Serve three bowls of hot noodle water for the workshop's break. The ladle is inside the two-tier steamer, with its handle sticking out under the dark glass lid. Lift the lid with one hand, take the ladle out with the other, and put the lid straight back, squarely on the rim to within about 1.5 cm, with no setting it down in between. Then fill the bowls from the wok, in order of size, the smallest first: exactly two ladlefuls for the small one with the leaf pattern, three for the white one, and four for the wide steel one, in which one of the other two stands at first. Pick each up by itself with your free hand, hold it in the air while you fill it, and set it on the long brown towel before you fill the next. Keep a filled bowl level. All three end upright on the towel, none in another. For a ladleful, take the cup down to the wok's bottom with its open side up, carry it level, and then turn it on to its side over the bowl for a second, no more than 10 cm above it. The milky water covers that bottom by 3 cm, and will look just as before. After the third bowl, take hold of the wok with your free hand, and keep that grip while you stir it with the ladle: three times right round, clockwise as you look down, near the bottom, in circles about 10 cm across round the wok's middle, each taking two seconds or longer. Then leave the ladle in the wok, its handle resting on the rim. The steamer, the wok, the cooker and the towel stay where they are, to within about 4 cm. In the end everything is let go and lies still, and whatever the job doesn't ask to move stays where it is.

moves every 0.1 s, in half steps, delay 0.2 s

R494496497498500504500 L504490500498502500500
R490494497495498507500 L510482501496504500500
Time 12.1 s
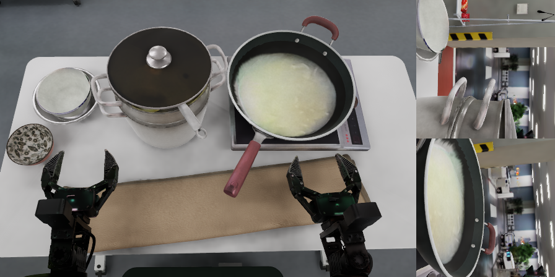C566 R565677326491510599599506509092e562647178 L433675328496509600600501504092e444649180

R477484491490498515495e538488484 L520458504494510501500e443492491
R467478486486496520495e551484480 L530442505492514503500e420490493
R453472484485492522491 L537428508493516505493
R457472487485494524493 L539430509492516503493
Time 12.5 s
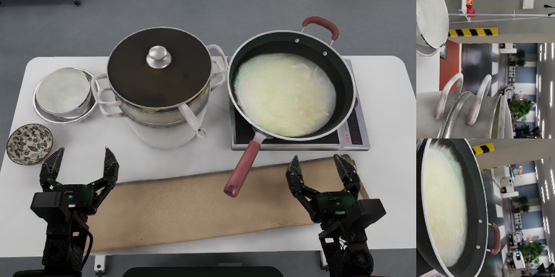C566 R562675325489515598599515508091e565646177 L435671329500513599600501500092e439649179

R469474490488496519495e539490494 L529440507494512501494e435494519
R473474493488498517493e552490500 L527434511496512502493e428496532
R461478489486494520495 L537438512489516505495
R465478492488494519500 L527438513494512503500
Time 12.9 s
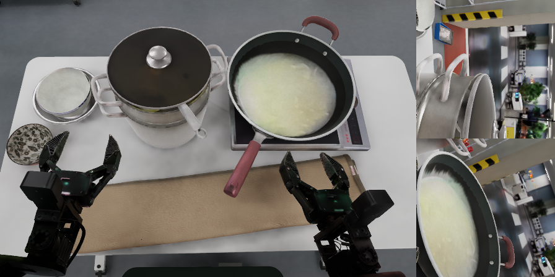C566 R555670323483523596594532509082e571644175 L442659330509520597600502490085e427648182

R472472497488496519494e531500514 L528434519498512502495
R464468498485496524495e540502523 L536440522492514503500e470514585
R472474499490496515500 L526448521496510504500e472508571
R472474499490496517493 L523450529500510504495
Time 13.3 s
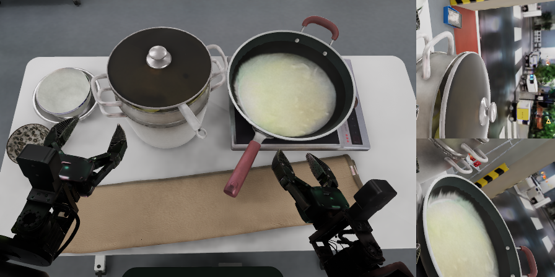C566 R547666321475531592587548508076e576644177 L449650332519529594598501480080e421650192

R460470497483496526494e523508531 L536460532492514501500
R458460501483496528491e530510540 L543450543492514503494
R454462499483494528494 L543450549494512503500
R454464499481494528491 L549458550494514501495
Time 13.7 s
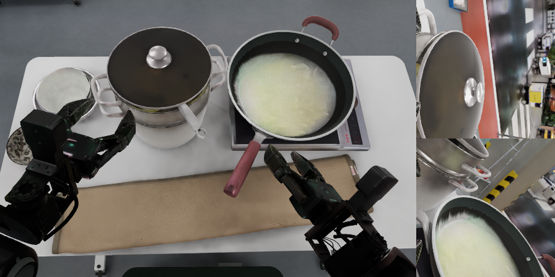C566 R539661320466536587577564503069e580645182 L456643337527535590596502471075e418651211

R456464501483496528494e515512542 L549464550494516501500e501476613
R457464503482496530491e523506541 L543470543494514501495e497470596
R450470496480494530493 L530476538494510503500
R452468498481494528491 L521482525496506502500
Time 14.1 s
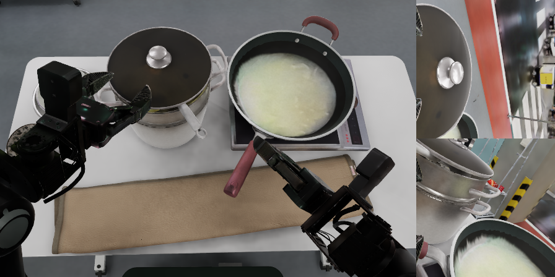C566 R528654319455539580561579495060e582648190 L466636346535541584592501461069e420650234

R452468498483494528494e506508537 L516486516
R471480503490498517500e518500522 L509496507e477486511
R476488499490498513493 L504500502e465484504
R470484497488496517494 L492502503
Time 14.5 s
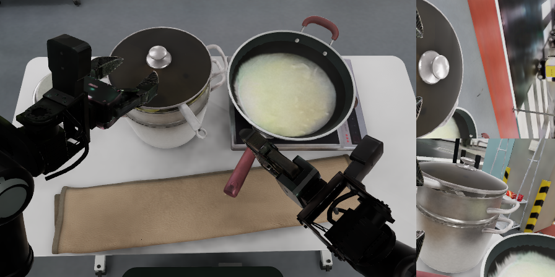C566 R519647318444539573544589486051e583650197 L471633350538543582591500458067e421646244

R472482499490496517500
R480486502492498513500e512498516
R486490500493498509500e517496512 Le470486500
R484492498495498507500 Le462482500
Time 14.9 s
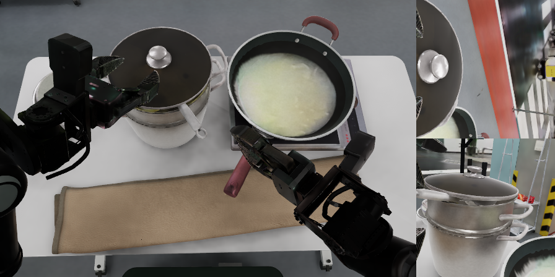C566 R514644317438538569534592480046e583651200 L470633351538543582591500458067e417644244

R486494500495500507500 L492504503
R486494498495498507500
R488492499495498507500e513496510
R492494501495500505500e515496508 Le462480500
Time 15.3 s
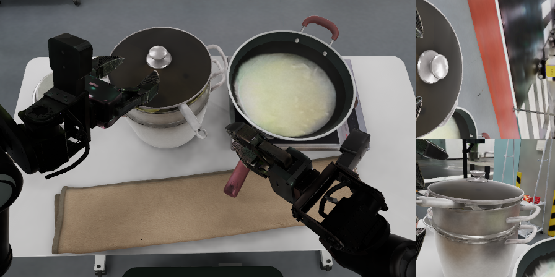C566 R511643317435537566529593477045e584650202 L470633351538544582591501458067e413643243

R490496499498498504500 Le456476499
R492496497 L494504501
hold
hold
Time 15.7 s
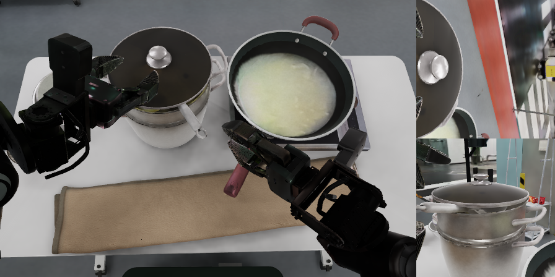C566 R509641317433536565526593475045e585650203 L470633351538544582591501458067e409641243

hold
hold
hold
hold
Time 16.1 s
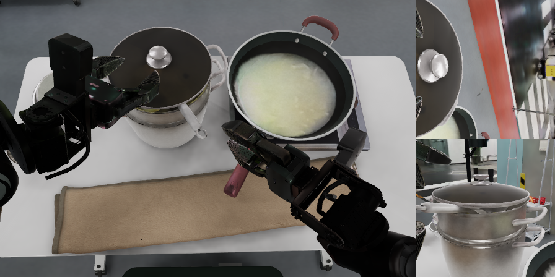C566 R509641317433536565525593475045e585650203 L470633351538543582591501458067e409640243

hold
hold
hold
L503504506
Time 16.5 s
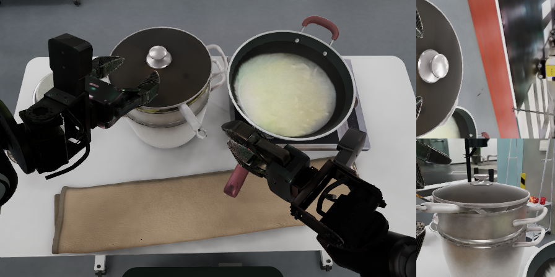C566 R509641317433536565526593475045e585650203 L470633351538544582591500458067e408640243

L505508513
L509520527
L514526538e492486515
L520530539e496486520
L516528536
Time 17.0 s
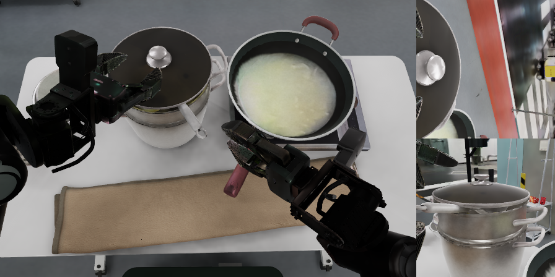C566 R509641317433536565526593475045e585650203 L471636355538543582591500458067e408639244

L515522530
L512514520
L510510515498502500491
L510508515498502500491
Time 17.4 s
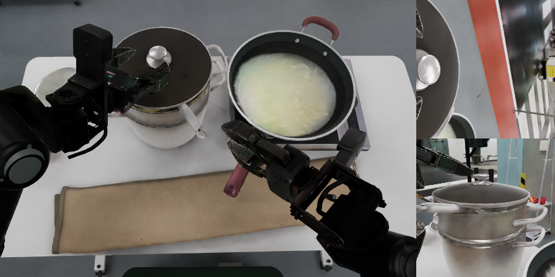C566 R509641317433536565526593475045e585650203 L474640362538544582591501458067e408638247

L508506517500500500493
L509506513
L509506511
L507504509
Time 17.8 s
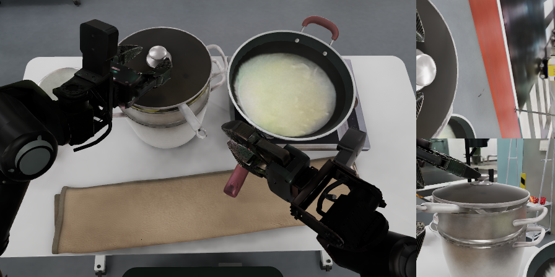C566 R509641317433536565526593475045e585650203 L475642365538544581590501457058e409637250

L507504507
L507504509
L505502507500500498460
L504500502500500498460
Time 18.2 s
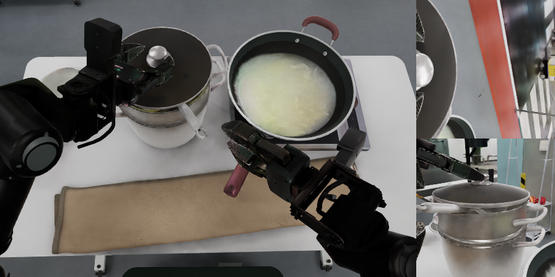C566 R509641317433536565526593475045e585650203 L476643367538544581590501457058e410637250

L502500500500500500460
L500502500500500500464
L500502500500500500464
L500502500500500500463
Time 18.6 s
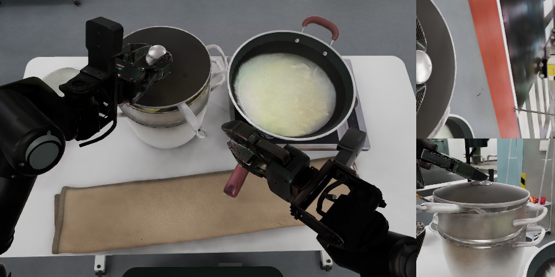C566 R509641317433536565526593475045e585650203 L477643367538544581590500457038e411637251

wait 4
R495502505500504500500 L500492498
R489506511500508500500 L500484498
R470508517500516502500 L496464500
R459512523500522502500 L492442501
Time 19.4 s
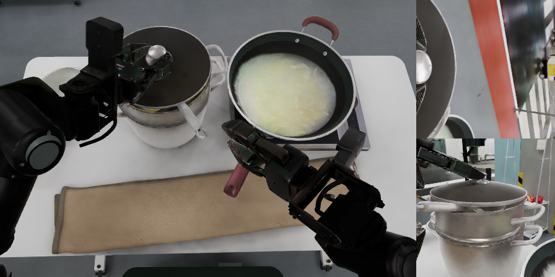C566 R509642318434536566525593474045e583651203 L477643367538544581590500457038e411637251

R447514524498522502500e453512505 L479418504
R448518528498524502500e460510513 L469410504506500499490
R456510517500514502500 L473430505506498499490
R462508514500506504491 L469440504506498499490
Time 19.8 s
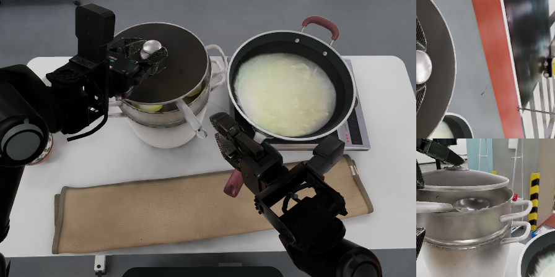C566 R503645324448537577521593469045e573654203 L474636366539546580590499457038e411634254

R477510522500508500491e499504528 L470446498
R478510520500506500493e512502536 L468444502e467468506
R478506516502502500500 L471450503e465466506
R487504511 L479466504
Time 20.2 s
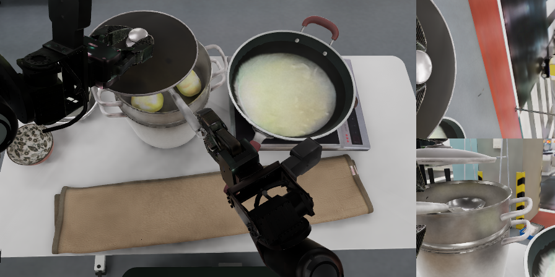C566 R497648328453537580518593467038e569655207 L469627365539546580590499457038e408631256

R493502509e519498526 L488472503
R495502509e526496533 L488470501
R493502509500500498500 L484468502e474474501
R491502507 L486470502e470472498
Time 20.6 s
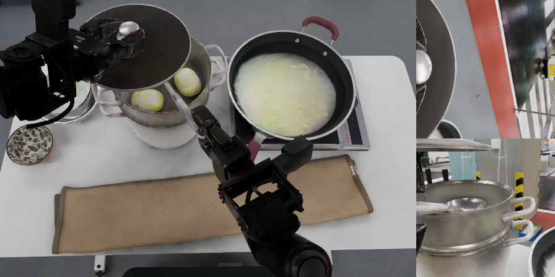C566 R495649331454537581517593467037e571655211 L466623365538545580590500457038e404627257

R493502509e513496524 L485474504
R495502509e521496527 L492476503
R495500505 L494476501
R496498504 L492478501
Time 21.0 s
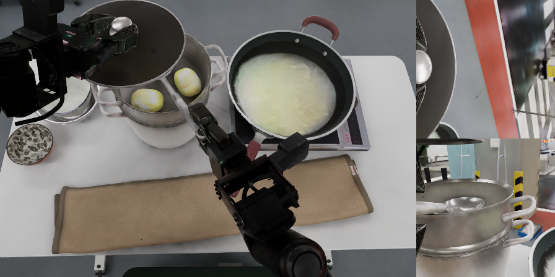C566 R494650332454537581517593467037e573654215 L463620365538545581590500457038e400624256

L494480503e484484498
Re509498507 L496482504e484484498
Re509498507 L498486504
L502486502
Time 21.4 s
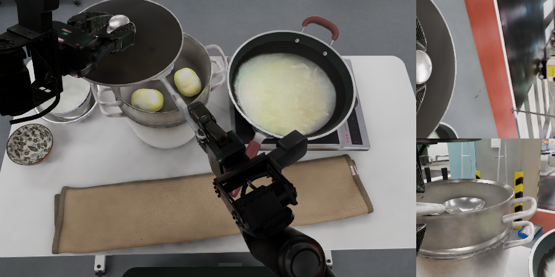C566 R493650333454537581517593467037e574654217 L462619365538545581590500457038e399622256

L500484502
L500484502
L500488502
L500492500
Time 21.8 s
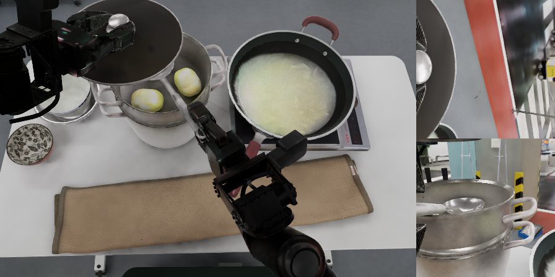C566 R493650333454537581518593467037e575654218 L462619365538545581590500457038e398622256

L500494500
hold
hold
hold
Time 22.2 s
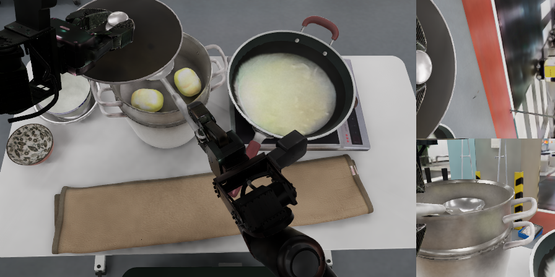C566 R493650333454537581517593467037e575654218 L462618365538544581590500457038e398621256

R497504506
R495506511
R490510519
R487510525
R490508519e509496529
R493504511502500500500e515494526 Le490490497
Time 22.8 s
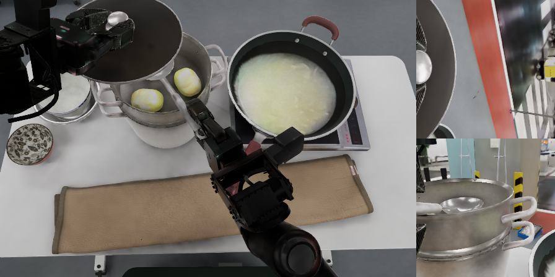C566 R492651336454537581517593467037e574654220 L462618365538544581590500457038e398621256

R495502505502500500464 Le490490497
R496504500500500500464 L500504500
R500502500500500500474 L500504500
R500500500500500500485
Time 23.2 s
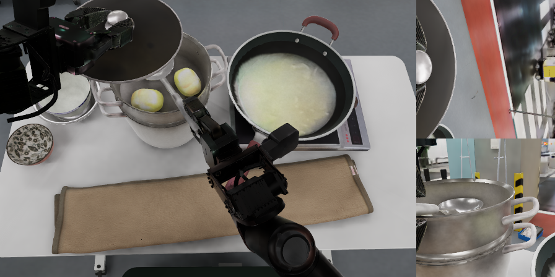C566 R491652338454536581517593468021e575653224 L462617365538544581590500457038e397620256

R500500500500500500485
R500500500500500500485
hold
hold
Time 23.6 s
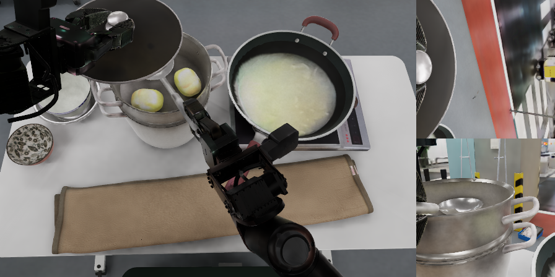C566 R490652338454536581517593468016e575653224 L462617365538544581590500457038e397620256

R502494500
R502488498502500500490
R504468496508500503490
R507450495513502506490
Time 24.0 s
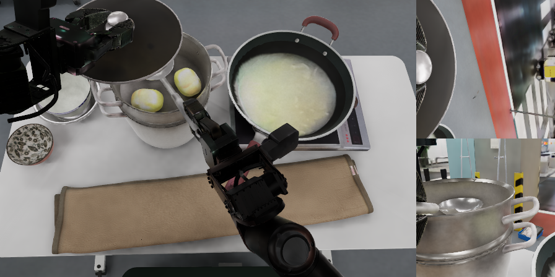C566 R491652338454536581517593468016e575653224 L462617365538544581590500457038e397620256

R515436492519504508490
R521430490521504511490e528494487
R537446490515504508490e538490486
R546460489511504505490
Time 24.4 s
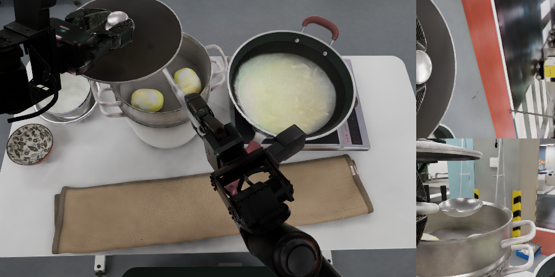C566 R492641337454526585512597478016e577653222 L462617365538544581590500457038e397620256

R561478493506506503490
R571490494
R575492495502504500490
R575492495502506500490
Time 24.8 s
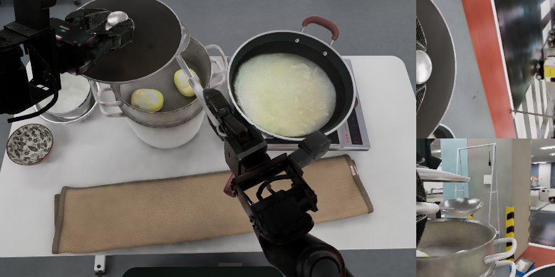C566 R502635335455519588509598483016e586650218 L462617365538544581590500457038e397620256

R573496492
R575496495500506500490
R577494495500506498490e541472462 L506506501e495498495
R573494494500506498490 L510514501e497502494
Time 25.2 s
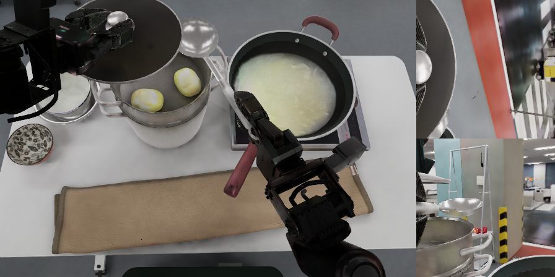C566 R517635334458519589508598483016e597645212 L462617365538544581590500457038e397620256

R575498495 L520530500502500500490
R573502494498504498490 L530544502506500501490
R573510496495502495490 L547558495
R571512498493500495490 L551564496504502500490
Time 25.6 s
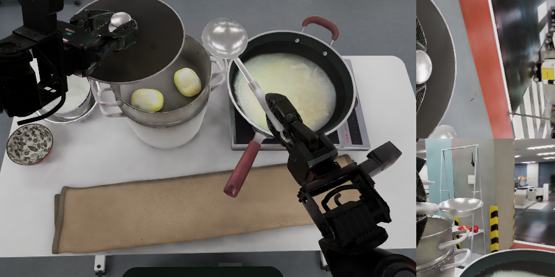C566 R532635332461520590508598482016e606638205 L464620367537542583591501458038e397622255

R572516500493500495490 L549562498506502501490
R572520500493502495490 L549566496504502498490
R572524500491502493490e523464477 L539562494
R570524500491500493490 L527560493
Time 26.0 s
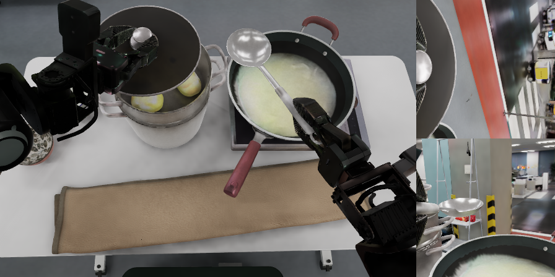C566 R545638332461526588510597476016e615629200 L472631367537538585591504458038e400628251

R546512503495500495490 L512536497
R540510503496500496490 L506528497
R538512500494498497490 L504522498
R546514503495502495490 L502526496
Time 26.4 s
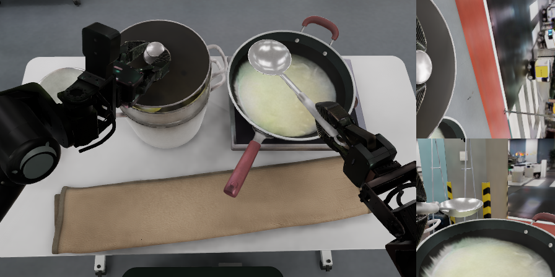C566 R556643332462532587513595470016e619623197 L476640367538538585591503458038e402632249

R528506503 L502518498
R520506500498500500490 L502512498
R520506500498498500490 L500508498
R524506503498500498490 L500508498
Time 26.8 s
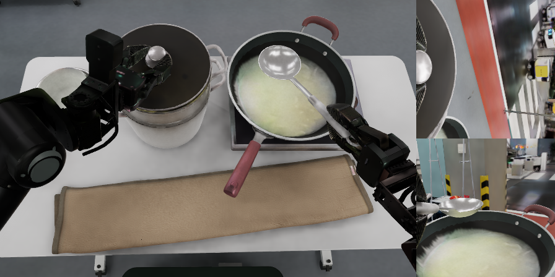C566 R562645332462536585514593467016e620620196 L477643367538538584591503458038e402633248

R518504502 L500508500
R514502500498500498490 L500508500
R512502499 L500506498
R512502501 L500508498
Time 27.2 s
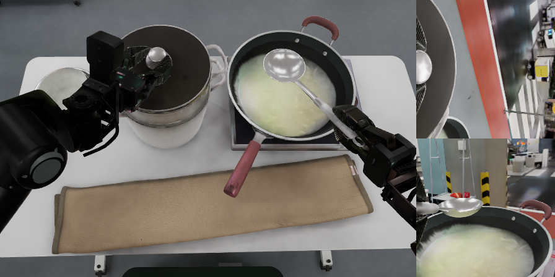C566 R566647332462537585515593466016e621618196 L477644367538538584591503458038e402633247

R514502502498500500490 L500508498
R512500501 L500508498
R506498501 L500508498500500502524
L500508498500500502524
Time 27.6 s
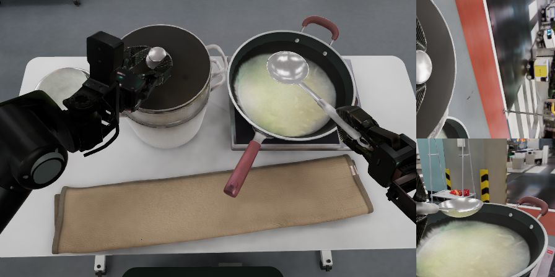C566 R568647332462539584516592465016e621618196 L477644367538537585591503458038e402633247

L500506498500500500521
L500506496500500500510
L500506498
hold
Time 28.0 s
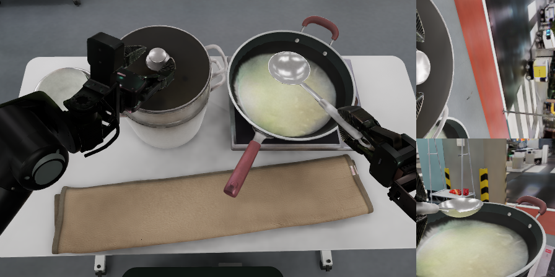C566 R569648332463539584516592464016e621617195 L477645367538537585591503458059e402633247

hold
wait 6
R500508502 L497496494
R502516502498500500490 L493492487
R506536503492500497490 L487484474
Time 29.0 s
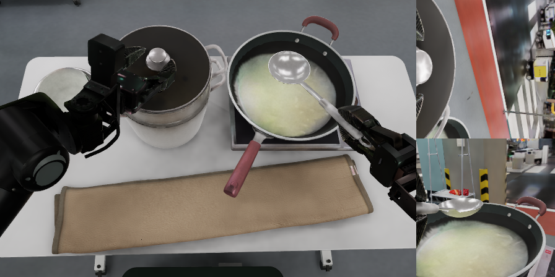C566 R569647332462539584516592465016e622617196 L477645366538537585591504458061e402633246

R507550505490500497490 L480478463
R509564507490502497490 L467478458496496500500
R511570507490502497490 L459478457494492497500
R511566507490500497490 L446480463495488495500
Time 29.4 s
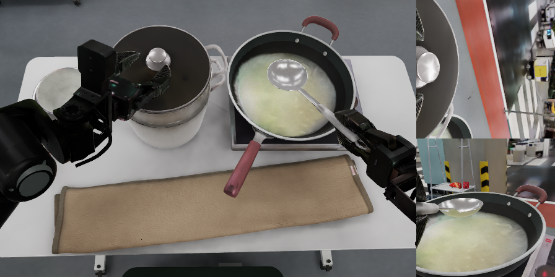C566 R570655333463543582517590461016e622617198 L473643361538538585591503458061e398632243

R511562507492500497490 L439490467493486495500
R509546505e493516511 L435496470491484495494
R508536503496500500490 L435500470491484495494
R508520503 L435506472493484495493
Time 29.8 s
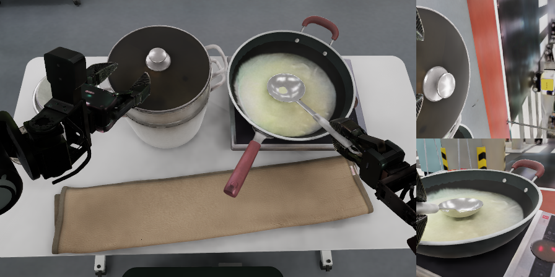C566 R572667334464548580519588456016e622618201 L463640353532542585594497466060e393631235

R504512502 L437514470491484495500
R502506500 L439522471491484493495
L439522473493484493500e494506451
L441528471491486495500e497506453
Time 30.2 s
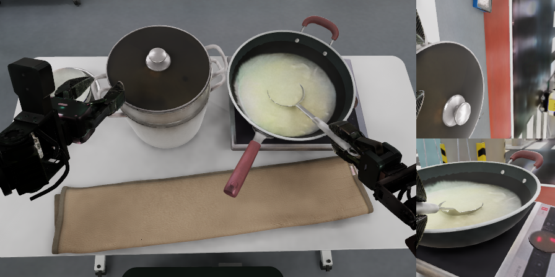C566 R573671334464549579519587455016e622619202 L450643347524546585597491478053e389630227

L443528473491486495500
L441530475491484495500
L443532475491484493500
L444534475491486493494
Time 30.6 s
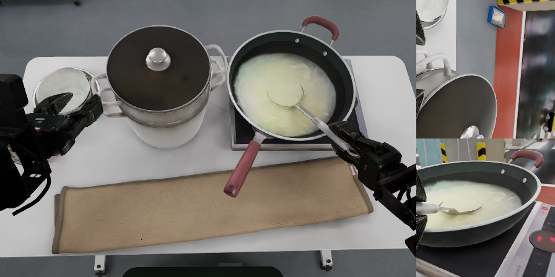C566 R573671334464549579519587454016e622619202 L438649342517551584598487489051e388630218

L443536475489484493494
L440536477489484493493
L440536479491484495500
L440538479491484495495
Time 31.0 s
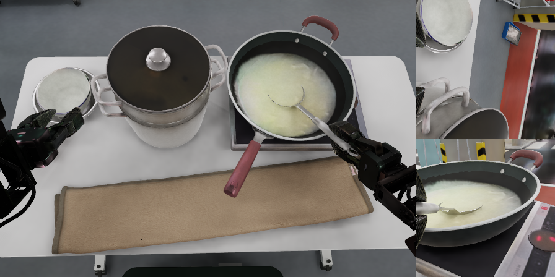C566 R573671334464549579519587454016e622620202 L427656337511557582598482500046e388630210

L442540479491484493500
L442540481491484493500
L442540479491484493500
L442540481491484493495
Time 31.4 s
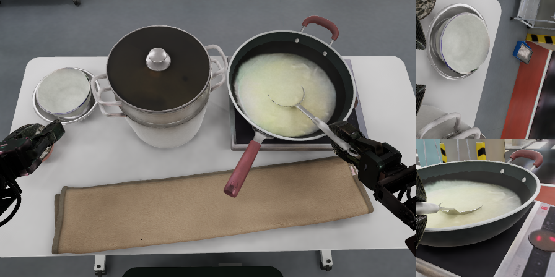C566 R573671334464549579519587454016e622620202 L415664333504562578597479512041e389631204

L442542481491484493500
L442540481491484493494
L442540481489484493500
L442540481491484493500
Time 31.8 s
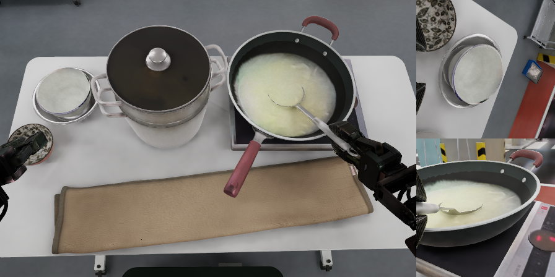C566 R573671334464549579519587454016e622620202 L403672329499567574594475524036e390631201

L442540481491484495500
L442542481491484495500
L448536484491486493500
L467524490495490495500
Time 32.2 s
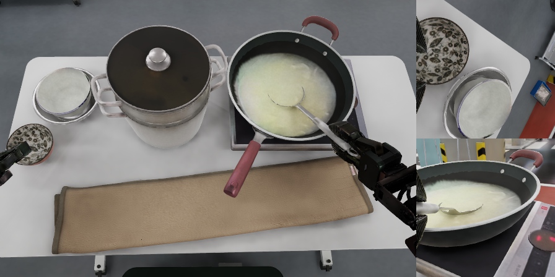C566 R573671334464549579519587454016e622620202 L391681325494572569590474536034e390631199

L473518493496492498494
L473516493496492496494
L473516493496492496495
L478512495496494498500
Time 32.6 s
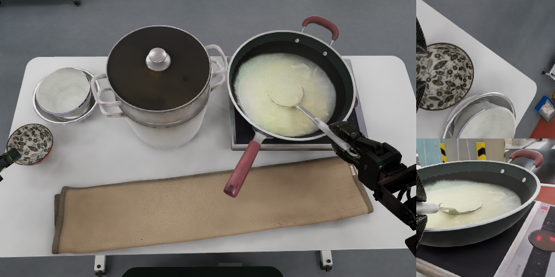C566 R573671334464549579519587454016e622620202 L384687322491576565586473543031e390631200

L488506499
L490504501498496498500
L490506499
L490506499498496498500
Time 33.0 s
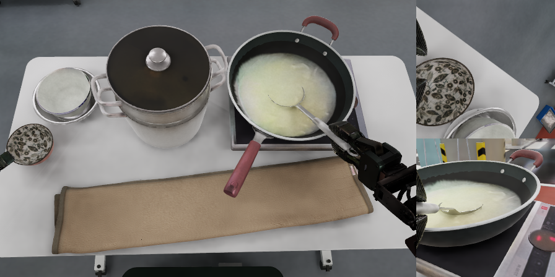C566 R573671334464549579519587454016e622620202 L380689321490578562584473547027e390631200

L488506497
L490506499498498498500
L492504499
L494502499
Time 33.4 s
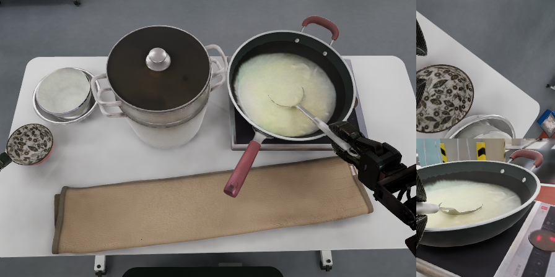C566 R573671334464549579519587454016e622620202 L378691320489578561582473550027e390631200

hold
hold
hold
hold
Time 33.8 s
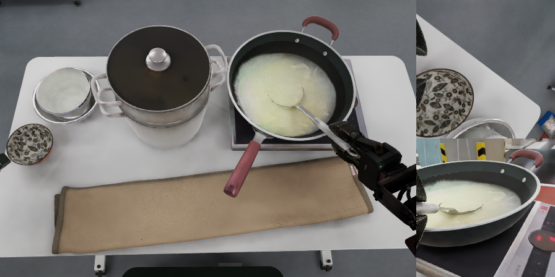C566 R573671334464549579519587454016e622620202 L377692320490579561582472550027e390631201

L497504506
L499510512
L499524524500498500492
L498532532500498500492
L503524525500500500494
L502520520
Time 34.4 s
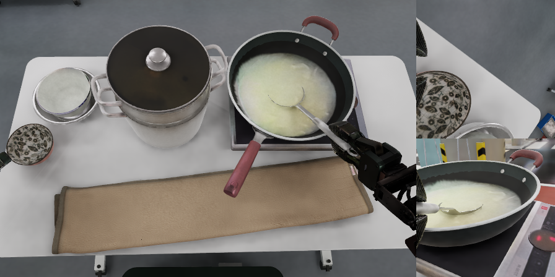C566 R573671334464549579519587454016e622620202 L376695323489579560582473551024e390632203

L500520520
L500520520
L502514518
L502512514
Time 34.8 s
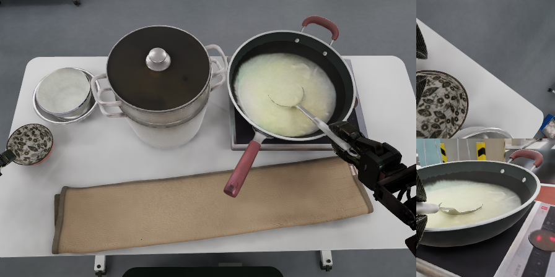C566 R573671334464549579519587454016e622620202 L375700327489579560582473551020e390633208

L503506510
L501506508
L501508510
L501512512
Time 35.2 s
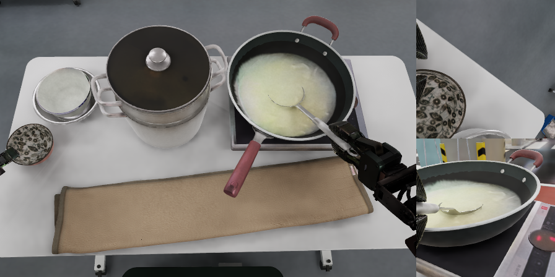C566 R573671334464549579519587454016e622620202 L375702329488579560582473551020e391633210

L503510512
L505506507500500498480
L505502505500500498480
L504500502500500498488
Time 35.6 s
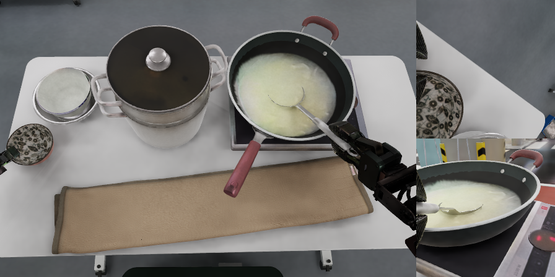C566 R573671334464549579519587454016e622620202 L375704330488579560582473551016e391634212

L504502500
L504502500
L504502500
L504502500
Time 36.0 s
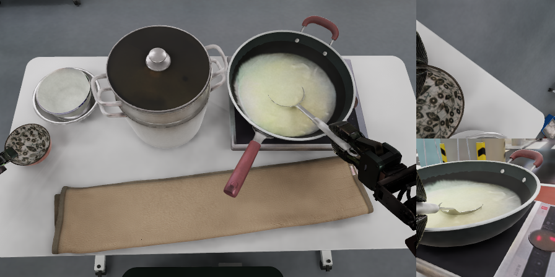C566 R573671334464549579519587454016e622620202 L375704331489579560582473551005e391634212

L504502500
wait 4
L502492498
L502484498
L506470497502502502496
L511458495502504502497
L527456491502508502497
L538458486504508502497
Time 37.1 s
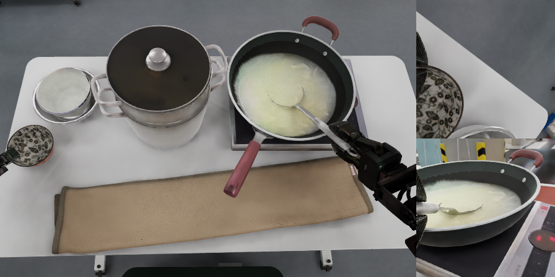C566 R573671334464549579519587454016e622620202 L378702329490580560582473550004e391634211

L551466480504510500497
L555472478502512500497
L557474478502514502497
L558474483502514502497
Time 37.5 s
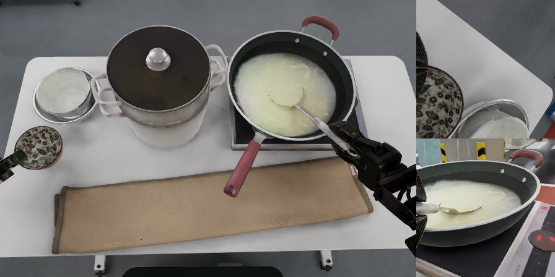C566 R573671334464549579519587454016e622620202 L387696326495579561586472544004e391633206

L562476485502512500497
L562476489502512500497
L564478489502514500497
L566478490502514500497
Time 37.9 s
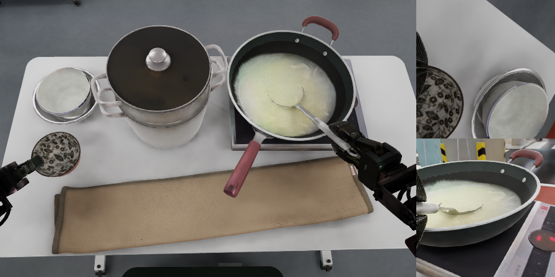C566 R573671334464549579519587454016e622620202 L400692321500579561589473535004e391633202

L568480490502514500497
L569480492502514500497
L569482492502514500497
L569480496502514500497
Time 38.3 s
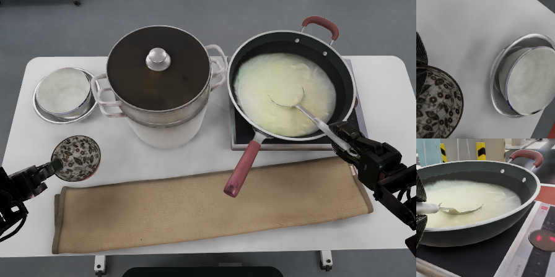C566 R573671334464549579519587454016e622620202 L414689319506579561592472526004e392634201

R498496498502500500490 L569478498502512500497
R497490494506500501490 L571476498504512500497
R494474485510498503490 L573478498504514500497
R492462479511496505490 L571478498502514500497
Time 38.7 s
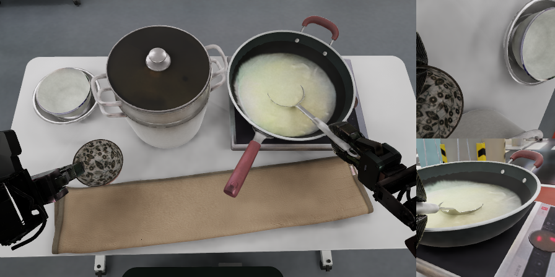C566 R573671334464548580519588455016e622619201 L428687317512579560594473518004e393635203

R489450473511492505490 L566478500502514500497
R486442466509488505490 L566478502502514500497
R491456477506490503490 L544484503502508500497
R489458477504488500490 L542484505504508500497
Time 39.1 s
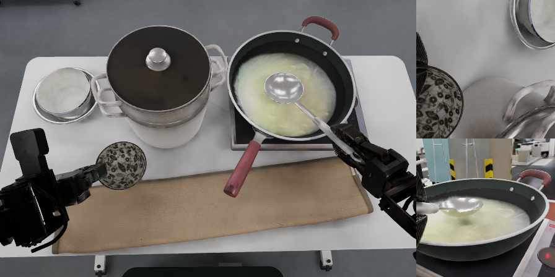C566 R570662329459541581517591463016e622617196 L442684315517580558596473509004e395637207

R479448469504484502490 L548484504502510500497
R485452474504486500490 L546484505502508500497
R481458470502486500490 L549482508504508500497
R468458460502482500490 L562480507502512498497
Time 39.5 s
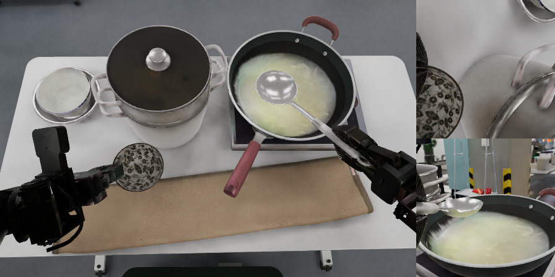C566 R567653324450537578519593468016e623613192 L451682315521580557596473502004e396639211

R479470475502488500490 L544484505502508498497
R477480473502490500490 L539484511502508500497
R462478459500484500490 L553482512502510500497
R451476452500480500490 L568478518504514498497
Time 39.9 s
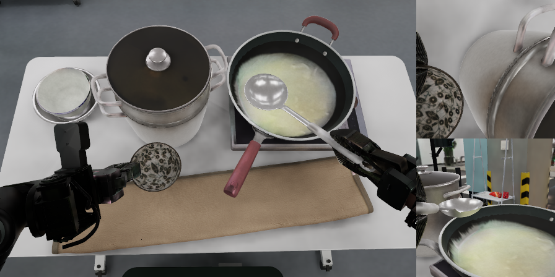C566 R562646318442536573522593471016e623611190 L462680315525579555596472496004e399641217

R453474454500482500490 L568480520502514500497
R451476454500482500490 L564480522502512500497
R455478458500484500490 L556480523502510500497
R471486474500490500490 L534486516502506500497
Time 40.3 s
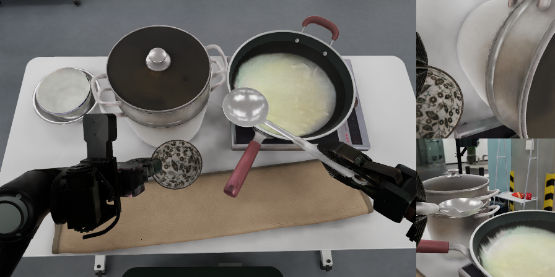C566 R552642308433536565525593474016e623609188 L475678317530579553595473487004e404643226

R476488479500490500490 L522488515502504500497
R476488479500490500490 L517492512
R476488479500490500490 L515492510502502498497
R480490484500492500490 L511492507
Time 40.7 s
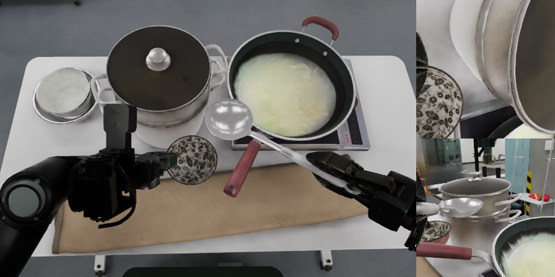C566 R546639303428536559527593476016e623608187 L482676320532579552595473483004e408644233

R485494488 L505494509502502500497
R487494490500496500490 L503494508
R489494491 L499494506
R489494489500496500490 L499494506
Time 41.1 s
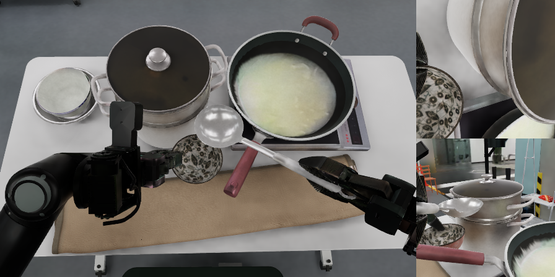C566 R542637300425536556528593478016e624608188 L485676320534579551594472480004e409644234

R487494488500494500490 L499494506
R491494493 L499494506
R493496495 L500494504
R494496497 L500496504
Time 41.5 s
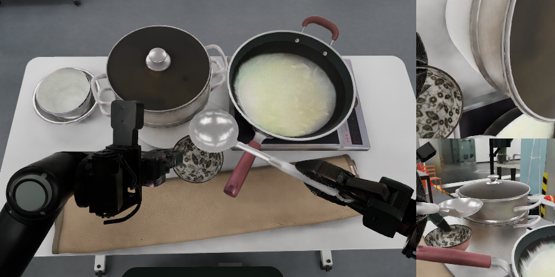C566 R540636298424536554529593478016e624607188 L485675320534579551594472480004e409644235

L500496502e491494505
Le492494503
hold
hold
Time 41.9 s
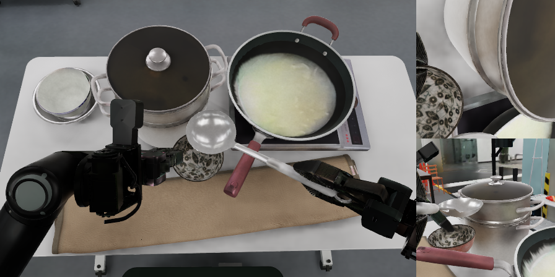C566 R539636297423536553529593479016e624607188 L485675321534579552594472481004e409644235

hold
R500500498524488483490
R500500500550476466490
R502494504568468456490
R504494504579464447490
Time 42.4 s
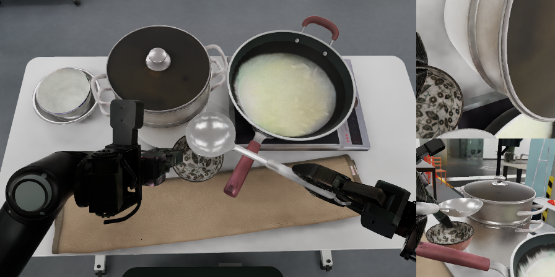C566 R539637297423537553539592492016e624608188 L485675321534579552594472480004e409644235

R500490502583462445490
R498488502583462445490
R496488502583460445490
R494490499585458444490
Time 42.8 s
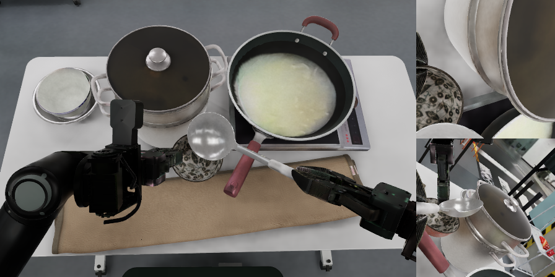C566 R540637297424537553563558551016e621614188 L485675321534579552594472481004e409644235

R491494495581460445490
R487502486575462448490
R488506484542476471490
R491510487507492495490
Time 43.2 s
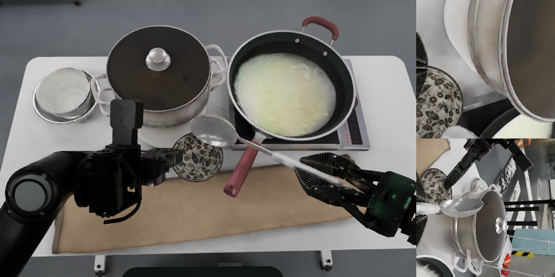C566 R541635299424535555556494582016e618616183 L485675321534579552594472481004e409644235

R500504498
hold
hold
hold
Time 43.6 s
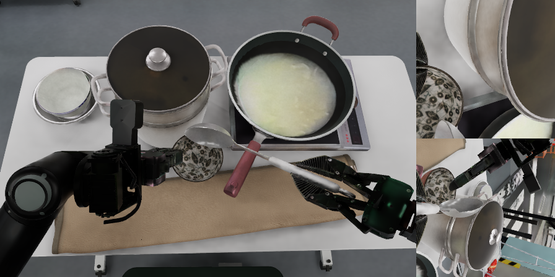C566 R539636297423535553549481585016e618614182 L485675321534579552594472481004e409644235

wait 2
R500502500476512515490
R500500500454522531490
R504494504437530541490
R505492507426536550490
R507494507428536548490
R505496507432532546490
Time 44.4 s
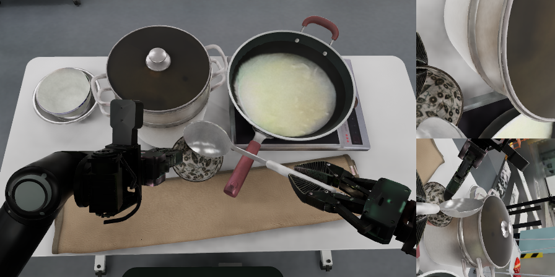C566 R539636296423536552562527574016e618617185 L485675321534579552594472480004e409644235

R526496521452530531490
R544498535474526515490
R551494542480526512490
R553498544479528512490
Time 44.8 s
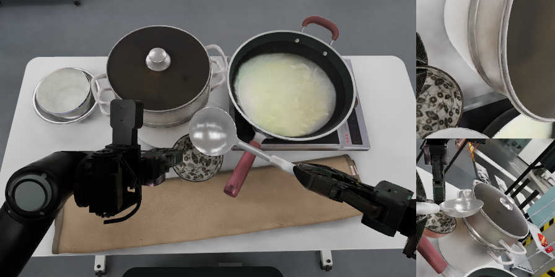C566 R542635299425536555562568540016e620617189 L485675321534579552594472480004e409644235

R551508546480530512490
R549516544480528512490
R543528541480526514490
R541534543482528514490
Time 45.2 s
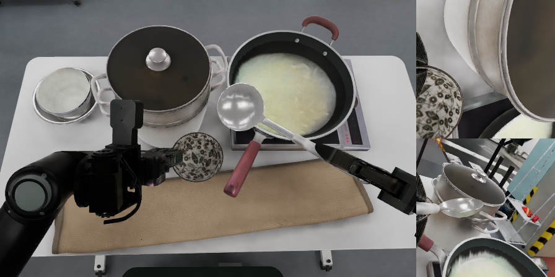C566 R552636309434539565561578516016e621615190 L485675321534579552594472480004e409644235

R537538543482528514490
R537534543482526516490
R534538540482526516490
R530544538484526514490
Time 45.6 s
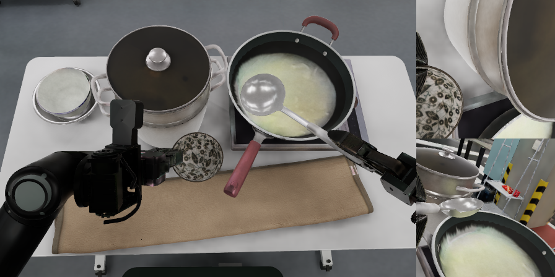C566 R561643318444542572554584492016e621616191 L485675321534579552594472480004e409644235

R520552533486524514490
R517556530486522516490
R513558530486522516490
R514558532486524514490e472544513
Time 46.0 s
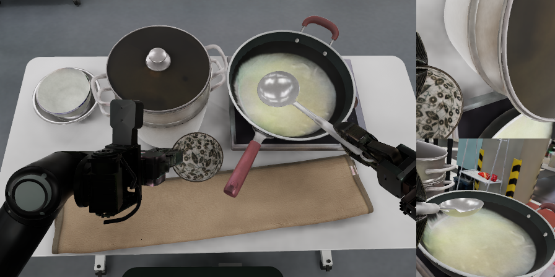C566 R568653325454545576541587473016e619620194 L485675321534579552594472480004e409644235

R511554529488522515490e470544515
R511548529490520515490
R509538523493514511490
R506530517495508507490
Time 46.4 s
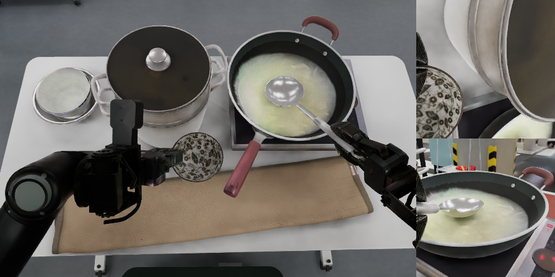C566 R572665331462548579526587459016e615627196 L485675321534579552594472480004e409644235

R505516513498504504490
R501508508
R500502502
R498498500
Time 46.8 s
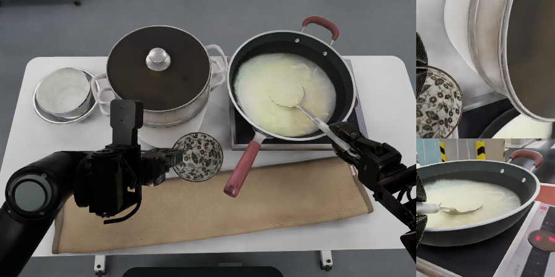C566 R573671334465550579520587454016e612631198 L485675321534579552594472480004e409644235

R497490494506500503490
R495480489509500505490
R490462479511494505490
R487446472513490506490
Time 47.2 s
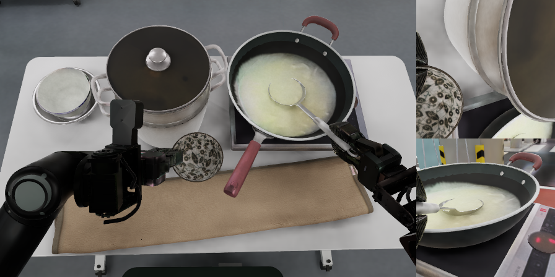C566 R573670334465547581518588456016e612630197 L485675321534579552594472480004e409644235

R482434466511486505490
R479426459510482503490
R473424459508478501490
R471430458506478501490
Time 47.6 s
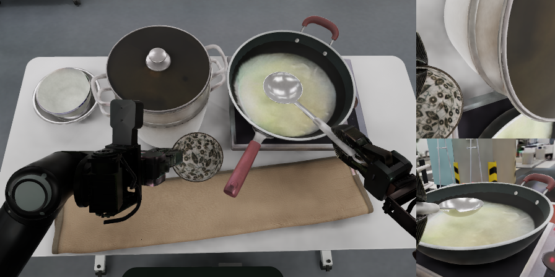C566 R569660327456539581517592464016e613627192 L485675321534579552594472480004e409644235

R465444458504478500490
R461458455502480500490
R455468452502480500490
R451472452502480498490
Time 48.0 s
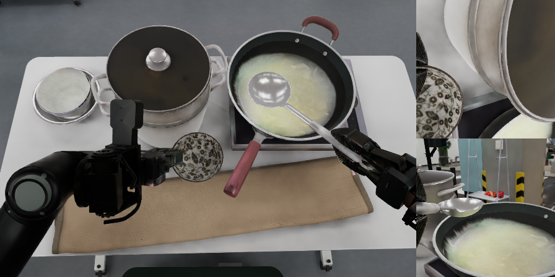C566 R563647319444536574521593470016e616621188 L485675321534579552594472480004e409644235

R451474452500480498490
R449472452500480500490
R453474456502482500490
R458478463502484500490
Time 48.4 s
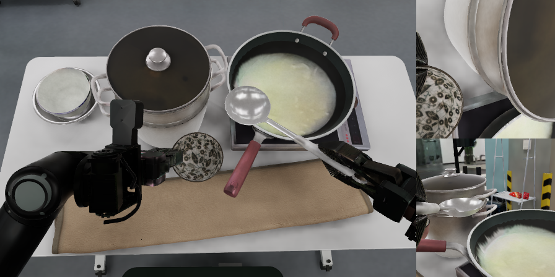C566 R553642309434536566525593474016e617618186 L485675321534579552594472480004e409644235

R467482472500486500490
R473486477500488500490
R478488481502490500490
R480490484502492500490
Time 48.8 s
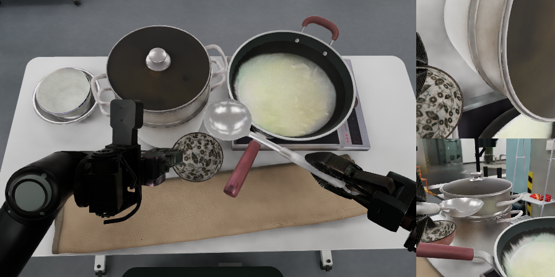C566 R545639302427536559527593476016e618617186 L485675321534579552594472480004e409644235

R484490486
R486490486500494500490
R489492491
R489492493
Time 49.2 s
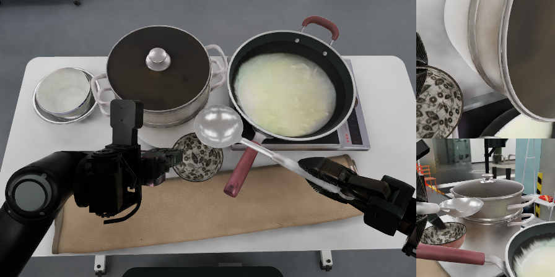C566 R542637299425536556528593478016e619616186 L485675321534579552594472480004e409644235

R487492490500496500490
R489492491
R493494493526484483490
R496496496550474466490
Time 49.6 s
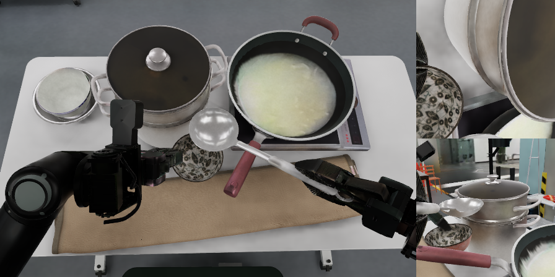C566 R540636298424536554529593478016e619616187 L485675321534579552594472480004e409644235

R502492504568468454490
R502488504581464447490
R498484502580462449490
R498484502548478469490
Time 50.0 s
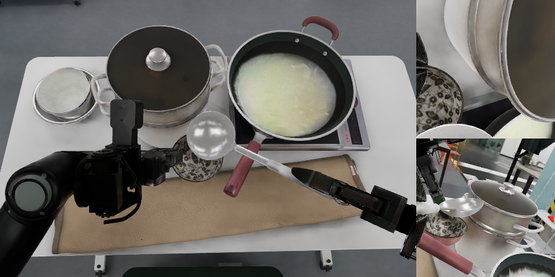C566 R540638297424537553554581521016e618620189 L485675321534579552594472480004e409644235

R498486502552476468490
R498494500574466450490
R494490497588458440490
R489494489588456438490
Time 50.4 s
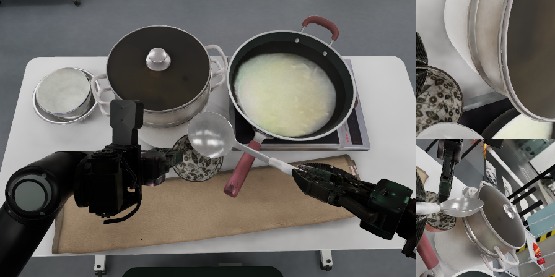C566 R541637298424536554565547561016e613626189 L485675321534579552594472480004e409644235

R484502478582454437490e508456451
R481508474551466460490e505472470
R482510478518482484490
R495506493
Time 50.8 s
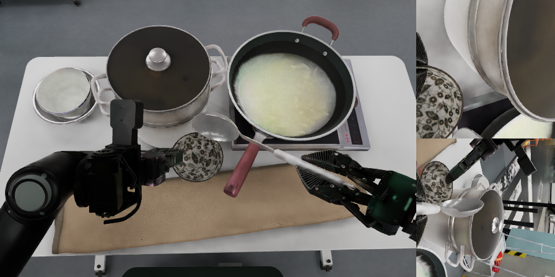C566 R541635299424535555554487583016e612623182 L485675321534579552594472480004e409644235

hold
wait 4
R500500500476512517490
R500500500452522533490
R504494504439532543490
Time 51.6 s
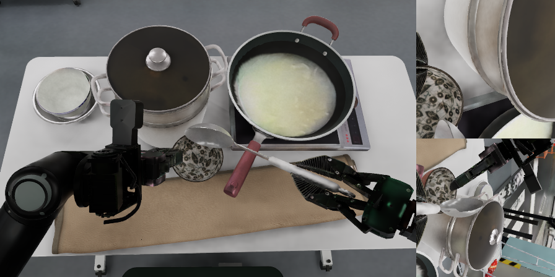C566 R539636297423536552551486585016e612622182 L485675321534579552594472480004e409644235

R505490509428538550490
R507490509432534546490 L500508500500502500497
R507490507434532547490 L500514498500504500497
R526490521450530534490 L505532491500510502497
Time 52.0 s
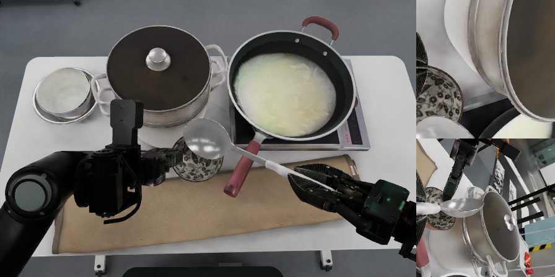C566 R538637296423536553564541565016e610629188 L485675321534578552594472480004e408644235

R544496533463530522490 L512544483498514502497
R553500544476528513490 L523552475498518502497
R551500542478528514490 L533552474498518502497
R551510544478528514490 L542550467498518500497
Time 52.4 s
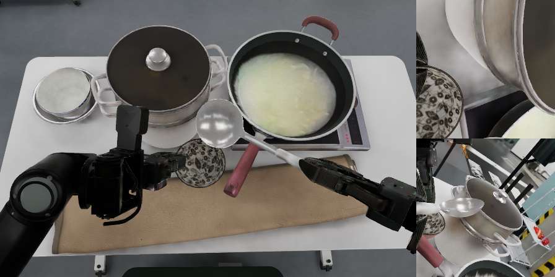C566 R544635302427537558563570534016e612629193 L487680319538578549592473472004e408644234

R547520542480528514490 L546546465498518500497
R543530541480528514490 L542548467498516500497
R540534541480528514490 L539548472498514500497
R540538541480526516490 L527546479498510500497
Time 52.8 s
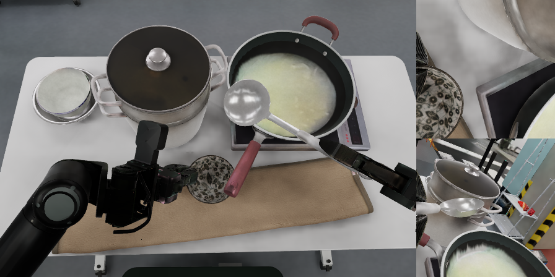C566 R555637311437539567560579510016e615626193 L495690314544578544588473461004e409645234

R537536543482526516490 L520544484498506500497
R533540542484528514490 L507538491
R526542537484526516490 L505532493
R520550533486524516490 L502520496
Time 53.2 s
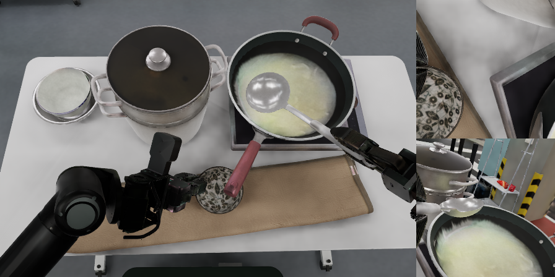C566 R564645320447543573551585487016e613628193 L500698311546578541585473455004e411646233

R518554532488524515490 L500512496
R515558530486524516490 L500508496
R513552528488520515490 L500506496
R508532519493512509490 L500506496
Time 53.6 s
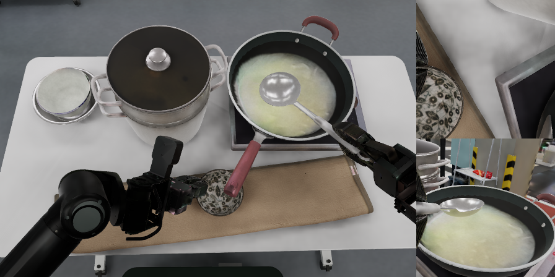C566 R569656327456546577538587469016e609633194 L500701311547578541585473455004e411646232

R506524517495510507490 L498506496
R508524517495512507490 L498506496
R506526515495510507490 L500504498
R503518512495508505490
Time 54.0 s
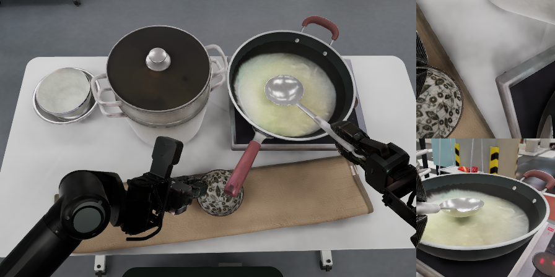C566 R571664331461548579528587460016e606636196 L500701311547578541585472455004e411646232

R503514510497506506490
R501510508
R503510508500504504490
R503508508e487512507
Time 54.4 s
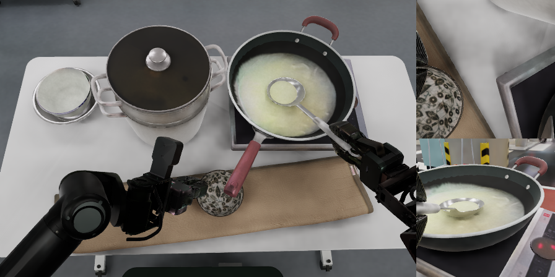C566 R572668333464549579522587456016e603639197 L500702311547579541585472456004e411646232

R501508506498502502490
R501506506
R501504506502502502490
L500500500500500500516
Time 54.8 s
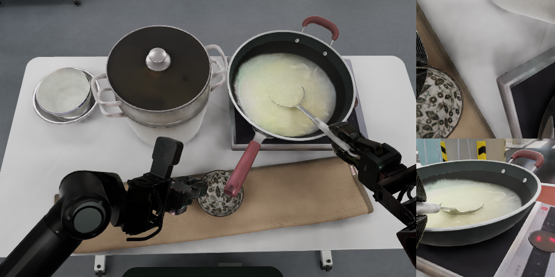C566 R573671334465550579520587454016e602640198 L500702311547579541585472456004e411646232

L500500500500500500516
L500500500500500500513
L500498502500500500506
hold
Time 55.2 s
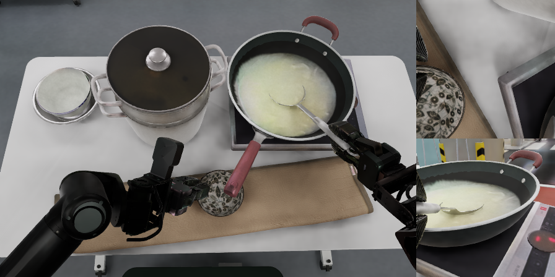C566 R573671335465549580519587455016e601640198 L500702310546579540585472455016e411646232

hold
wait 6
L495490495
L489482493
L475470489
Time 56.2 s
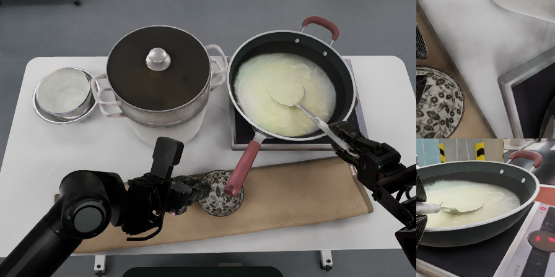C566 R573671335465549580519587455016e601641198 L500701310547579540585472455019e411646232

L463462486500498500500
L450464498502492500500
L443472507502490502500
L437484519500488502500
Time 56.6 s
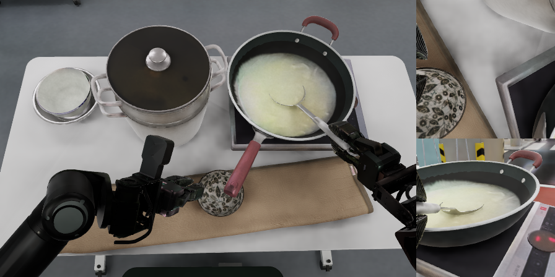C566 R573671335465549580519587455016e601641198 L495695308546579541586472457019e407644230

L434490529500486500500
L432496530500484500500
L430498528500484502500
L430498528500486502500
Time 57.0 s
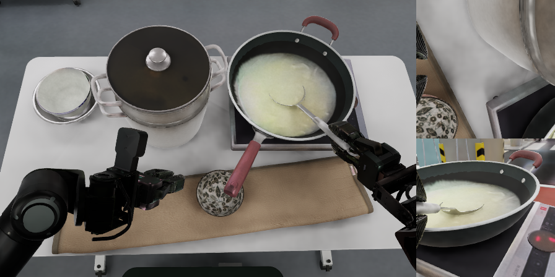C566 R573671335465549580519587455016e601641198 L483691313542579545589472464019e401641228

L430498530500486502500
L430500530500484502500
L432500530500484500500
L432500528500484500500
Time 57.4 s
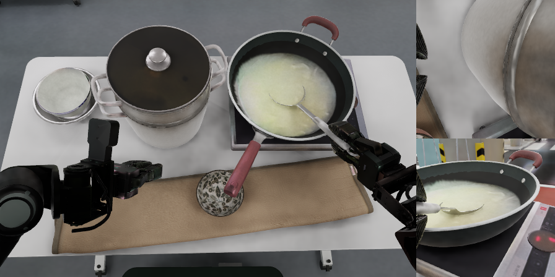C566 R573671335465549580519587455016e601641198 L470690319537579549593473474019e397638226

L430500528500484502500
L432500528498484502500
L432500530500484500500e494496497
L430498534500484500505
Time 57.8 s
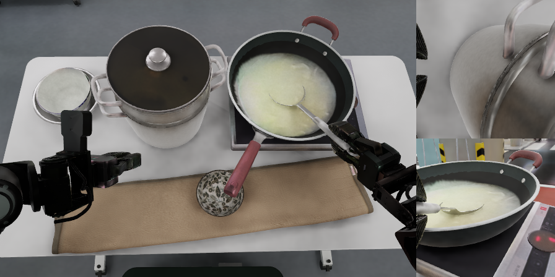C566 R573671335465549580519587455016e601641198 L456690325531579553595473484019e394635224

L430500530500484500505
L432498530500486502500
L430498532500484502500
L432496534500484502500
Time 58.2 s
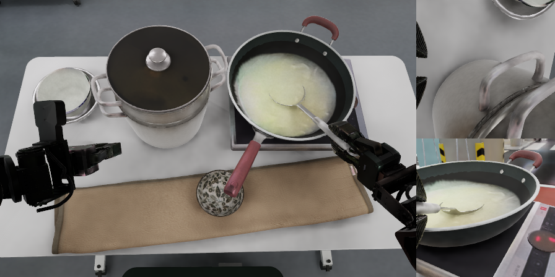C566 R573671335465549580519587455016e601641198 L443689332525579556596473495023e392634224

L432496534500484502500
L432496534500484500500
L432496534500484500500
L434496535502484500500
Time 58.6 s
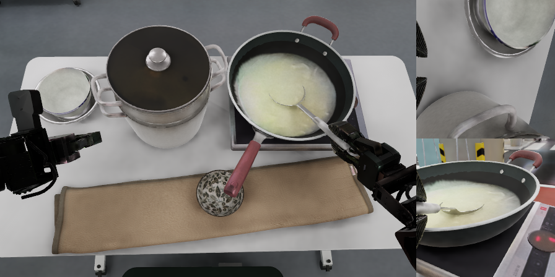C566 R573671335465549580519587455016e601641198 L430689338519579558596473506024e391632226

L433496536502484500500
L432498534500486502500
L431494536500484502500
L434496535500484502500
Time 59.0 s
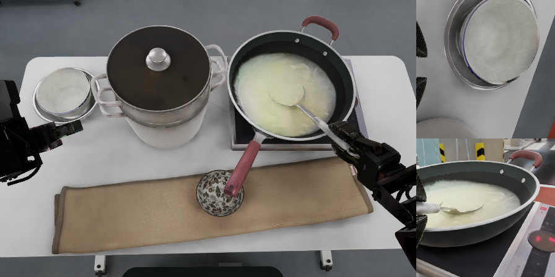C566 R573671335465549580519587455016e601641198 L417689345512579560595473516024e391631229

L436498535500486502500
L438498535500486500505
L444498532500486500505
L463500522500490500500
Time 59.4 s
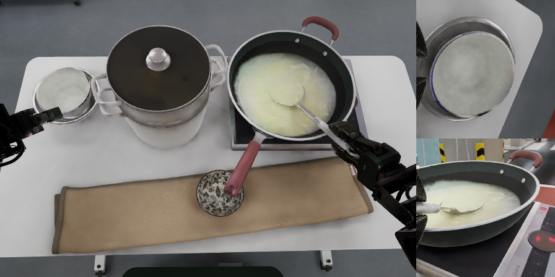C566 R573671335465549580519587455016e601641198 L403688352505579561593474526025e391629234

L472500517500494500500
L472500515500494502500
L474500513500494502500
L480500512500496500500
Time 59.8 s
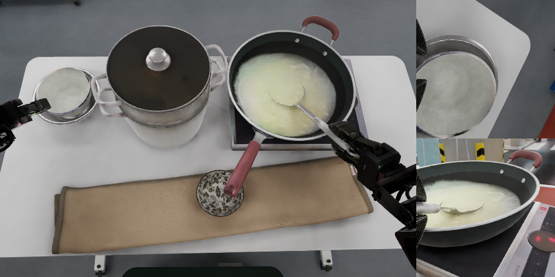C566 R573671335465549580519587455016e601641198 L395687357501579561591474533029e391628238

L485500510500496500500
L485500508
L487502507500496500500
L485502506
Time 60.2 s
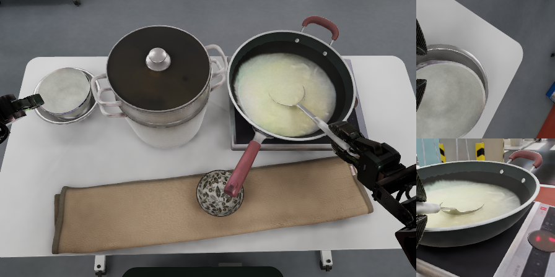C566 R573671335465549580519587455016e601641198 L391687359499579561590474536029e391627240

L487502507
L489500505500498502500
L494502501e506506503
hold
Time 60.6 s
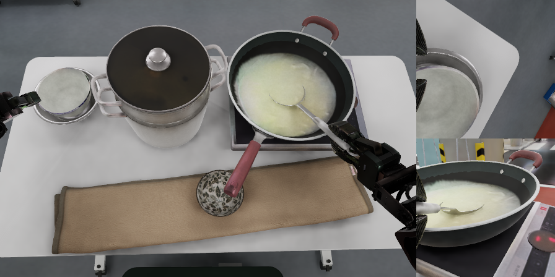C566 R573671335465549580519587455016e601641198 L389687360498579561589474537029e392626241

hold
hold
hold
hold
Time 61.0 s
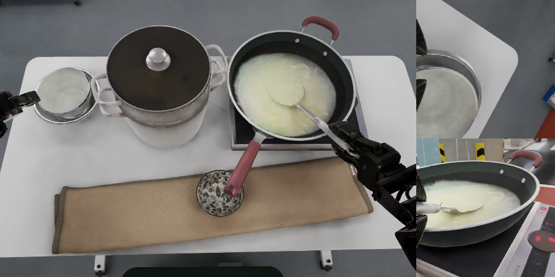C566 R573671335465549580519587455016e601641198 L388687361497579561589474538029e392627242

L500506504
L501512508
L506526521500500500494
L505534529500500500494
L508524521
L504518519
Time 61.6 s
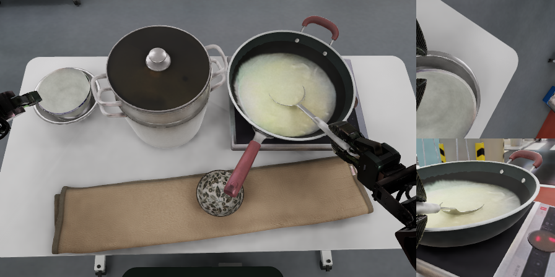C566 R573671335465549580519587455016e601641198 L388691363497579561589475538026e394627244

L502520520
L504522517
L504516515
L503512512
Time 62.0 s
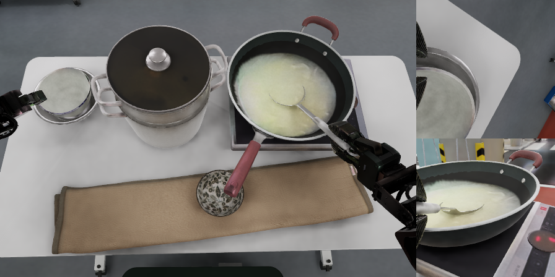C566 R573671335465549580519587455016e601641198 L388696367497579561589475538023e397627248

L503506508
L501506508
L501508510
L503512510
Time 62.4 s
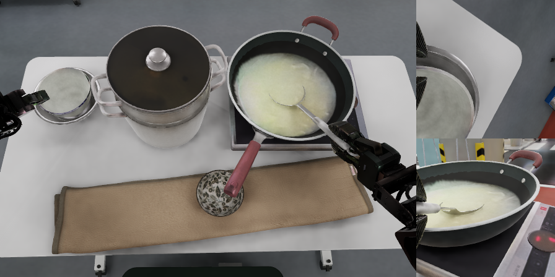C566 R573671335465549580519587455016e601641198 L388698369497579561589475538023e398626251

L503512508
L504512502498500500477
L504512496498500500477
L507510495498502500485
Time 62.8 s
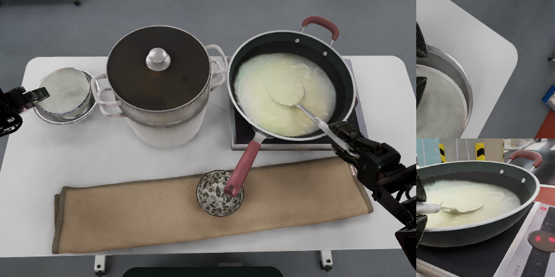C566 R573671335465549580519587455016e601641198 L388699371496579562589474538019e399626253

L503508494498500500494
L503508494498500500494
L503508494498500500494
L503506494
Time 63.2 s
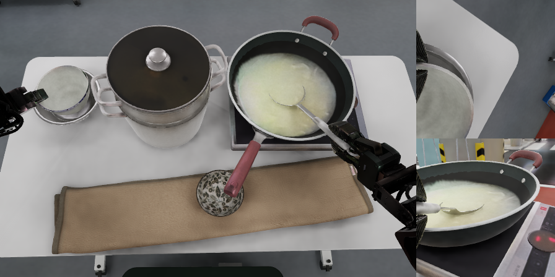C566 R573671335465549580519587455016e601641198 L388699371497579562589474538007e399626253

L502506496
L502506496
L502506496
L502506496
L502506496
L502506496
L502506496
L502506496
L502504496
L502504496
L502506496
L502506496
L502496496
L502486496
L500462500
L496438504
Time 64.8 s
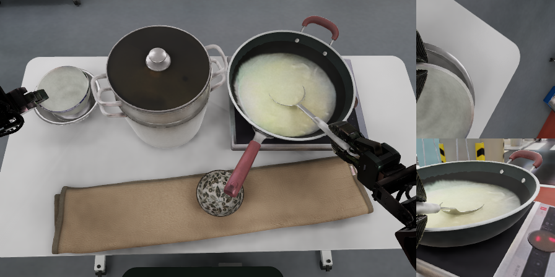C566 R573671335465549580519587455016e601641198 L389699370497579561589474538007e399626253

L495420505506502501494
L498414502508502499494
L502430480506504499494
L504444464506506501494
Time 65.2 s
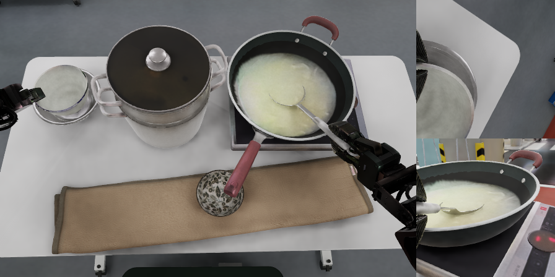C566 R573671335465549580519587455016e601641198 L390691367498581559589475538007e397625250

L506456452506508501494
L510462447506508501494
L511466443506508501494
L515468443504510500494
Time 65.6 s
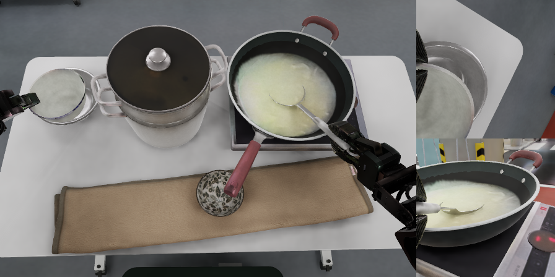C566 R573671335465549580519587455016e601641198 L392684358501581559591475533007e391626241

L515472443504510500494
L516472446506510501494e487504440
L519474444504510500494e491504441
L523474444504510498494
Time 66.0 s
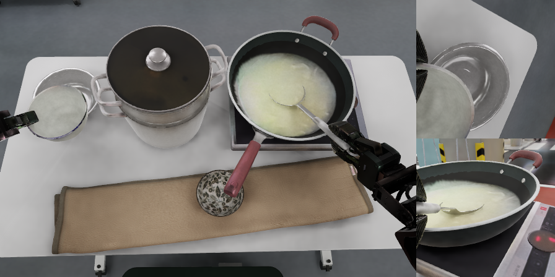C566 R573671335465549580519587455016e601641198 L396682344505581559593475526007e387626228

L526476449506510501494
L530476451506510501494
L541478457504510498494
L545480461504510498494
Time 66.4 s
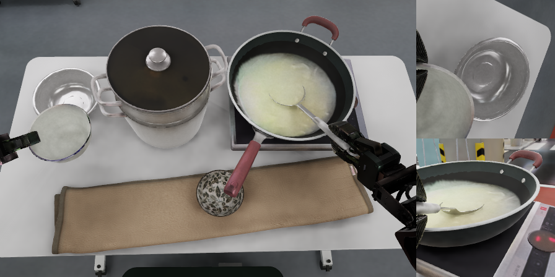C566 R573671335465549580519587455016e601641198 L401680331509580559595475519007e385627217

L551480464504510498494
L554480466504512500494
R498494498502500502490 L560480473504512500494
R499490494504500502490 L561480477504510498494
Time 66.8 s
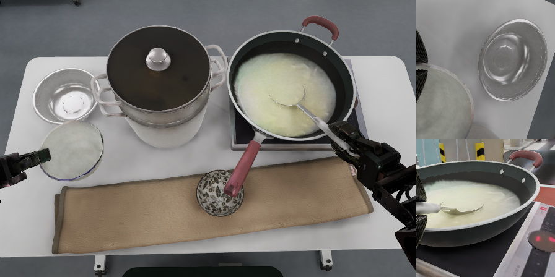C566 R573671335465549580519587455016e601641198 L411679321514580558596475512007e386628209

R496474485510498503490 L567480482504510498494
R492460479513494506490 L568482486504512498494
R489448471511488505490 L572484490504512496494
R490440469508484503490 L567484492504510498494
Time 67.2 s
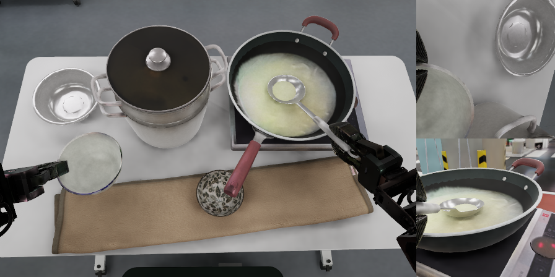C566 R572668333463544581518590459016e601640196 L423678314518581556597475504007e388630205

R494454479506488501490 L548484500504506498494
R490456479504488500490 L548482504504508496494
R479448469504482502490 L554482504504508498494
R485452476504484500490 L552482504504508498494
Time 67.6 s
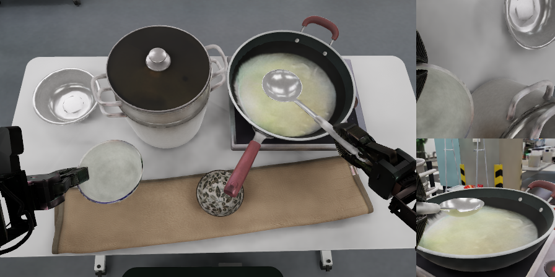C566 R569658327454539580518592466016e604636192 L434678311522581555597475498007e389632206

R481462472502484500490 L558482505504508496494
R468460462502480500490 L568482506504508498494
R459468457502480498490 L580480507504512496494
R455478456502480498490 L581480512504512496494
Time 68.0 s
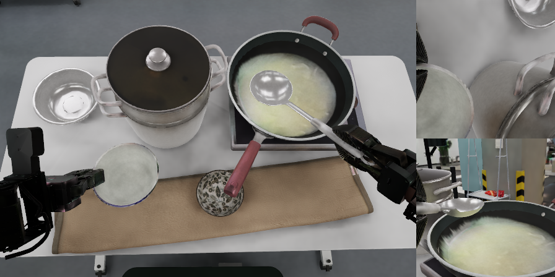C566 R564648321443536574521593470016e609632192 L444678310524581554597475493007e391633209

R449482454500480500490 L576482519504512498494
R451480456500482500490 L578480523504512496494e514510554
R449480456500482500490 L571482532504510496494
R449482456500480500490 L570484536504510496494
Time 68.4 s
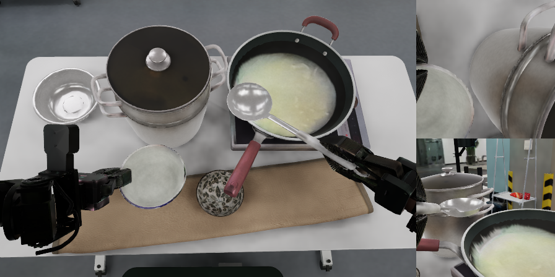C566 R555644312433536565525593474016e611629190 L459677311529581552596475485007e394637217

R449482458500480498490 L563482534504510498494
R454486464500484498490 L549482528504508498494
R463488472500488500490 L536484522504506498494
R471492476500490502490 L522486519
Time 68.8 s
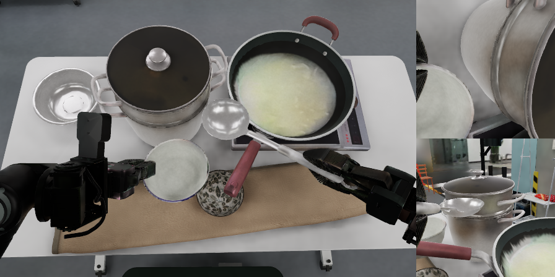C566 R545640304426536556529593478016e613627190 L471677315533580550594475478007e399639227

R472492479500490500490 L512484516
R476492481500492500490 L511484513
R480494486500494500490 L509486511
R483496488500494500490 L509486511
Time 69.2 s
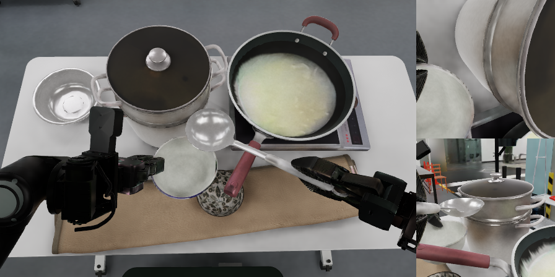C566 R539638299422536551530593480016e614626191 L475677317533580549594475476007e401640231

R489496493 L507486511502500496494
R491496493 L505486511
R487496490500496500490 L503486510
R487496490e509492505 L501484510
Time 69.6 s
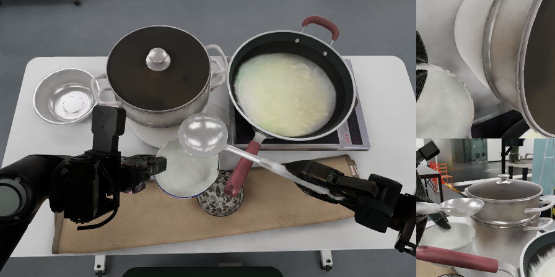C566 R536637298420536549531593481016e614626191 L476677317534580549594475476007e402640231

R487496492500496500490 L501484510
R493498495 L501484510
R496498498 L501488508
L500492504
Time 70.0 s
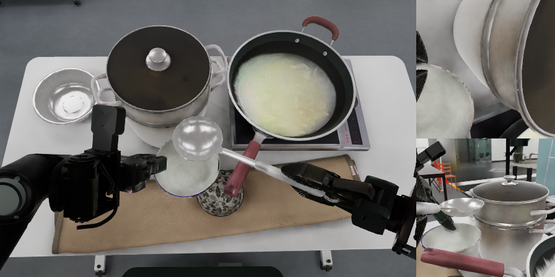C566 R534637296419536547531593482016e615625191 L476676318535580549594474476007e402640232

L500496502
hold
hold
hold
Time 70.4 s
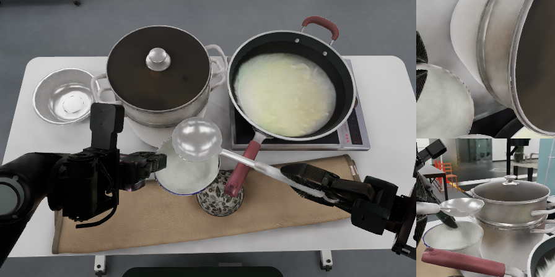C566 R534637296419536547531593482016e615625192 L476675318535579550594474476007e402640232

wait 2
R500500500526488487490
R500500500552476472490
R505496505571470460490
R505492507584464453490
R503488508588462452490
R503484508588464454490e462534498
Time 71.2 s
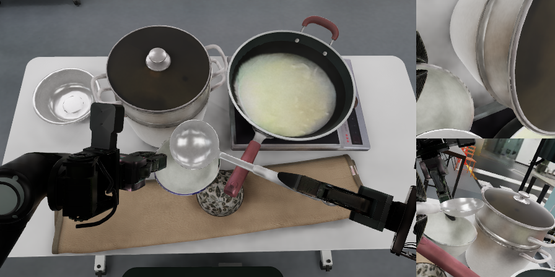C566 R534638295419537545552581527016e612630196 L476675318535579550593474476007e402640232

R503484508594462451490e511472441
R501494494606454438490e537432408
R493500477607446432490e539424408
R481506459605440430490e533428421
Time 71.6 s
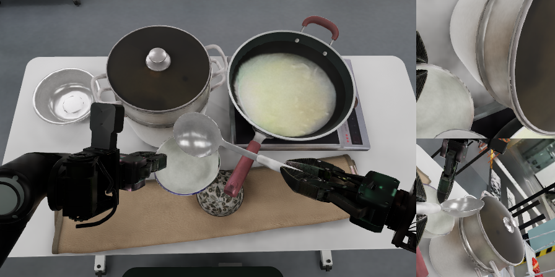C566 R536636300420534550560542568016e607635196 L476675318535579550593474476007e402640232

R473512453573450446490e522448446
R473520455536468468490e514470469
R486514478505492495490
R502504500
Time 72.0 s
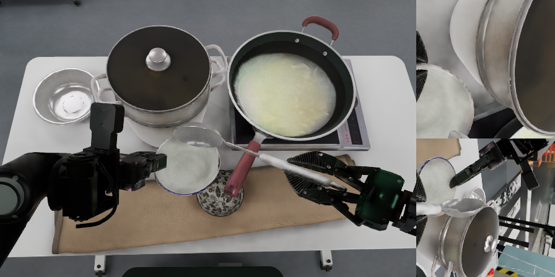C566 R535635297419535547544483588016e611627186 L476675318535579550594474476007e402640232

hold
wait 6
R500500500474510513490
R500500500451520526490
R502492504435530537490
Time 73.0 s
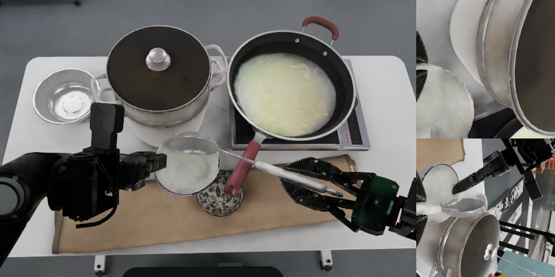C566 R534637296419536546544486589016e611627186 L476675318535579550594474476007e402640232

R503490506422538545490
R505488509429534542490
R507486509433532538490
R524484519450528530490e545464511
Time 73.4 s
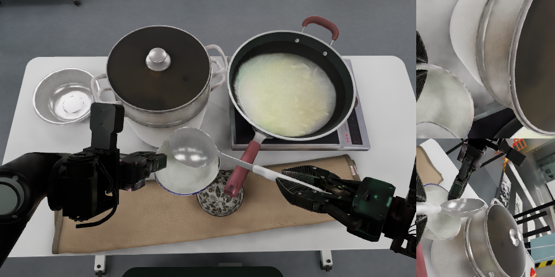C566 R533638295419536546558541570016e606635194 L476675318535579550594474476007e402640232

R547490530461528522490e566440486
R564506540468530512490e550450482
R558504539477528509490
R556504539479528510490
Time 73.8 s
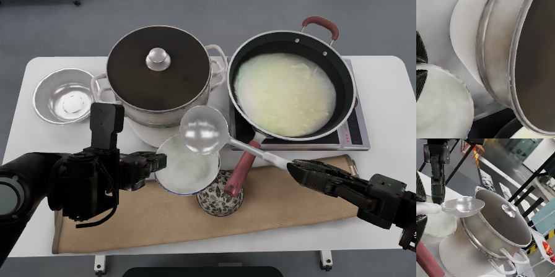C566 R539635300422536551559569541016e610634199 L476675318535579550594474476007e402640232

R554508541481528510490
R552520540483528510490
R548526540482526512490
R544530539482526514490
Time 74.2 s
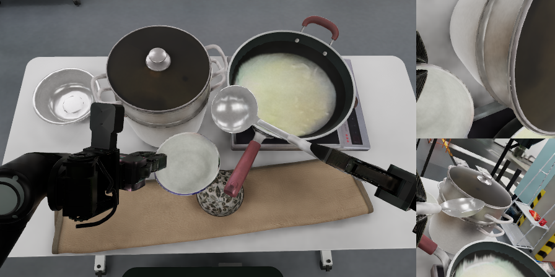C566 R551637309432539562560578517016e613629197 L476675318535579550594474476007e402640232

R543530541482526512490
R540530541482526514490
R538530541484526514490
R530538538486526514490
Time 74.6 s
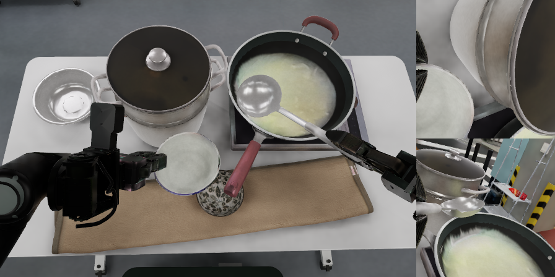C566 R561643318441542569554584495016e612630196 L476675318535579550594474476007e402640232

R522544533486526514490
R517552530486526514490
R513556528486526516490
R511556527486526516490e470526502
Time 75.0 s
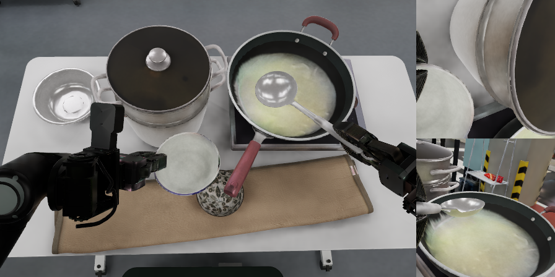C566 R568652325452545575543587475016e608634196 L476675318535579550594474476007e402640232

R511554529488524515490e469526506
R509548527490520513490
R507544525490518513490
R506530519495510509490
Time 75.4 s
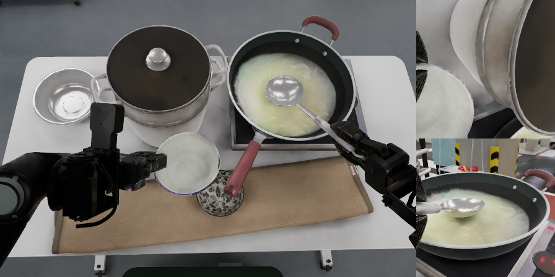C566 R571665331462548579527587460016e602640196 L476675318535579550594474476007e402640232

R503520512497504506490
R503508506
R500502504
R498498500502500500490
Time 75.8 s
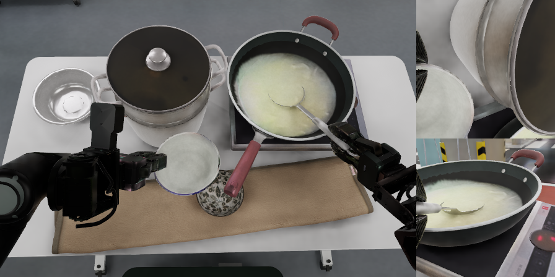C566 R573671334465550579519587454016e598643198 L476675318535579550594474476007e402640232

R498494498504500502490
R495480489510498503490
R494464483513496506490
R489448473513490506490
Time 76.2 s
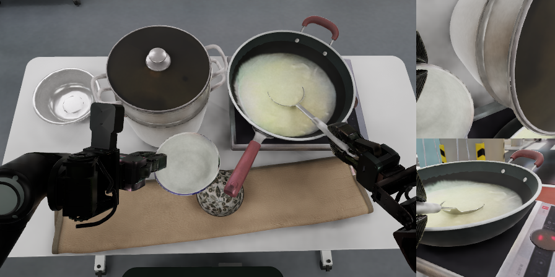C566 R572671334464548580518588456016e598642197 L476675318535579550594474476007e402640232

R486434468511484505490
R482424464510480503490
R480420463510476501490
R472432461506474499490
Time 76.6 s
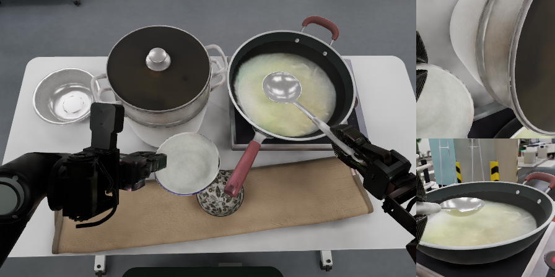C566 R569660328455540580517592464016e600640193 L476675318535579550594474476007e402640232

R468444460504476498490
R459458457504478500490
R455470454502480500490
R449478452502480500490
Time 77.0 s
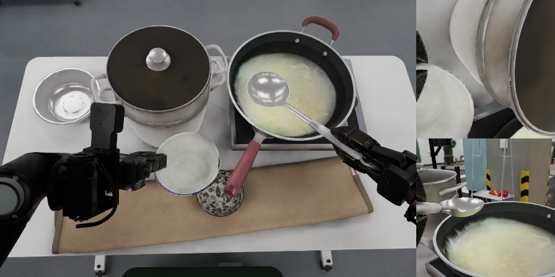C566 R563648320441536572521593471016e606634192 L476675318535579550594474476007e402640232

R449478454502480498490
R447478456500480498490
R447476456502480500490
R445478455502480500490
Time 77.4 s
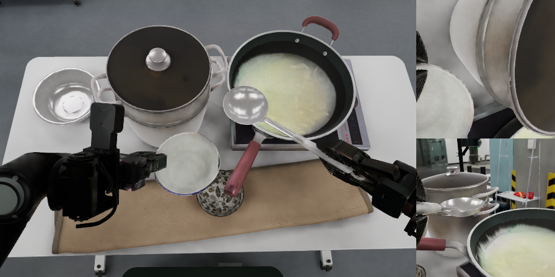C566 R553644310432536564525593474016e608632190 L476675318535579550594474476007e402640232

R450482460500482500490
R463486472502486500490
R469488476502488500490
R470488478500488500490e513488506
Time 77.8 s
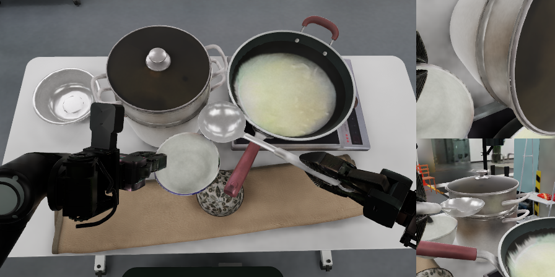C566 R543640303425536555528593477016e610630190 L476675318535579550594474476007e402640232

R472488479500490500490
R478492483502492500490
R481492488502494502490
R485492490500494500490
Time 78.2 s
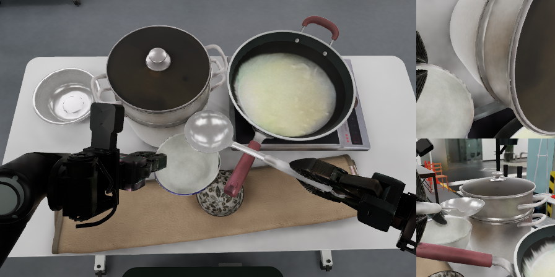C566 R538639299422537550530593479016e612628191 L476675318535579550594474476007e402640232

R485490490
R485490490502494500490
R483492488502494502490
R489492493
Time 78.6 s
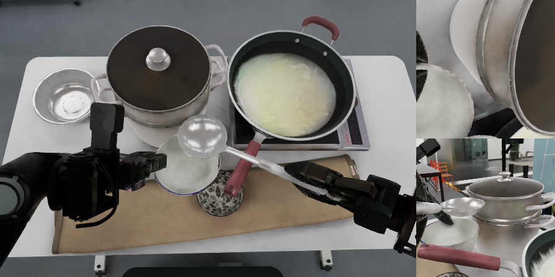C566 R536638297420537548531593480016e613628191 L476675318535579550594474476007e402640232

R493492495
R494494497
R496494498528486485490
R496496498554476472490
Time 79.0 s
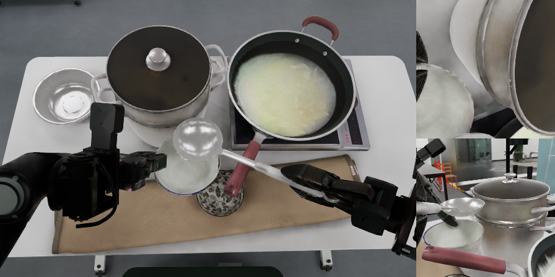C566 R534638296419536547531593481016e612628192 L476675318535579550594474476007e402640232

R502490504573468462490
R502488504584462453490e464550546
R503482508590462452490e440564547
R502480504590462452490
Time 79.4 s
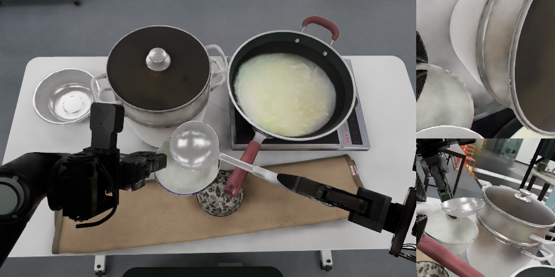C566 R534639295419537545552582526016e609633196 L476675318535579550594474476007e402640232

R500484502597458449490e505478440
R502488496610452438490e544428402
R495496475613442429490e552412397
R477504453612434422490e546416413
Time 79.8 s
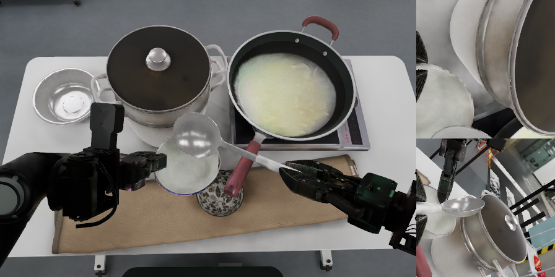C566 R536637300421534551561545565016e603638197 L476675318535579550594474476007e402640232

R467510442580444439490e533438439
R465518439543458461490e520460464
R478516465505484491490
R498504496
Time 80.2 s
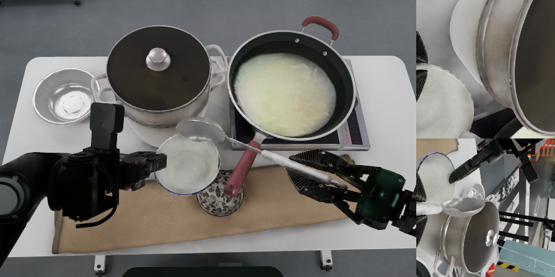C566 R535636298420534549546484587016e609628186 L476675318535579550594474476007e402640232

hold
hold
hold
hold
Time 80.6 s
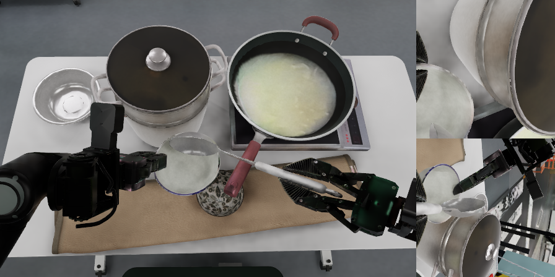C566 R534637296419536546542482589016e610628185 L476675318535579550594474476007e402640232

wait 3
R500500500476510513490
R500500500453522527490
R504494504435532537490
R503492506422536545490
R505488511427534542490
R505484513433532540490e501516561
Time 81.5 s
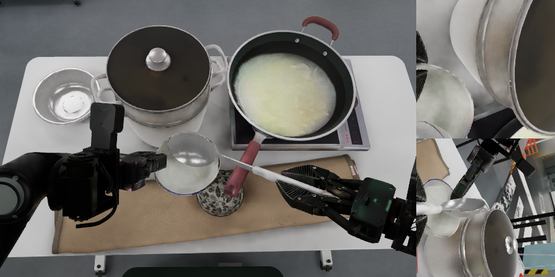C566 R533639294419537545556528578016e607633190 L476675318535579550594474476007e402640232

R522482521452530533490e551462510
R547496528457532523490e566442484
R564506540464532516490e552448482
R561506543473530511490
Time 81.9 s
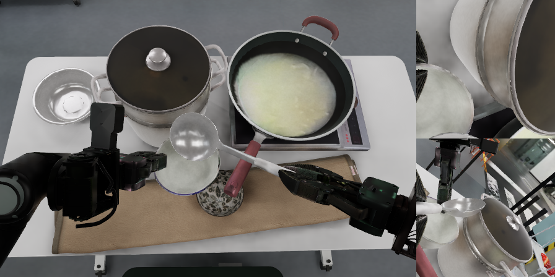C566 R535635297420535549558564550016e605638200 L476675318535579550594474476007e402640232

R555508543479528510490
R554514541481528510490
R551522542480528512490
R547528542480528514490
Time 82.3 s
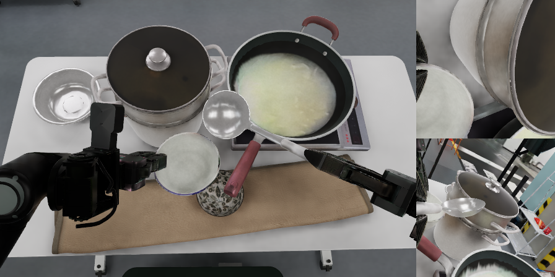C566 R547636306429538559560576524016e612631197 L476675318535579550594474476007e402640232

R545532542480528514490
R543534541482526514490
R542536541482526514490
R539536543482528514490
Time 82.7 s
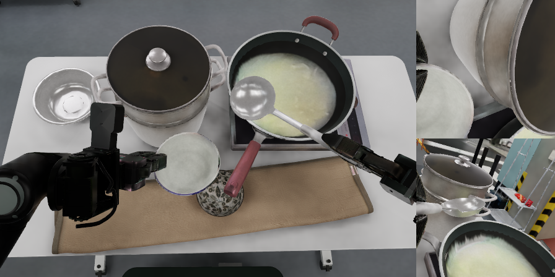C566 R558641315438541567556583501016e612631196 L476675318535579550594474476007e402640232

R530540538484528514490
R524548535486526514490
R519556530486526516490
R517560528486528516490
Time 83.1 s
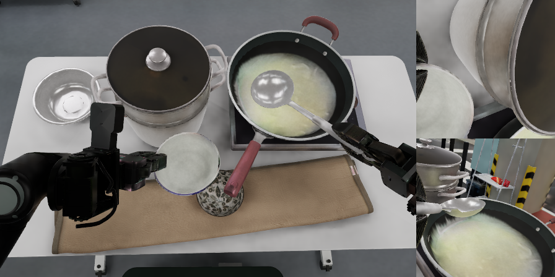C566 R566649323449544574546587480016e609634196 L476675318535579550594474476007e402640232

R513562528486528516490
R511560529486526516490
R509554527488522515490e473522511
R507548525490518513490e479516512
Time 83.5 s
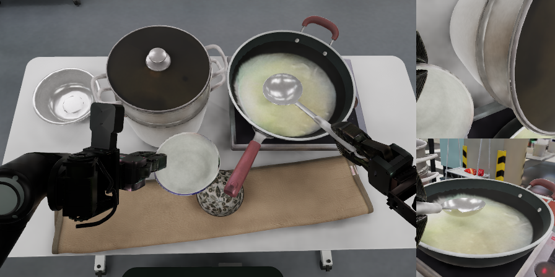C566 R570661329459547578530588463016e601640196 L476675318535579550594474476007e402640232

R506536517493510509490
R503526510495506505490
R503512506
R498506504
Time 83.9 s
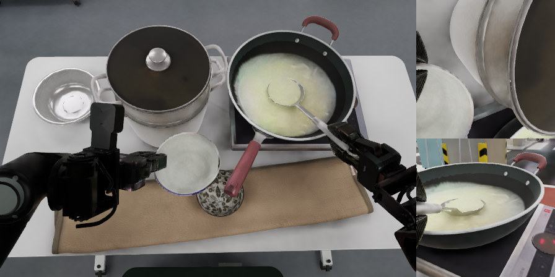C566 R572670333464549579519587455016e597643198 L476675318535579550594474476007e402640232

R498500500502500502490
R498496498504500502490
R495484489508498503490
R494472483511496505490
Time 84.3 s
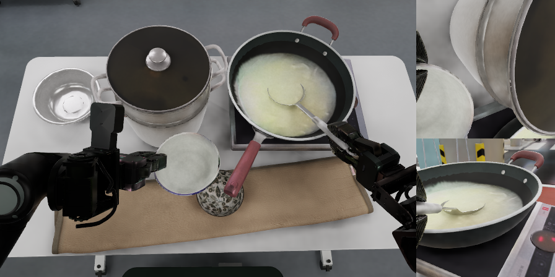C566 R572671334464549580518587455016e597643198 L476675318535579550594474476007e402640232

R489454473511490505490
R486442466511486505490
R482428464510480503490
R481426459506476501490
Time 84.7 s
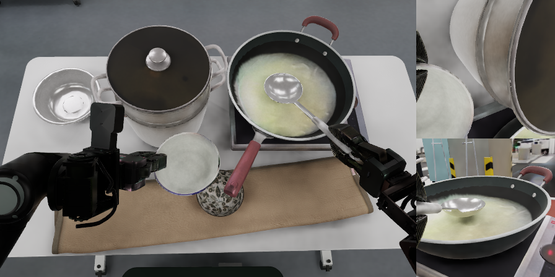C566 R570663330458541581516591462016e598642194 L476675318535579550594474476007e402640232

R475436459506476501490
R469450458504478500490
R461468455502478500490
R455476454502480498490
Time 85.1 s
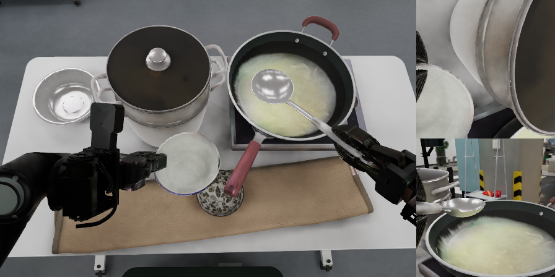C566 R564649321444536575520593470016e604636192 L476675318535579550594474476007e402640232

R451484454500480500490
R449484454500480500490
R451484456500480500490
R447482454500480500490
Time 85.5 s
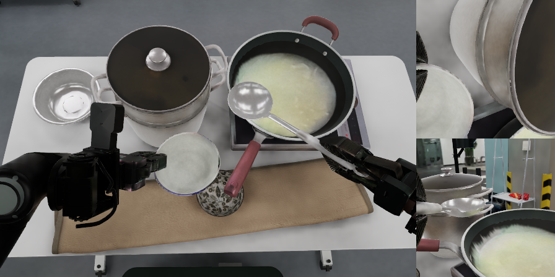C566 R555644312434536566524593474016e607633190 L476675318535579550594474476007e402640232

R449486456500482500490
R450488460500484500490
R463492472500488500490
R470492478500488500490
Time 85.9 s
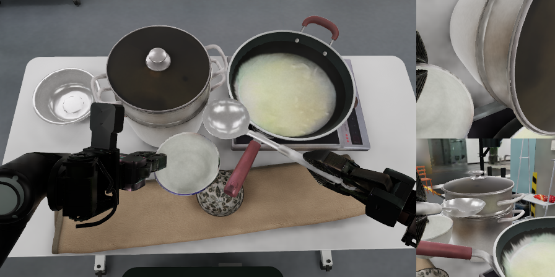C566 R545640303426536557528593478016e609631190 L476675318535579550594474476007e402640232

R474494481498490500490e511490505
R476494483500492500490
R480496486500494500490
R483498488500494502490
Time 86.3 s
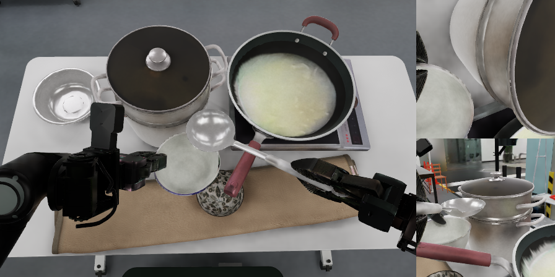C566 R539639299422536551530593479016e611629190 L476675318535579550594474476007e402640232

R489498491
R491498493
R489496493500496500490
R487496490
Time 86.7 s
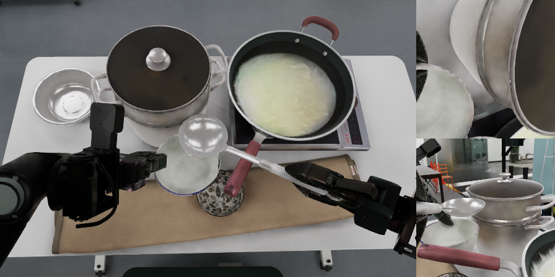C566 R536638297420536548530593480016e611629191 L476675318535579550594474476007e402640232

R487496492500496500490
R491498495526486487490
R496500498552476472490
R504494504571468462490
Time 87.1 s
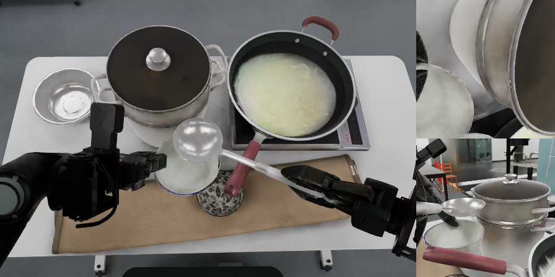C566 R534638295419536546533593485016e611630192 L476675318535579550594474476007e402640232

R503490508584464455490
R505486511588464454490
R501480510590464454490e460530497
R503480512596462451490e540448418
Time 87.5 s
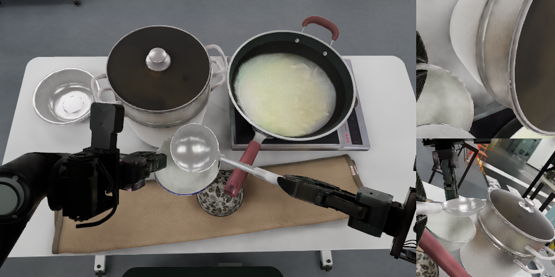C566 R534640294419537544556572541016e605637198 L476675318535579550594474476007e402640232

R499492492610450436490e573402378
R486498466615438427490e570396381
R470504444616428421490e558404400
R458512431582436435490e540428432
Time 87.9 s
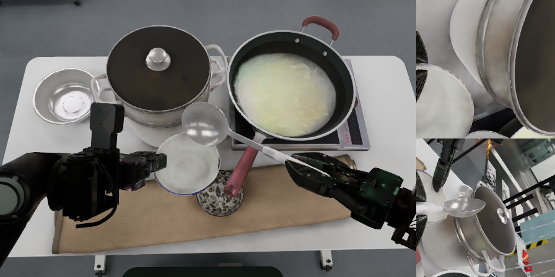C566 R539637303423533555564534569016e603638195 L476675318535579550594474476007e402640232

R458522431546452455490e523454460
R473520459510480485490
R495508493
hold
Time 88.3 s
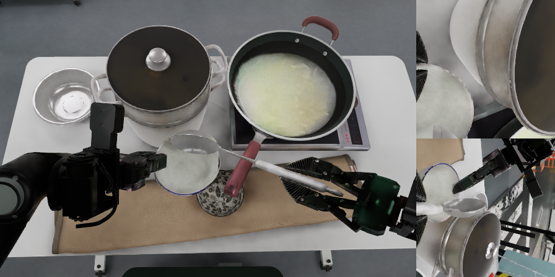C566 R534637296419536546543482589016e609628184 L476675318535579550594474476007e402640232

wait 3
R500500500476510515490
R500500500452522529490
R504494504433532536490
R503490506422536545490
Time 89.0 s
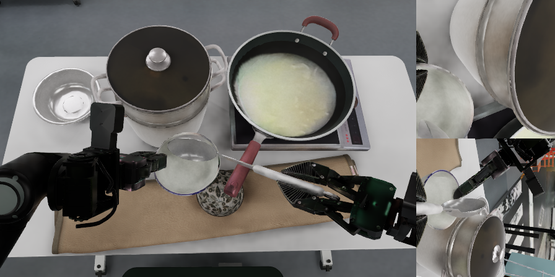C566 R534639295418536545548498588016e608630186 L476675318535579550594474476007e402640232

R505486509426536544490 L495502495
R505484509431534542490 L487504490
R522480517450528532490e551466514 L472512479
R545488525457530525490e581436479 L463516470
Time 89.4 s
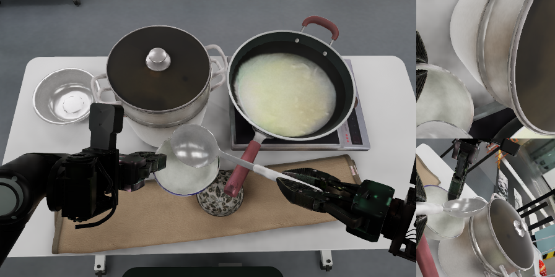C566 R534639295420536547559550563016e600641198 L476675318535579550593474476007e401640231

R566502538462534518490e572434472 L454526460
R564510540471530511490 L453532456
R554508539479528510490 L455540454
R553512543481528510490 L461544455498496502494
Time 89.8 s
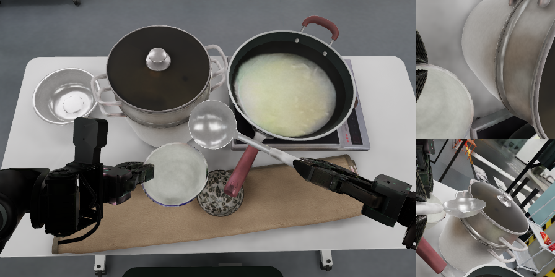C566 R542636302424537554560572535016e609634198 L468678312535579551593474475007e396638222

R550518540480526512490 L469550456
R548526540482526514490 L477552457
R545530542482528514490 L484552468
R543530541482528514490 L489550477
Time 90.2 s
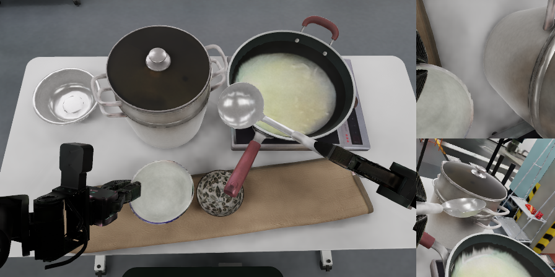C566 R553638311433540563559580512016e612631197 L461687305534579551594475477007e393636209

R540530541482526514490 L496542485
R537532543482526514490 L501536488
R532538540484526514490 L503524494
R524546533486528514490 L503516494
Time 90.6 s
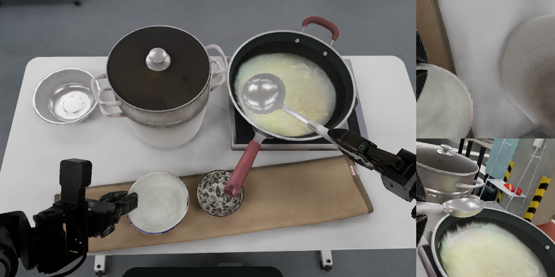C566 R562645319444543570552585490016e610633196 L458696301533579551594475477007e393635203

R519554528486528516490 L503510494
R513558528486526516490 L501508494
R513556528488524515490 L501508494
R507544525490522515490 L501508494
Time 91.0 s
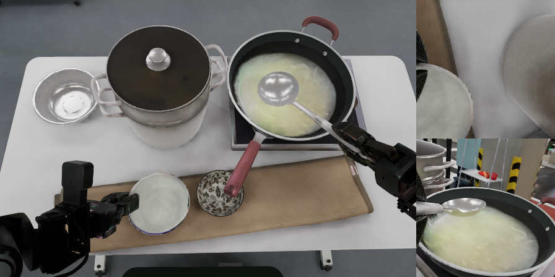C566 R568655326454546576539587471016e604637196 L459697301534579551594475477007e393635202

R506534519491516511490 L501508494
R504526517495512507490e489508505 L501506494
R506522515497510508490 L500506496
R501520508495506505490 L500506496
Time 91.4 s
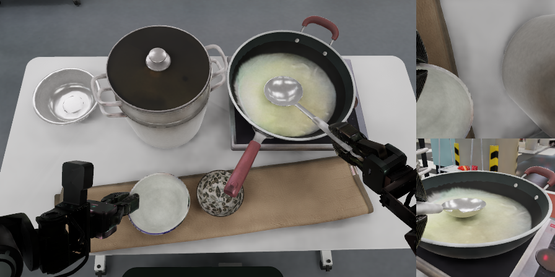C566 R570664331461548579527587459016e598642197 L459698301534579551594475477007e393635202

R503516508497506506490 L500504496
R503510508500506504490 L500502496
R503512506498504504490
R501510506
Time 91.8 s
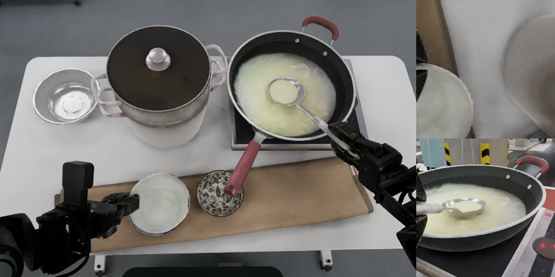C566 R572668333464549579521587456016e597643197 L459698301534579551594474477007e393635202

R501510508500502504490
R501506506
R500502504
R500504502
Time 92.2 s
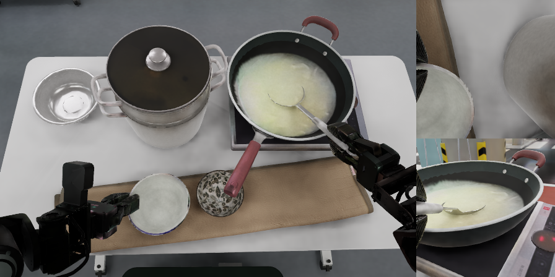C566 R572671334464549579519587454016e596644198 L459698301534579551594475477007e393635202

L500500500500500500517
L500500500500500498517
L500498504502500498514
L495494509504498500506
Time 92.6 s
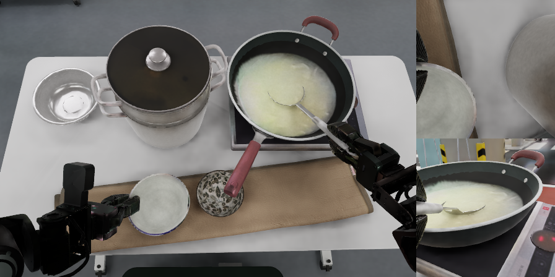C566 R572671334464549580518587455016e596644198 L459699300534580550594474477013e393635202

L497494508
L499494506
L499496506
L500496504
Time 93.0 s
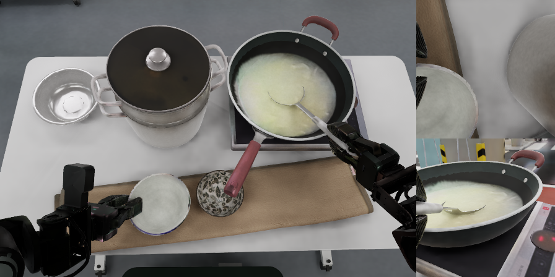C566 R572671334464549580518587455016e596644198 L459699300534579550594474477022e393635201

hold
hold
hold
hold
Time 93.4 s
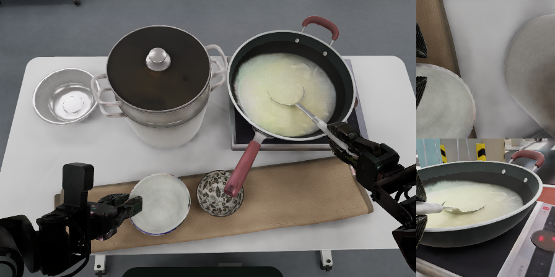C566 R572671334464549580518587455016e596644198 L459698301534579551594474477023e393635201

L496492496
L493482489
L482470484498498500500
L474460483498496500500
L460462499502490498500
L452468513502486496500
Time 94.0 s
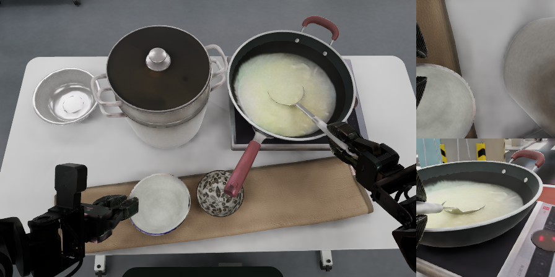C566 R572671334464549580518587455016e596644198 L457694299534579551594473479023e391633200

L447482526501482494500
L443490540501480494500
L443496542501478492500
L442498546503476492500
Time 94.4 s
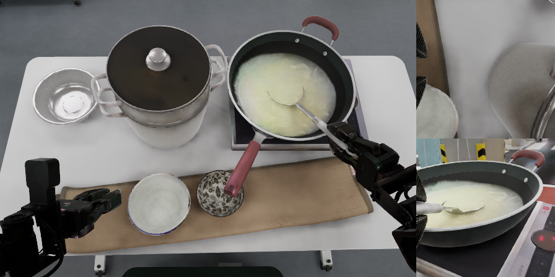C566 R572671334464549580518587455016e596644198 L447688302531577555595471488023e390630196

L442502546503476490500
L444504546501478490500
L444504546501478492505
L444504548503476492505
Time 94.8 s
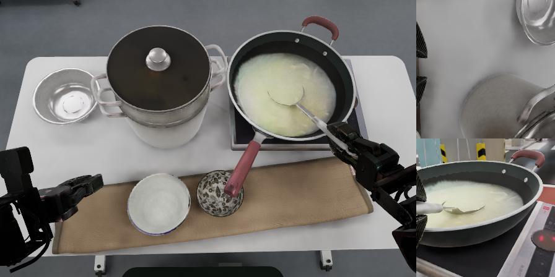C566 R572671334464549580518587455016e596644198 L436688311526575561594465502023e391632196

L446506546503476490505
L444508546501476490500
L444508546501478492500
L446508548503478492500
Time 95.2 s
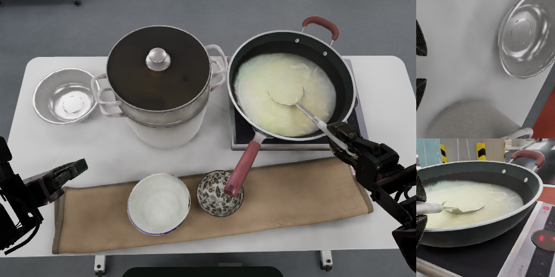C566 R572671334464549580518587455016e596644198 L424689321520572566590460517028e393634199

L448510546503476490500
L448512544501476490500
L448512544501478492500
L450512547501478492500
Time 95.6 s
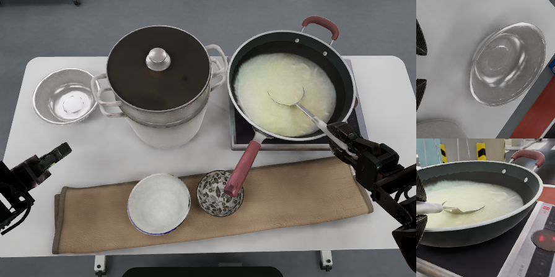C566 R572671334464549580518587455016e596644198 L413690330512570570584455531028e396638203

L450512545501478490500
L450512545503478490500
L453510543503480492505
L461510538501482492505
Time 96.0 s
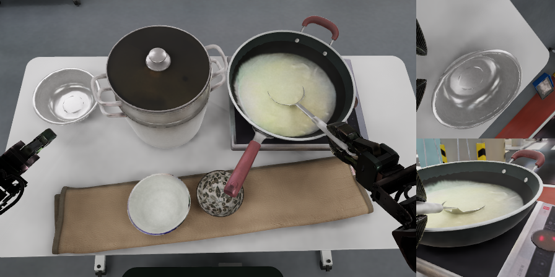C566 R572671334464549580518587455016e596644198 L401692339504569572575450543028e398640210

L470508529501486494500
L479508524501490494500
L482508520500492496500
L484504516500492496500
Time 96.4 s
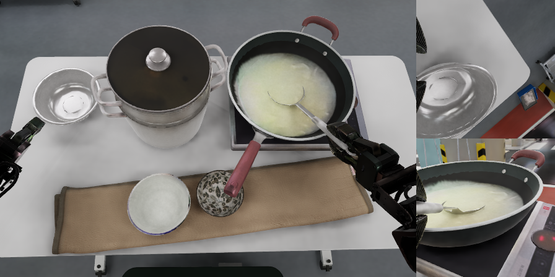C566 R572671334464549580518587455016e596644198 L393694346499568573567446551033e400642215

L490504513500494496500
L493506511500494498500
L495504507
L497506508500498498500
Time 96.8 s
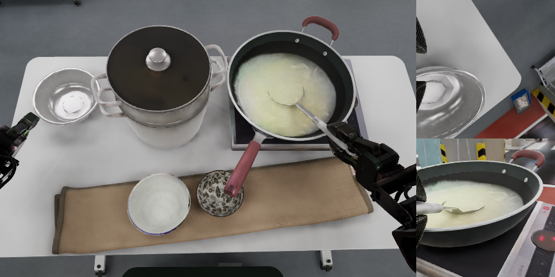C566 R572671334464549580518587455016e596644198 L389694349496568574563445554033e401642219

L493506509500496496500
L493504509500496496500
L497504506
L502502504
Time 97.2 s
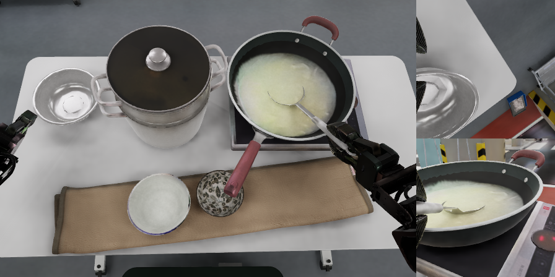C566 R572671334464549580518587455016e596644198 L387695351495567574561444556033e402643220

L504502502
L504502500
L504504500
L504504498
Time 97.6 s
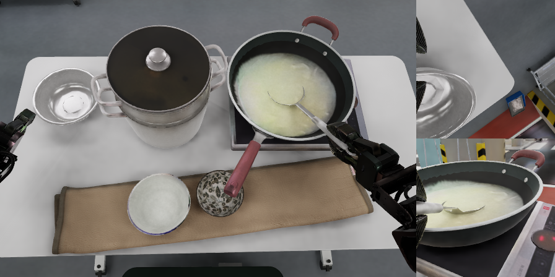C566 R572671334464549580518587455016e596644198 L387695351495567574561443556033e402643221

L504502500
hold
hold
hold
hold
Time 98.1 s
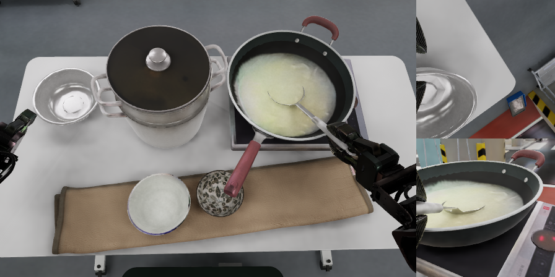C566 R572671334464549580518587455016e596644198 L387695351495567574560443556033e402643221

L501504506
L503508510
L503520525500498502495
L504528535498498502495
L507520525
L501514522
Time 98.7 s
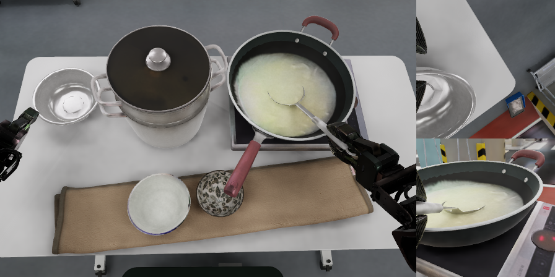C566 R572671334464549580518587455016e596644198 L388698355494568574560444557031e403643224

L497518522
L500520520
L500514518
L500510514
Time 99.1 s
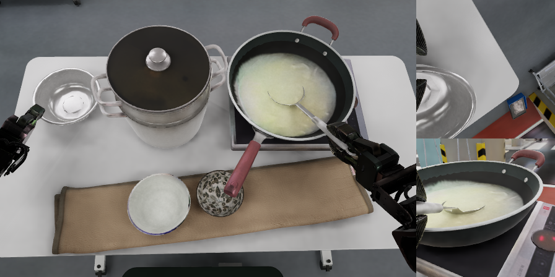C566 R572671334464549580518587455016e596644198 L388702359494568573560444557029e404643230

L499508512
L497510510
L499510512
L499510512
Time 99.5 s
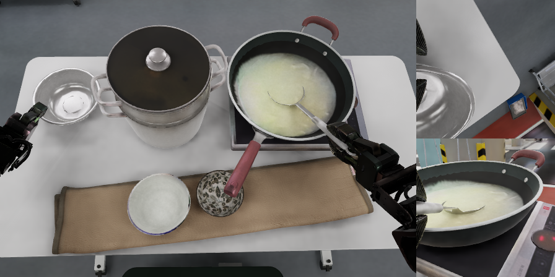C566 R572671334464549580518587455016e596644198 L388704362494568573560444557028e405642233

L499508508
L498504504500500500472
L500502502500500500472
L500500500500500500481
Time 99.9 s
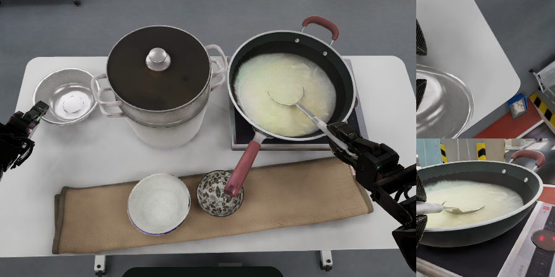C566 R572671334464549580518587455016e596644198 L388706364494568573560444557024e406642236

L498502498500500500494
L498502498500500500494
L498502498500500500494
hold
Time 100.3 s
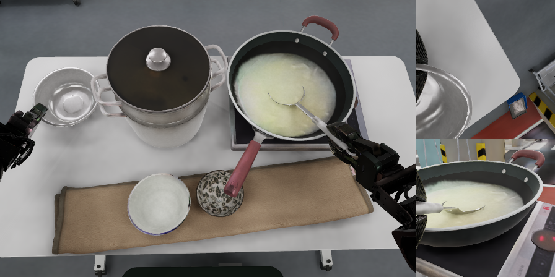C566 R572671334464549580518587455016e596644198 L388706364495568574560443557007e406642236

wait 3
L498492498
L500484498
L503472490500504500494
L506460485502506500494
L506464466502508502494
L514474451502512500494
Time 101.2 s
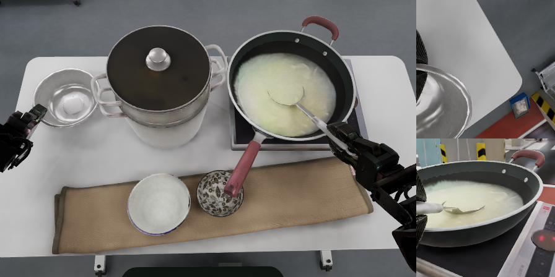C566 R572671334464549580518587455016e596644198 L389703362496568573561444556007e405642233

L515484439502514500494
L518486436502514500494
L520488434500514500494
L522486434500516500494
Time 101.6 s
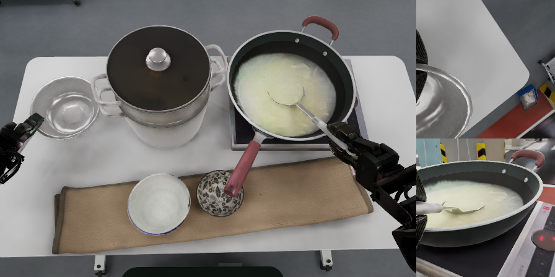C566 R572671334464549580518587455016e596644198 L392699352502568574565443551007e400641222

L522486434502516500494
L522486434502514500494
L526486435500514500494
L528482437500516500494
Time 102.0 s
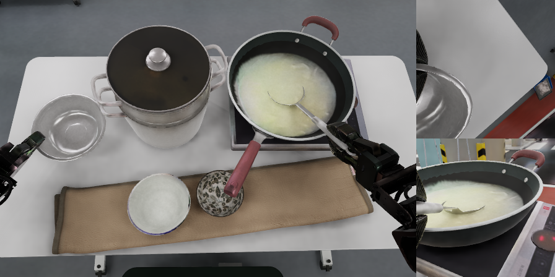C566 R572671334464549580518587455016e596644198 L396697338510568573570443543007e397639210

L529478441500516500494
L531478441500516500494
R500494496502502500490 L535474446502516500494
R499490494504502502490 L534472448502516500494e501486456
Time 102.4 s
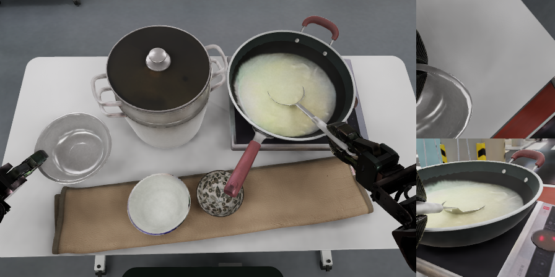C566 R572671334464549580518587455016e596644198 L402694325518568571574443535007e395635199

R497472488509498505490 L542468455500514500494e502488464
R496458481513494506490 L545464463500514500494
R493444473512486503490 L550462472502514500494
R490436469510480503490 L549464478502514500494
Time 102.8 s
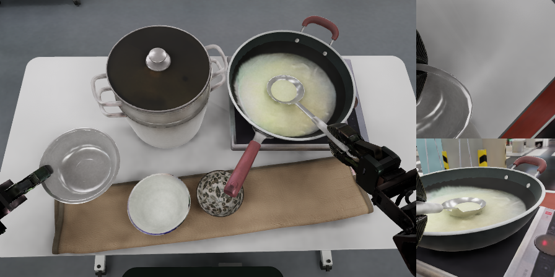C566 R571668332462545581517589459016e596643196 L410689315525568569578444527007e394632190

R496450481508486501490 L536474486502510498494
R492454479506484501490 L536476488502508500494
R481442472506476503490 L546470485500510500494
R492452479504482500490 L542474489500510498494
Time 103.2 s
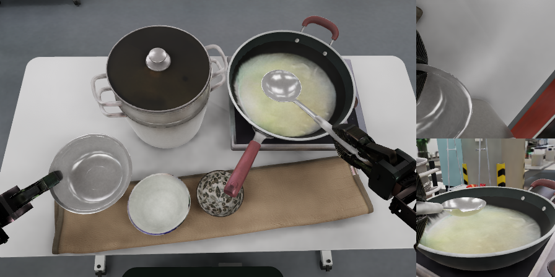C566 R568658327452539578519592466016e601639194 L418684310530568567580444521007e394630187

R485466476502484500490 L543478493502512500494
R468466464502480500490 L557478491502514500494
R457472457502480500490 L574480490500516498494
R453480456502480500490 L575482493500514498494
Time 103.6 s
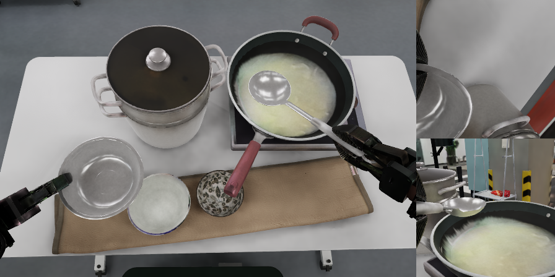C566 R564649321440536571522593471016e607635194 L427680308535568564581444515007e393630187

R449486454500480500490 L575482499502514498494
R447484456500482498490 L576482503502516498494
R443484455500482500490 L575486509502516498494
R443484455500480500490 L577488515502514498494
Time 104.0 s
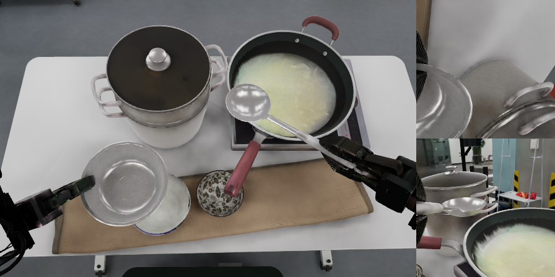C566 R555645312431536563526593475016e609632193 L441677306541568560582444508007e393631190

R443486455500480500490 L577490517502514498494
R443486455502480500490 L578488519502516498494
R441486457502480500490 L564490518500512500494
R446486461500484502490 L548492516500510498494
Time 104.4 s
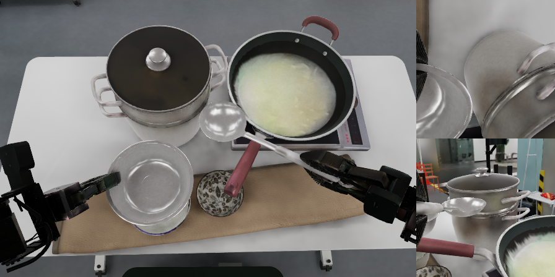C566 R543642303423536553529593478016e610631193 L455676308547568556583444499007e392633198

R463488473500488502490 L531492510502506498494
R470492478500490500490e513488506 L517494506
R472492481500490500490e513488506 L512494503
R472492481500492500490 L510494503
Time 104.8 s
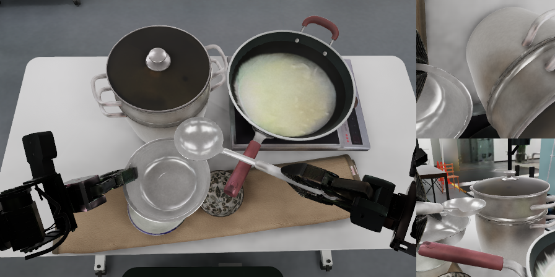C566 R535640297418536545531593481016e611630193 L463676310550568554583444495007e393635205

R478492485500494500490 L508494503500502498494
R483492490 L508494503
R485494492500496502490 L506496503
R485494492502494502490 L504498500
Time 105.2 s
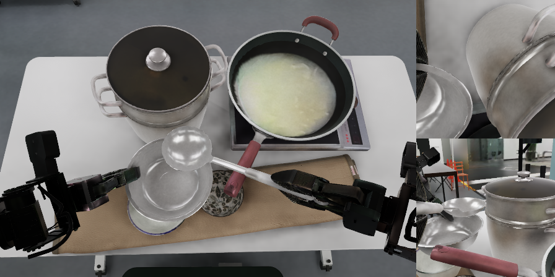C566 R530639293416537541532593483016e613629194 L464676311550568554582444495007e393636206

R485494490 L504496500
R487494492500496500490 L504496502
R489494493 L502496502
R494494497 L500498500
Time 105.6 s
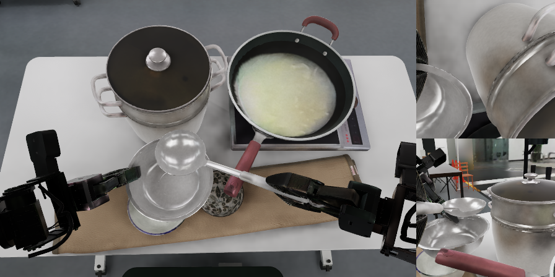C566 R527639292415536539532593484016e613629195 L464675311550568553582443494007e393636206

R496496498
R498498500
hold
hold
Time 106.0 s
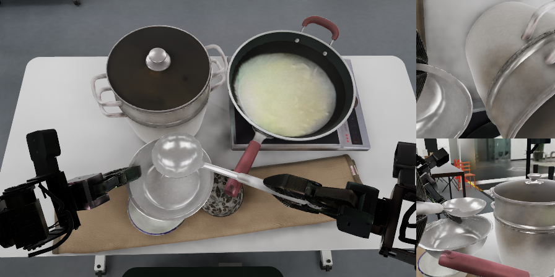C566 R526638291415536538533593484016e613629196 L464675311551568553582443494007e393636206

hold
R498498500527488489490
R498498500555476476490
R504492504576468469490
R503490506589464464490
R505486511593464463490
R503480510595464463490e459530491
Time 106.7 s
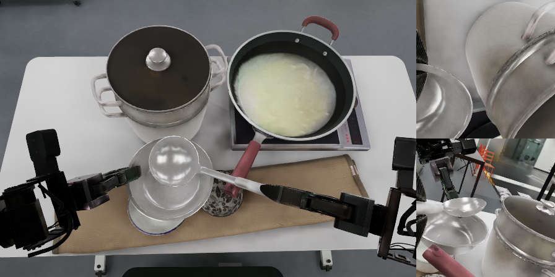C566 R526640290414537536548582531016e609634200 L464675311551568553582443494007e393636206

R503482510601462460490e546446419
R503492492619450445490e582402381
R490498465626436438490e580396387
R477502441627426430490e565402405
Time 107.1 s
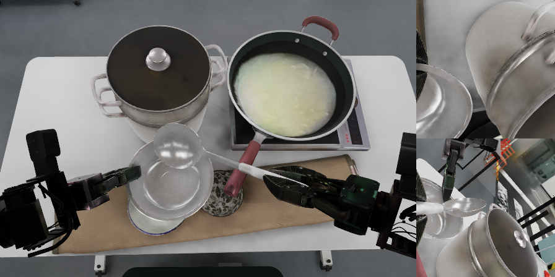C566 R528638297417534544555548568016e602641201 L464675311551568553582443494007e393636206

R466512426592434440490e546426433
R463520423553450458490e529452461
R475518453516478486490e510478481
R495506489
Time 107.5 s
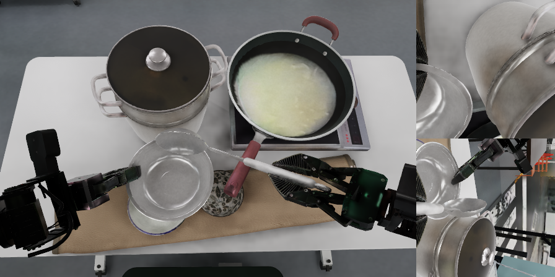C566 R528637295415534541539487591016e610630189 L464675311551568553582443494007e393636206

hold
hold
hold
hold
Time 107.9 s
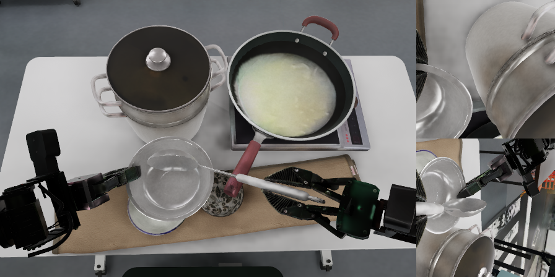C566 R526638291414536537533482593016e611628188 L464675311551568553582443494007e393636206

R500500500475510511490
R500500500449522522490
R502494504430530528490
R503492506417536535490
R505488511424536533490
R503486508426534534490e484530571
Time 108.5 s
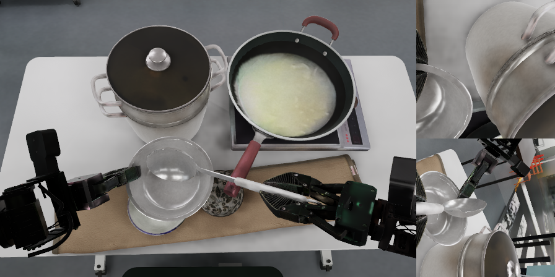C566 R526640290414536536547528584016e607634193 L464675311551568553582443494007e393636206

R522482517449526526490e544470521
R549494526457528519490e570444488
R568502540466530512490e563442477
R566506540477528505490
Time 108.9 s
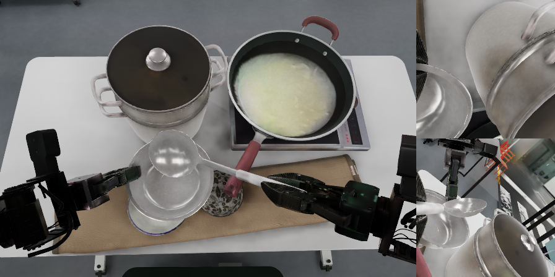C566 R528637293415535540553563557016e603640203 L464675311551568553582443494007e393636206

R558502539481526506490
R558502541481526506490
R558508541483524506490
R556512541485524506490
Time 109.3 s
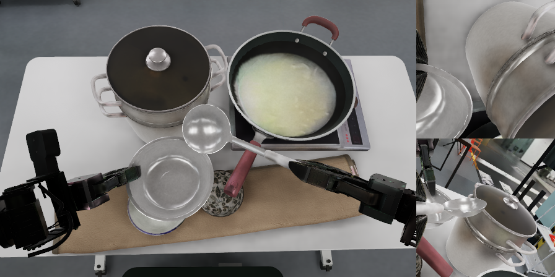C566 R540637301422537550557575533016e612632200 L464675311551568553582443494007e393636206

R554520541485526508490
R552522540485526510490
R549524542485526510490
R545524542485524510490
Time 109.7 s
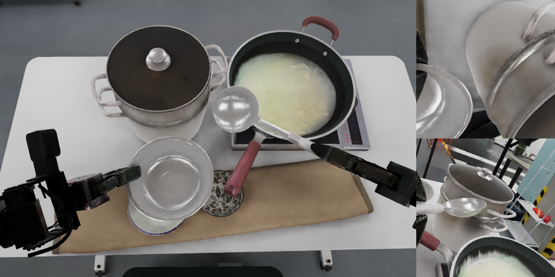C566 R552639310430540560558581514016e614629198 L464675311551568553582443494007e393636206

R543524541485524510490
R543524543485524510490
R536530540487526511490
R530538536486528513490
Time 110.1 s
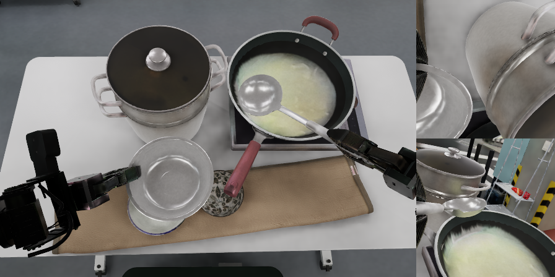C566 R562645319440542567552585493016e613630198 L464675311551568553582443494007e393636206

R519550528486528514490e475522491
R513556528486528514490e469526490
R507564523484528516490
R505560525486530516490
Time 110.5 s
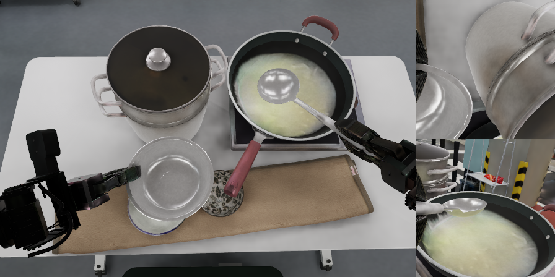C566 R569653327451545575541588474016e609634198 L464675311551568553582443494007e393636206

R507554527488526515490
R503546525490522515490
R504536519493516509490
R501526512495508507490
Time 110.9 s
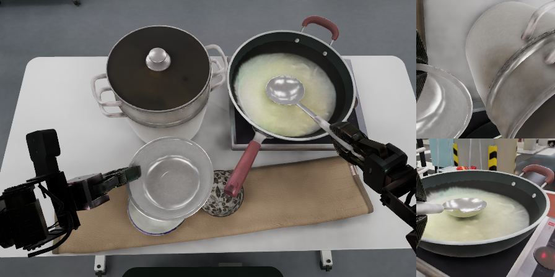C566 R571666332462548579524587458016e601640197 L464675311551568553582443494007e393636206

R501514510
R501506506
R498500502
R496498498502500500490
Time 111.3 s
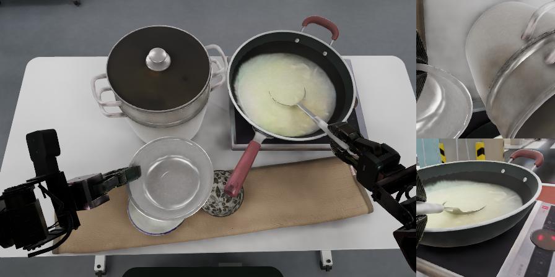C566 R572671334465549580518587454016e598643198 L464675311551568553582443494007e393636206

R495486491508498503490
R493474487512498503490
R493454477511490505490
R487440470513484506490
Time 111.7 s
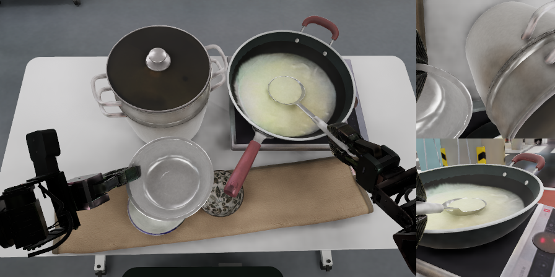C566 R572670333464546581517589457016e598642196 L464675311551568553582443494007e393636206

R490428467512478503490
R482422464508470503490
R478430463506470499490
R474444463504474498490
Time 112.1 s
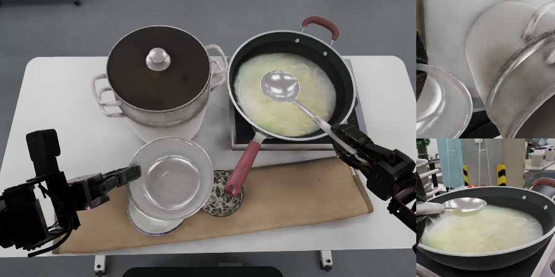C566 R568657327450538578517592466016e602638193 L464675311551568553582443494007e393636206

R463464457504478500490
R457474457504480498490
R449482454500480500490
R447482454500480500490
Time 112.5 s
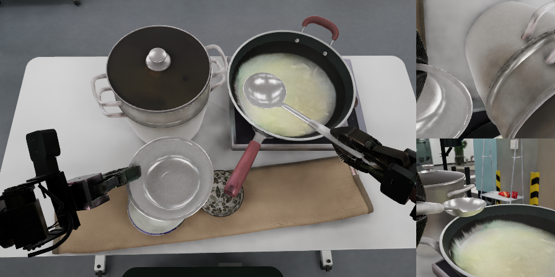C566 R562647318437536569523593472016e609632194 L464675311551568553582443494007e393636206

R445486455502480498490
R445486455502480500490
R441484453500480500490
R441486453500482500490
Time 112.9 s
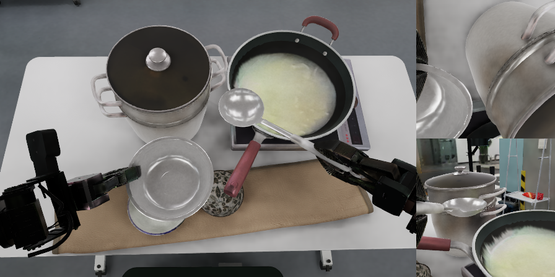C566 R551644310428536560527593476016e611630193 L464675311551568553582443494007e393636206

R439486455500480500490
R443488457500480500490e513486506
R463490473502488500490
R467492476500490500490
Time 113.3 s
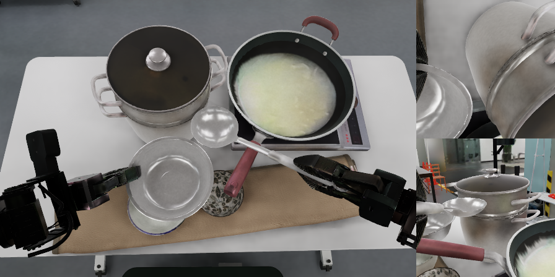C566 R540641301421536550530593479016e612629192 L464675311551568553582443494007e393636206

R465492476500488500490
R465490476502488500490
R474492481502492500490
R478492483500492500490
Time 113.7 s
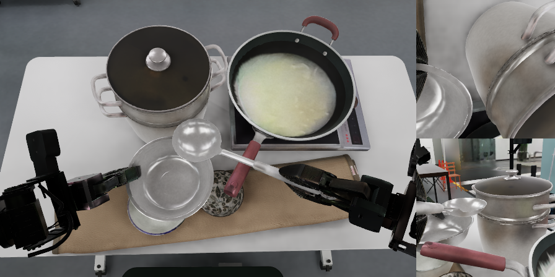C566 R533640296418536544531593481016e614627193 L464675311551568553582443494007e393636206

R482494486500494500490
R483494490502494500490
R483494490
R485494490500496502490
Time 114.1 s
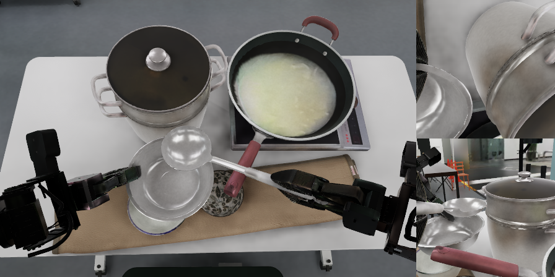C566 R530639293416537540532593483016e614627194 L464675311551568553582443494007e393636206

R489496493500496502490
R489496493
R489496493502496500490
R493496495530484487490
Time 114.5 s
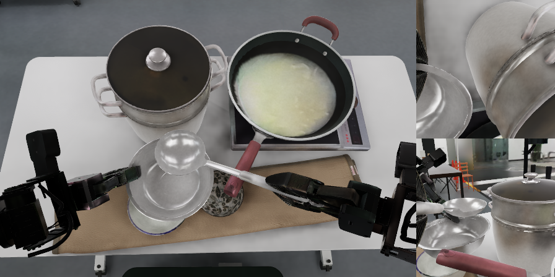C566 R527639292415536539532593483016e614627195 L464675311551568553582443494007e393636206

R496496498555474476490
R502492504576468469490
R501490506589464464490
R501486506593462463490
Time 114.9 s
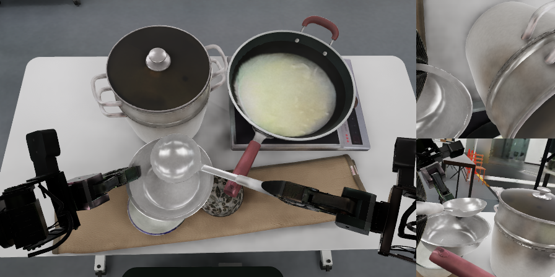C566 R526640290415537536544589514016e612631199 L464675311551568553582443494007e393636206

R499480508595462463490e463526488
R501480510601460460490e544446421
R499492490617448447490e578404386
R488498464622438440490e571400392
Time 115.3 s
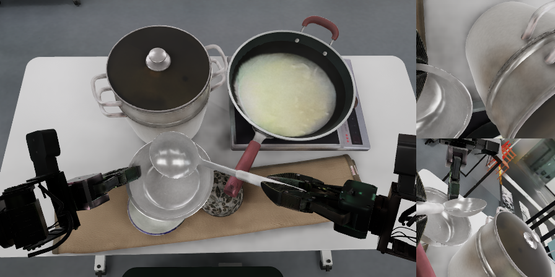C566 R527639294415535540553556563016e601641203 L464675311551568553582443494007e393636206

R474502443623430434490e557408408
R466510428589438446490e539432438
R464520427549454463490e523458462
R479518459510482487490
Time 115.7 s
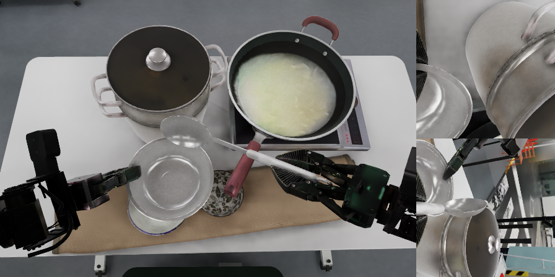C566 R530636298417532545547498588016e609631191 L464675311551568553582443494007e393636206

R497504494
hold
hold
hold
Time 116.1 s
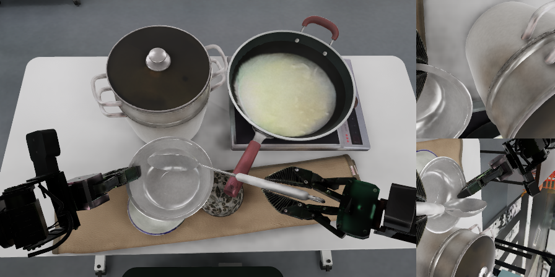C566 R526638291415536537533482593016e612627188 L464675311551568553582443494007e393636206

hold
R500500500475510511490
R500500500449520522490
R502494504432530530490
R503492506419538537490
R505490511423536535490
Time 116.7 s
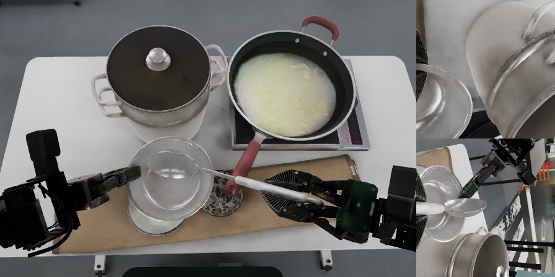C566 R526639290414536536543513590016e609631191 L464675311551568553582443494007e393636206

R505486511430532532490e490524565
R524482521451528524490e548466518
R549494528460528517490e568444488
R566502538469530510490e557446478
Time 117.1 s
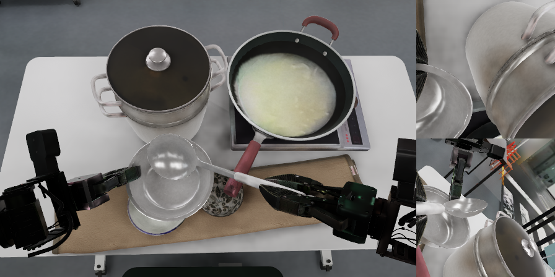C566 R526638291415535538552558563016e601641202 L464675311551568553582443494007e393636206

R566504540477528505490
R558500539481526508490
R560502541483526508490
R558508541483526508490
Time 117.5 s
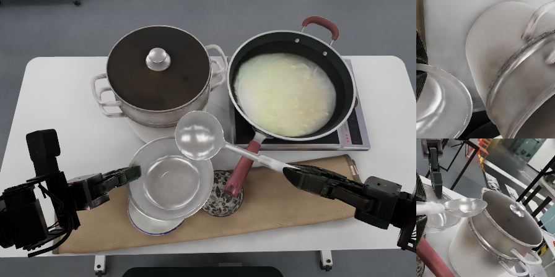C566 R537636299420537548557573538016e612632200 L464675311551568553582443494007e393636206

R558512541483526508490
R554520541483526510490
R553524543485526510490
R549524542485526510490
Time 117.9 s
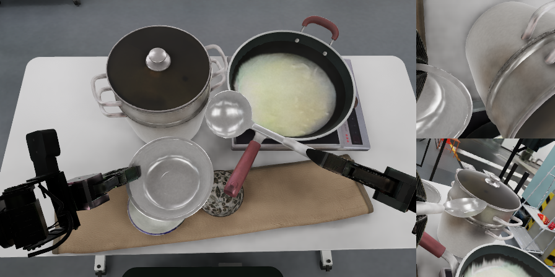C566 R549638307428539557558579518016e614629198 L464675311551568553582443494007e393636206

R549524542485526510490
R545526542484526512490e504494500
R543526541482526512490e504498502
R536538536482526512490
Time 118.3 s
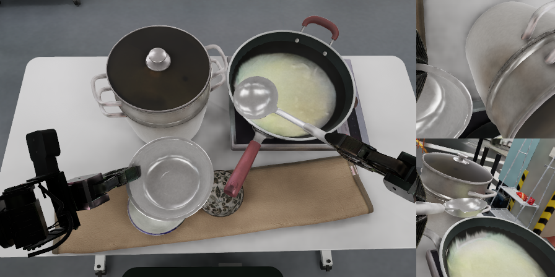C566 R560642316437541566554584498016e614629197 L464675311551568553582443494007e393636206

R528542536486528513490
R519552528486530514490
R513558526484530516490
R507560525486530518490
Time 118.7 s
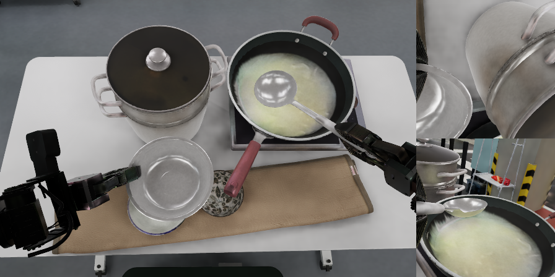C566 R568651324449545573544587478016e611631197 L464675311551568553582443494007e393636206

R507558527486530516490
R505554525486526514490
R503546525490520513490
R504536519495514511490
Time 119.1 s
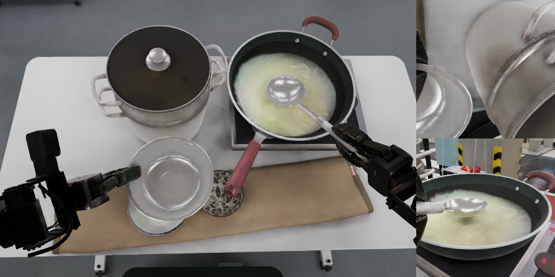C566 R571663329461548578528587460016e602639195 L464675311551568553582443494007e393636206

R503528512497508508490
R501514506
R500506504
R500498502
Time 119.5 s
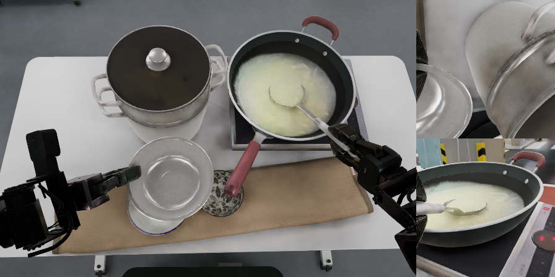C566 R572670332465549579518587454016e598642196 L464675311551568553582443494007e393636206

R498496500502500502490
R495482491507498505490
R494472485511498505490
R493456475513490506490
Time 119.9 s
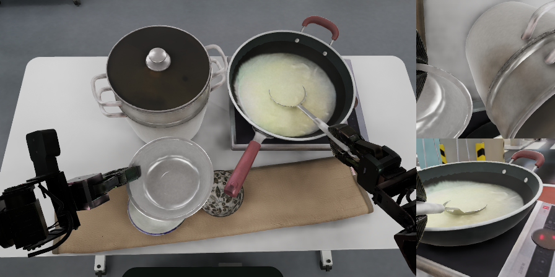C566 R572670332464548580517588455016e598642196 L464675311551568553582443494007e393636206

R488440468513484506490
R490428465510478503490
R484422462508472503490
R480434463506472501490
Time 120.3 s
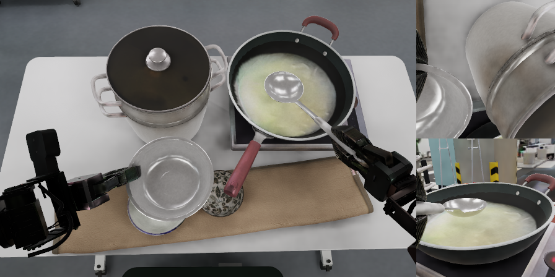C566 R569659327455539580517592464016e600639192 L464675311551568553582443494007e393636206

R472452461504474498490
R463472457502478498490
R457480457500482500490
R451484454500482500490
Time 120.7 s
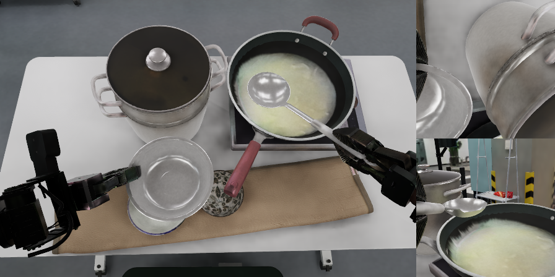C566 R563647319439536571522593472016e608632192 L464675311551568553582443494007e393636206

R449486454500482500490
R447486454500482500490
R445486453500482500490
R443488455500480502490
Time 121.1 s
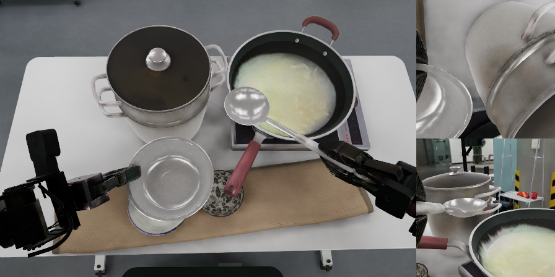C566 R554644309431536562526593475016e610630190 L464675311551568553582443494007e393636206

R443488455500480502490
R443488455500482500490
R445488457500482500490
R463492472500488502490e512488503
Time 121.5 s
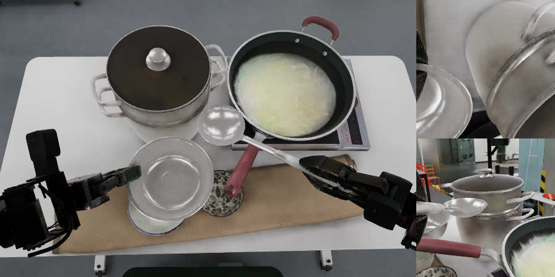C566 R543641301423536553529593478016e611628190 L464675311551568553582443494007e393636206

R470494478500490500490e512488503
R470496478500490500490
R468494480500490502490
R474492483500492502490
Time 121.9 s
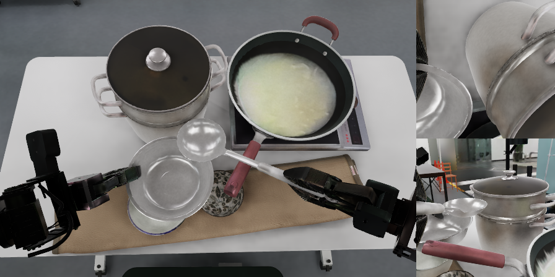C566 R535640295419537546531593481016e613627190 L464675311551568553582443494007e393636206

R483494490
R487496492
R487496492500496500490
R485496490
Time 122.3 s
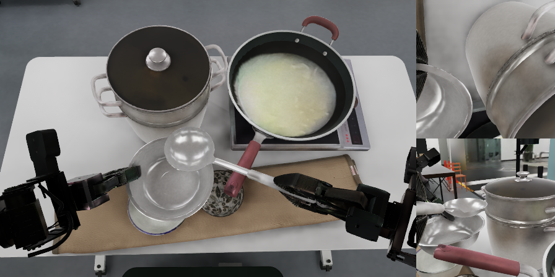C566 R531639292417536542532593482016e614626191 L464675311551568553582443494007e393636206

R487494490500496502490
R487494490500496502490
R489496493
R491498495502496500490
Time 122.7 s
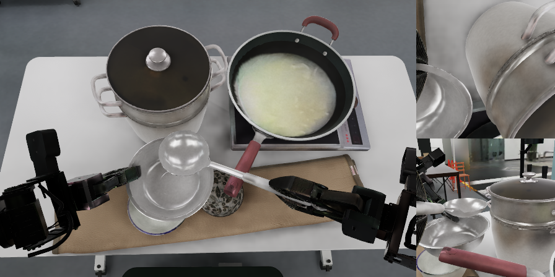C566 R529638290416536540532593482016e614626192 L464675311551568553582443494007e393636206

R494498499527486489490
R498498500555476476490
R502492504576470469490
R503490506587464462490
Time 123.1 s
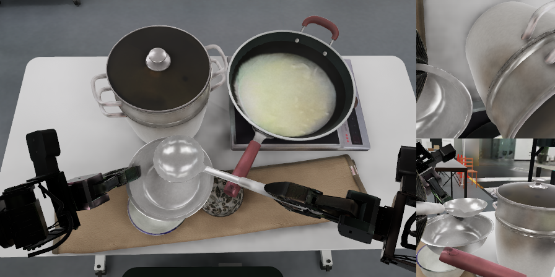C566 R527639289415537538539592498016e613628194 L464675311551568553582443494007e393636206

R501484508591462460490e428574544
R499480510595462463490e457534493
R500486504602458458490e514466431
R499490492615450447490e544424398
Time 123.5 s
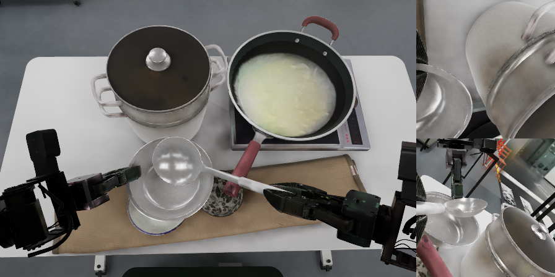C566 R527639290415537539553564555016e605638199 L464675311551568553582443494007e393636206

R493496471620440440490e552412399
R480500449621432434490e546414413
R469510436587440444490e533436439
R467520434549456461490e518460464
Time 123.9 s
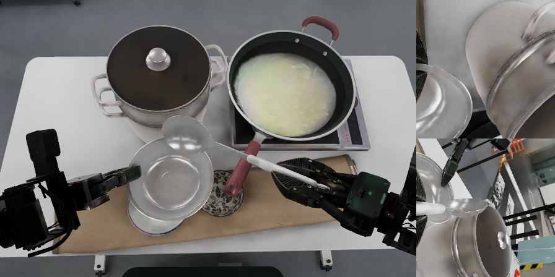C566 R531636298418532548555518582016e607633191 L464675311551568553582443494007e393636206

R479516459512480487490
R495506491
hold
hold
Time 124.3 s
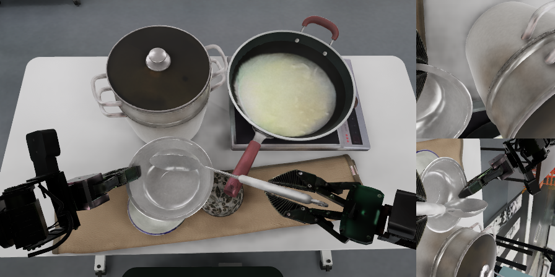C566 R528638290415536539535482592016e610627184 L464675311551568553582443494007e393636206

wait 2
R500500498474510513490
R500500500449522524490
R503494506432532530490
R503492506419536537490
R505488509423536535490
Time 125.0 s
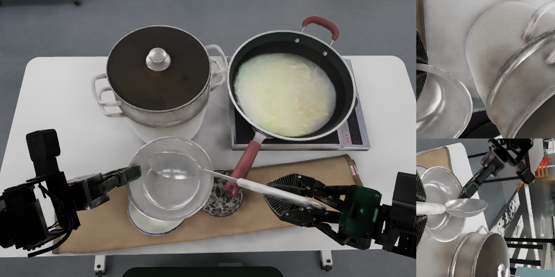C566 R527639288415536538545513588016e608631188 L464675311551568553582443494007e393636206

R505488509430534534490
R522484519451528526490e550464516
R546490523459526519490e583432481
R564506536467528510490e569436478
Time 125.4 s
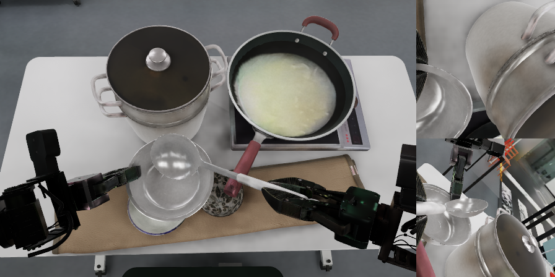C566 R527638290415535541553558562016e600642200 L464675311551568553582443494007e393636206

R562506539477526505490
R558502541481526506490
R557502543481526506490
R555508543483526508490
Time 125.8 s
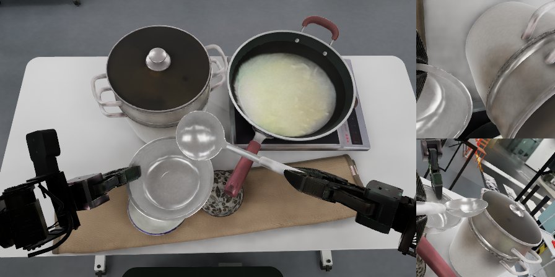C566 R538636297421537549557573537016e611632197 L464675311551568553582443494007e393636206

R553514543485526508490
R551522542483526508490
R551526542483526510490
R547528542485524510490
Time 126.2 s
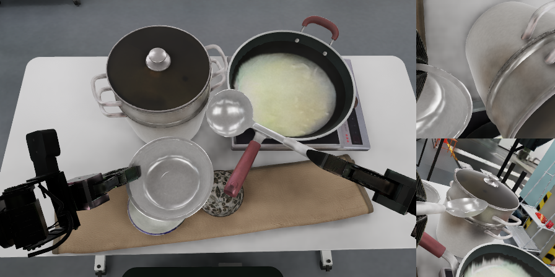C566 R549638307429539559558580517016e614629196 L464675311551568553582443494007e393636206

R547528544485524510490
R543526545485526510490
R543526545485526510490
R534532540484526512490
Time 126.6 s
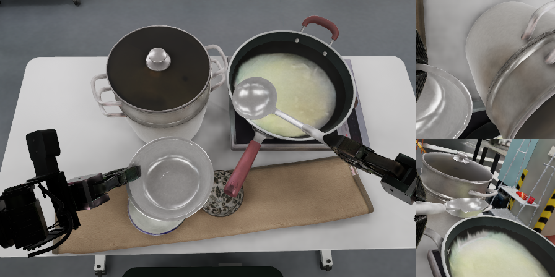C566 R559643316438542566554584497016e614629196 L464675311551568553582443494007e393636206

R530542538484528514490
R517552530486528516490
R513558528486530516490
R509562527486530516490
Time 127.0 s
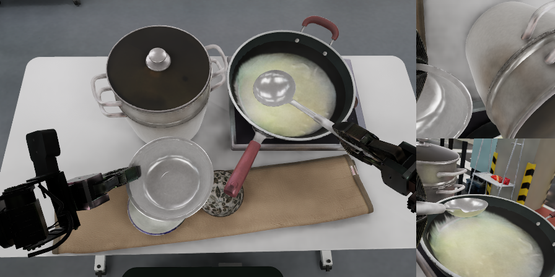C566 R567651325449545573544587477016e611632197 L464675311551568553582443494007e393636206

R507560529486530516490e460532499
R505554525486526514490e467526504
R505548523488520513490
R504536517493512509490
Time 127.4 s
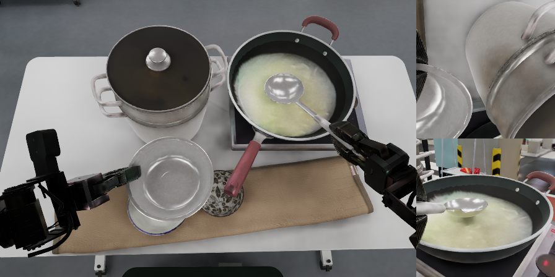C566 R570663331461548579527588460016e603639196 L464675311551568553582443494007e393636206

R505526513497508506490
R503514506
R500508504
R500500500
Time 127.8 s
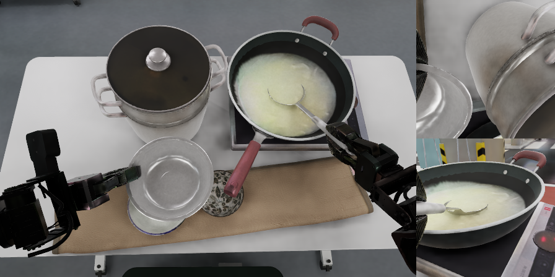C566 R571670334465549580518587454016e599642197 L464675311551568553582443494007e393636206

R498496498502500502490
R497484490507498505490
R496472483511496505490
R493456473511490505490
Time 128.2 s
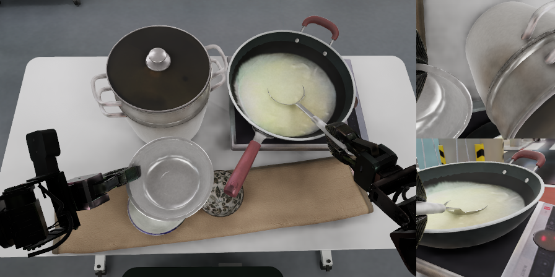C566 R571670334464548580517588455016e599642197 L464675311551568553582443494007e393636206

R490442469511484505490
R490430465510478501490
R486424464508472501490
R480434463506472501490
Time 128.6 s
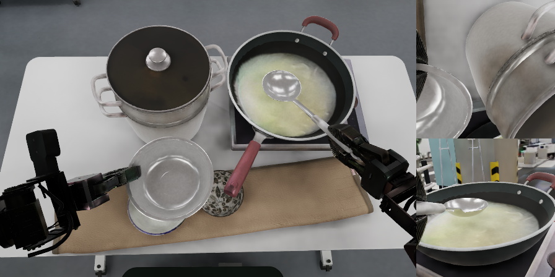C566 R568660328454539580516592464016e601639193 L464675311551568553582443494007e393636206

R478450461504476500490
R467470456502478500490
R459480455500480498490
R451486454500480498490
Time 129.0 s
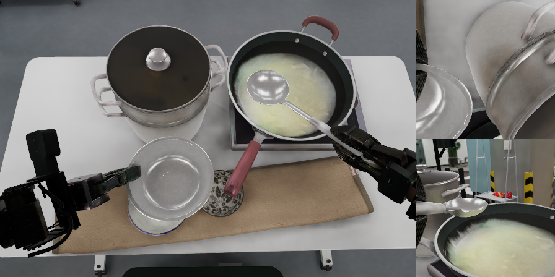C566 R563648320439536571521593471016e609632193 L464675311551568553582443494007e393636206

R449484454502480500490
R447486454500482500490
R447488454500482500490
R443488453500480500490
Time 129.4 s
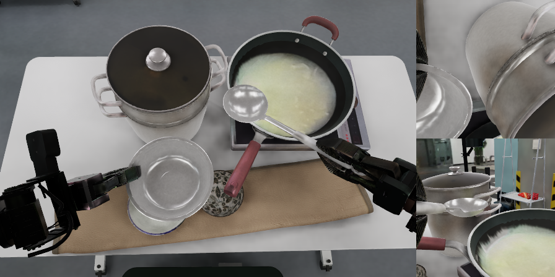C566 R553645311430536562525593475016e611630192 L464675311551568553582443494007e393636206

R443490453500480500490
R441488453500480500490
R445488457500482500490
R465492472500488500490
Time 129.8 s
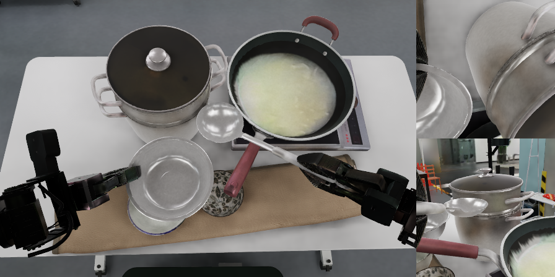C566 R542642302423536552529593478016e612628192 L464675311551568553582443494007e393636206

R471494476500490500490
R469494476500490500490
R467492476500488502490
R474492481500490500490
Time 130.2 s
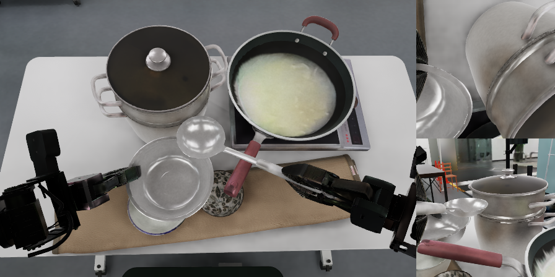C566 R535641296419536546531593481016e613627192 L464675311551568553582443494007e393636206

R478494485500494500490
R481494488502494500490
R485496490
R487496490500496500490
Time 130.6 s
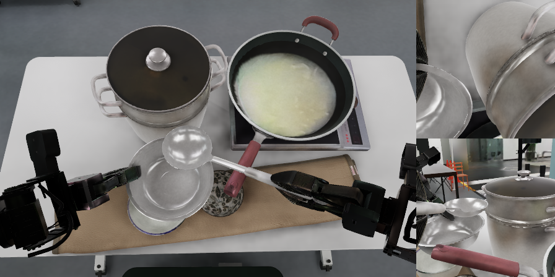C566 R530640293416536541532593482016e614627194 L464675311551568553582443494007e393636206

R485496490500496502490
R489496493
R493496495e506494503
R493496495500496500490e507492505
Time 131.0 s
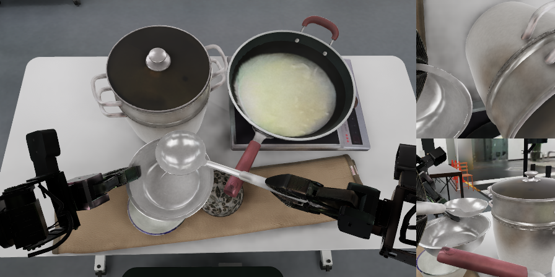C566 R527639291415536539532593483016e614627194 L464675311551568553582443494007e393636206

R495500493528486487490
R496498498555476476490
R502492504576468469490
R503490506589464464490
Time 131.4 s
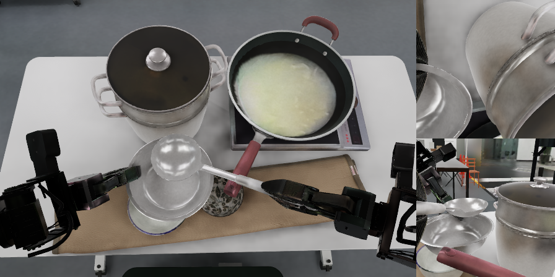C566 R526640290415537537539592499016e613629196 L464675311551568553582443494007e393636206

R503486508593462463490
R501482508595462463490e470522484
R501482508601460460490e541446424
R499494488617450447490e569408393
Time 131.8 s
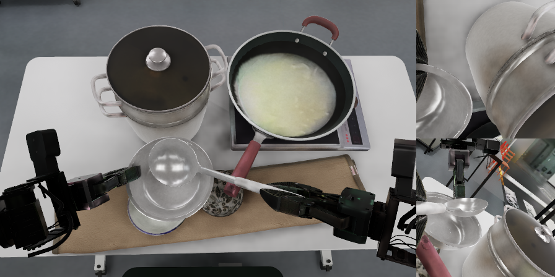C566 R526640291414536537551565556016e603640202 L464675311551568553582443494007e393636206

R488498464620438440490e564406399
R476504445618432435490e552414417
R469510434584442449490e535438444
R469520436544458467490e520462468
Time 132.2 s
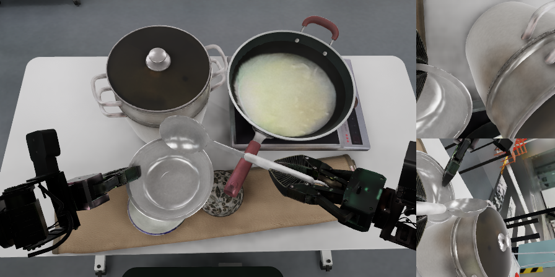C566 R530637299417532546553516584016e608633193 L464675311551568553582443494007e393636206

R482516468507486493490
R498502498
hold
hold
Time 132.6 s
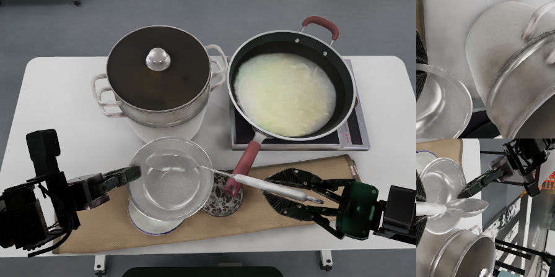C566 R526639291414536537533482593016e612626187 L464675311551568553582443494007e393636206

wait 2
R500502500473512511490
R500500500447522522490
R502492502432530530490
R503490506419536535490
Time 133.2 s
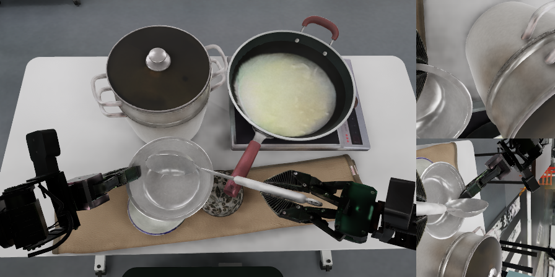C566 R526640290414536536539500592016e610629189 L464675311551568553582443494007e393636206

R505488511426534532490 L494502497
R507486513430532530490 L487502494500496500494
R525484523453528523490e542472519 L467502488500490502494
R547488528464528518490e577438483 L454500482502486500494
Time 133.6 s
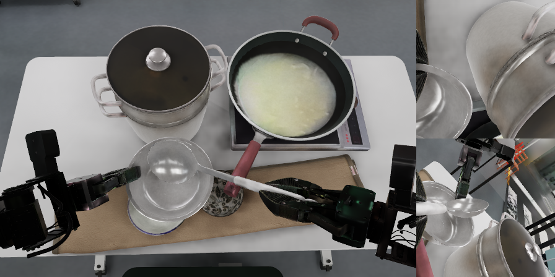C566 R526640290415536537552552567016e602640199 L464675310551568553582443494007e393635205

R564504536471528509490e563440475 L442502477500484500494
R562506537477526505490 L437504472500482500494
R560500541481526506490 L433504472500480500494
R558500541483526506490 L431506472498478500494
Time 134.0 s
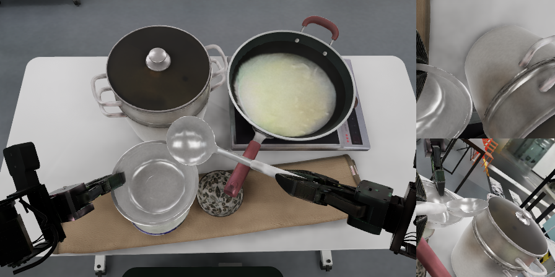C566 R534638296419536545556571543016e610634199 L454675307545568558583444502007e393633195

R558506541483524506490 L431504474500478500494
R555512543483524508490 L433504474500480500494
R553518544485526508490 L433508472500480500494
R549522542485526510490 L431508474500478500494
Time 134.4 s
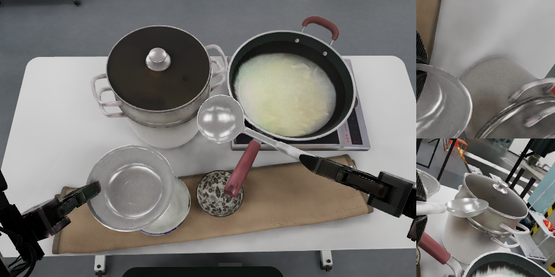C566 R546638305426539555558578523016e614629198 L441676301537567564581443513007e397630182

R547524542485526510490 L433512472500478500494
R549524544485526510490 L435514472500478502494
R543522541485526510490 L439522471498476500494
R543524543485526510490 L441524471500476500494
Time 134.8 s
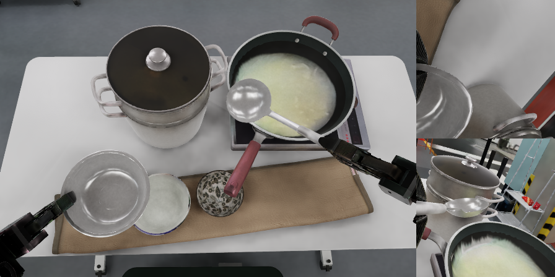C566 R557642314435541564555583502016e614629197 L428678296527567569579443525007e403628171

R534530540484526512490 L447534468500476500494
R528540537484528512490 L452540466500476500494
R517550530486528514490 L464550466498476498494
R513556528486530516490 L476556465498474498494e544490467
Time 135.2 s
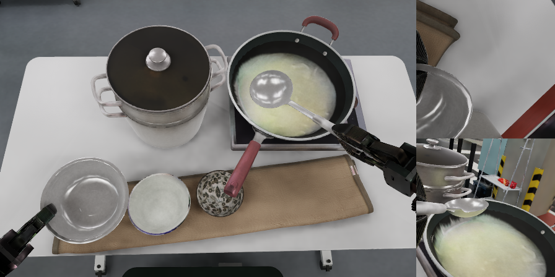C566 R566649323446544571547586482016e612631197 L416684290514567573574444537007e412627163

R509556525486528516490e465530492 L489556471498480498494e531488473
R503546523488524513490e468524496 L503552472498486498494
R502534516493518509490 L502538482498490498494
R498524514495512509490 L503530490498494498494e491490495
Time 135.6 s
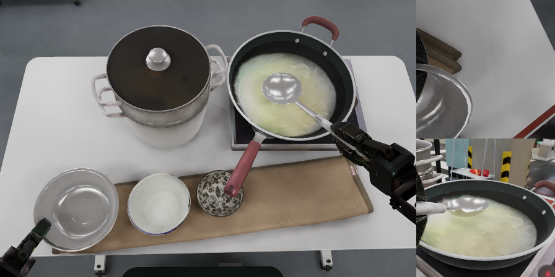C566 R569660329457547577532588464016e605637196 L411694285503567574567444548007e420626157

R502522514495510507490 L500524498e476486499
R504520515495510505490 L505526495
R503516512498508504490 L503520494
R499510508500506502490 L500512498
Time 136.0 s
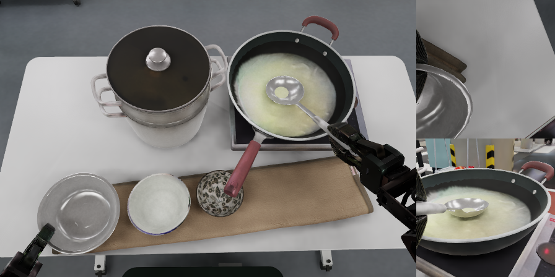C566 R570666331462549579523587457016e600640196 L411699283501568574565444551007e420625156

R499508506500504504490 L500510500e482490502
R499508506 L500510502e478488501
R503510508498502502490 L504514496
R501508506498502502490 L504512498
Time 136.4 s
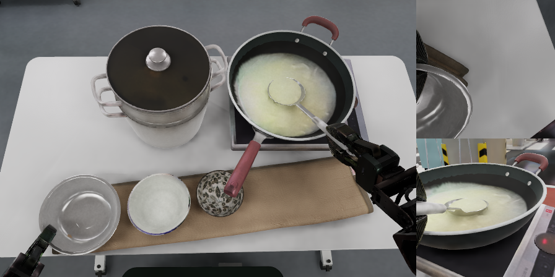C566 R571669333464549580519587455016e598642196 L410702283500568574565444551007e419625157

R499502506 L500508500
R500504504 L500504502
L500502500502498500522e488492501
L500502500502498500522e488492501
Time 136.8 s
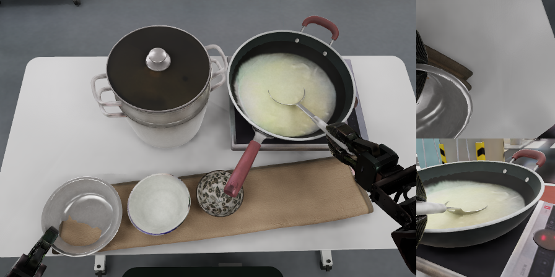C566 R571671334465549579518587454016e598643197 L411704282501568573565444551007e417624157

L505506495498500500518
L502504496498500500507
hold
hold
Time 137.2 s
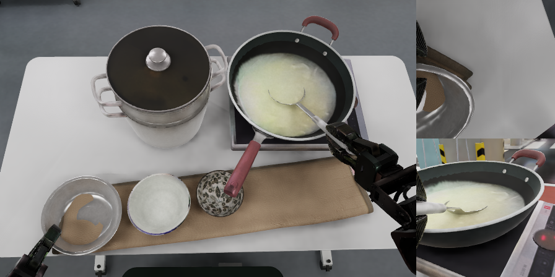C566 R571671334465549580517587454016e598643198 L411704282500568574565444552026e416623157

hold
hold
hold
hold
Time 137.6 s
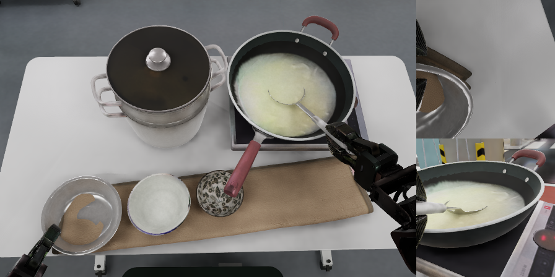C566 R571671334465549580518587454016e598643198 L411704283500568574564444552027e416623157

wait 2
L499492494
L500484486
L499466474500500498500
L502452462
L515440459501504494500
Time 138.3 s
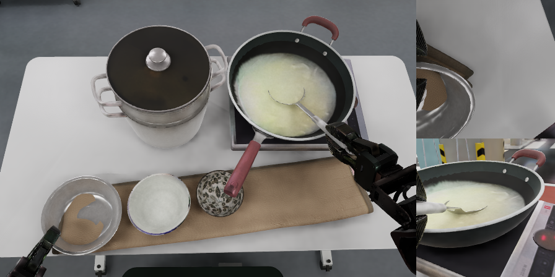C566 R571671334465549579518587454016e598643198 L412701281501568574564443552027e416620155

L528432463501508490500e486422468
L537430476501512488500e476426479
L548434483500514484500
L553444494502512484506
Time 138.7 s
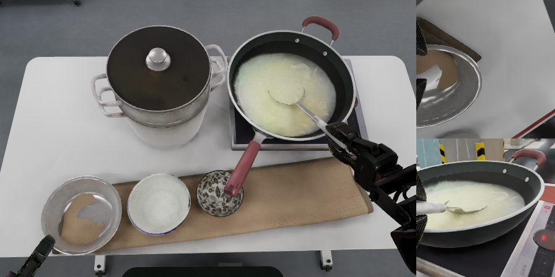C566 R571671334465549579518587454016e598643198 L417689274508566574562438549027e415608149

L556454503502512486506
L561466509502512484506
L563474515502512486500
L564478518502512484500
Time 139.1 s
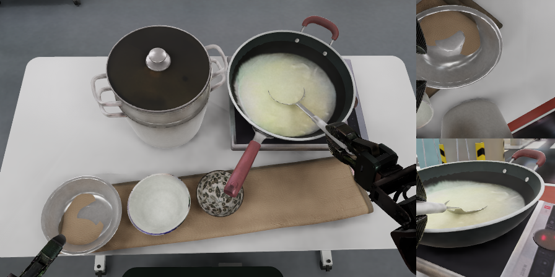C566 R571671334465549579518587454016e598643198 L428678273523564574557430543032e412601148

L570478520504512484500
L568484522504512484500
L570486522502512484500
L568490522502510486506
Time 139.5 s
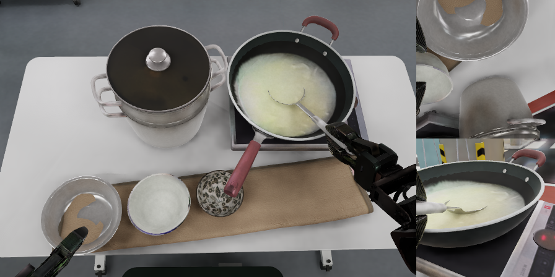C566 R571671334465549579518587454016e598643198 L442674276536560572552423538034e407604152

L568488524504510484506
L568488524504510484506
L565490526502510484500
L567490526502510484500
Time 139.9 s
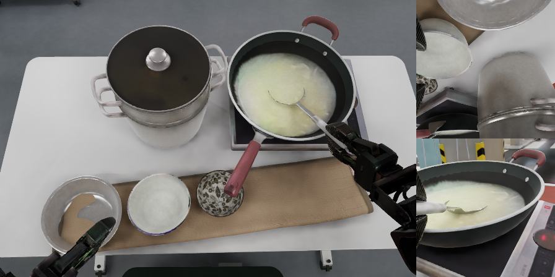C566 R571671334465549579518587454016e598643198 L456671281547554570546418533039e404612157

L565492526504510486500
L567490526502510484500
L567490526502510484500
L567490528504510486505
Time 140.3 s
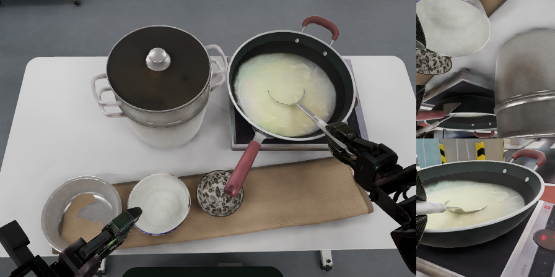C566 R571671334465549579518587454016e598643198 L470670285558548566539413529041e402621165

L567492526502510484505
L569492526502510484505
L569492526504510486500
L569490526504510484500
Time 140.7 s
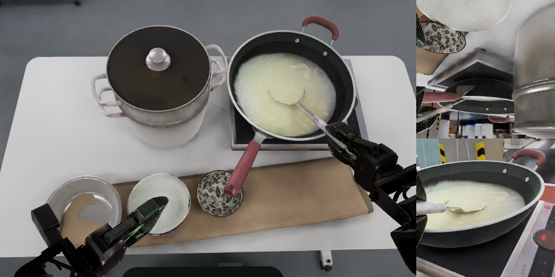C566 R571671334465549579518587454016e598643198 L483668290567540562531408526045e403630174

L565490526502510484500
L540494517501506490500
L535494514503504492500
L539496515501504492500
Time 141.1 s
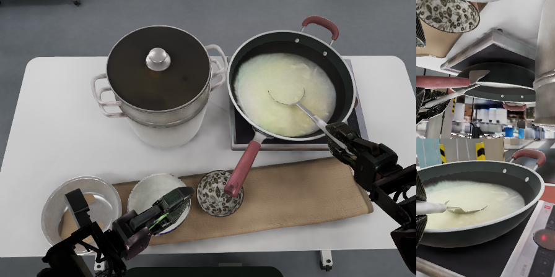C566 R571671334465549579518587454016e598643198 L496667294575532558523405523047e407639183

L539494515501506492500
L527494511503504494500
L521496511503502494500
L519498508500502496500
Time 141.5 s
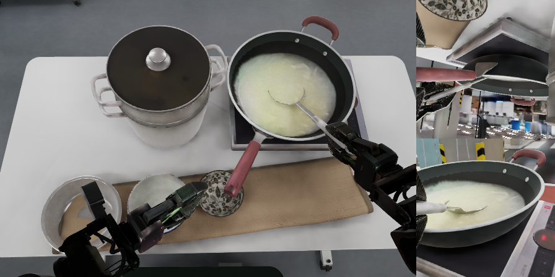C566 R571671334465549579518587454016e598643198 L503666296578528556519404522047e410643188

L517498508500504496500
L517496508
L515498508
L511498505500502498500
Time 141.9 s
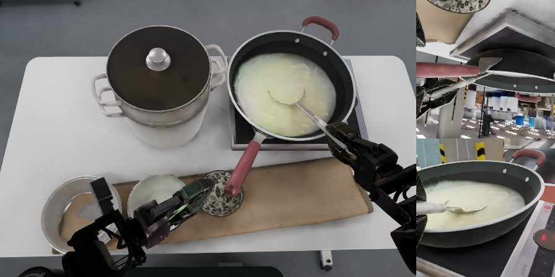C566 R571671334465549579518587454016e598643198 L507666298580526554517404521047e411645190

L509498507
L509498507502500496500
L507498505
L502502502
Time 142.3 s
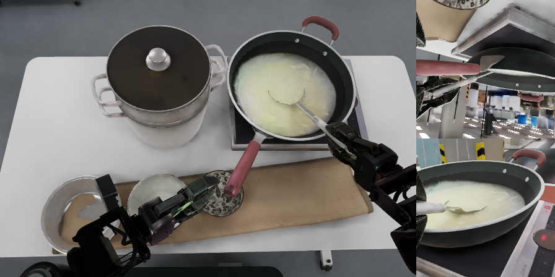C566 R571671334465549579518587454016e598643198 L509665299581524553515403521047e413646192

hold
hold
L507500507
L513504510
L528510519500502500505
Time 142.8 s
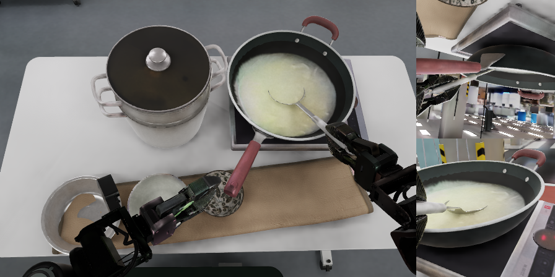C566 R571671334465549579518587454016e598643198 L510665299581523554514403520047e414647193

L537514528
L541510529500500500496
L535510524500500500494
L530508520500500500494
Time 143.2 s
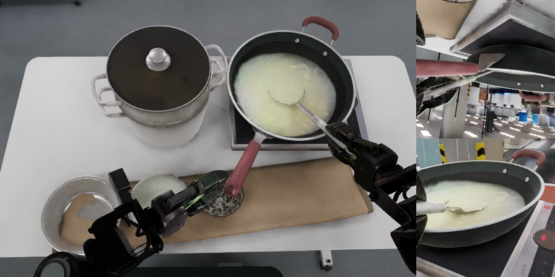C566 R571671334465549579518587454016e598643198 L515668303581524553515403520050e418650197

L522506517
L515502510
L511502509500500500494
L511504511500500500495
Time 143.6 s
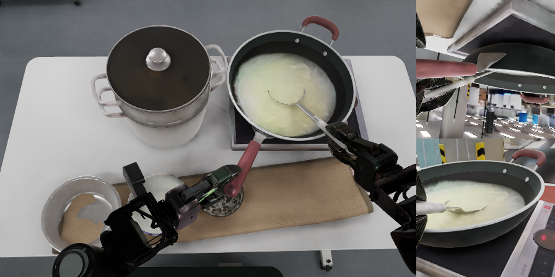C566 R571671334465549579518587454016e598643198 L521669306581524553515403521044e422652201

L513504512
L513504510e496502516
L513502510e494500517
L509502505
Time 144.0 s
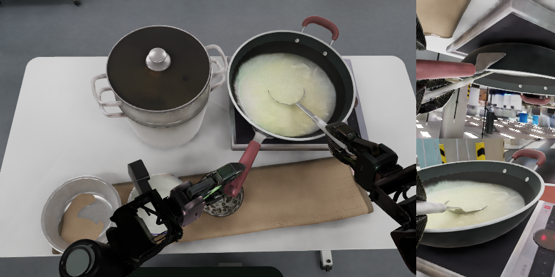C566 R571671334465549579518587454016e598643198 L523670308581524553515403521040e424653203

L505500505
L502500504500500500461
L502500502500500500461
L502500502500500500471
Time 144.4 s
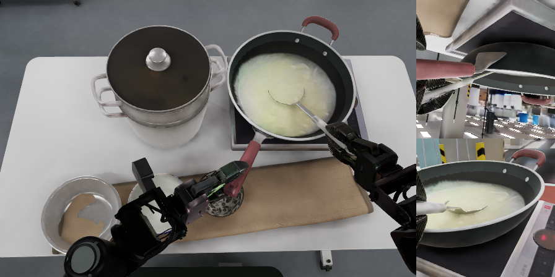C566 R571671334465549579518587454016e598643198 L524671309581524553515403521034e423653205

L500502500500500500479
L500502500500500500479
L500502500500500500479
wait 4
R482492498
R464484498496502500490
R450484512
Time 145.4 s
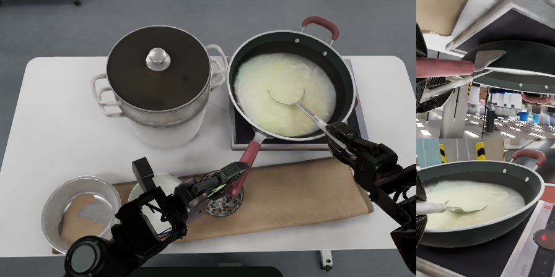C566 R571671334465550579518587454016e597643198 L525670309582523553514403520022e423653205

R446484528
R470490547504498502490
R493494562506498503490
R532498554
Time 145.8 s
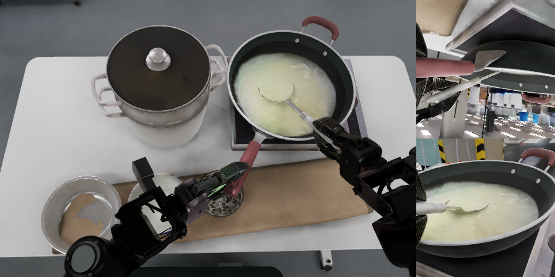C566 R563669337465551578518586452016e594645201 L525670309582523553514403520022e423653205

R552494540
R570490520500502498490
R574486507498502498490
R566484488494502497490
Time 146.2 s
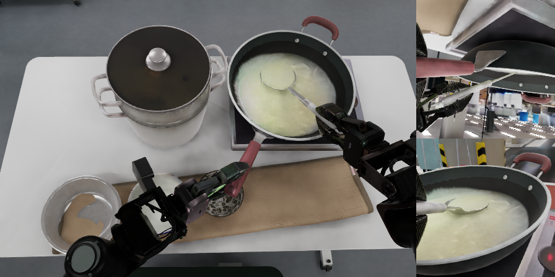C566 R568670345464550579517586453016e598645209 L525670309582523553514403520022e423653205

R560482473492502497490
R541480458494502497490
R530480449493502495490
R507482442493500495490
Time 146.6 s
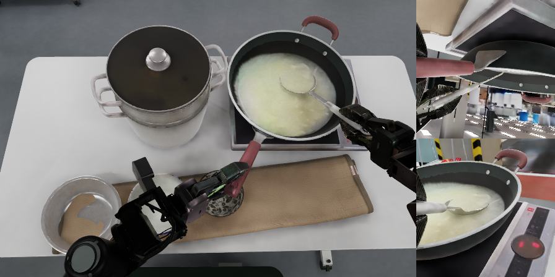C566 R580667342466555576518584448016e603641208 L525670309582523553514403520022e423653205

R492480445494500497490
R470486448496500500490
R459488453498502498490
R446492465
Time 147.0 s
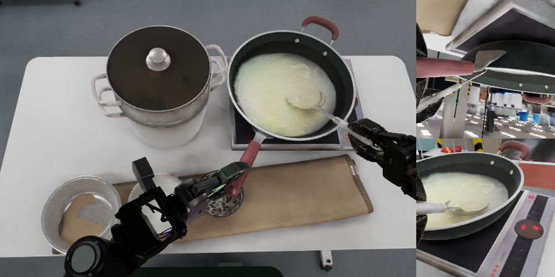C566 R581665330467560573521580443016e604639200 L525670309582523553514403520022e423653205

R436494476
R430500494504498504490
R431504508507498505490
R442506527509500505490
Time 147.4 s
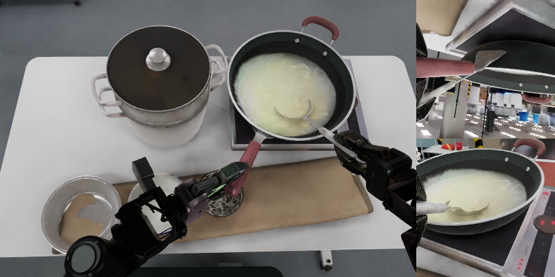C566 R570664324469561573521579443016e598642194 L525670309582523553514403520022e423653205

R447506540511498505490
R470508553511498505490
R485510559509500505490
R507508563510500503490
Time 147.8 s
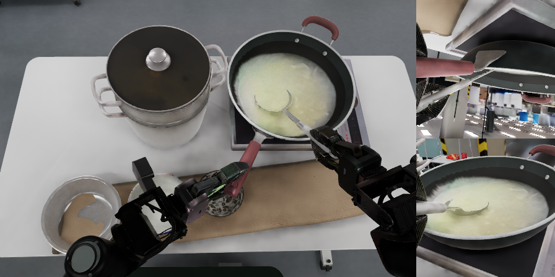C566 R559667330466555576519583448016e593645197 L525670309582523553514403520022e423653205

R519504563508500503490
R542502553
R551496546504500502490
R565492530
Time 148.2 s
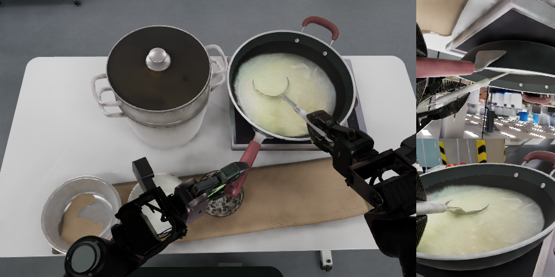C566 R561669341465551579518586452016e593647205 L525670309582523553514403520022e423653205

R573490517500502498490
R571486498496502498490
R564482485494502497490
R552482468495502495490
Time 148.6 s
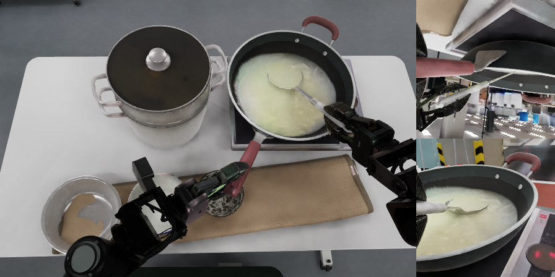C566 R573669345464551578517586452016e599643210 L525670309582523553514403520022e423653205

R542482455493502495490
R518480446492500497490
R505480444492500497490
R484484446494500497490
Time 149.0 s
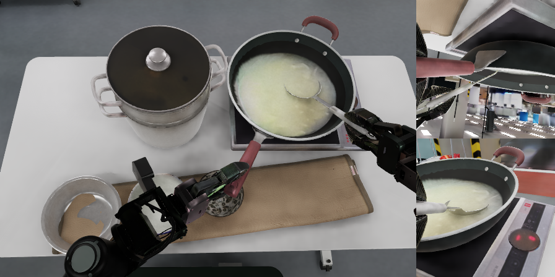C566 R582667338466557575519582446016e604640205 L525670309582523553514403520022e423653205

R470486448496502498490
R451490458
R441492467
R433498484504498502490
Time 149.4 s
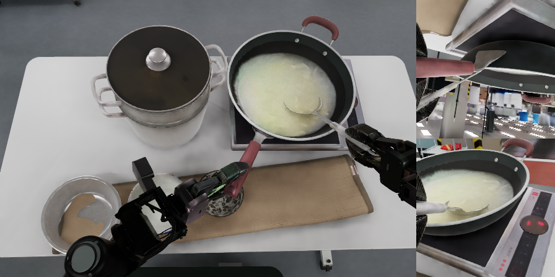C566 R578664327468561572521579442016e602640197 L525670309582523553514403520022e423653205

R430502498506498503490
R436504517507500505490
R440504531509498505490
R458506545511498505490
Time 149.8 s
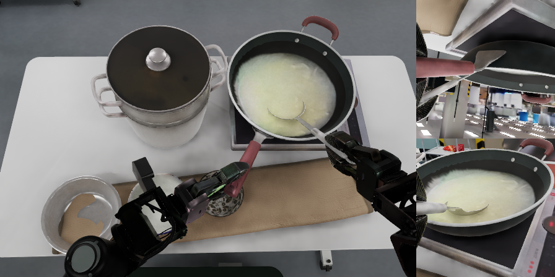C566 R566665325468560574521580444016e596643194 L525670309582523553514403520022e423653205

R471508555511500505490
R493510560509500505490
R507508561509500505490
R531504558508500503490
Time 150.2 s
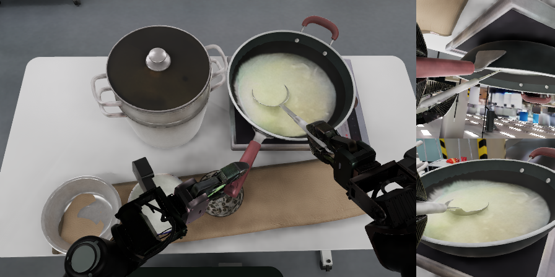C566 R559668334466553577519585450016e592646199 L525670309582523553514403520022e423653205

R542502553
R560496541
R569492528
R573488509498502498490
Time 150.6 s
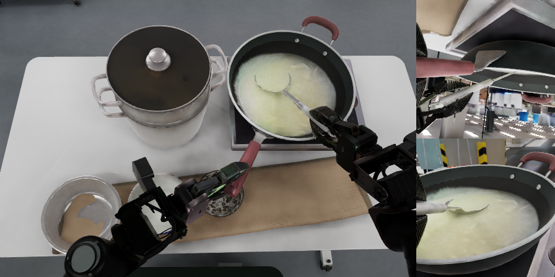C566 R564670344464550579517587453016e595646208 L525670309582523553514403520022e423653205

R571484496496502498490
R561480479495502495490
R551484462493502495490
R530480451492500497490
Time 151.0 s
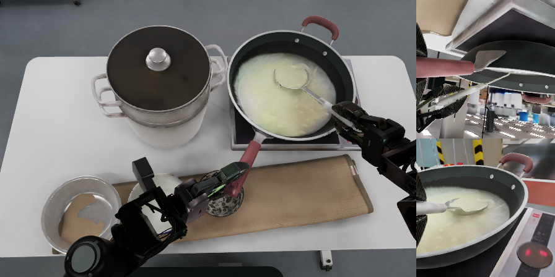C566 R577668344465553577518585450016e601642210 L525670309582523553514403520022e423653205

R516480446492502497490
R495480443494502497490e489500454
R478484443494500497490
R461488453
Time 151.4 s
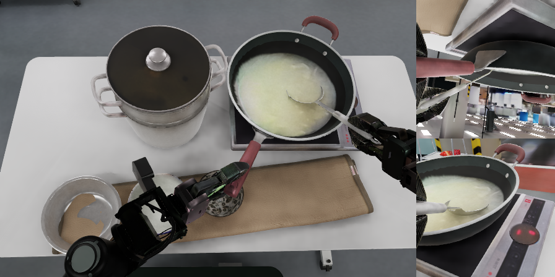C566 R582666334467559574520581445016e604640203 L525670309582523553514403520022e423653205

R450488462
R439496475
R431500486504500502490
R433502504506500503490
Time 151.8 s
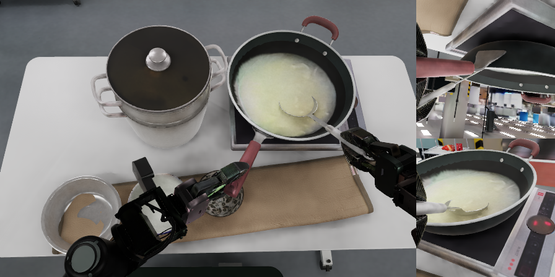C566 R574664325468561573521579443016e599641195 L525670309582523553514403520022e423653205

R435506519507500505490
R447504538511498505490
R458508547511498505490
R483510556509500505490
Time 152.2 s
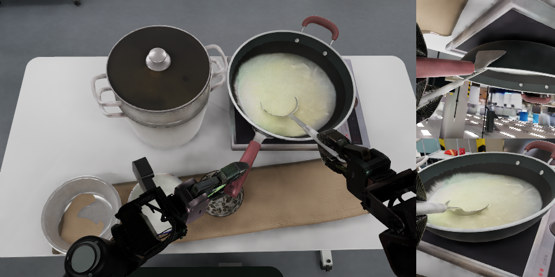C566 R562666327467558575520582446016e592645195 L525670309582523553514403520022e423653205

R495508562509500505490
R519506563508500503490
R531504558508498503490
R551498542
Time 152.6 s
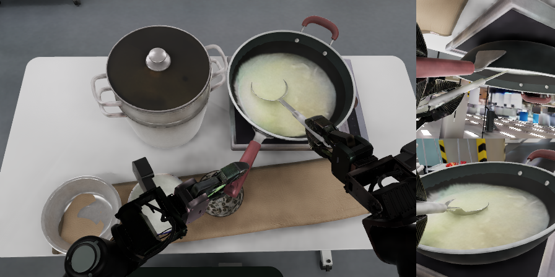C566 R559669338465552578518586451016e591647202 L525670309582523553514403520022e423653205

R559496525
R545492515
R531492496
R522492480500500500490
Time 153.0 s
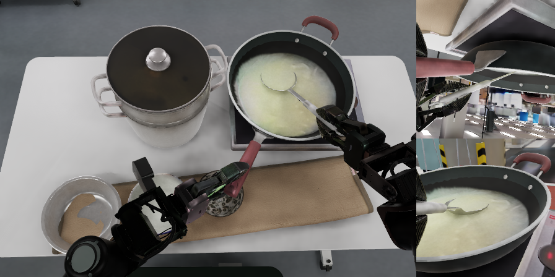C566 R568670344464550579517587453016e596646208 L525670309582523553514403520022e423653205

R527496477
R518494484
R508496487
R500496486
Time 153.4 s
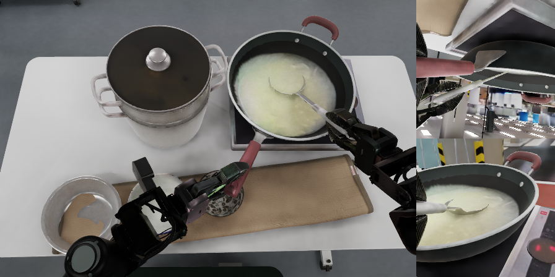C566 R572670341464551579517586452016e598644206 L525670309582523553514403520022e423653205

R498498486
R500498486
R501498488
R499500488
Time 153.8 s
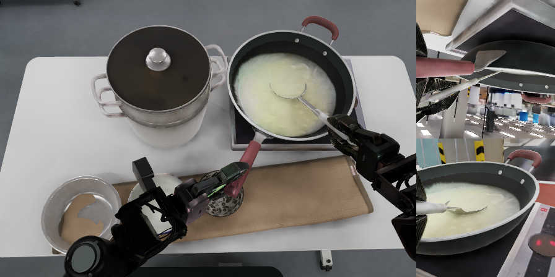C566 R572670338464550579517586453016e598644203 L525670309582523553514403520022e423653205

R499498492
R500498496
hold
hold
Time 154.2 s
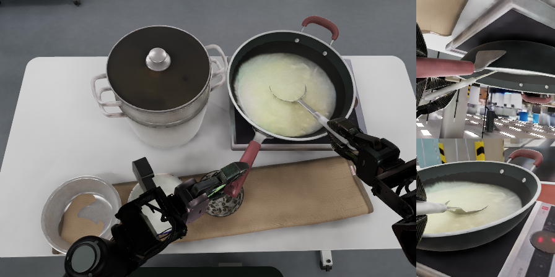C566 R572670336464550579517586453016e597644200 L525670309582523553514403520022e423653205

hold
R502500496502502500490
R501502494504500500490
R499508490508500503490
R502514484510500503490
R502520480506500503490
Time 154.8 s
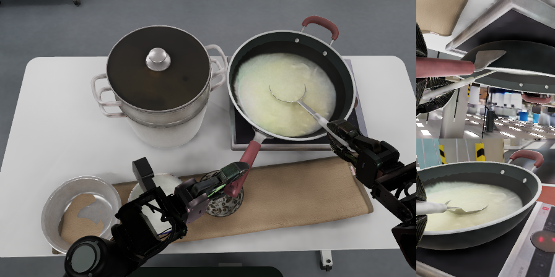C566 R572671335464548580517588455016e597644199 L525670309582523553514403520022e423653205

R502516484506500503490
R501508490506502503490
R501506494 Le487496507
R502500498502500500514 L500502500500500500525e487496507
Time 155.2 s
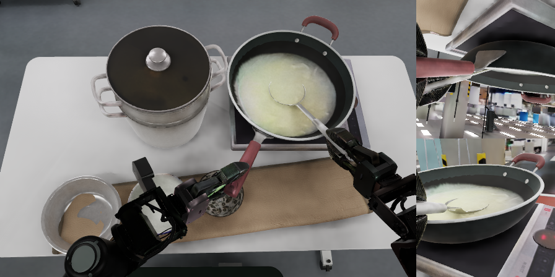C566 R572674332463543582516590460016e595643195 L525670309582523553514403520022e423653205

R502500500500500500513 L498502500500500502525
R502500500500500500511 L498500500500500500521
L500492500502500498509
L500494500
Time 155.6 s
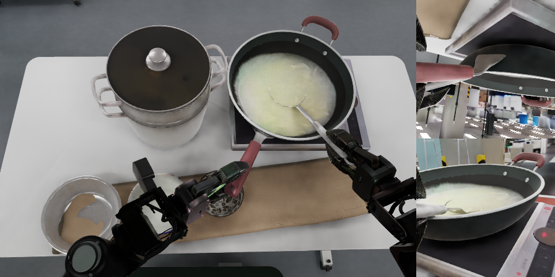C566 R572674331463542583515591460025e594644194 L525671309581524553516403521040e422653206

hold
hold
hold
R505496495 L495496495
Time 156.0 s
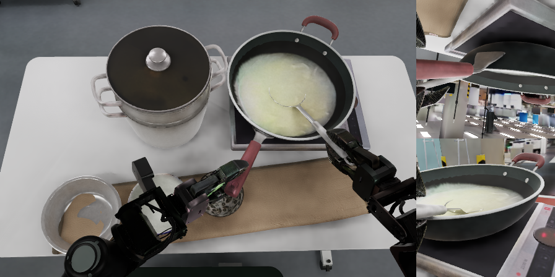C566 R572674331463542583515591460028e595643193 L524671309581524553515403520046e422653206

R508492487 L489496493
R511486471 L472494483
R515480457 L459488475
R522476446500500500506 L447486468
R525474443500500500506 L442486463
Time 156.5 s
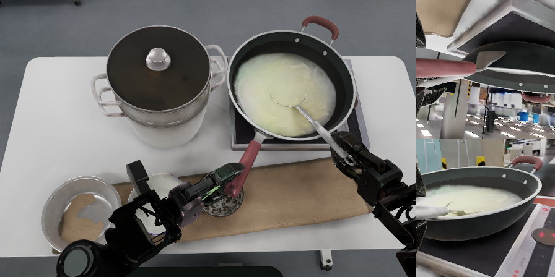C566 R574672328463542583514591461028e595642190 L521669306582523553515403520046e418651203

R527474443498500498507 L442488465
R522478448 L449490468
R517484462 L464492478
R514488469 L474494483
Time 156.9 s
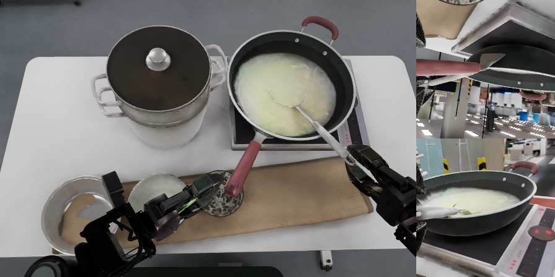C566 R579666317463542583515591461034e596637180 L510666300582523553515403520046e409646196

R511488471 L479494488
R509490475 L481496490
R506492481 L485498490
R504492484 L489498493
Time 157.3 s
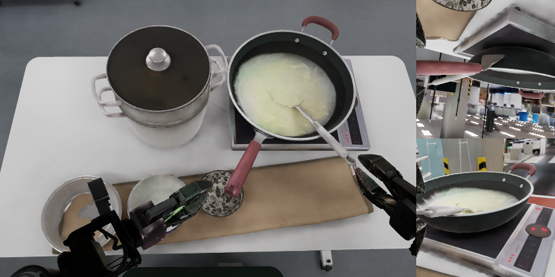C566 R582663311463543583515590460036e596633175 L505665296582523553515403520046e405642192

R503494490 L493498495
R503496490 L494498497
R503494488 L494498497
R504494486 L494498497
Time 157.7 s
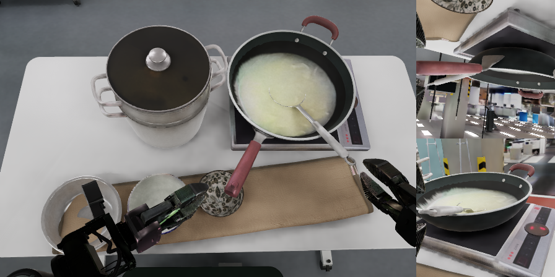C566 R583662308463543583515590460036e596632173 L503664295581524553515403520046e403640191

R501494488 L496500498
R501496492
R498498496
hold
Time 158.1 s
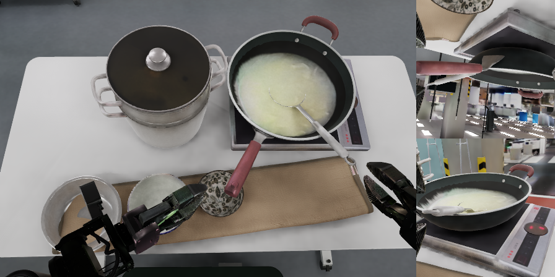C566 R584661306463543583515590460036e596630171 L502664295581524553515403520046e403640190

hold
hold
hold
hold
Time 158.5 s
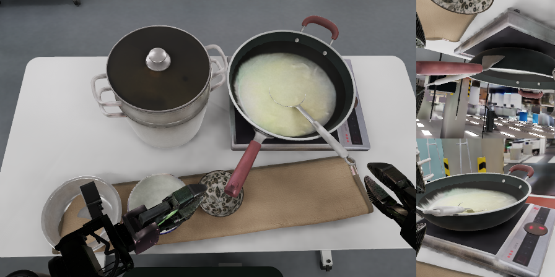C566 R584661306463543583515590460036e596630171 L502664295581524553515403520046e403640190

hold
hold
hold
hold
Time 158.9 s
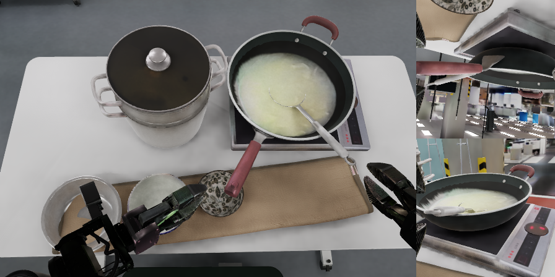C566 R584661306463543583515590460036e595630171 L502664295581524553515403520046e403640190

hold
hold
hold
hold
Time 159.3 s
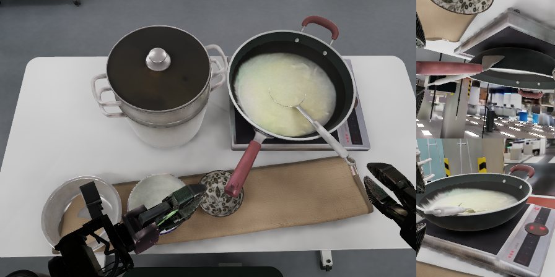C566 R584661306463543583515590460036e595630171 L502664295581524553515403520046e403640190

done
